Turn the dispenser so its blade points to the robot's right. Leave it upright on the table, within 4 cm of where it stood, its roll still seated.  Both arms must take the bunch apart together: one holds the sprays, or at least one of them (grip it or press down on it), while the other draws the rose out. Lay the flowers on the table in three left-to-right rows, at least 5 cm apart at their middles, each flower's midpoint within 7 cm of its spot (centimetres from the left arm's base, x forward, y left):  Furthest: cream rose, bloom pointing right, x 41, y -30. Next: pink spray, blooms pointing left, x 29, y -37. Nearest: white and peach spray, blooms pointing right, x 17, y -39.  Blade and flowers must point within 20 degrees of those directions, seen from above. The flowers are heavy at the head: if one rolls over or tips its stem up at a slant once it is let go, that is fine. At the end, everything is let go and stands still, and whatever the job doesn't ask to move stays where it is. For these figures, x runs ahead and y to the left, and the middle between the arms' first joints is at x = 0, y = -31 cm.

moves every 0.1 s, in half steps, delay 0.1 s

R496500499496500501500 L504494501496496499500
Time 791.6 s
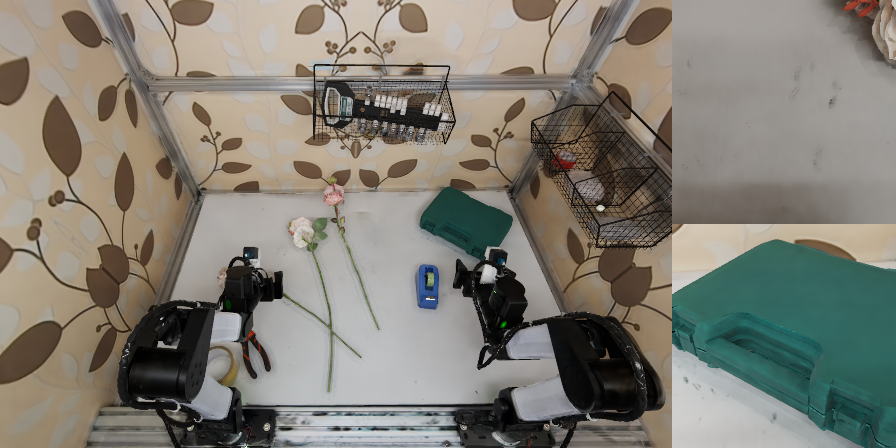C550 R591692375506524597600503493093 L446707376508554584600494495094

R491498496490500500500 L508488501494492499500
R479496492477502502500 L515470505487482495500
R469492492469502502500 L523454508481472494500
R459496488457502504500 L521444510475462491495
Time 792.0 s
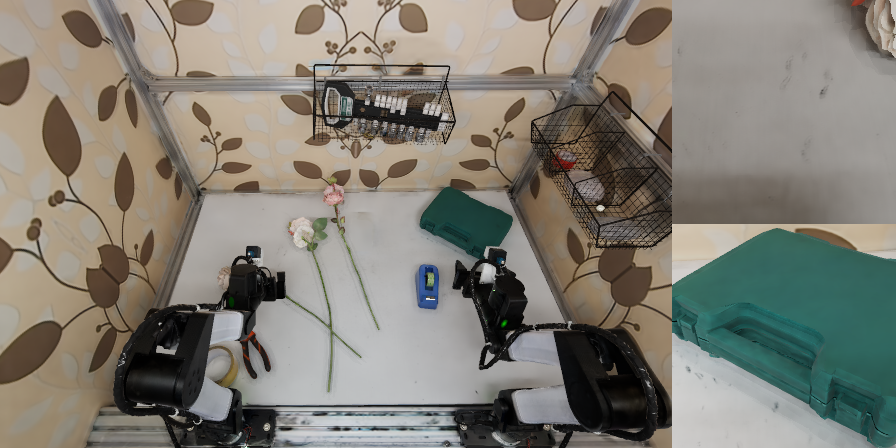C550 R588689374505528596600503494093 L450704376506558581600492498094

R461516479444506504500 L512454500469454492495
R463534469435508502500 L499482486461450493486
R465540461433508502500 L493498474456448494489
R470538456433508502500 L485510469454448494482
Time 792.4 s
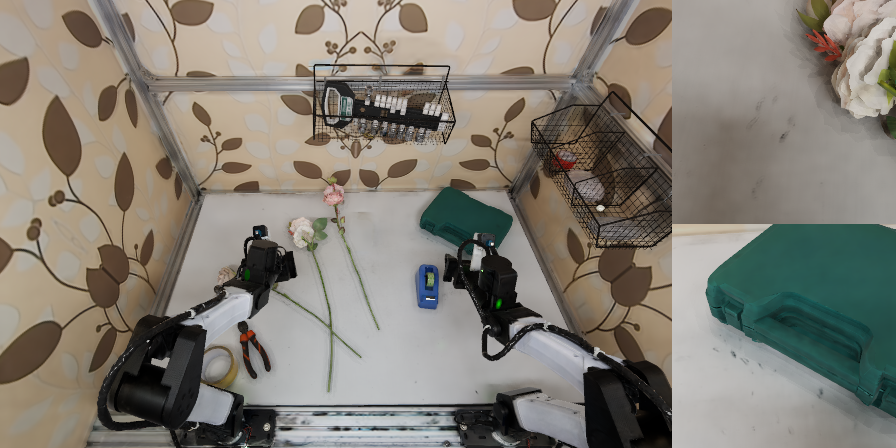C550 R580686374504548588600504494093 L455694379497567574598487516079

R470530454435508500500 L482520466454448494487
R468526453435508500500 L480526464456448494481
R466526453435508500500 L481526462456450494487
R467526449435508500500 L482522464458450494481
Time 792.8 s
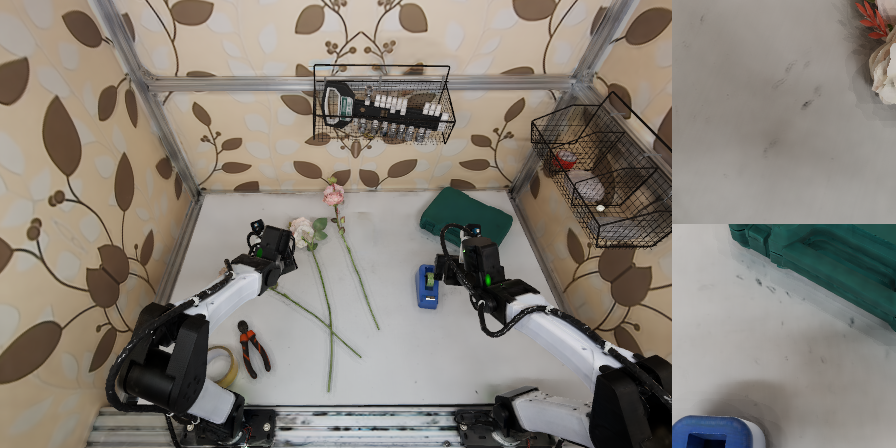C550 R573687371503570571600504492093 L456695377487580558591486540055

R467520447437508499500 L482520466460452495487
R465518445437508500500 L482518464460452495485
R464514444439506501500 L483520460460454495491
R477514451451506501500 L484516465470466498495
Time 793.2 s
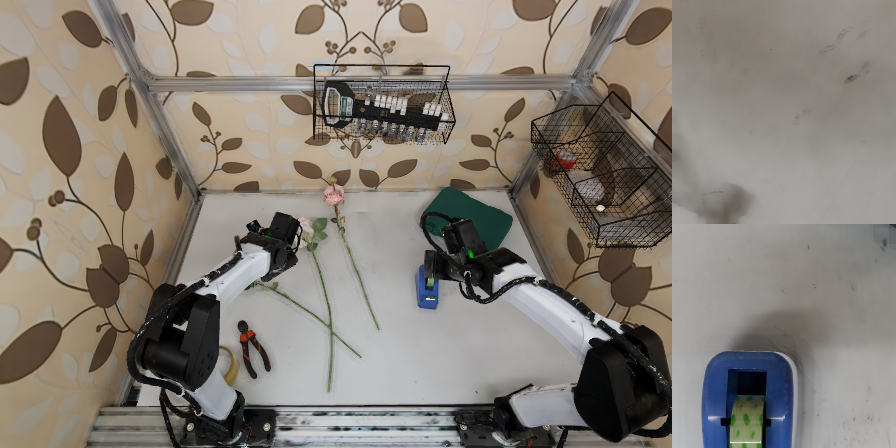C550 R566687368504586551599502489093 L455697376481589541580490560035

R480512452455504500500 L488516463470468496500
R482510454459504501500 L490514466470470496500
R476504463461502501500 L493512472472470495500
R478502465467502500500 L491512472469466494500
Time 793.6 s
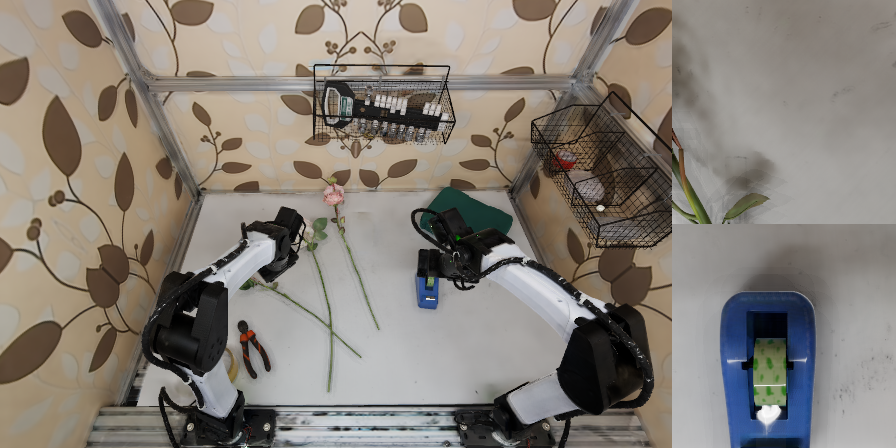C550 R563687364503594535599501487093 L455698373479594528571495570035

R484502466471502501500 L488514465465462493500
R491504470478502500500 L488514465461458493500
R494504477484502499500 L487516459459456490500
R497504481488500498500 L488516455457456492500
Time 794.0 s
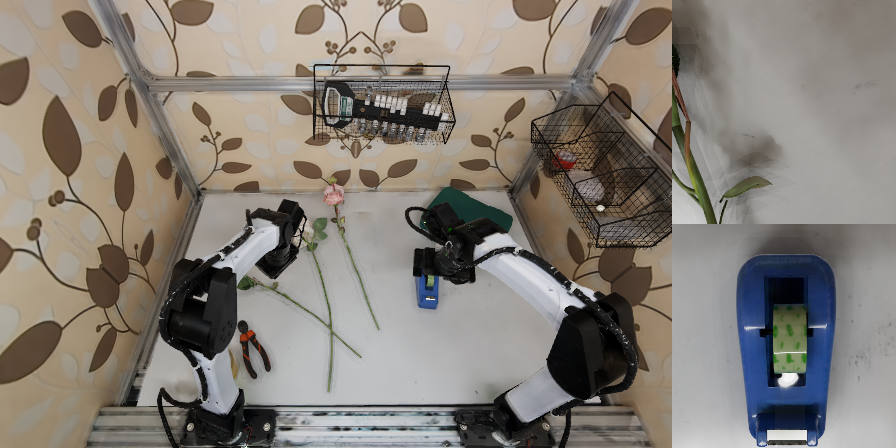C550 R561688362503596527599501486093 L456699373481597513558500582035

R497502485490500498500 L488514453457456492500
R496500487492500499500 L490510457463464493500
R496500489492500499500 L492508458468472496500
R498500491 L491504462476482500500
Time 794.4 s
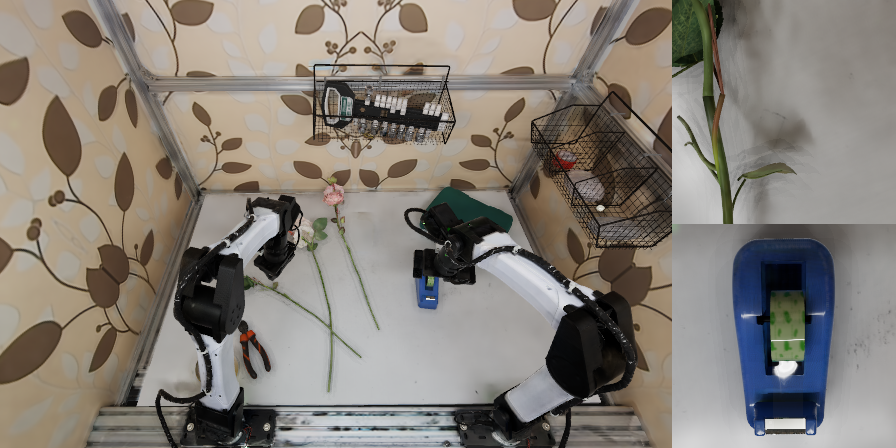C550 R561688361503597525599500486093 L455701371486599498543509590035

R499500494 L492502468480488500500
R501500496 L491502474483492503500
L490502478485494503500
L490502480487494504500
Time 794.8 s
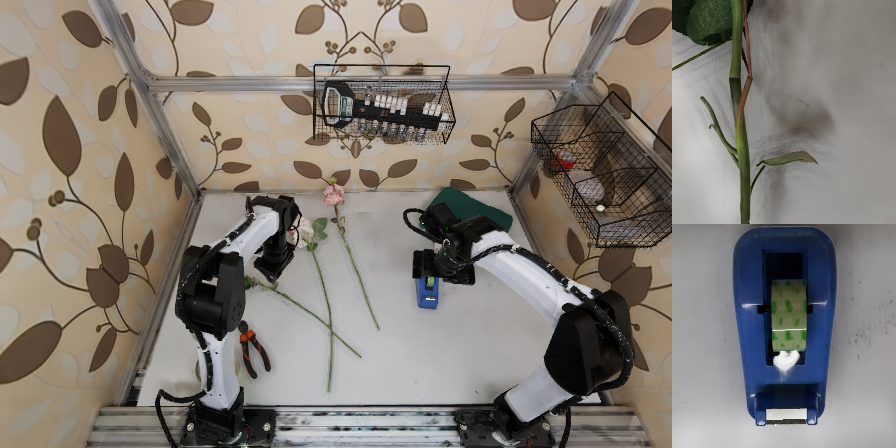C550 R561688360503597523599500486093 L456701369487599493540511591035

L490502480489496504500
L493500484491498502500
L496498491
hold
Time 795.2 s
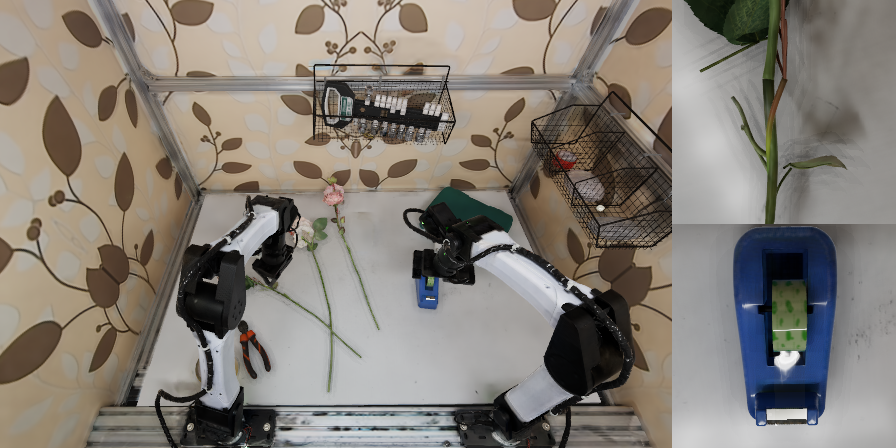C550 R560688360503597523599500486093 L454701367485598488539516591035

hold
hold
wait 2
R501510506496500499500
R502518513492500501500
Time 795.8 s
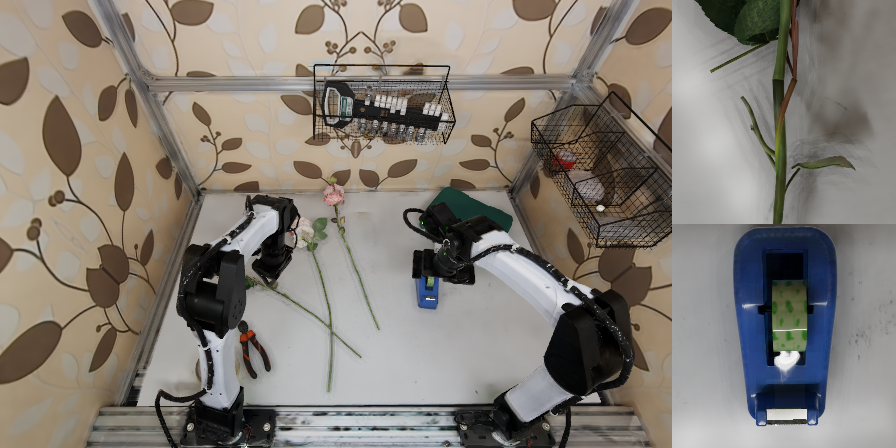C550 R560688360504597523599500486093 L454701367485598488538517591035

R505542527481498503500
R511558541475498503500
R512550533479498504500
R511554528477496504500
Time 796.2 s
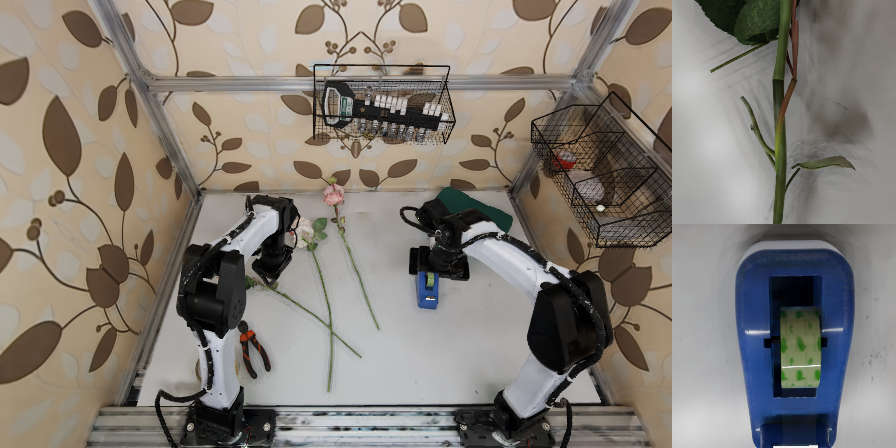C550 R561696367503599512599499485093 L454701367485598488538517591035

R507556528477496506500
R503546527481496505500
R506560513485496503500
R508564501487496502500
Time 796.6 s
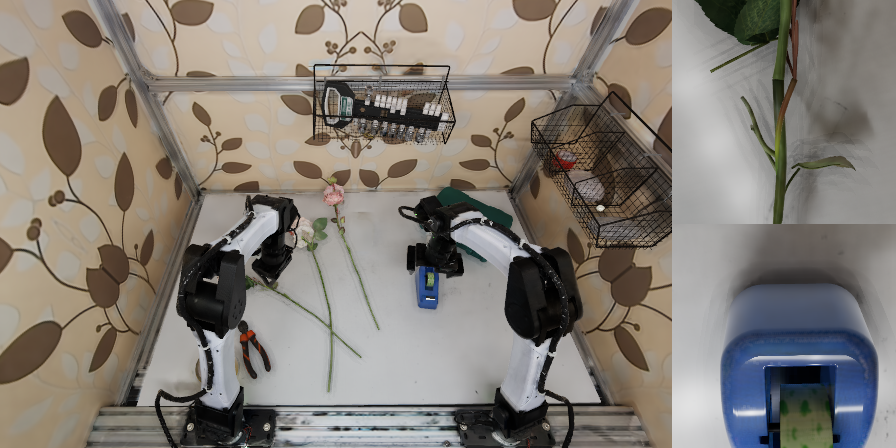C550 R561704371502600503599498486093 L454701367485598488538517591035

R506568501493496503500
R507578497493498503500
R510566492
R507550497
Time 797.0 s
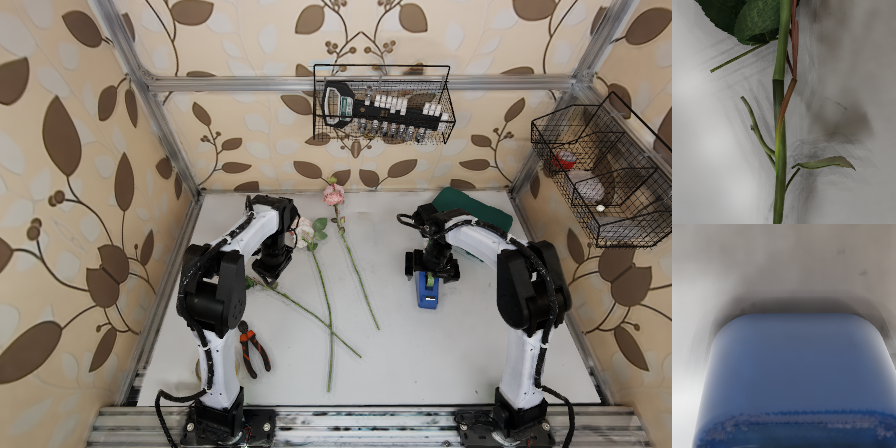C550 R561714371501600499599499487093 L454701367485598488538517591035

R506528499502498502460
R507518497500498500460
R509512494498498500472
R506510491498498502487
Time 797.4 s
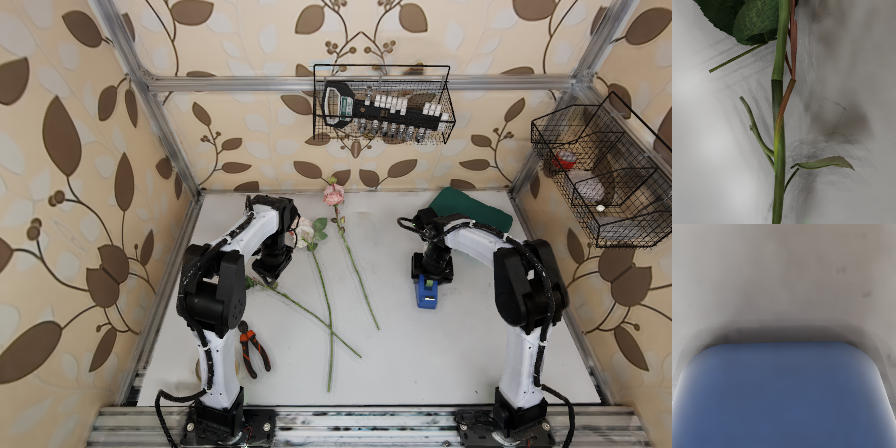C550 R562715372501600500599499486060 L454701367485598488538517591035

R505510493498500502488
R505508493498500502488
R505508493
R507506493
R505492495
R505478495
R498466469498486502490
R490454443498472502490
R487450437500468502490
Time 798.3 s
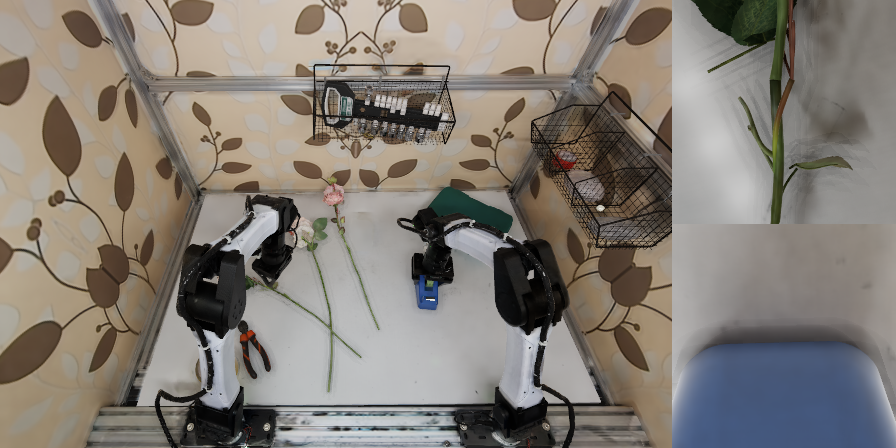C550 R561715370502600499599498490060 L454701367485598488538517591035

R491454448502436502490
R499466473502406502490
R506480487502380502490
R508486489500364500490
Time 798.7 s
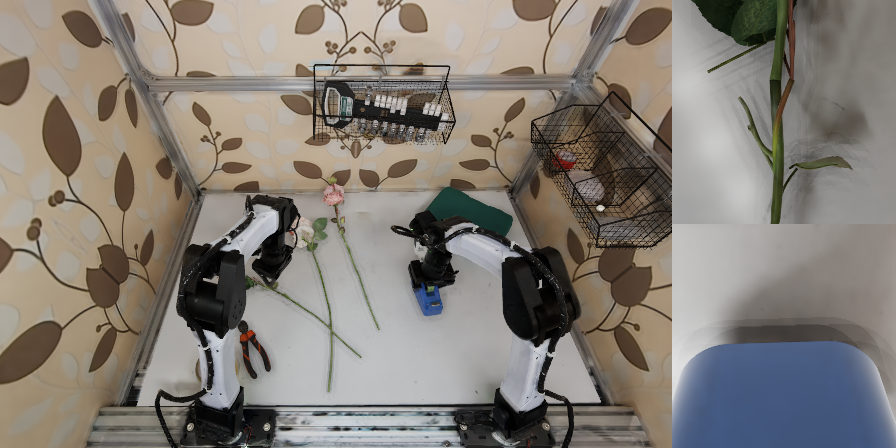C550 R559711365501600499597499526060 L454701367485598488538517591035

R508486489500358500490
R508486489500354500490
R508486489500352500490
R508486489500350500490
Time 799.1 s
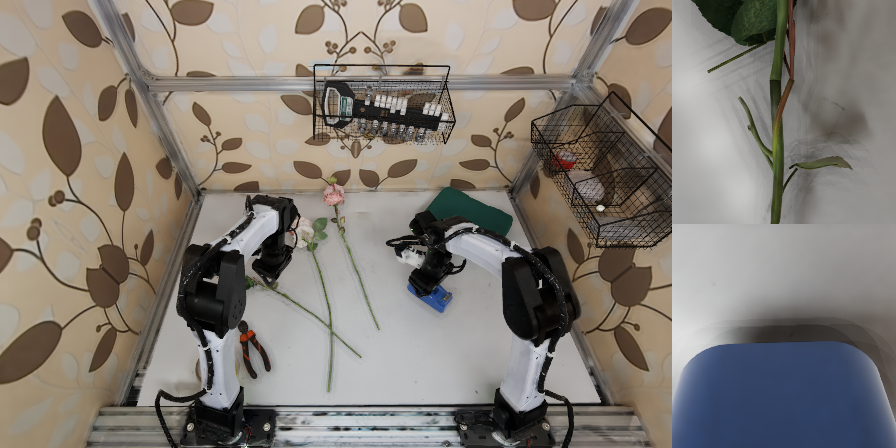C550 R559711365501600500559500581060 L454701367485598488538517591035

R508500489500374500490
R508514489500398500490
R508524489500434500490
R508530491500462500490
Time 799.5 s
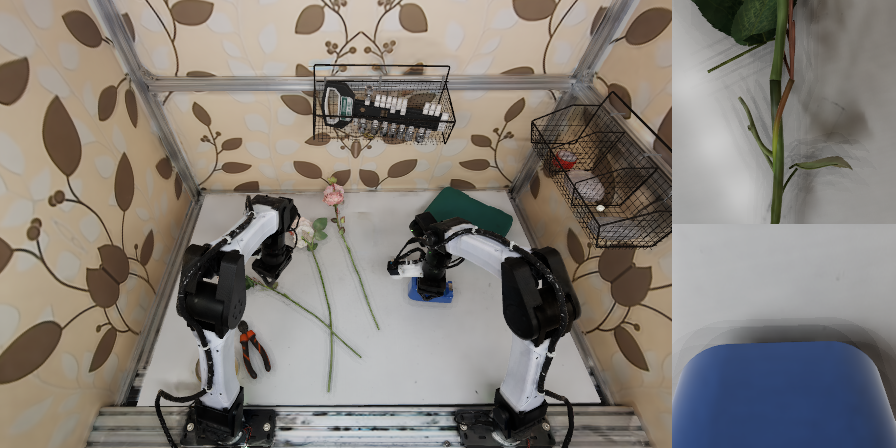C550 R559713364501600499510501599060 L454701367485598488538517591035

R505528495502480500490
R505526497500490500490
R505518495500494500490
R505512495
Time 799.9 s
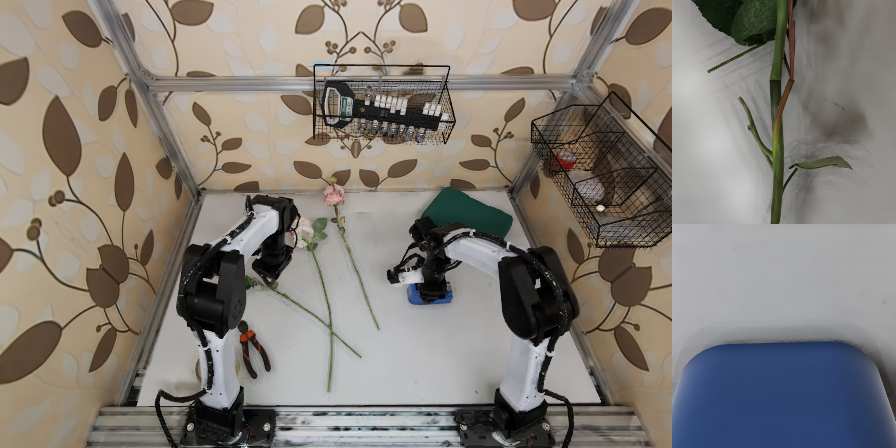C550 R559715364501600500503500600060 L454701367485598488538517591035

R505512495500496500527
R505510495500496500527
R505508493498496500519
R508506489
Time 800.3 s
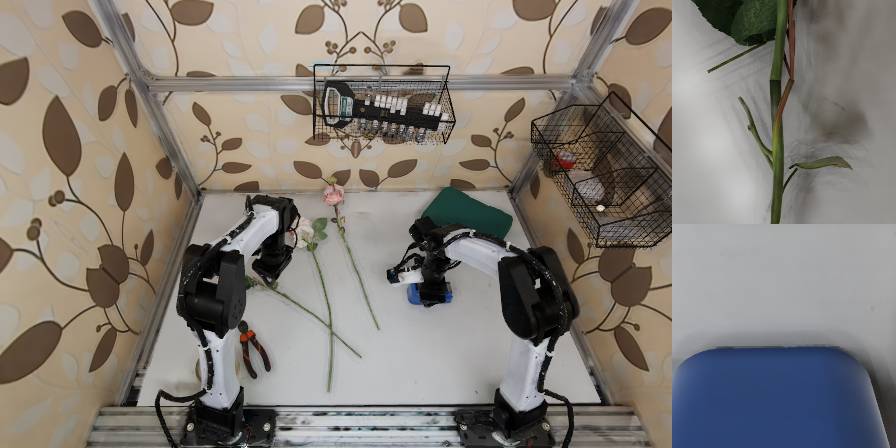C550 R559716365500600502502498600085 L454701367485598488538517591035

R508492489
R508480491
R506452491
R505422493
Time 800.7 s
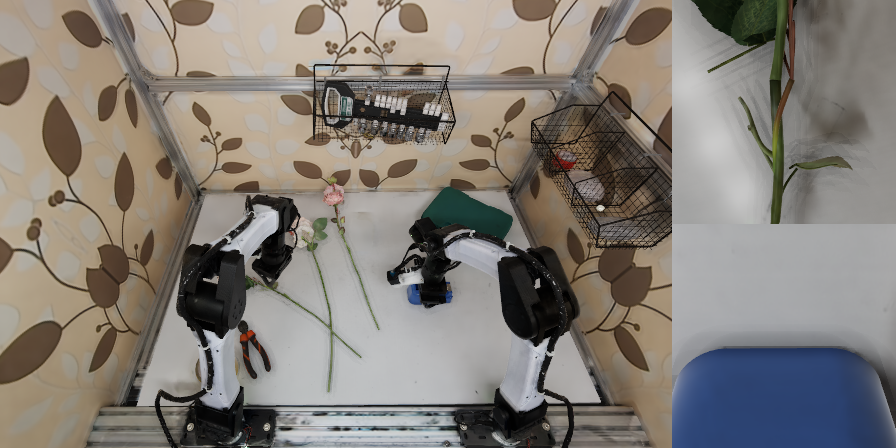C550 R559716364501600500501500600086 L454701367485598488538517591035

R490402500497508504500
R475394502495514507500
R453412501489526514500
R434432496482534519500
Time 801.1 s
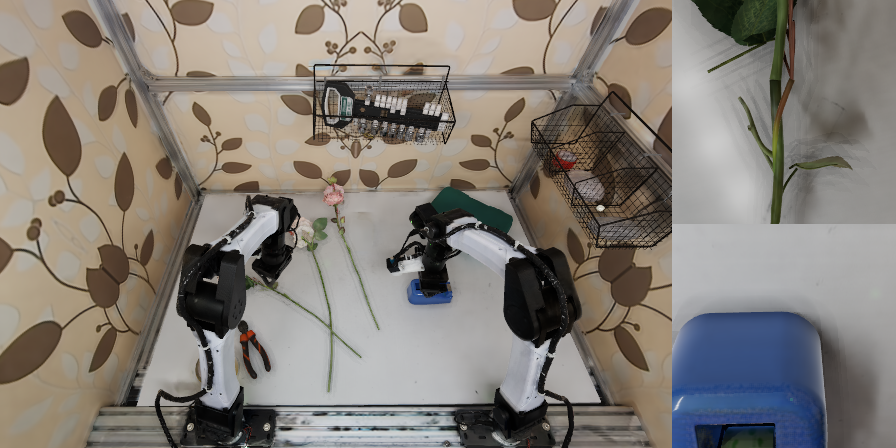C550 R556701369498600504505496600086 L454701367485598488538517591035

R442466485479530516500
R436488484474534518491
R429494487472540521491
R438490495478534518495
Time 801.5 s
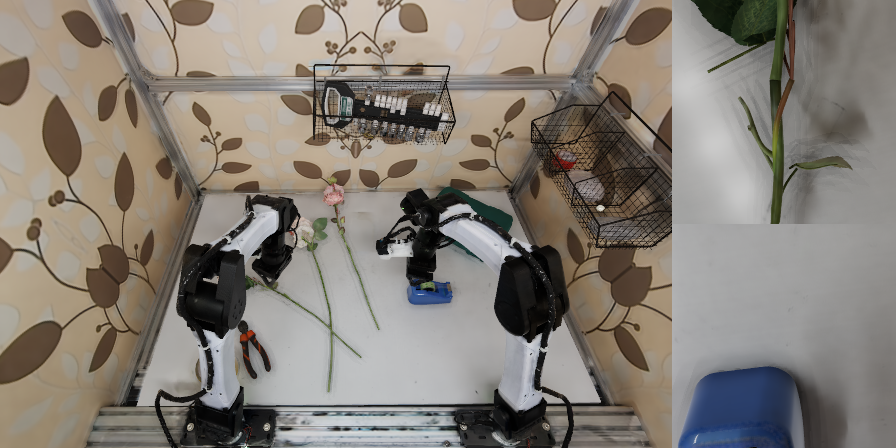C550 R546697371489599498519504598077 L454701367485598488538517591035

R429488501480536523487
R423490500479540525487
R435492500480534521493
R427494501480536521487
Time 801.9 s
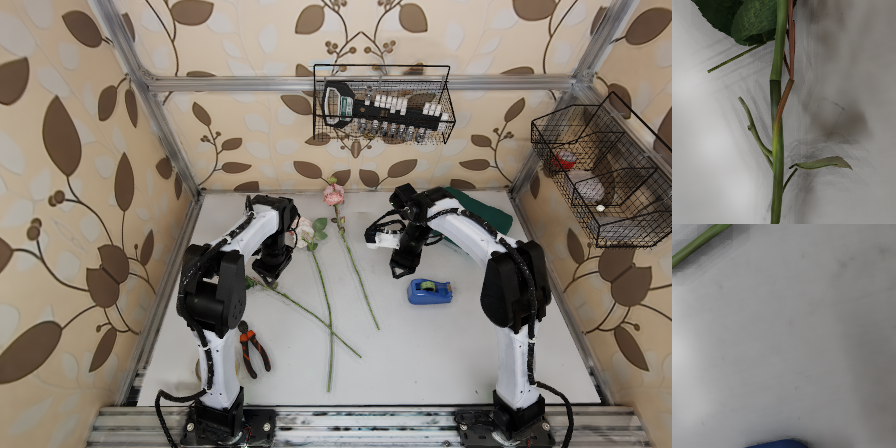C550 R536697374479598495534512593065 L454701367485598488538517591035

R420494505480540523487
R432494506482534521494
R424494506481536523488
R416494513481540525488
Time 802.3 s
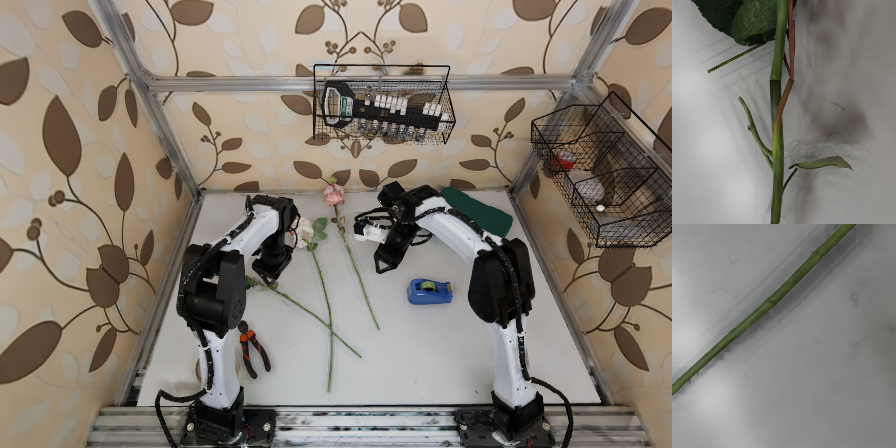C550 R526697375470595493546521586047 L454701367485598488538517591035

R428492515486534522493
R419492518485536524493
R415492519485540526493
R428490517487534524500
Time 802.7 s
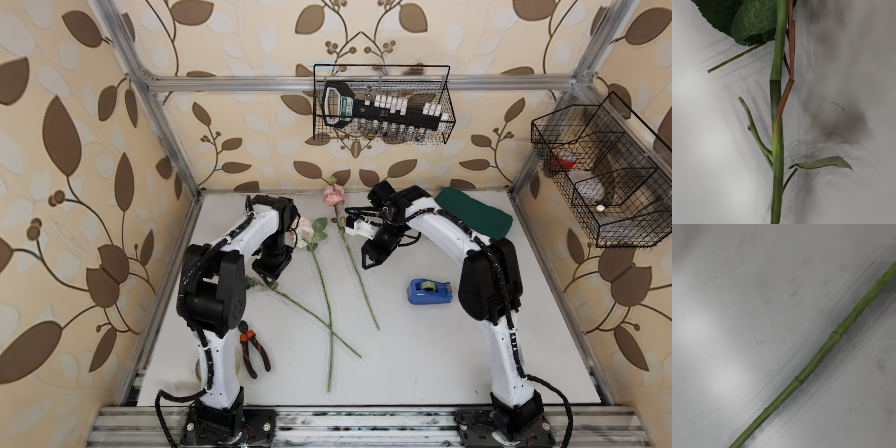C550 R516697378461592493558530576034 L454701367485598488538517591035

R421492522487536526500
R414492527485540528500
R428492525487532524500
R426496527487534526500
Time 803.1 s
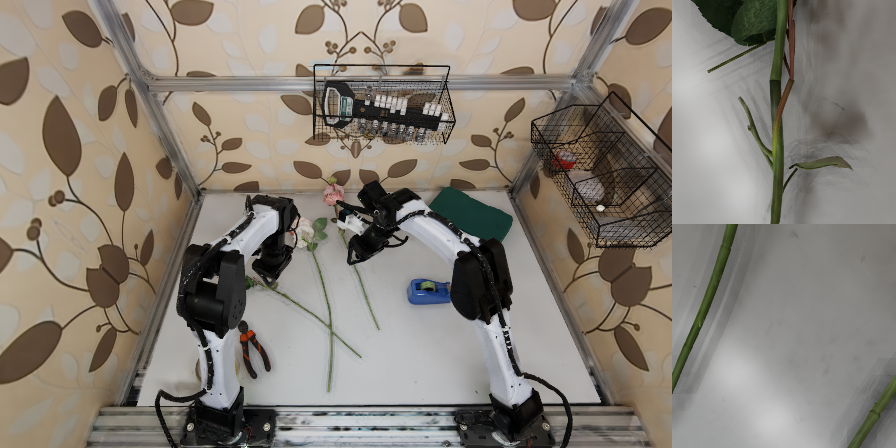C550 R506698381452588496567540563034 L454701367485598488538517591035

R430496526487534524500
R433496530489532524500
R440500529492528523500
R448500529492526523500
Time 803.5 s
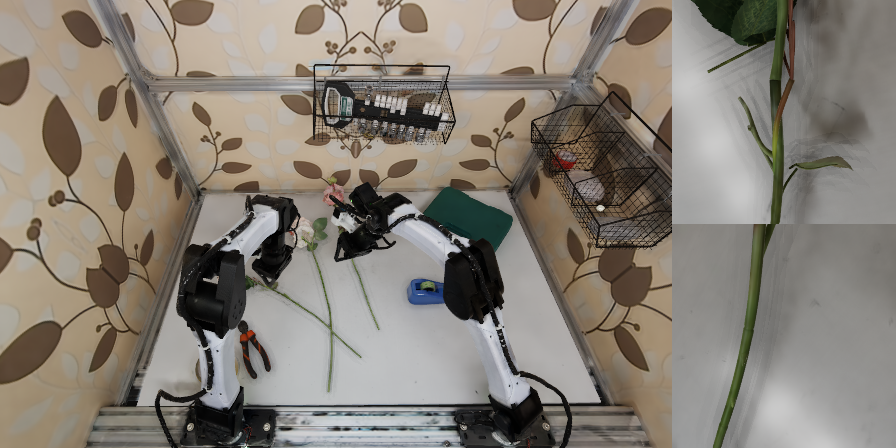C550 R498700383445584499572548550034 L454701367485598488538517591035

R456500528494522521500
R461502523495518517500
R468508518493516515500
R473510511494512513500
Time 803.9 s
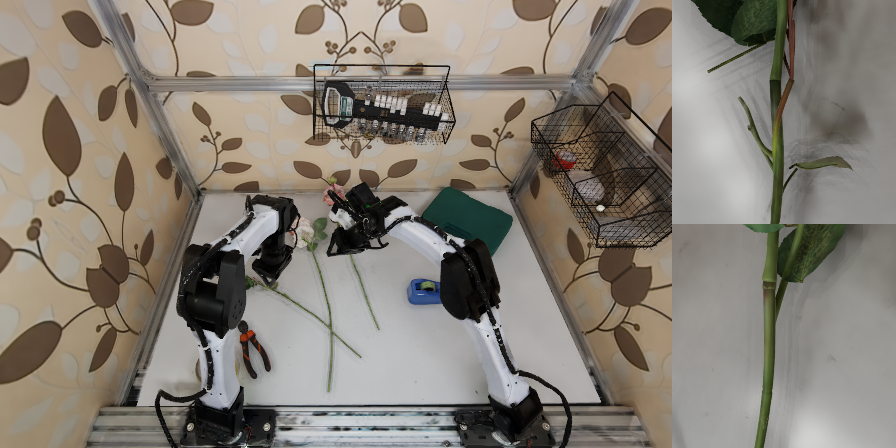C550 R494700387440580504573554542034 L454701367485598488538517591035

R476512510494510511500
R478514510494510511500
R478516510494510511500
R480514507494506509500
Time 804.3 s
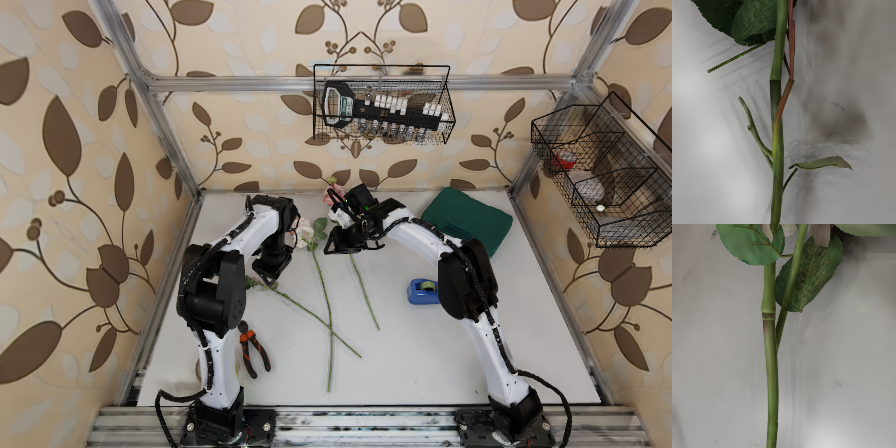C550 R492701389437578506574557537034 L454701367485598488538517591035

R485510503497504508500
R488506500497500506500
R488504500499500506500
R488504498
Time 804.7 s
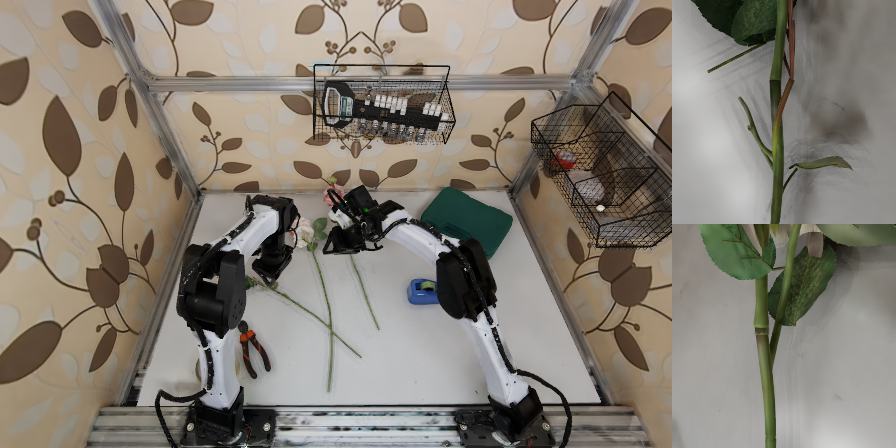C550 R492702390437577506574558535034 L454701367485598488538517591035

R488502498
R491504496
R494504499
R498504500
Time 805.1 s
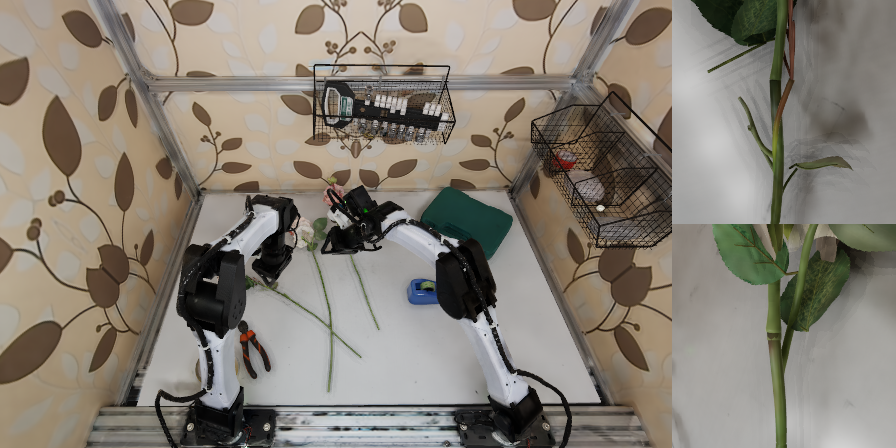C550 R490702390435576506572559535034 L454701367485598488538517591035

R500504500
hold
hold
hold
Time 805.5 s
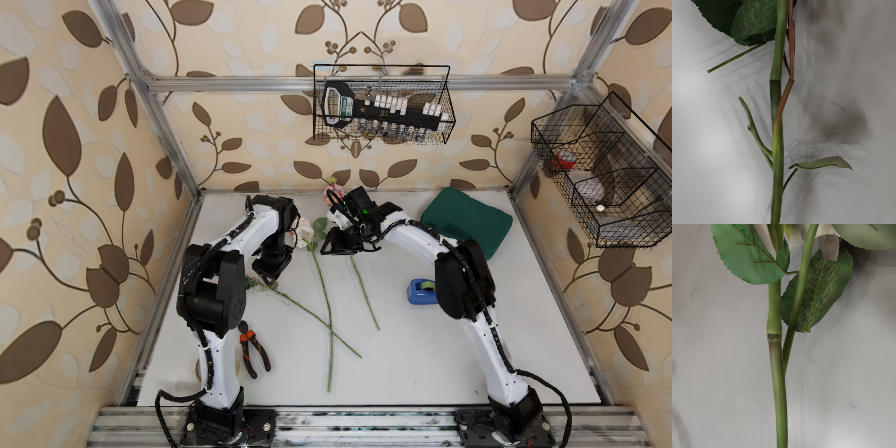C550 R490702389435576506572560535034 L454701367485598488538517591035

R492510501 L498516498
R482518501 L495530493
R465536502 L492556488
R451548503 L488572486
R447540511 L489572494
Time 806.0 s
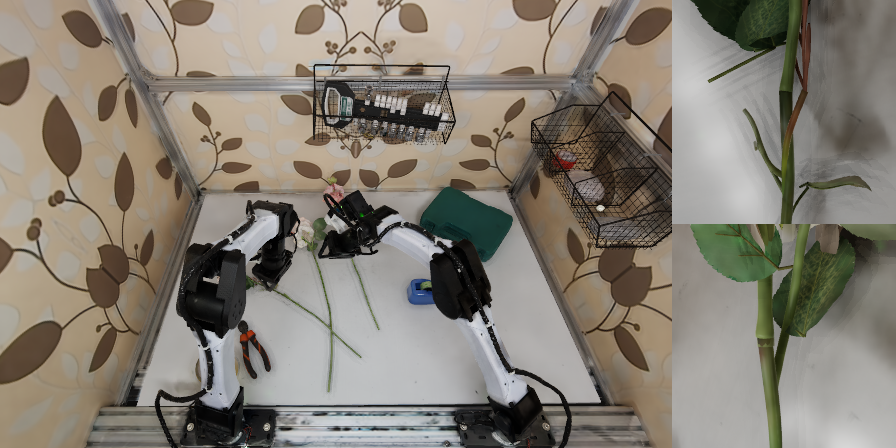C550 R486709388435576503572560534034 L453708364485598486538519590035

R452528516506502501500 L489568502506500499500
R465508522508504501500 L494554509506500499500
R475498524510504502500 L495546507
R483492523508504501500 L497536506
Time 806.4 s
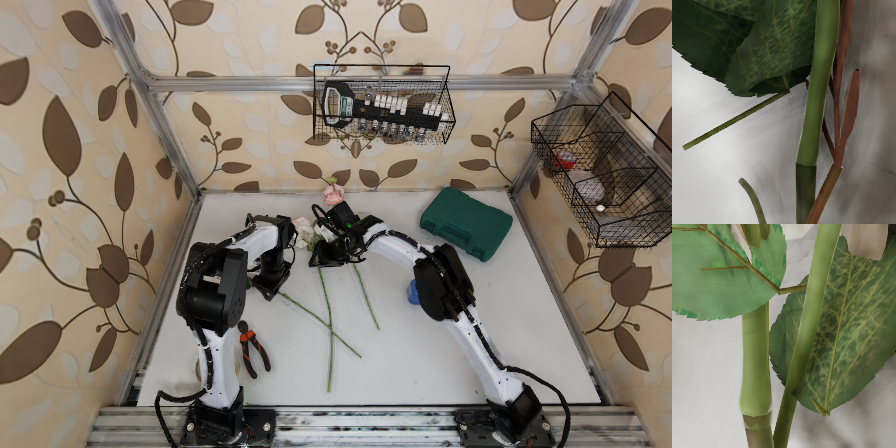C550 R480716388435576502572561534034 L452716364486598487538517591035

R488492520508504501500 L496530501
R491492517508504499500 L494526499
R494490513506504499500 L494522497
R496490511506502499467 L494518497500500502465
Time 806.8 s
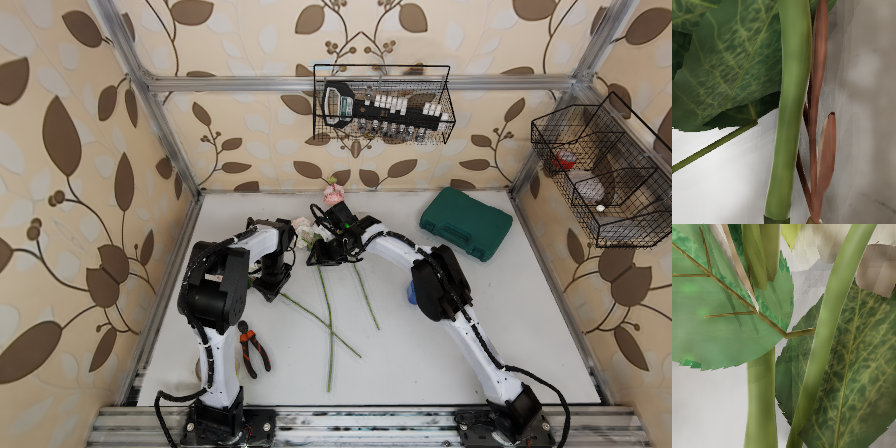C550 R479716389435576503572561534034 L452719364486598489538516591035

R498488512506502499467 L494516497500500502465
R500488512506502499487 L495512495498500502486
R504490511 L495508495
R506486509 L497498495
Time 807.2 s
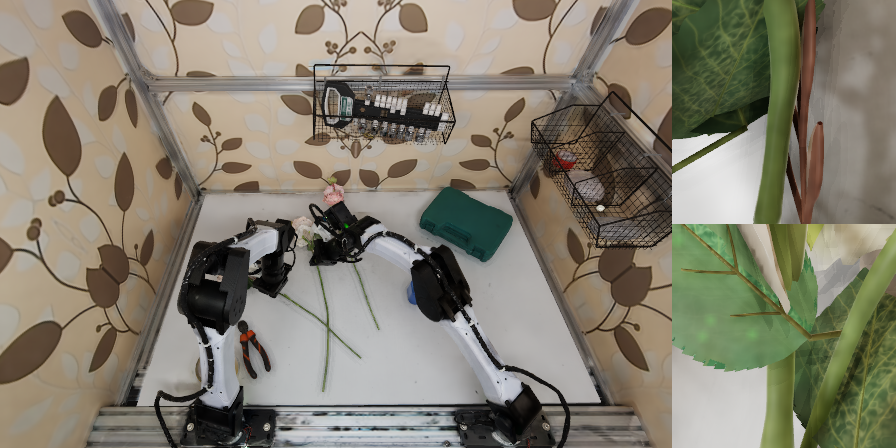C550 R478716389434575503571561535002 L452719364486598489538515591002

R510484510 L499490496
R510484510 L499484496
R508484510 L499478496
R510484510 L498472498
R510484510 L498468500
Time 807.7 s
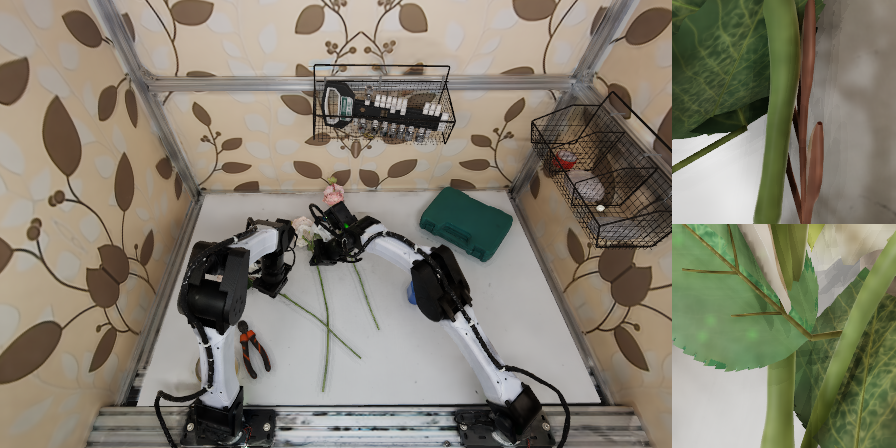C550 R478716389434575503571561535002 L452718364486598488538516591002

R508484510 L498466498
R510484510 L498464498
R509484508 L498464498
R505484505 L498460500
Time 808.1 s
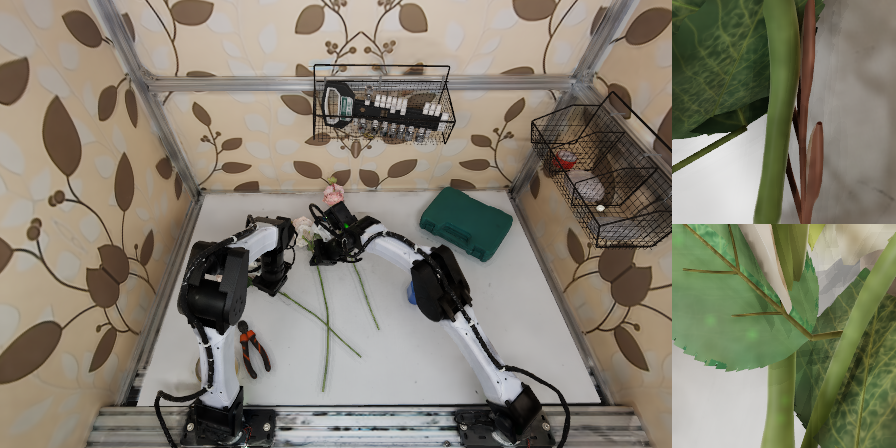C550 R478716389434575503571561535002 L452717364486598487538518591002

R503484505 L498464500
R504484503 L498468500
R502484502 L498470500
R500484502 L500472500
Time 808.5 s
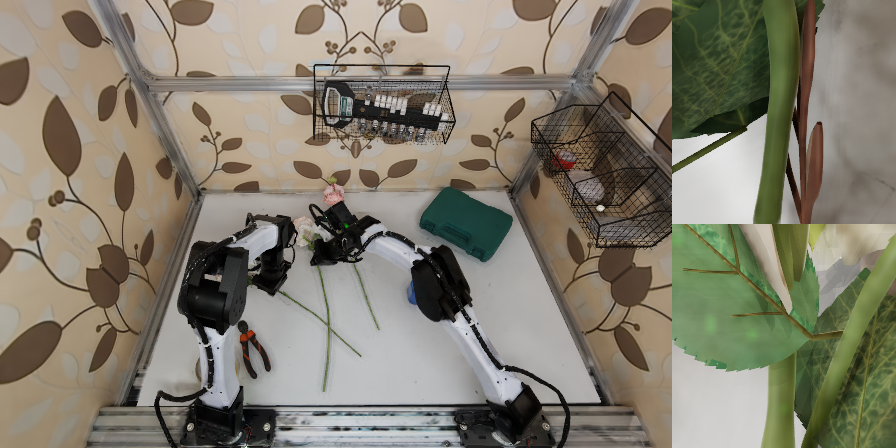C550 R479716389436577504573559535002 L452715364485598486538519590002

R498486502 L500474502
R496486501 L500482502
R495488503 L500494500
R495490503
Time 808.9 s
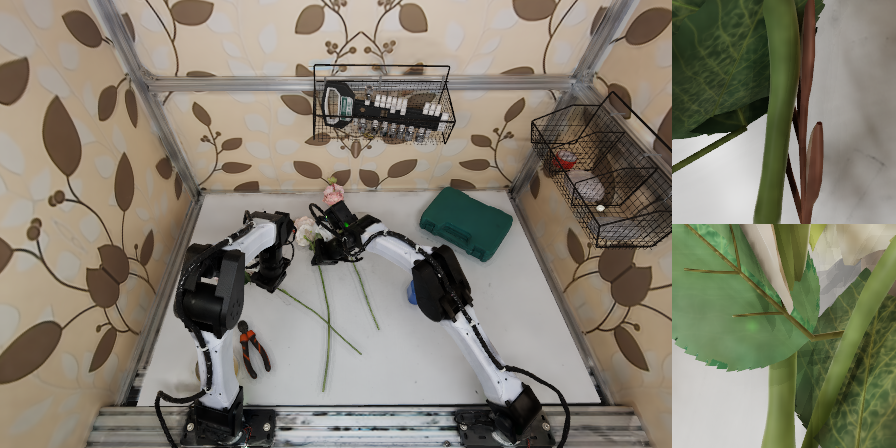C550 R479715389437577504574559534002 L452712364486598488538516591002

R495490503
R495490503
R495492503
R495494503
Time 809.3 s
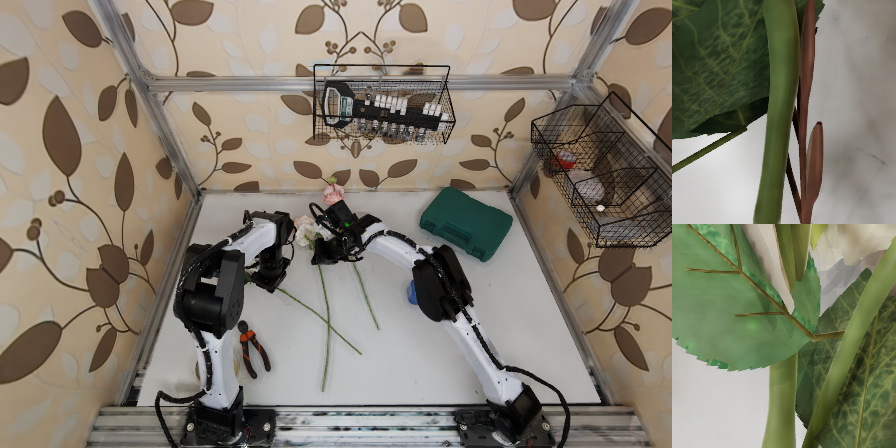C550 R479714389436577505573559534002 L452712364486598488538516591002

R496498501
R496498501
R496500499
hold
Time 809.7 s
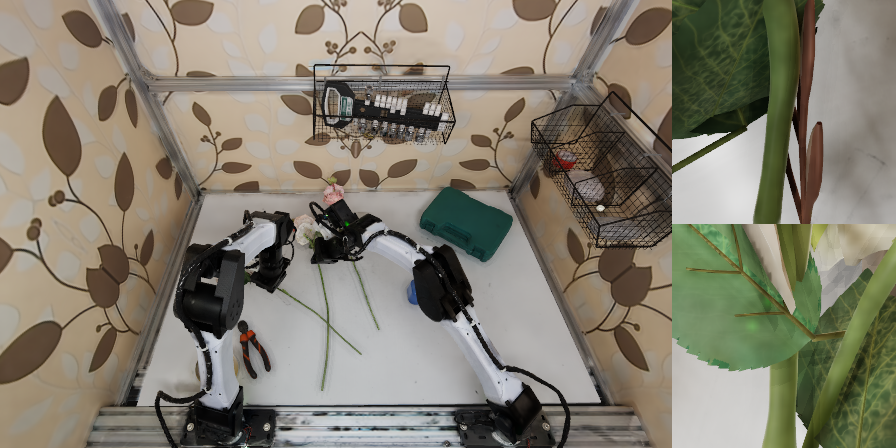C550 R479714389435576505573559535002 L452712364486598488538517591002

hold
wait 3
L502492498500506500499
L502482498500512500499
L505458497500526500499
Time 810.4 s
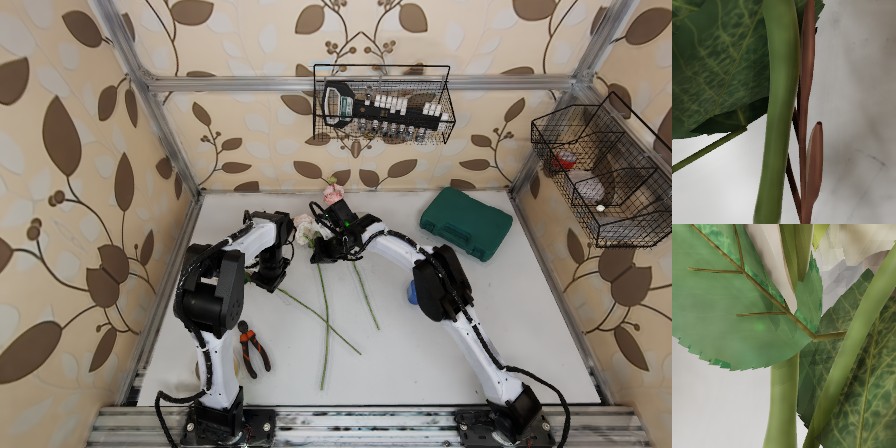C550 R479714390435576505572560535002 L452712364486598488539517590002

L507434493500536500499
L509410494502546500499
L511398496504554499499
L508400489502558500499
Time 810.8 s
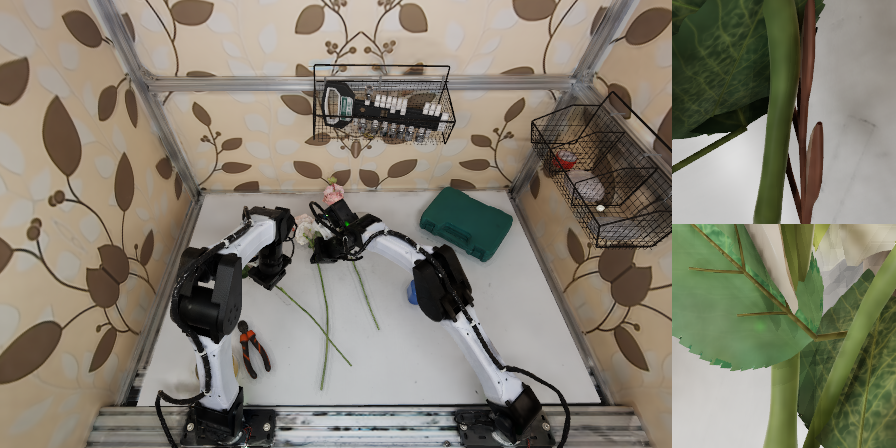C550 R479714390435576505572560535002 L453702364484598492556516582001

L507408485500558502499
R500494500 L505412483498558502499
R502484500 L507414485498558502499
R502458498 L506418487500554500499
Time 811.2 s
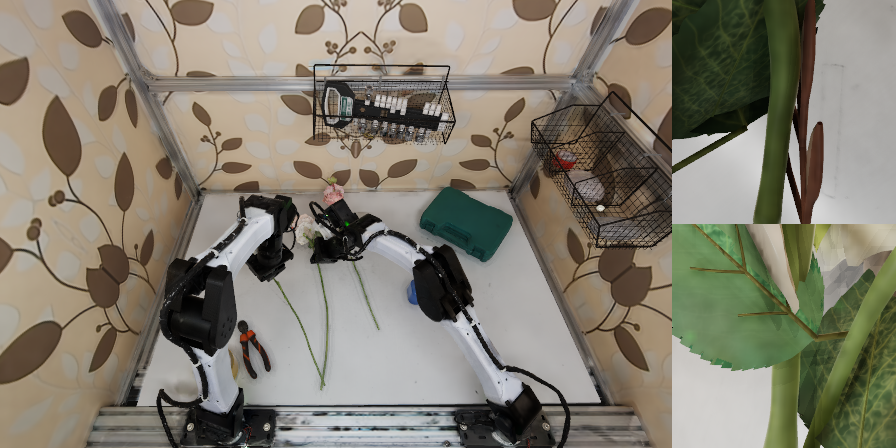C550 R479714389435576505572560535002 L454690363482598497576516564001

R500432498 L506422487500552500499
R506410487500508500500 L505432485500546500499
R515398474500514500500 L504440489502540500499
R517422473498516500500 L504456491502528500499
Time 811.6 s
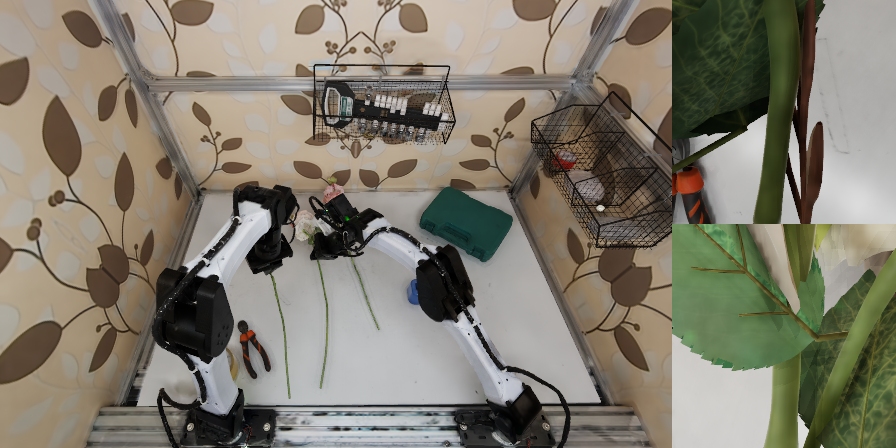C550 R480704388435575506572560534002 L454681361482598500588516545001

R527444462498524498500 L505464495502520500499
R531472451497530495500 L505468497504516499499
R535490445495534493500 L506470501504514499499
R535478454501538496500 L506472501506512499499
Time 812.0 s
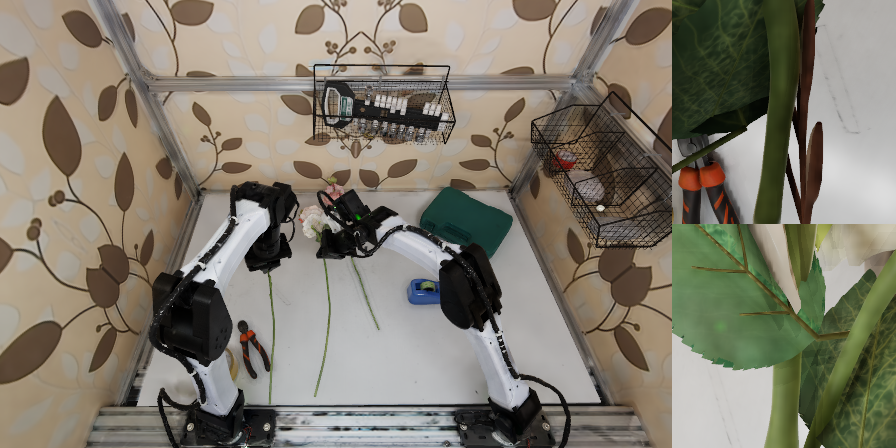C550 R487696379437577510577559524001 L454679360482598500591517537001

R539468465506544501500 L506472503507510497499
R539472475508542501500 L506474503507508497499
R546478480508544501500 L506476503507506497499
R550486483508548501500 L508476503507504497499
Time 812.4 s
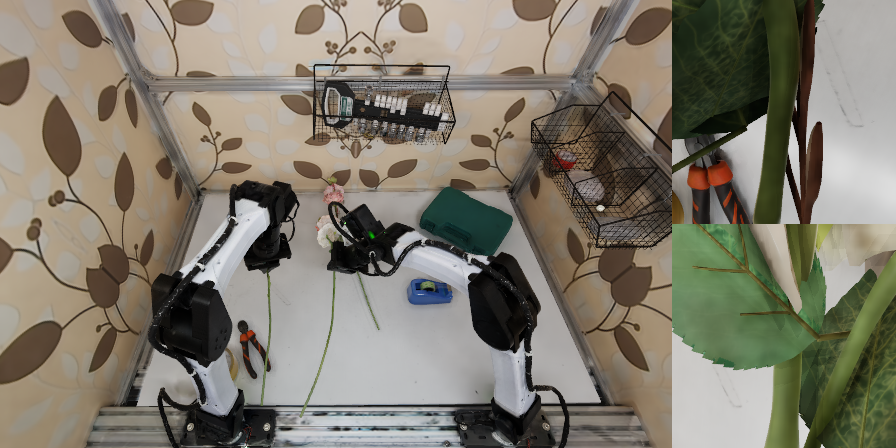C550 R494691370440577522580559512001 L454677359481598501592517534001

R548496484504542499500 L508478503507504497499
R552496483504544499500 L507478505507504497499
R558494484506546499500 L507480505507504497499
R556502484505542497500 L507480505509502498499
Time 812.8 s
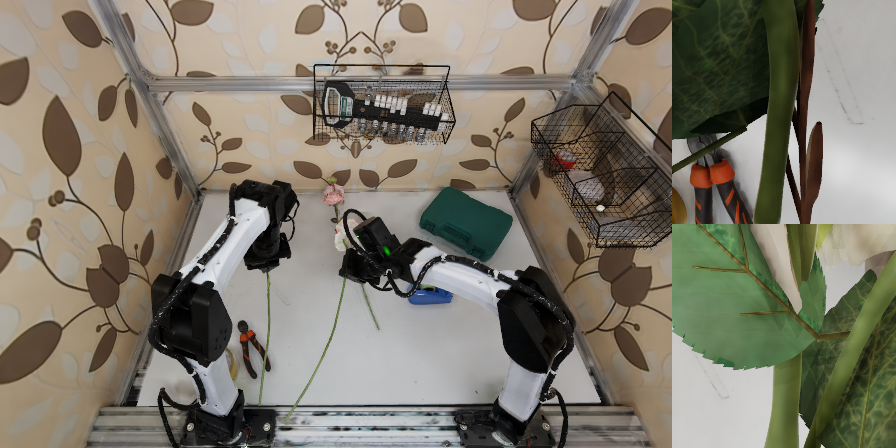C550 R503691364445577532581558498001 L454677360481598501593517533001

R560500483505544497500 L505484505507502497499
R564500483505548497500 L504490503
R560506485505542497500 L502494502
R566506482503546496500
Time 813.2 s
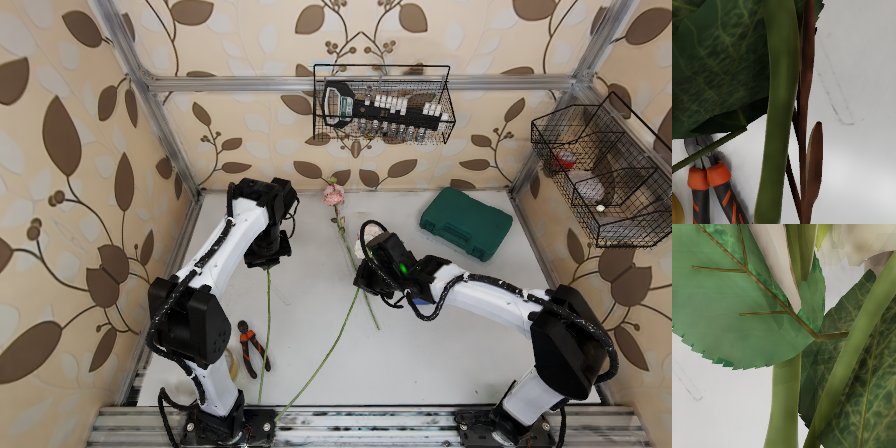C550 R513690358453578542580558484001 L455675360482598504593515533001

R571506481505548497500
R564510483503544494500
R569508480503546494500
R575510479501550492500
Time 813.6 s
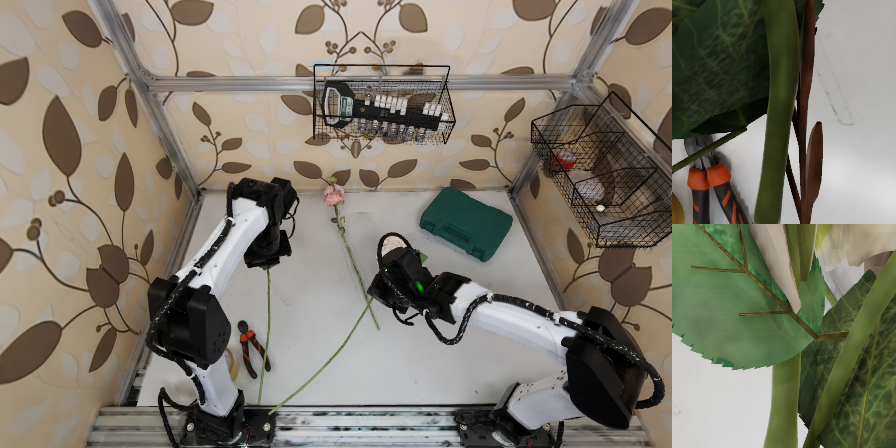C550 R521689353460576551575559471001 L455675360482598504593515533001

R571516477499544492500
R580518474498546489500
R587522471498550489500
R578524474498544487500
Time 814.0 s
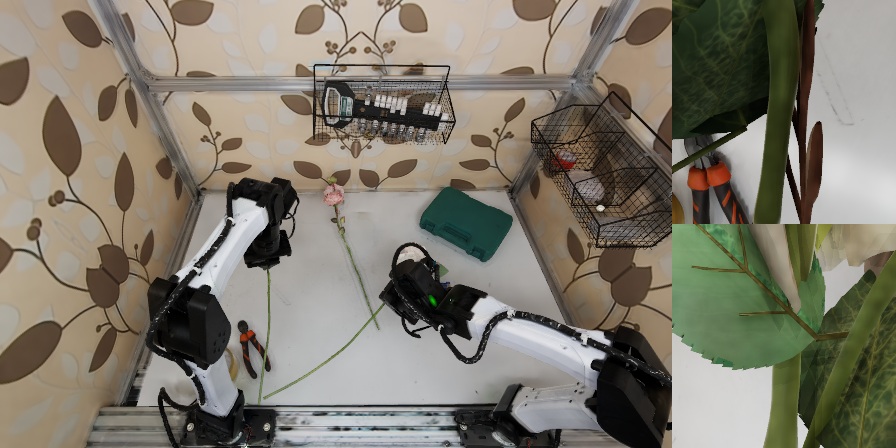C550 R530689348469576557568559458001 L455675360482598504593515533001

R585526471496546487500
R591528472496550487500
R582530475497544485500
R586536473497546485500
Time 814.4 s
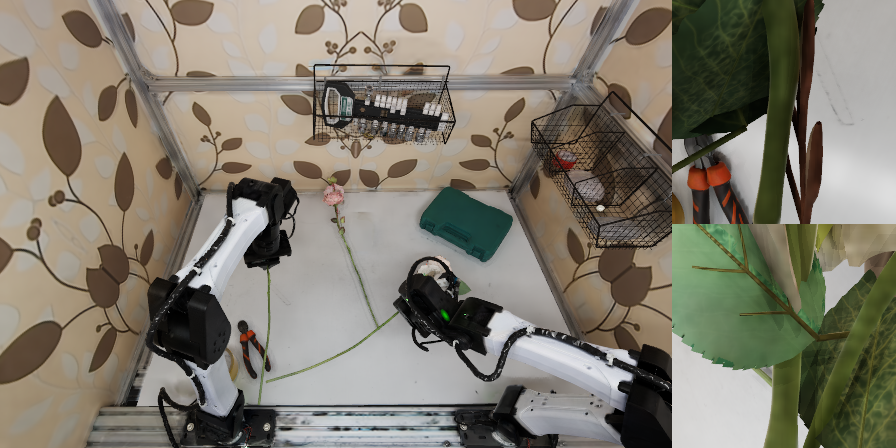C550 R540691343480577560560558445001 L455675360482598504593515533001

R591542472495550485500
R584540475497544485500
R586546475495546485500
R588550476496548487500
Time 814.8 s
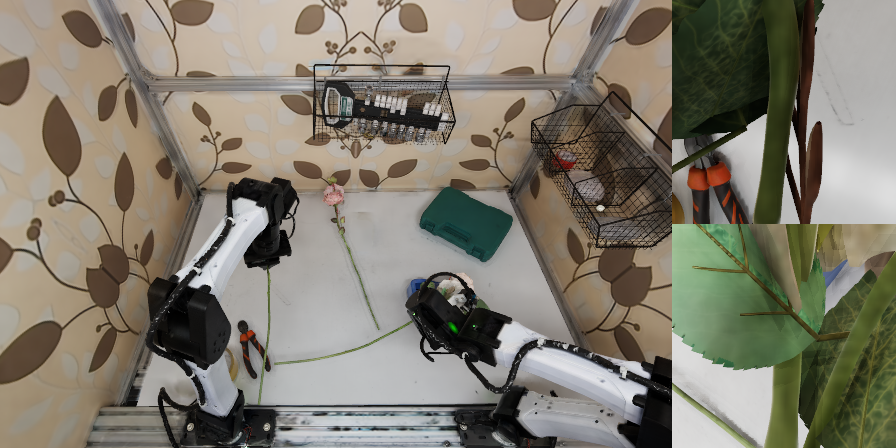C550 R549695339491579560549556434001 L455675360482598504593515533001

R581550478496542487500
R577554480496540487500
R567550488498536487500
R563548489498532487500
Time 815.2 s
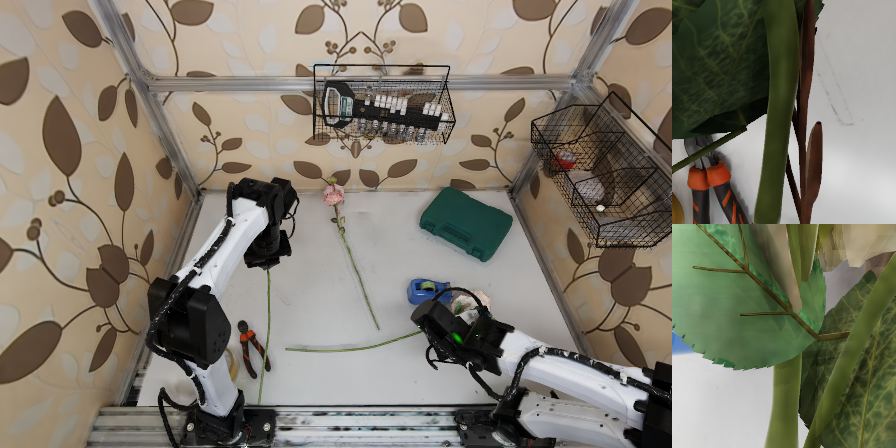C550 R557703334500582558538553424001 L455675360482598504593515533001

R552536495500526488500
R538532501502520488500
R530530504503514486500
R530532504503512486500
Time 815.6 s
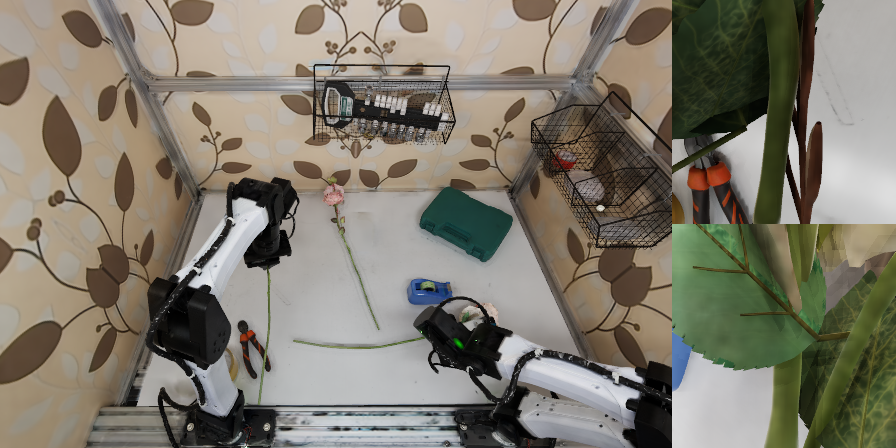C550 R560708333504583556532552421001 L455675360482598504593515533001

R530528504503512486500
R530524504503512486500
R528522503503510486500
R528524503503510484500
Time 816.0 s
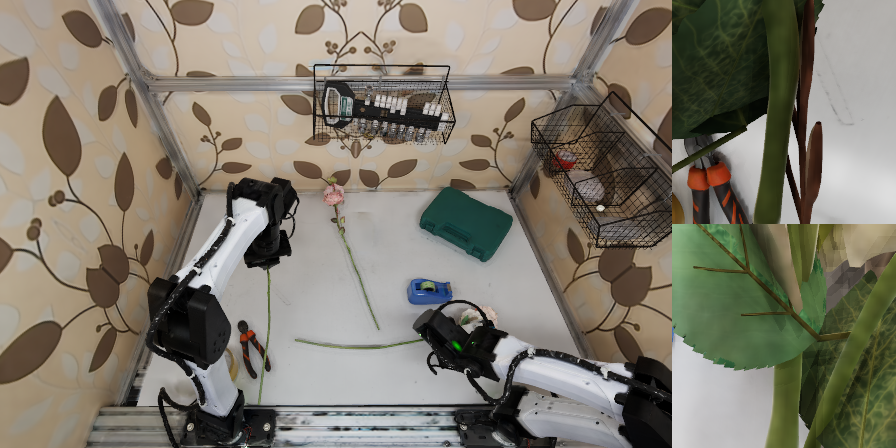C550 R561711333504583556531552421001 L455675360482598504593515533001

R528524503503508484500
R528520503503508484500
R527516499501508484500
R525516497499508486500
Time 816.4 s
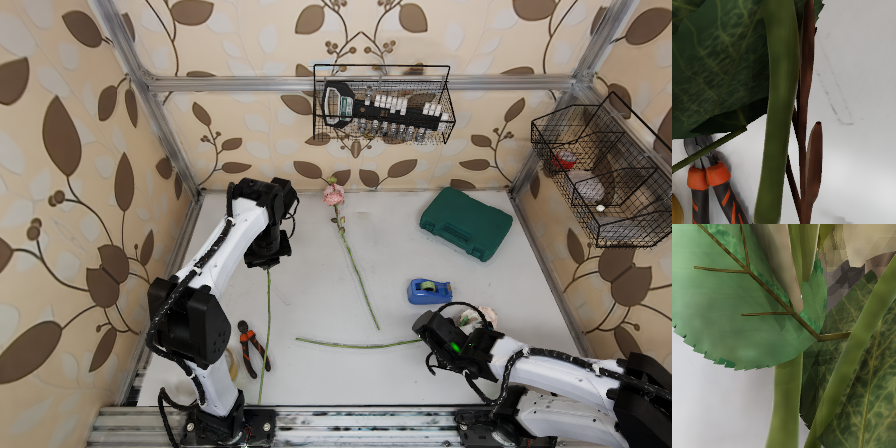C550 R561713334505581558530554421001 L455675360483598504593515533001

R525514497499506486500
R527514495497508485500
R527514495497506485500
R525512495499506486500
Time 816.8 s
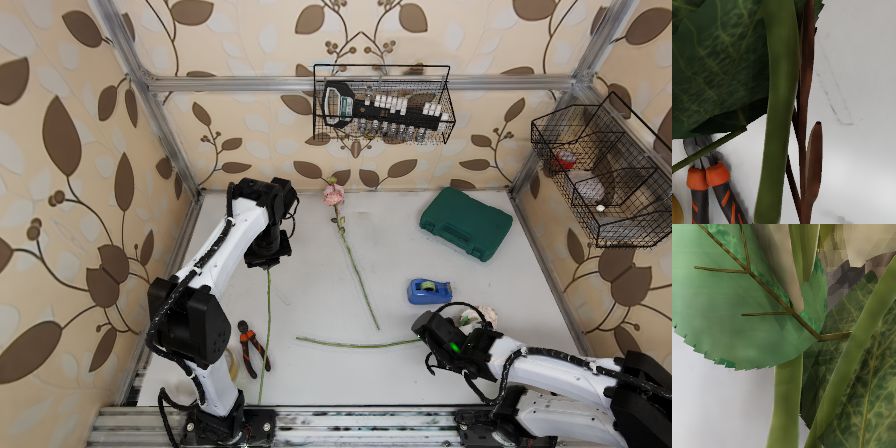C550 R562713334507581558531553421001 L455675360483598504593515533001

R519508495498504489500
R515504497499504494500
R509500498
R504500499
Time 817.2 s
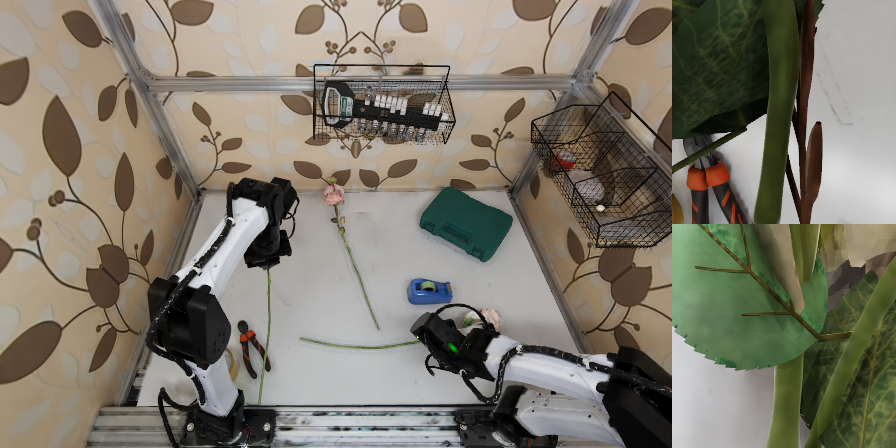C550 R564714334511582557531552420001 L455675360483598504593515533001

hold
hold
hold
hold
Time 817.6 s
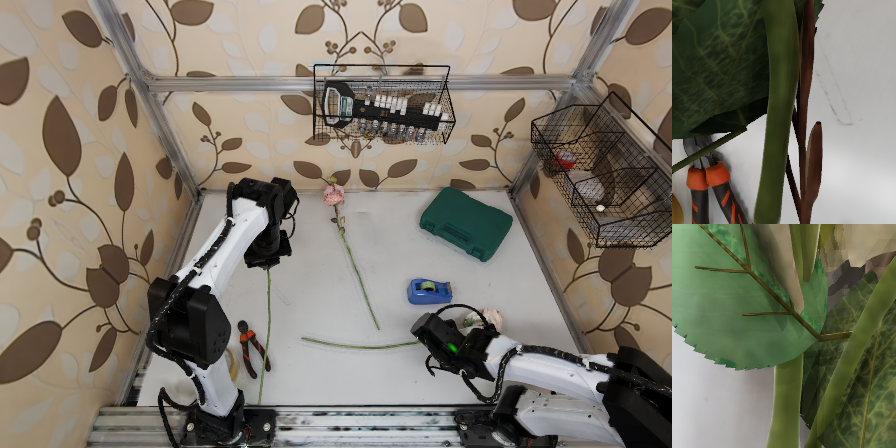C550 R564714334512581557531552420001 L455675360483598504593515533001

R498498502500498500538
R498498500500498500538
R498496500500498500524
R498496498
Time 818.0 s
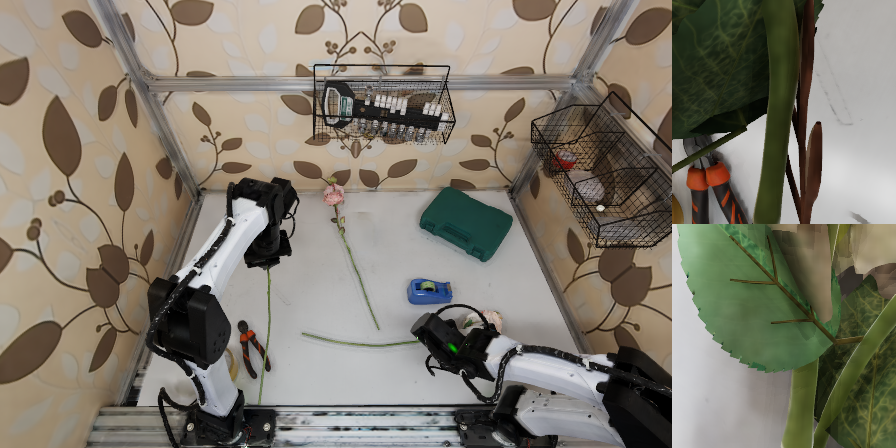C550 R564714334512581557531552420038 L455675360483598504593515533001

R497488493500496498500
R494478489499492496500
R488454477498482491500
R479432470498476487500
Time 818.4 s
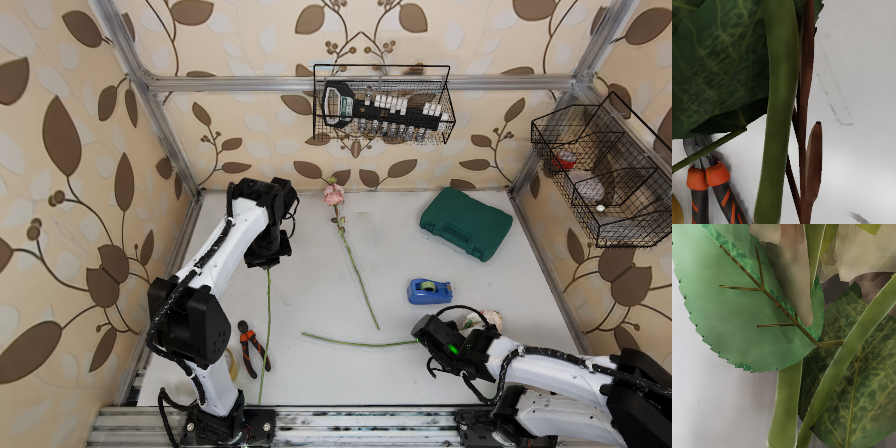C550 R565713332513582556535549420038 L455675360483598504593515533001

R466414477497466485500
R462412487493462482500
R459428511491458480500
R452444528491452480500
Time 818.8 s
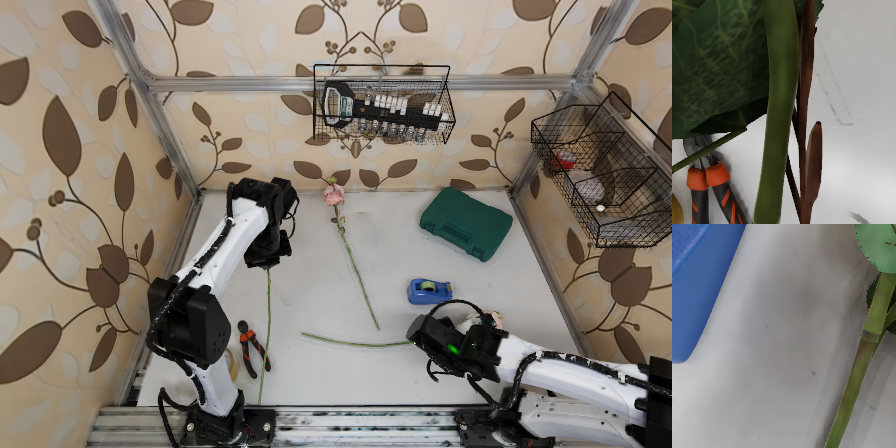C550 R558699331507580559550548428038 L455675360483598504593515533001

R461470523491460484500
R453484536490458488500
R440486548491454494500
R440486548494458499500
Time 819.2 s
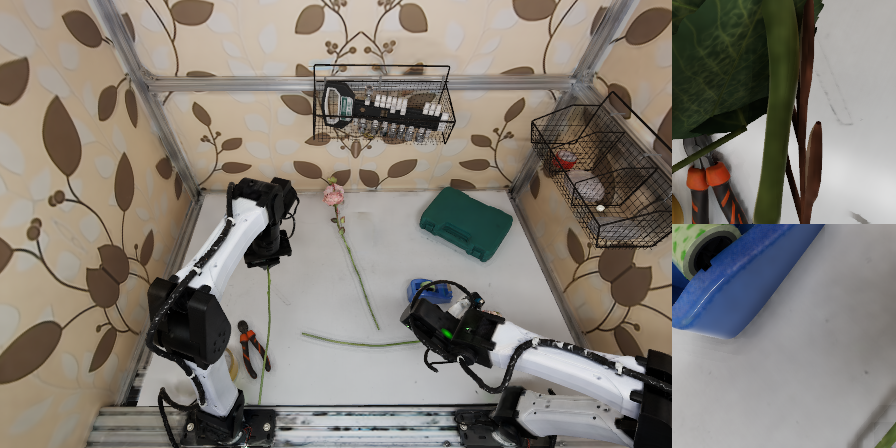C550 R554697336507583556567537436038 L455675360483598504593515533001

R428486558497454504500
R425488565497452504500
R427488566497456504500
R422488571499454506500
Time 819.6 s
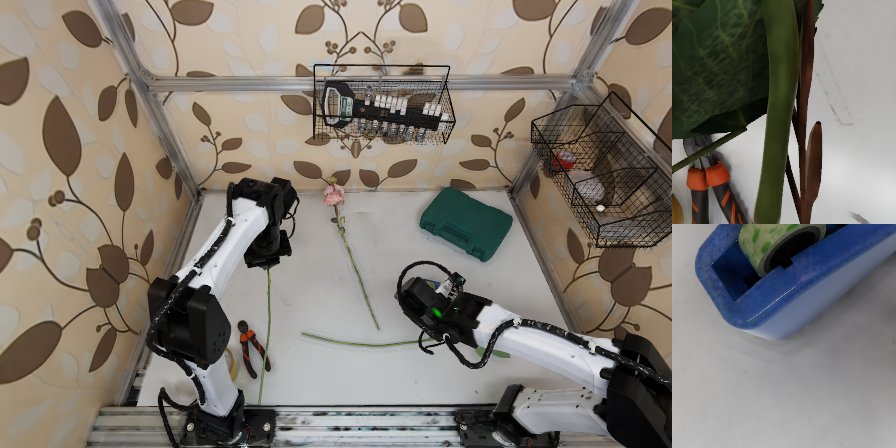C550 R548697345502585553579531447038 L455675360483598504593515533001

R419488573501452506500
R424488569501454506500
R423488573501454506496
R419486576501452506500
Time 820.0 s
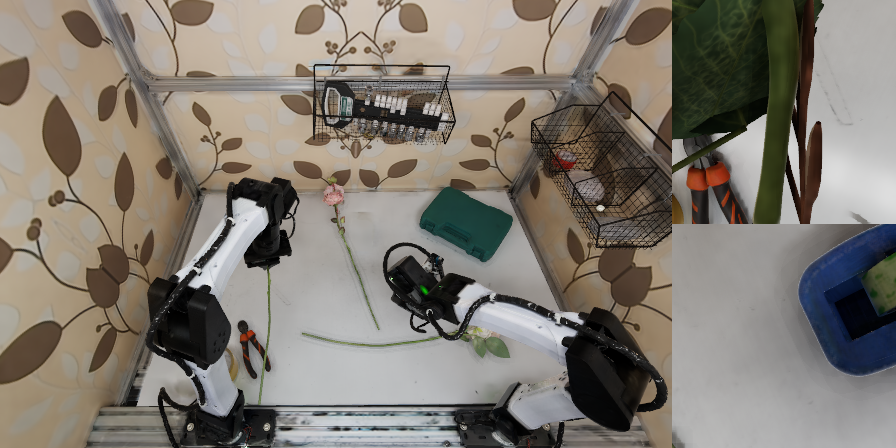C550 R541699355495587550588527462037 L455675360483598504593515533001

R423486573503454507500
R423488575503454507500
R423490575501452506500
R426490572501456506500
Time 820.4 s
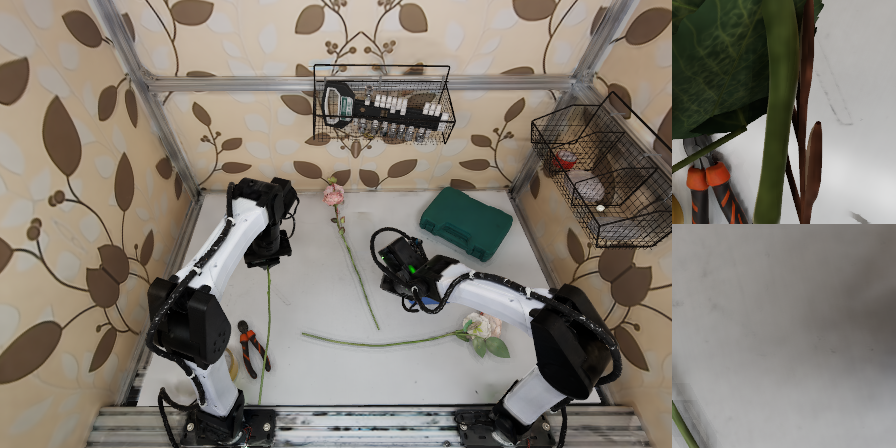C550 R533700366488588546595524478035 L455675360483598504593515533001

R425490574501454506500
R428492572499452506500
R431492566499454506500
R433496565497454504500
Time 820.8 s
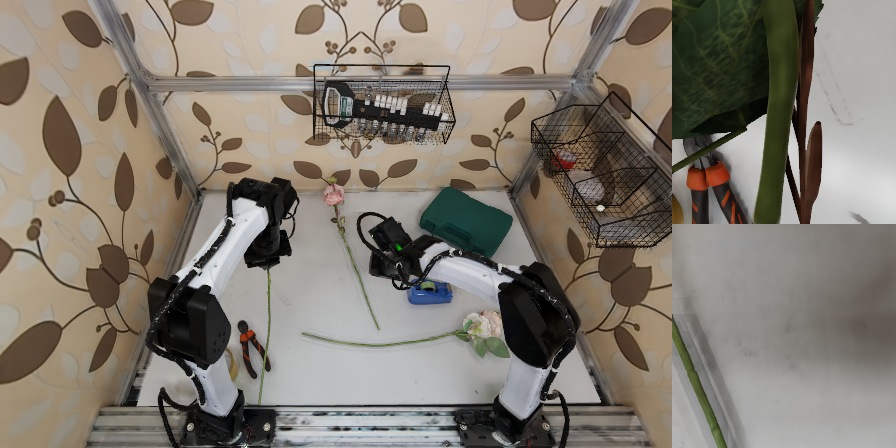C550 R525701379481588543597523496035 L455675360483598504593515533001

R434500561498452502500
R436500557498456502500
R444500551495460503500
R452500540495464503500
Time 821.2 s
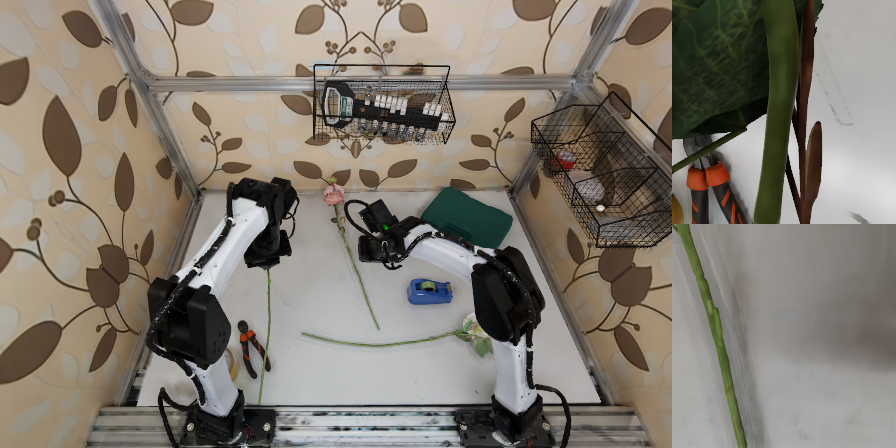C550 R518702389477589539597519513035 L455675360483598504593515533001

R457498533495468503500
R463498526495472503500
R466498518495476505500
R469498515497480508500
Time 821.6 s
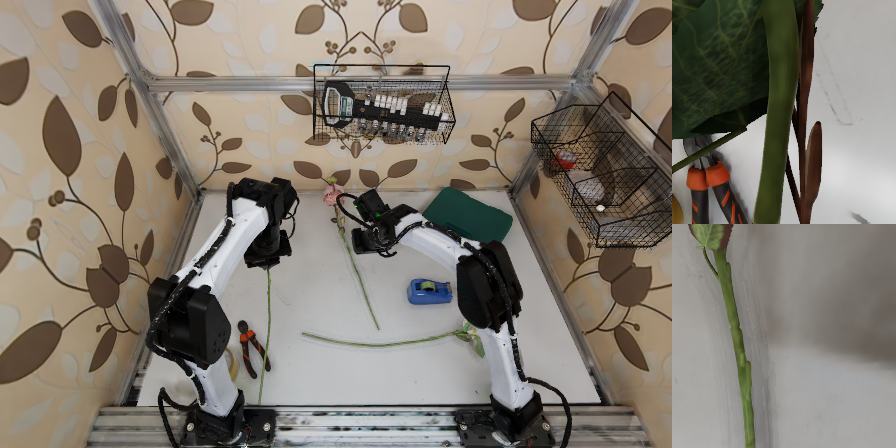C550 R514702395475590535596517524035 L455675360483598504593515533001

R471498513497482508500
R473498515497484508500
R470498517497484508500
R471498515497484508500
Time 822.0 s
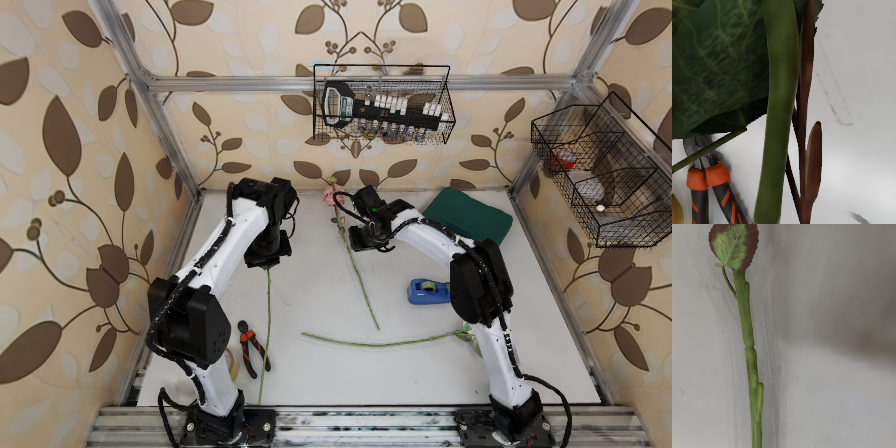C550 R513703397474591533594516529035 L455675360483598504593515533001

R476498510497486508500
R479498504498490510500
R481496503498492510500
R479496502498494510500
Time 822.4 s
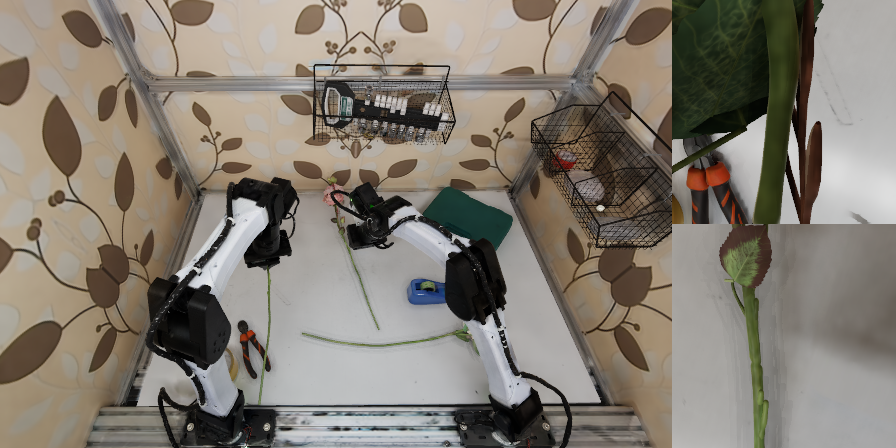C550 R512703398474591531594516532035 L455675360483598504593515533001

R479494502498494510500
R479494504500494512500
R483494505500496510500
R487496504501496508500
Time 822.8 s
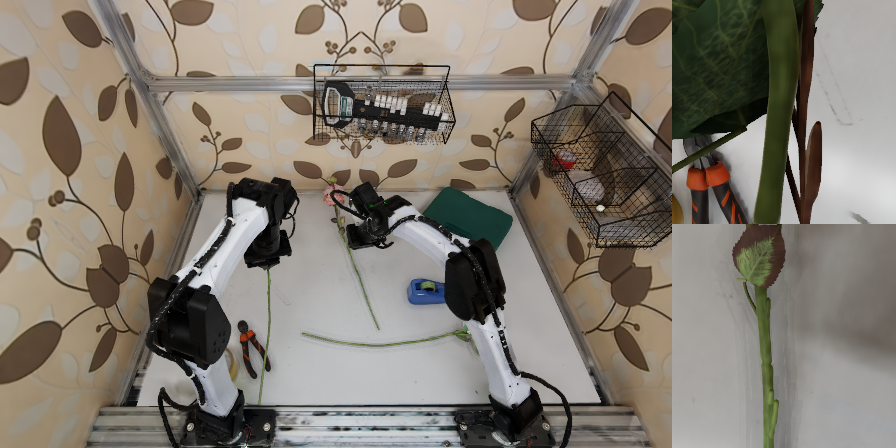C550 R511703397471591529593518533035 L455675360483598504593515533001

R491498506
R493498507
R495498505
R499498504
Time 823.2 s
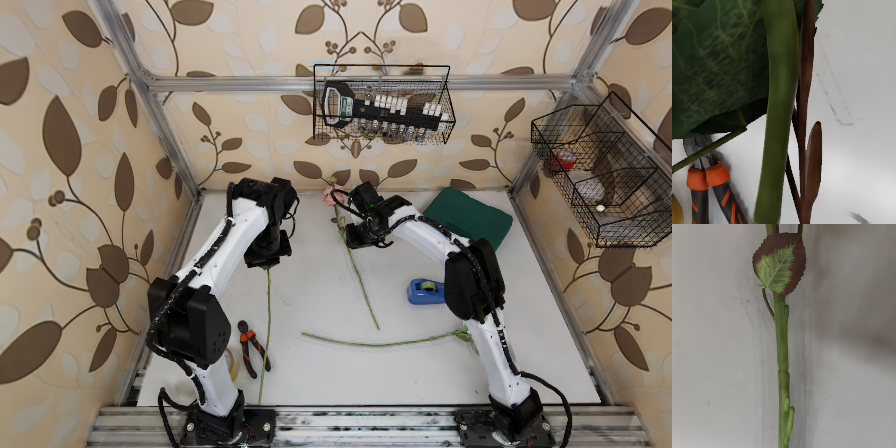C550 R509703398469590529592521534035 L455675360483598504593515533001

hold
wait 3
R499508504
R495518507
R487538514
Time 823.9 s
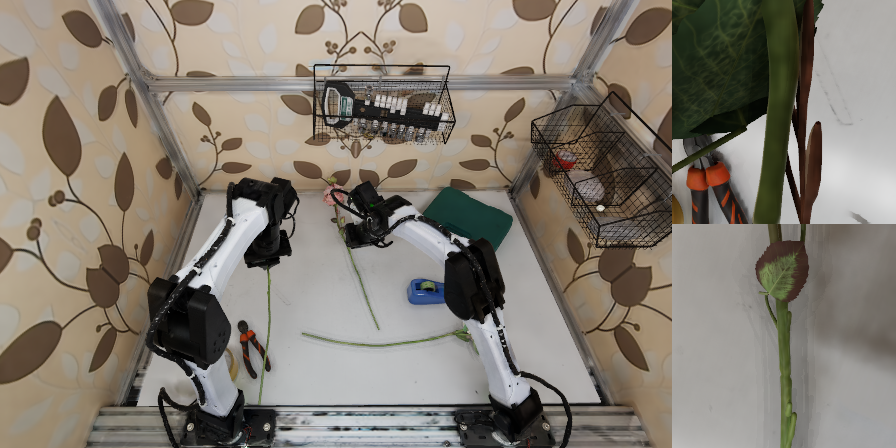C550 R509703399468590530592521534035 L455675360483598504593515533001

R483556517
R480562519
R480558519
R483540517
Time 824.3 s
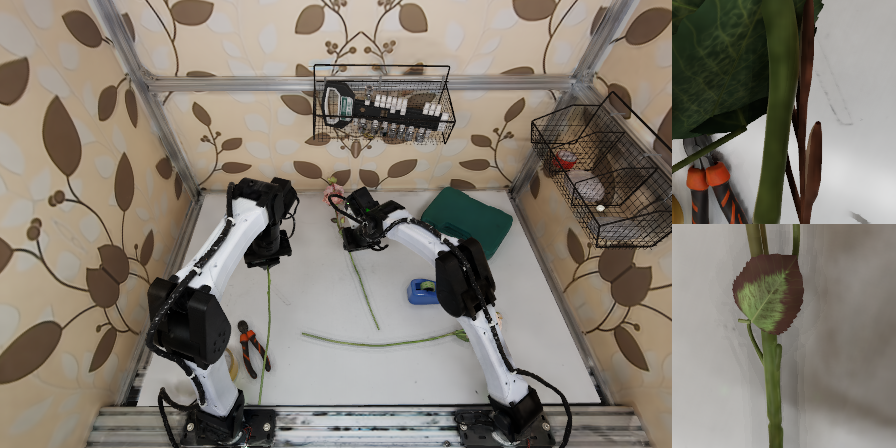C550 R507713401469591528592520534035 L455675360483598504593515533001

R485524516
R488514512
R488512510
R491512506
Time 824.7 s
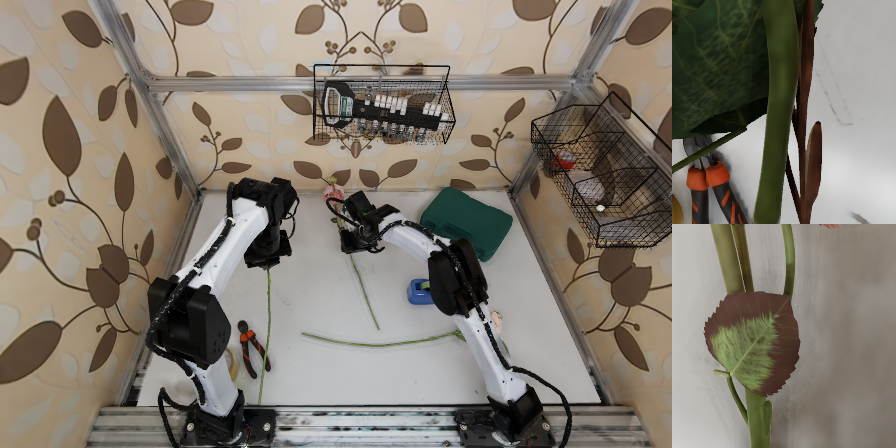C550 R506716404469590529592521534035 L455675360483598504593515533001

R494512501
R496508499500502498466
R496504497500502498466
R496502497500502498487
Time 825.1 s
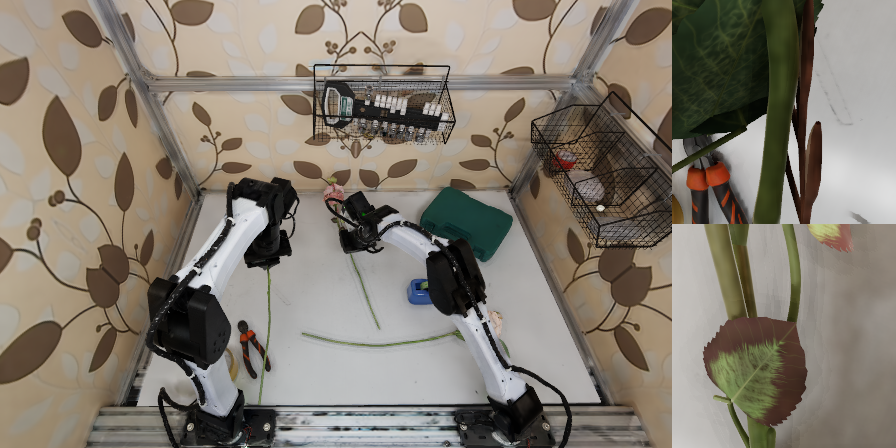C550 R505717404468590530591521534003 L455675360483598504593515533001

R499502496
R499498494
R501494492
R501484492
R501474492
R501450492
R501424492
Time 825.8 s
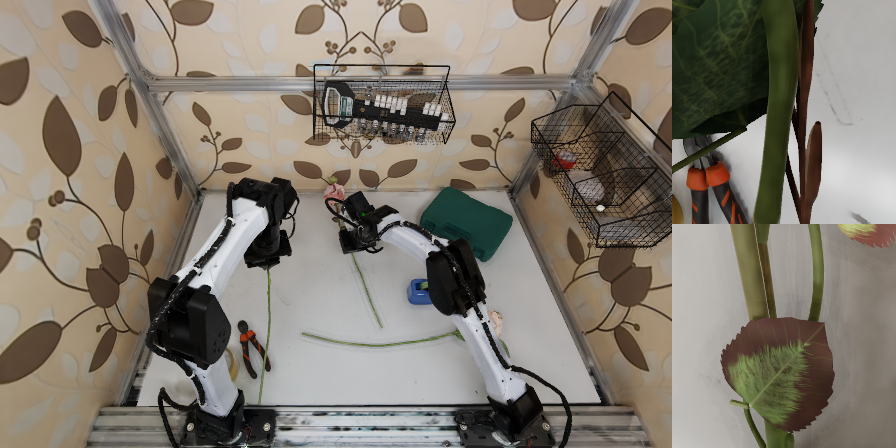C550 R505717404469590529592521534002 L455675360483598504593515533001

R499420494
R499428494
R504456489
R505472487
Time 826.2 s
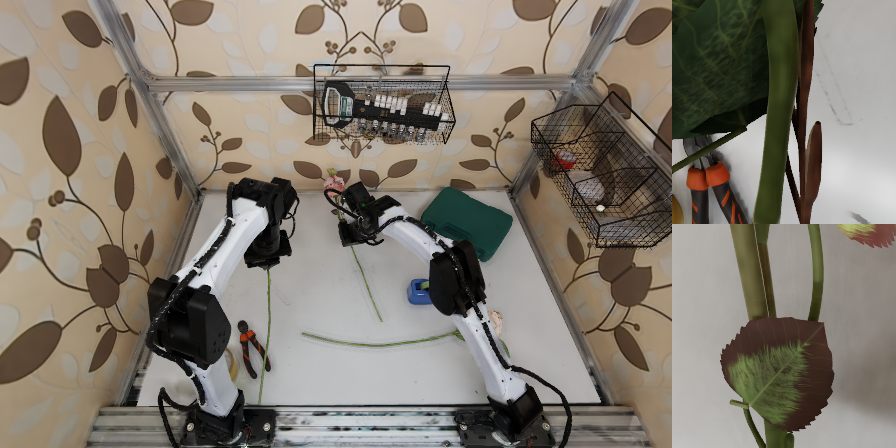C550 R505708405468590530592521534002 L455675360483598504593515533001

R504478489
R501478492
R499476494
R498474498
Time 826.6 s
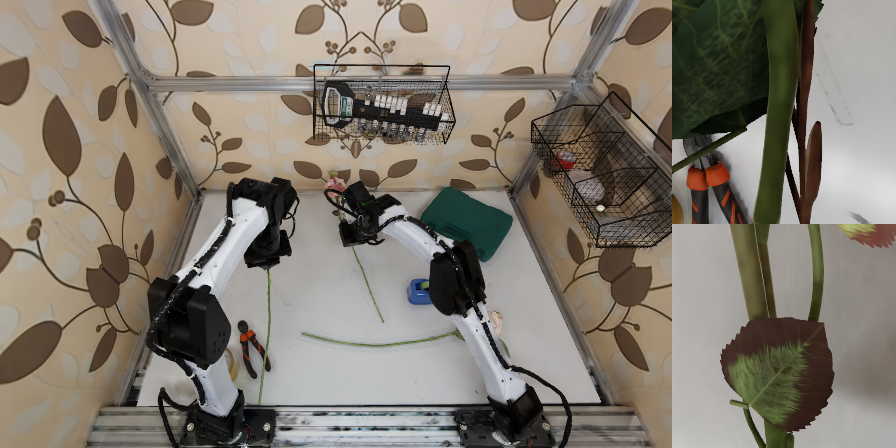C550 R506709404470591528592520534002 L455675360483598504593515533001

R498474500
R498474502
R499474504
R499478504
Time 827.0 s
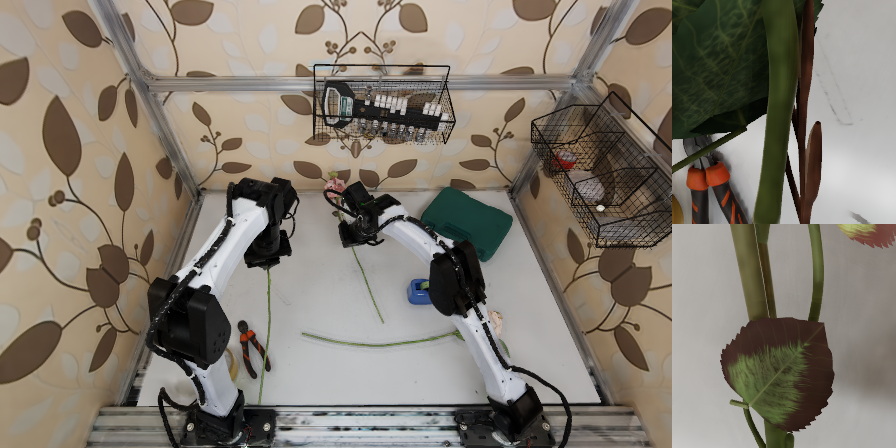C550 R505707403470591528592520534002 L455675360483598504593515533001

R498488502
hold
R500506500
R500508500
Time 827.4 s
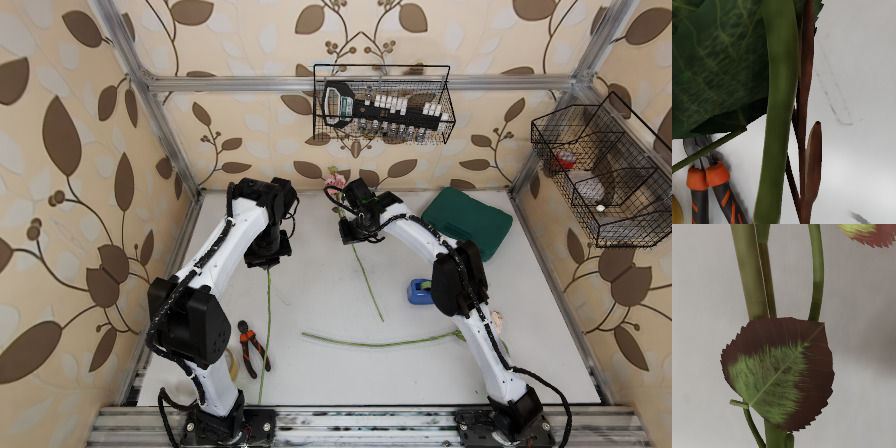C550 R505704403469590530592520534002 L455675360483598504593515533001

R500508500
R500508500
R500508500
R500508500
R500508500
R500508500
R500508500
R500508498
R500508498
R500508498
R500508498
R504504491498494500499
R505502483498488500499
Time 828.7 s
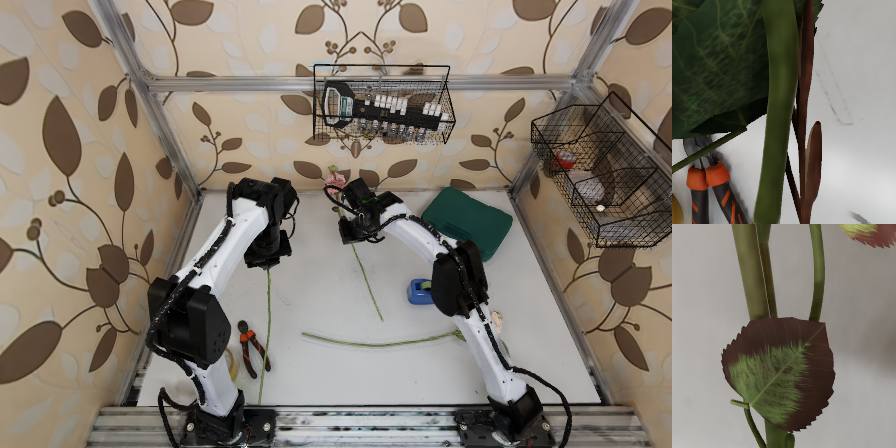C550 R505705404469590530592520534002 L455675360483598504593515533001

R512492466496474497499
R515466454500462500499
R516442446503450505499
R520434439505444507499
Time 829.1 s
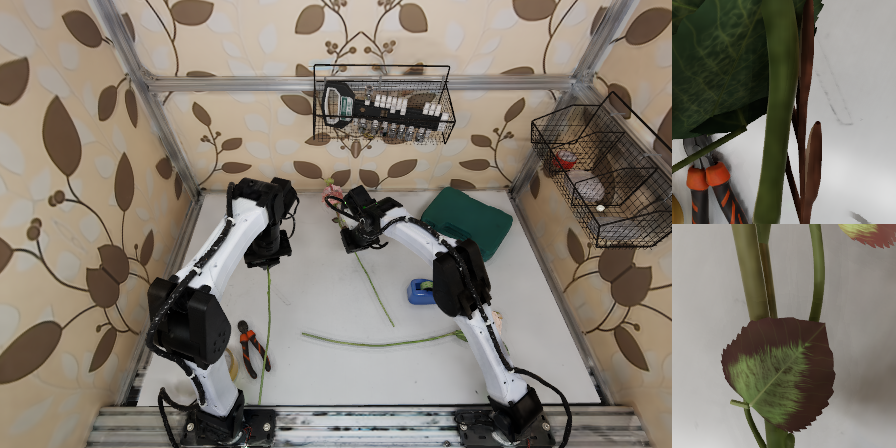C550 R508708396469593522587519545002 L455675360483598504593515533001

R518438436505440507499
R521450433501440504499
R523460429500440502499
R527466422496438501499
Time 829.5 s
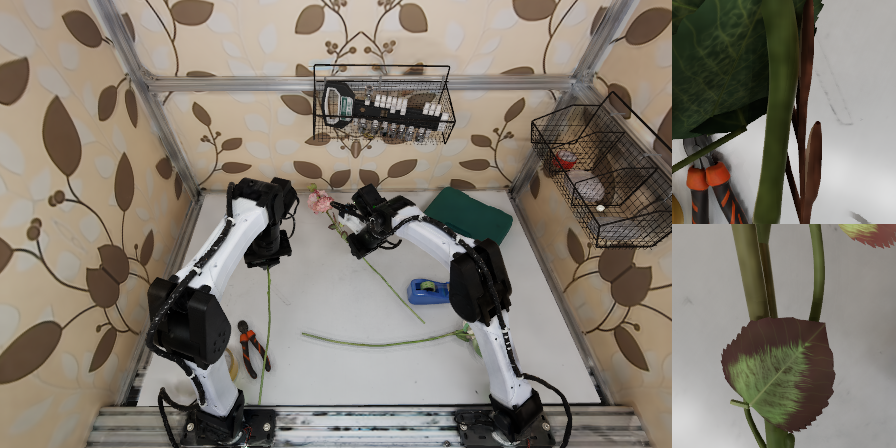C550 R510701387463592514572518567002 L455675360483598504593515533001

R530466416494438501499
R530464414494438501499
R533466412494438501499
R533470409492438499499
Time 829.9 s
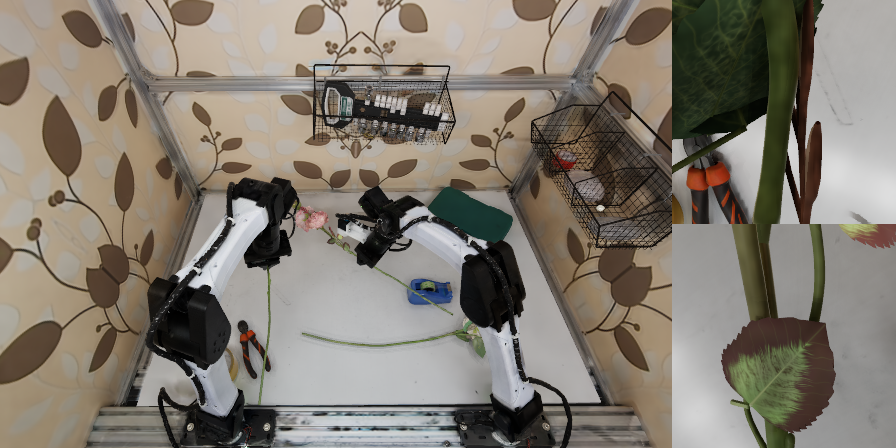C550 R514698376463593503550518585002 L455675360483598504593515533001

R534478407492438501499
R535488401492438501499
R537508401491442504499
R536522405492444509499
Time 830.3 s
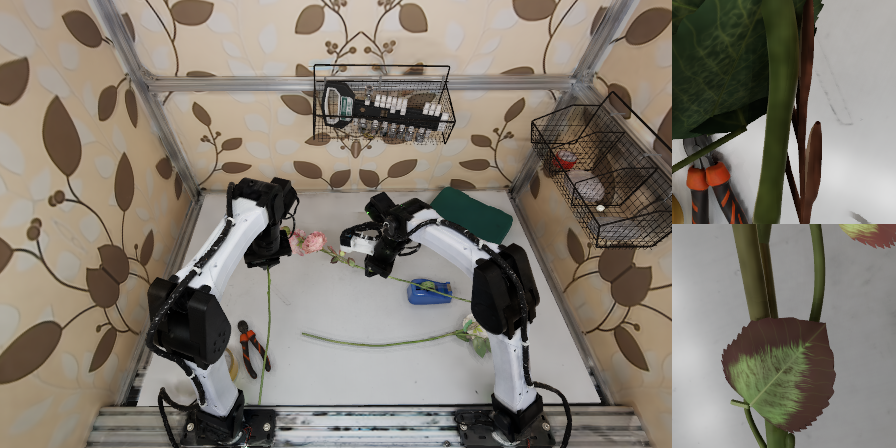C550 R520698365466594492526517595002 L455675360483598504593515533001

R524522425494454511499
R513532443495462515499
R505536462499470518499
R504538466498474520499
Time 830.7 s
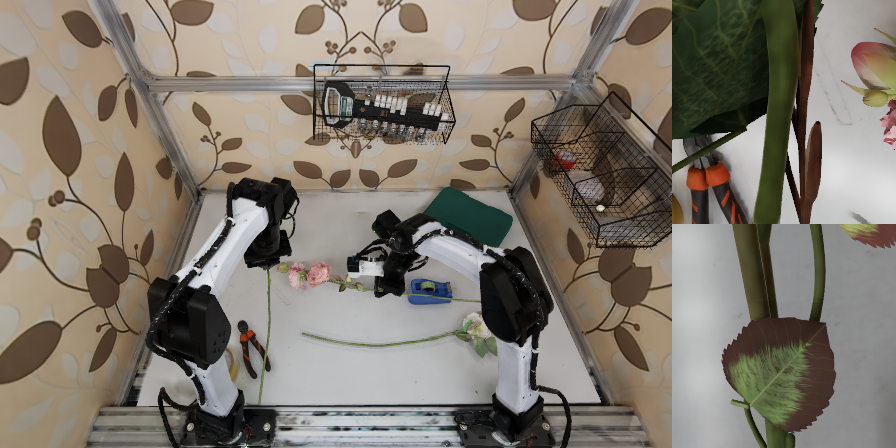C550 R524706355468593483507520598002 L455675360483598504593515533001

R501526474499480518499
R495516483499484516499
R494510491499490516499
R494510491495494513499
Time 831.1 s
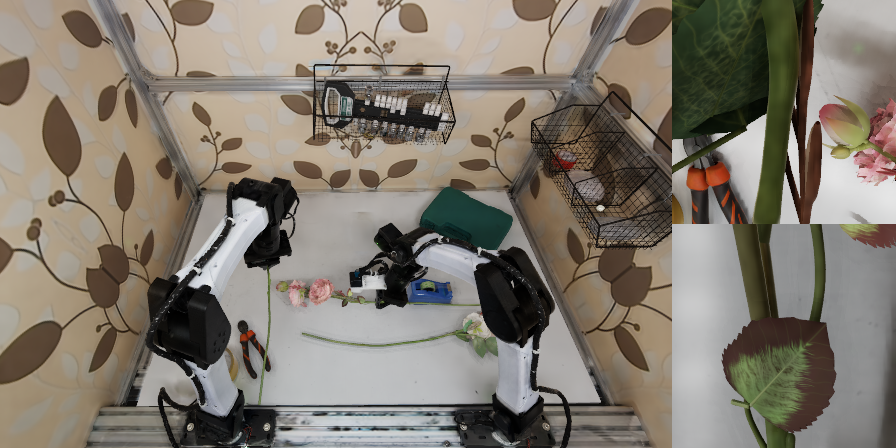C550 R525713352466592482498518598002 L455675360483598504593515533001

R496512489494496511499
R498512487492496509499
R499514486490496508499
R501518484489498506499
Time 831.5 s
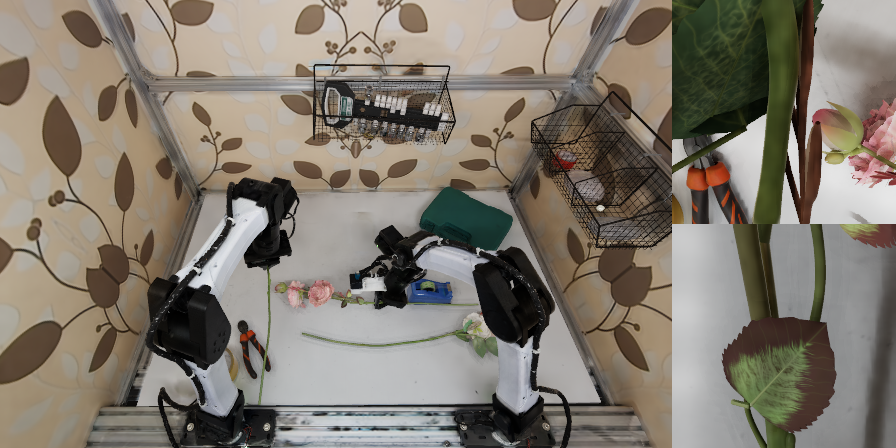C550 R524715353464592484496516599002 L455675360483598504593515533001

R501520482489498506499
R501520482487498504499
R504516480485498503499
R501512482485500503499
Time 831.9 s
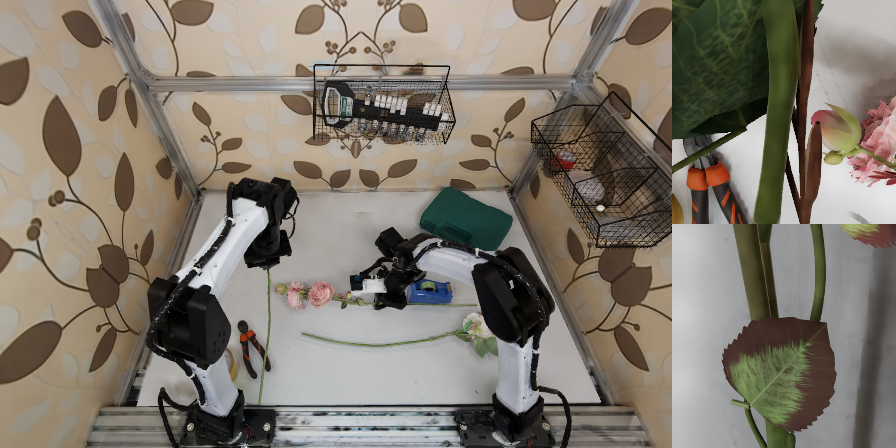C550 R524716353463592484495515599002 L455675360483598504593515533001

R501510482485500503500
R504510480485500503499
R504510480485500503499
R504510480487500502500
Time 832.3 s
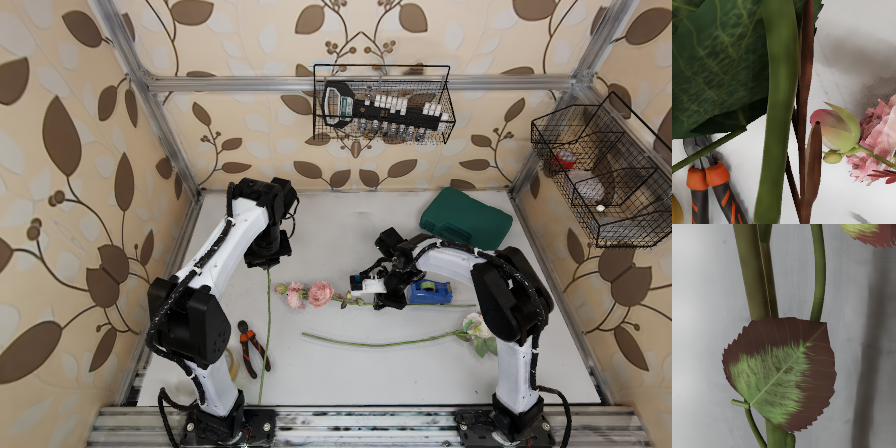C550 R524717353462591483495516599002 L455675360483598504593515533001

R503506482489500502499
R503502486492498501500
R503500492
hold
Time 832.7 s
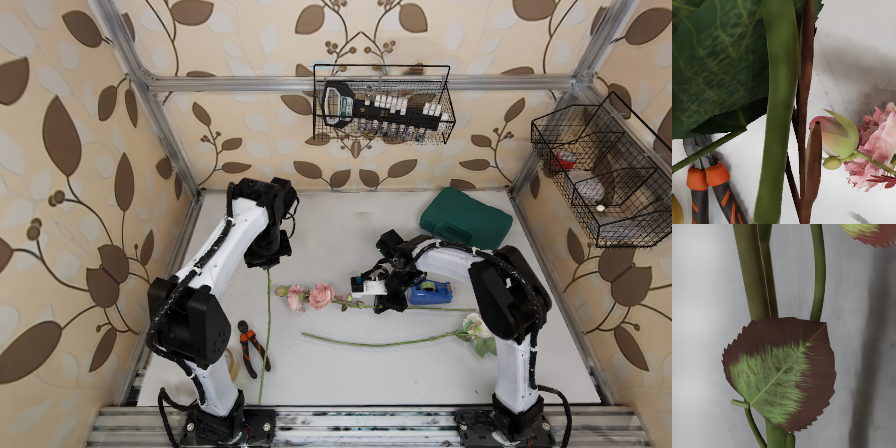C550 R524718350462590478494521598002 L455675360483598504593515533001

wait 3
R499498504
R499498504
R499498504
R499498504
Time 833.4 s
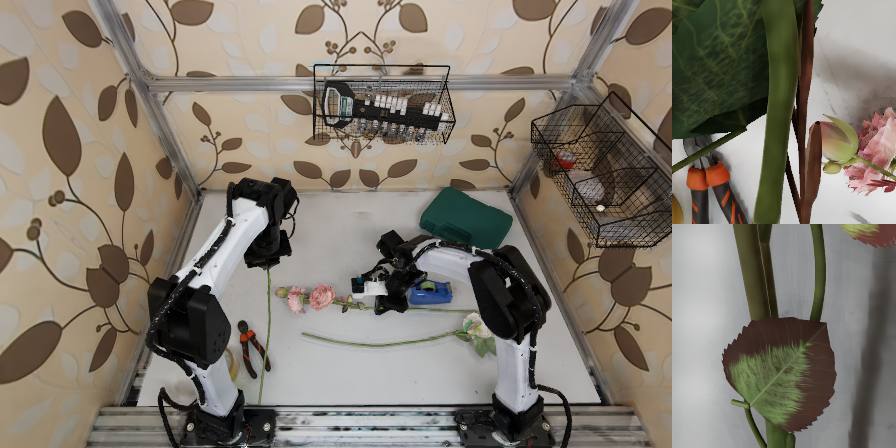C550 R525717350462590477494522597002 L455675360483598504593515533001

R499498504
R499500506
R499500506
R499500504
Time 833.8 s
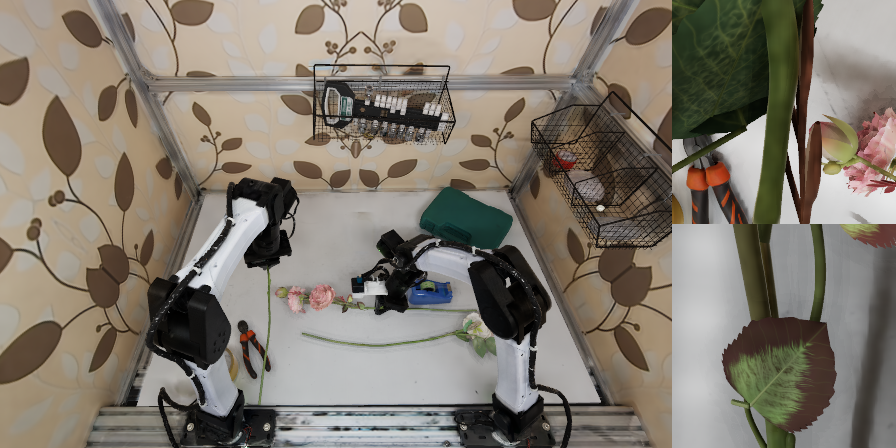C550 R525717350462590478494522597002 L455675360483598504593515533001

hold
hold
hold
hold
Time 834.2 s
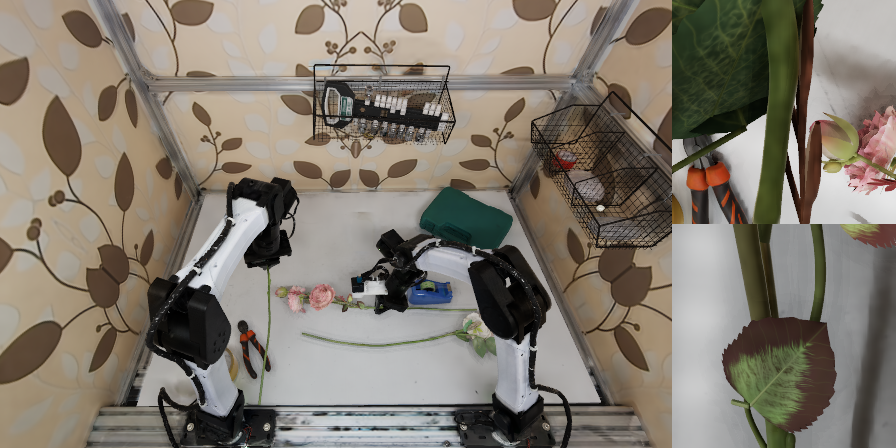C550 R525717350462590478494522597002 L455675360483598504593515533001

hold
R500500502502502500537 L513502508500504500499
R500498502502502500537 L528506515500510500499
R502498500500502500524 L551510530502518500499
R504498499 L571514546502524500499
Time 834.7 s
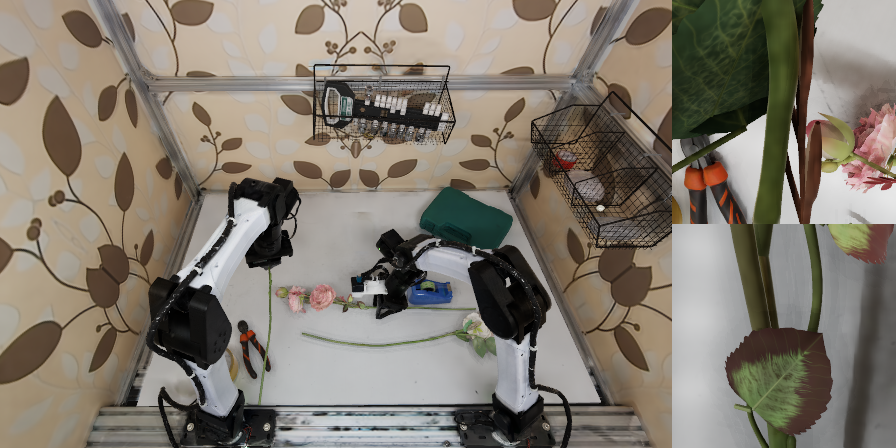C550 R524717351462590479494521598038 L458675361483598505594515529001

R504498499 L578516553502526500499
R504492499 L578516553502528500499
R508484499 L576516551502530500499
R510480502 L578516551504532499499
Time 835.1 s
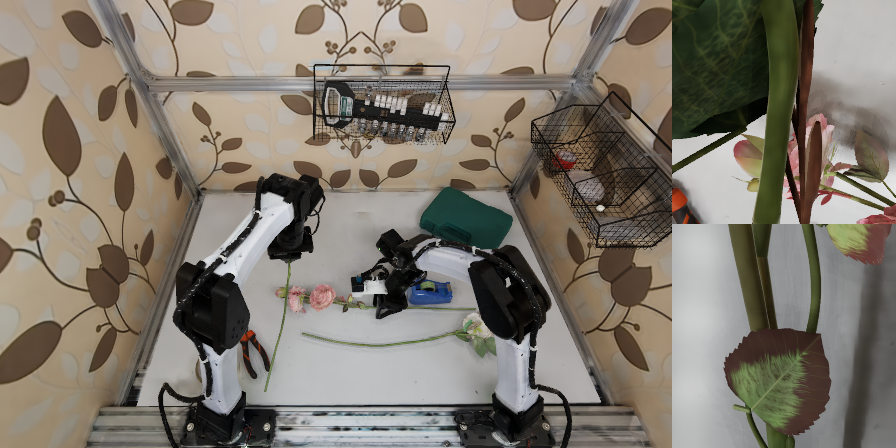C550 R525717351462590479494521598038 L470677368484598508598515515001

R517456505 L580518549502538500499
R523432510 L581520548502542500499
R521430510 L564516538500536502499
R520418491508498501500 L553518530500536502499
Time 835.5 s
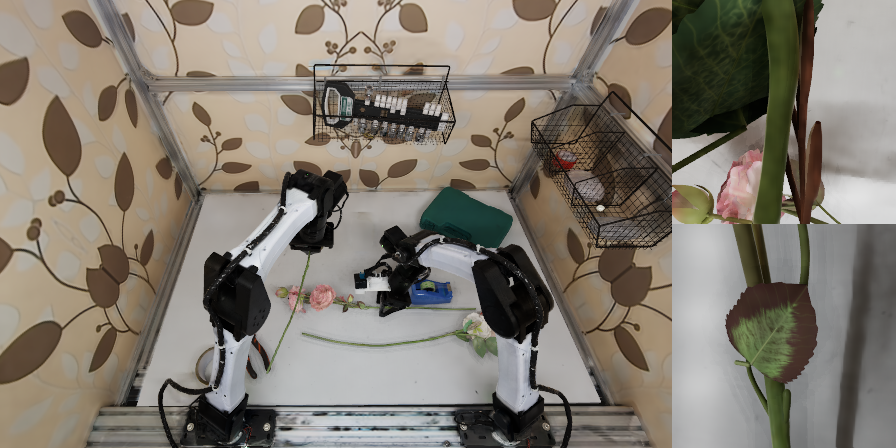C550 R527712353462590479497522598038 L483679375486598513599514496001

R522414471510500502500 L548516527499538504499
R521424465508500499500 L541514522497534504499
R519442442508502499500 L539516519497536504499
R515464421507504497500 L534518514495538505499
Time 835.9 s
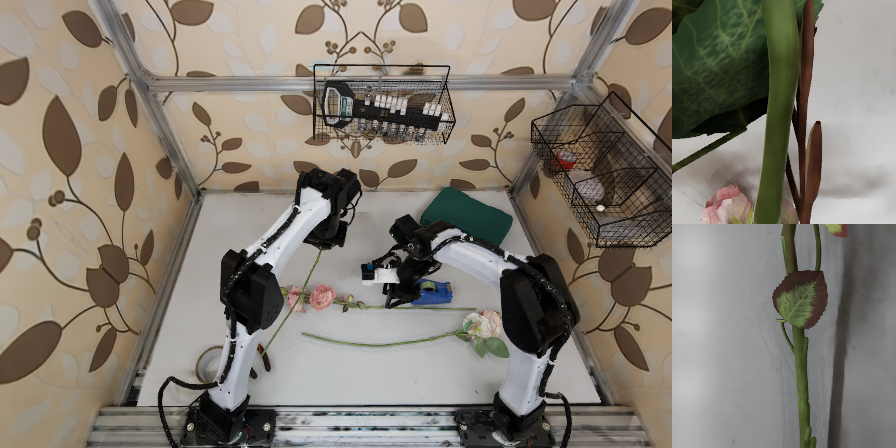C550 R530700350459590485497515599038 L489680379488598516597515480001

R512478411505506497500 L530516512495538505499
R504480415510506500500 L532516512495538503499
R500484425514510501500 L533518508495540503499
R499494427514510501500 L531518508495540503499
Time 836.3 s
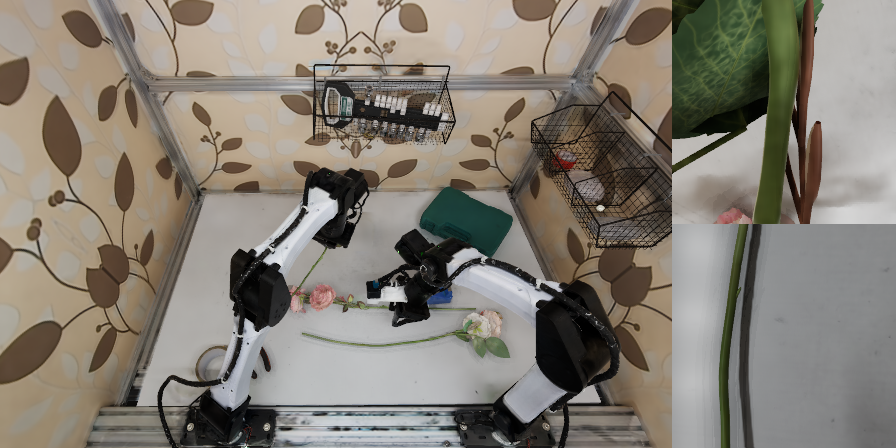C550 R532698334461591488498513599038 L493681380489598517591516463001

R497496426514510501500 L533520506495544503499
R497498428514512503500 L537522509495546503499
R497498449512512502500 L533520508497538504499
R498498457512512502500 L537522509498542502499
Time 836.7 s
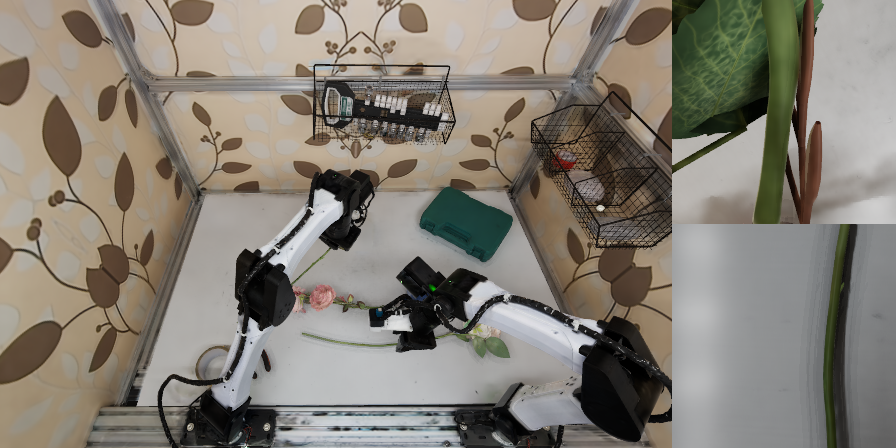C550 R533698319461592492499508600038 L496683381490598517582518445001

R495498460512514502500 L539524509498548502499
R497500461510510502500 L545528512498554502499
R498498467508510503500 L550536513498556502499
R497496483508510503500 L556542515498558500499
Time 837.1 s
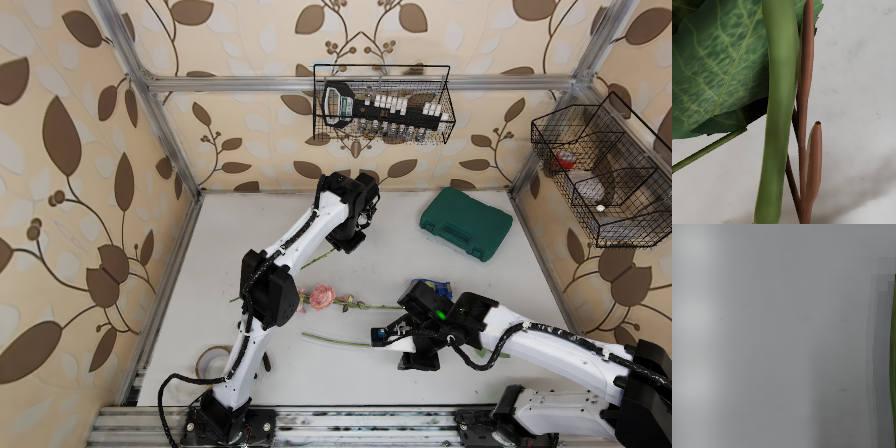C550 R533698312461592497502504600038 L500685381492598517567518428001

R496500489506510503500 L561544513498560498499
R495498495506506503500 L565548514499560496499
R496498499506506503500 L567556512497560495499
R496498501506504503500 L569566511497560495499
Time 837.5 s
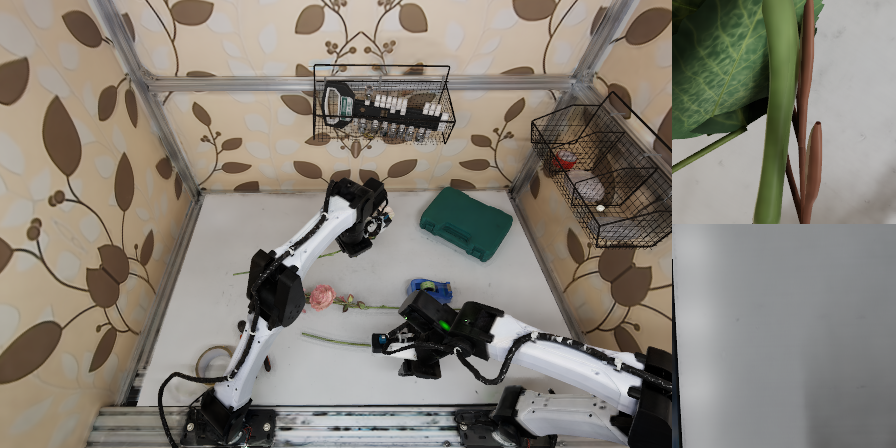C550 R533698310461592499505503600038 L507690382496598519544518412001

R495498503506502503500 L572574507497560495499
R495498503 L574578506497560493499
R495496503 L575582504497560493499
R495496503 L573588503497556493499
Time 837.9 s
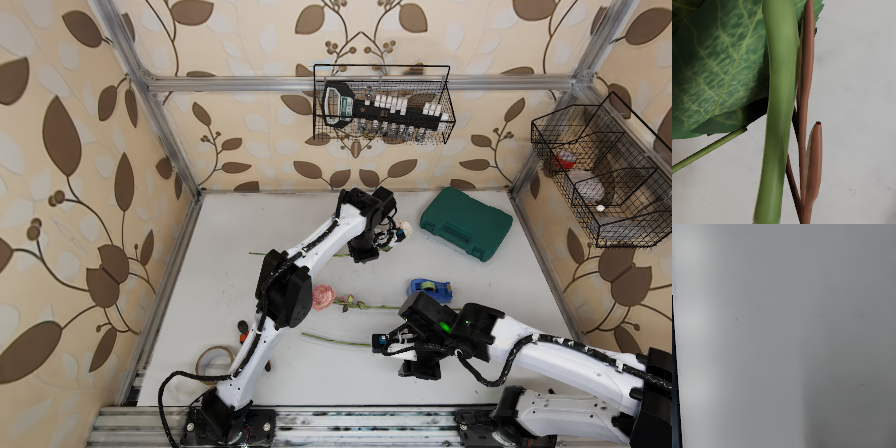C550 R533698310461592500506503600038 L515699382502598517518517403001

R495496503 L567592502495550493499
R495498503 L553592502495538493499
L540590501497526493499
L528576501497516493499
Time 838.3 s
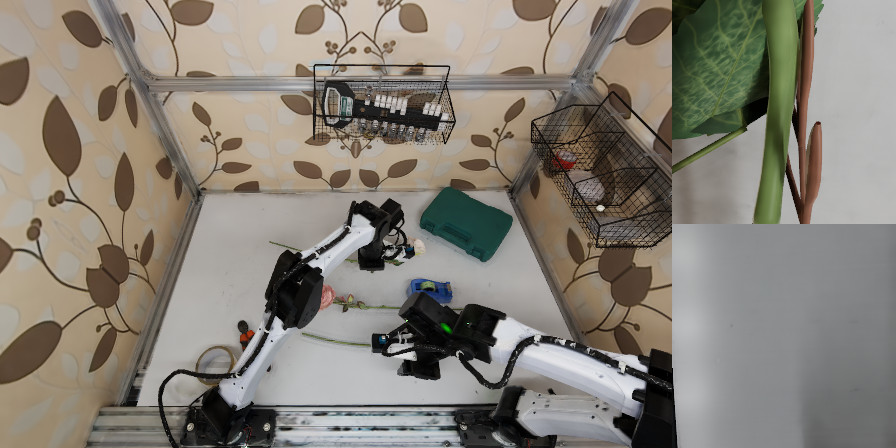C550 R532697310460592501506501600038 L521711382505599515498515401001

L524564504499510492499
L523546506499506492499
L522538504499504494499
L520526504499504494499
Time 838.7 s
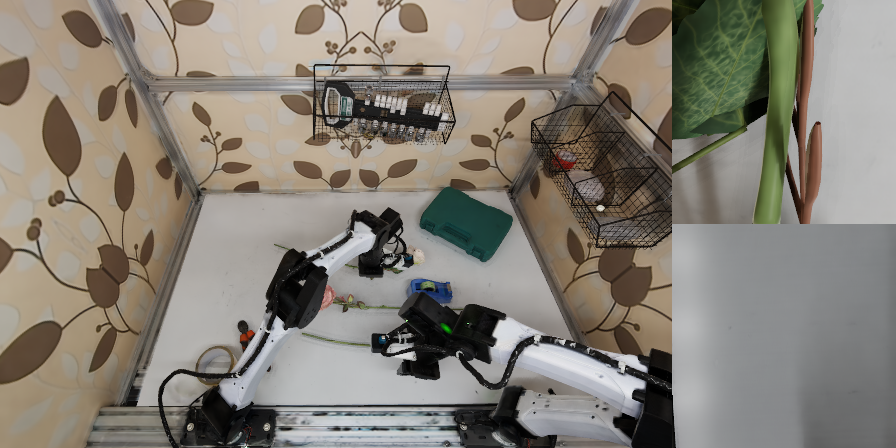C550 R532697310460592502506501600038 L522716382506599515495515401001

L516526499497502493499
L515526497497502495540
L513524496495502495540
L513518496497502495535
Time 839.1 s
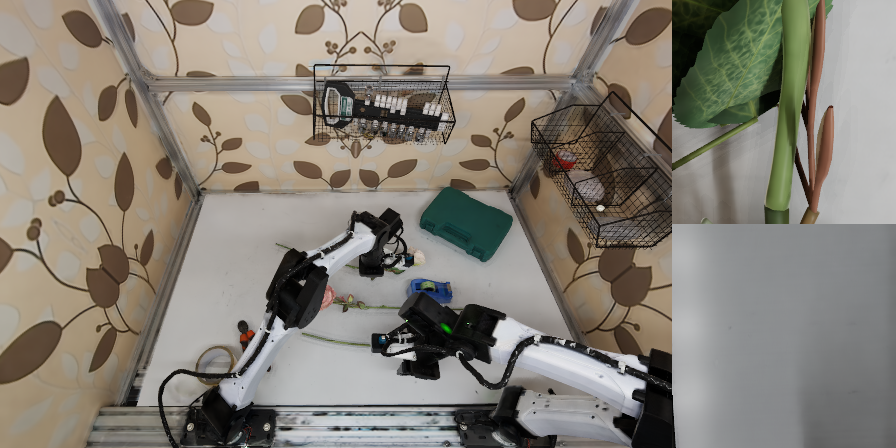C550 R532697310460592502506501600038 L522717383507598516495516401039

L513516496497502495510
L509506494496502497512
L506496491494502499508
L506468487496502497520
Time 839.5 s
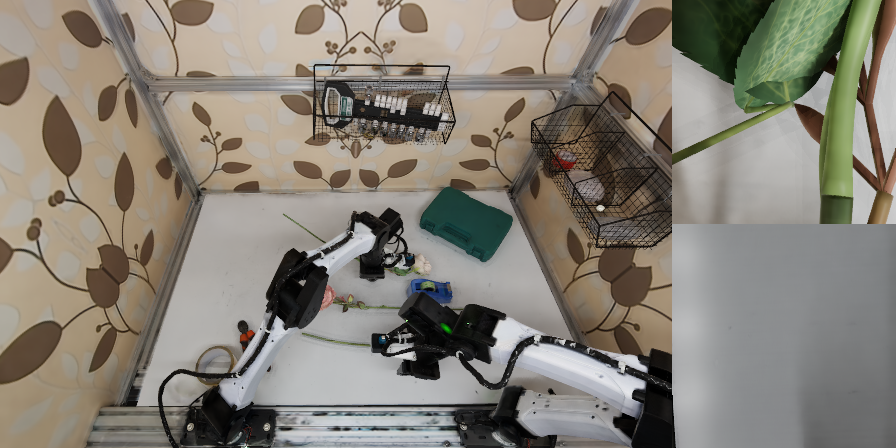C550 R532697310460592502506501600038 L523717383508598516495516401056

L507440485496502497517
L520418479501502494514
L533400478506504489506
L535404474506504489500
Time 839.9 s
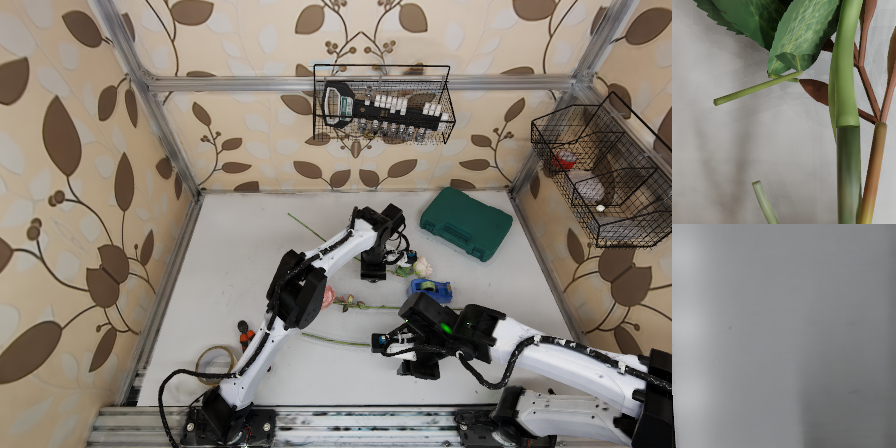C550 R532697310460592502506501600038 L525710381509598516494516402076

L536404458506502487500
L536402448509500485500
L531408441506500487500
L519432428504500491500
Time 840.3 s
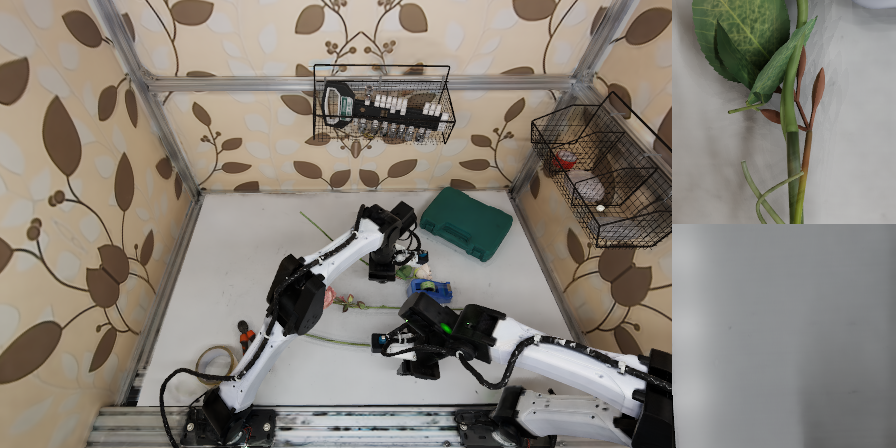C550 R532697310460592502506501600038 L530700374513597518491519402077

L506460424501498494500
L493484419
L490494435501496496500
L488494455503496492500
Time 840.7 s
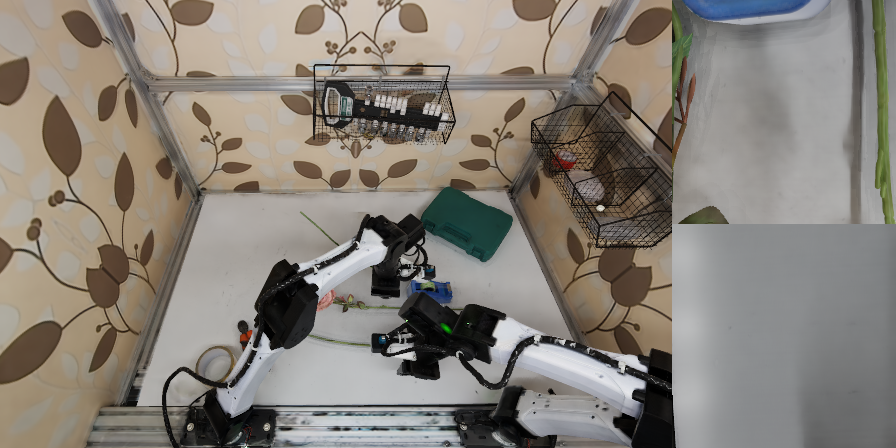C550 R532697310460592502506501600038 L529699359511598514488515402077

L487494469503496492500
L492492478504496491500
L500488490506496491500
L497478495506496491500
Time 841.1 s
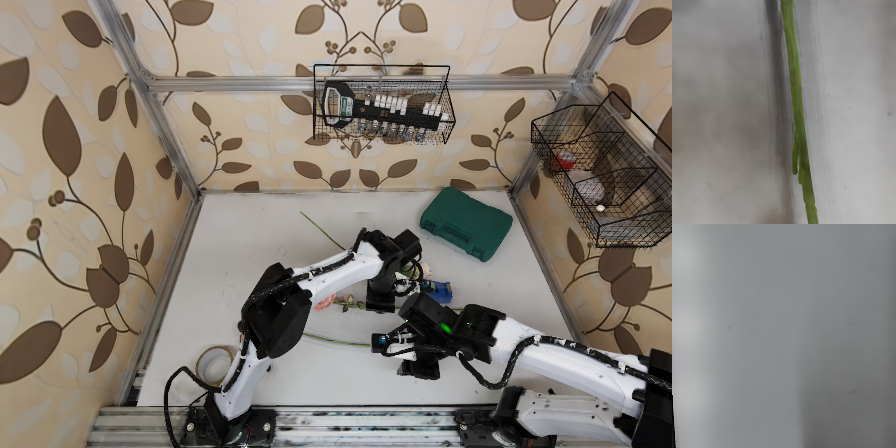C550 R532697310460592502506501600038 L525702353510599512489513402077

L498468498505496493500
L497464495505496493500
L495464495503496494500
L495464495503498494500
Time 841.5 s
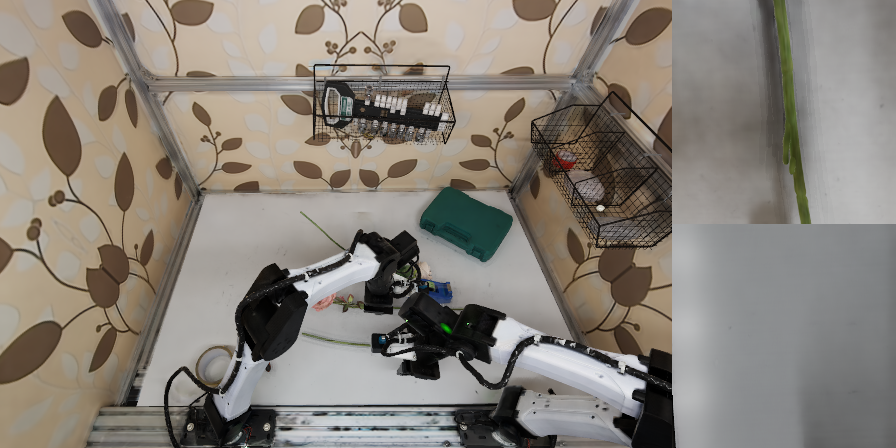C550 R532697310460592502506501600038 L525700353511598513489515402077

L497464495
L497462495
L498464498
L500466498
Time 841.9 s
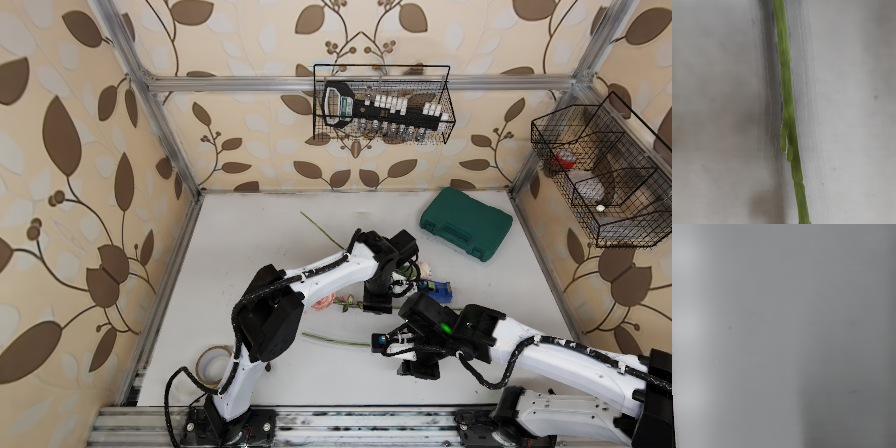C550 R532697310460592502506501600038 L524699352511599513489514402077

L504464501503498494500
L504466503503498494500
L506466503503498492500
L506468503503498492500
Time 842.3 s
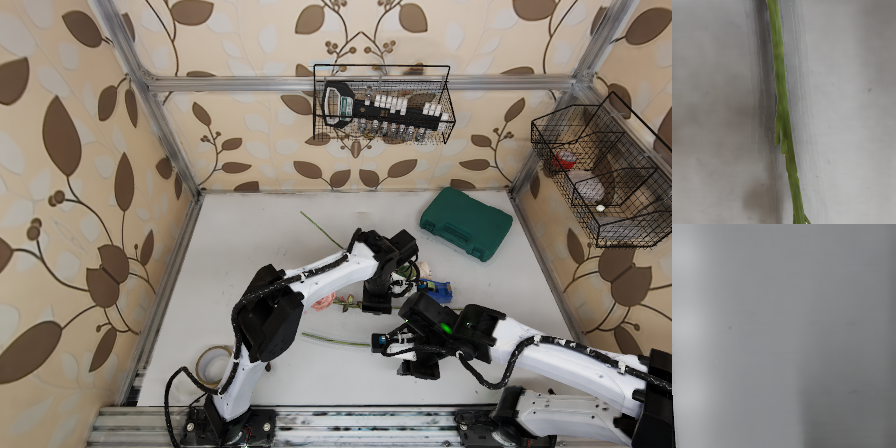C550 R532697310460592502506501600038 L524699352510599513489514402077

L506472503503498494500
L504478501
L502490500
hold
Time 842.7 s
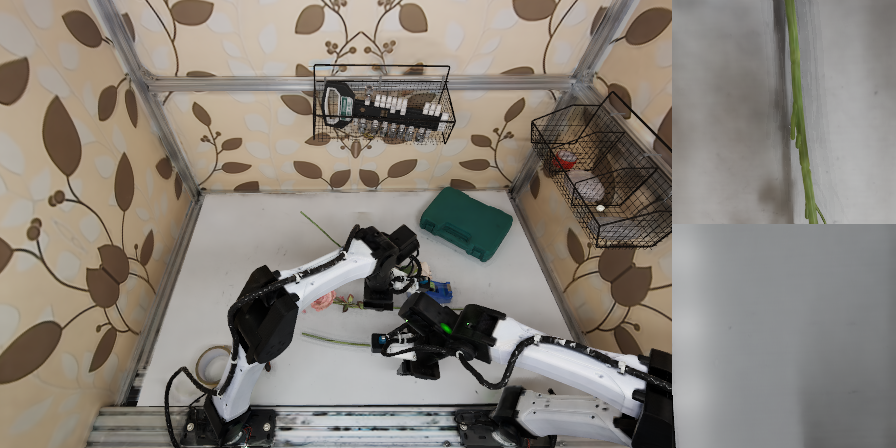C550 R532697310460592502506501600038 L524694353513598515490516402077

L498506498
L500504498
L500504498
L500504498
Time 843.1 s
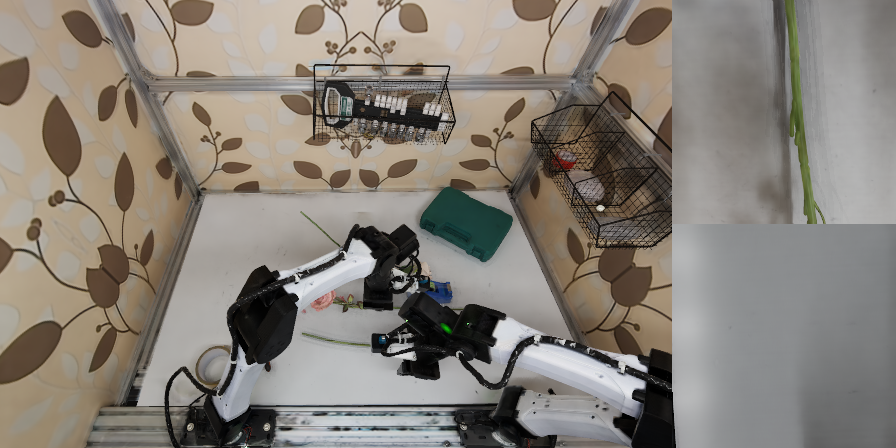C550 R532697310460592502506501600038 L524694353513598515491516402077

L500504498
L500504500
L500504498
L500504500
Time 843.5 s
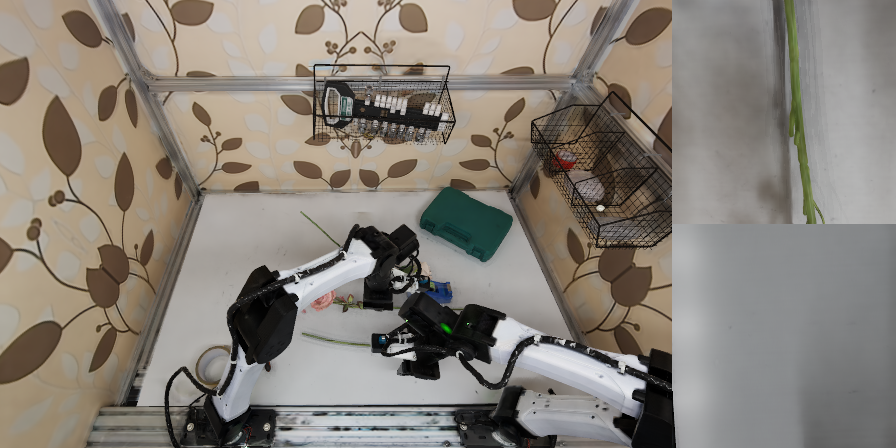C550 R532697310460592501506501600038 L524694352513598515491516402077

L500504500
L500504500
L500504500
hold
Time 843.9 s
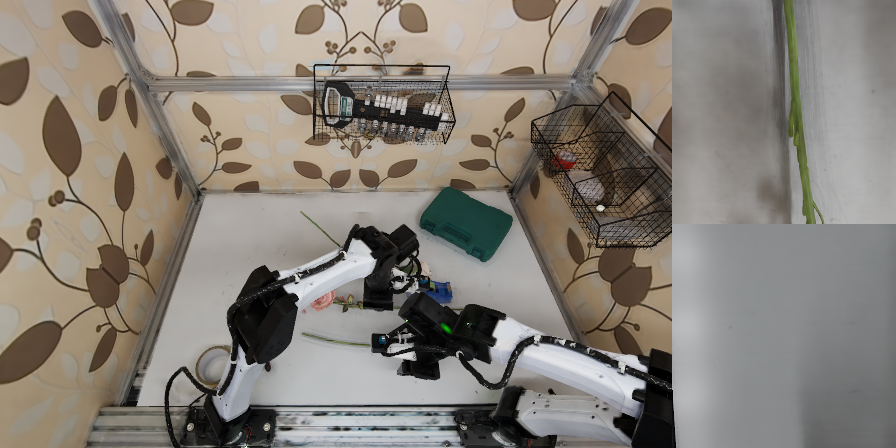C550 R532697310460592501506501600038 L524694352513598514491516402077

L500504500
L500504500
hold
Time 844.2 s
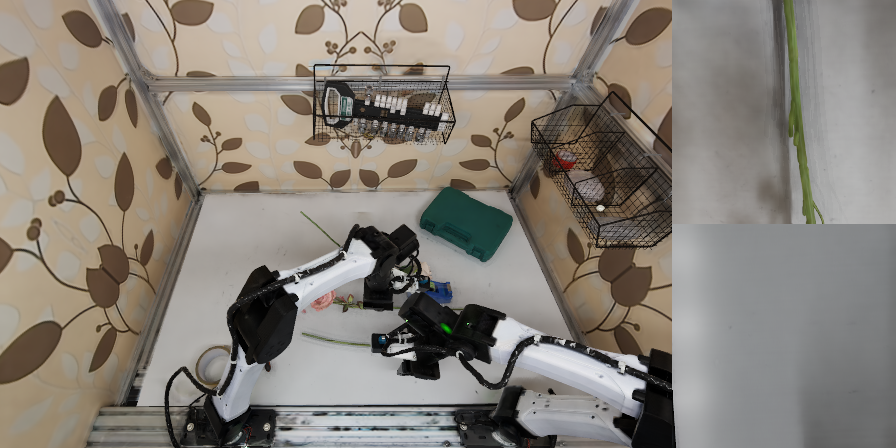C550 R532697310460592501506501600038 L524694352513598514491516402077

hold
hold
hold
hold
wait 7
done
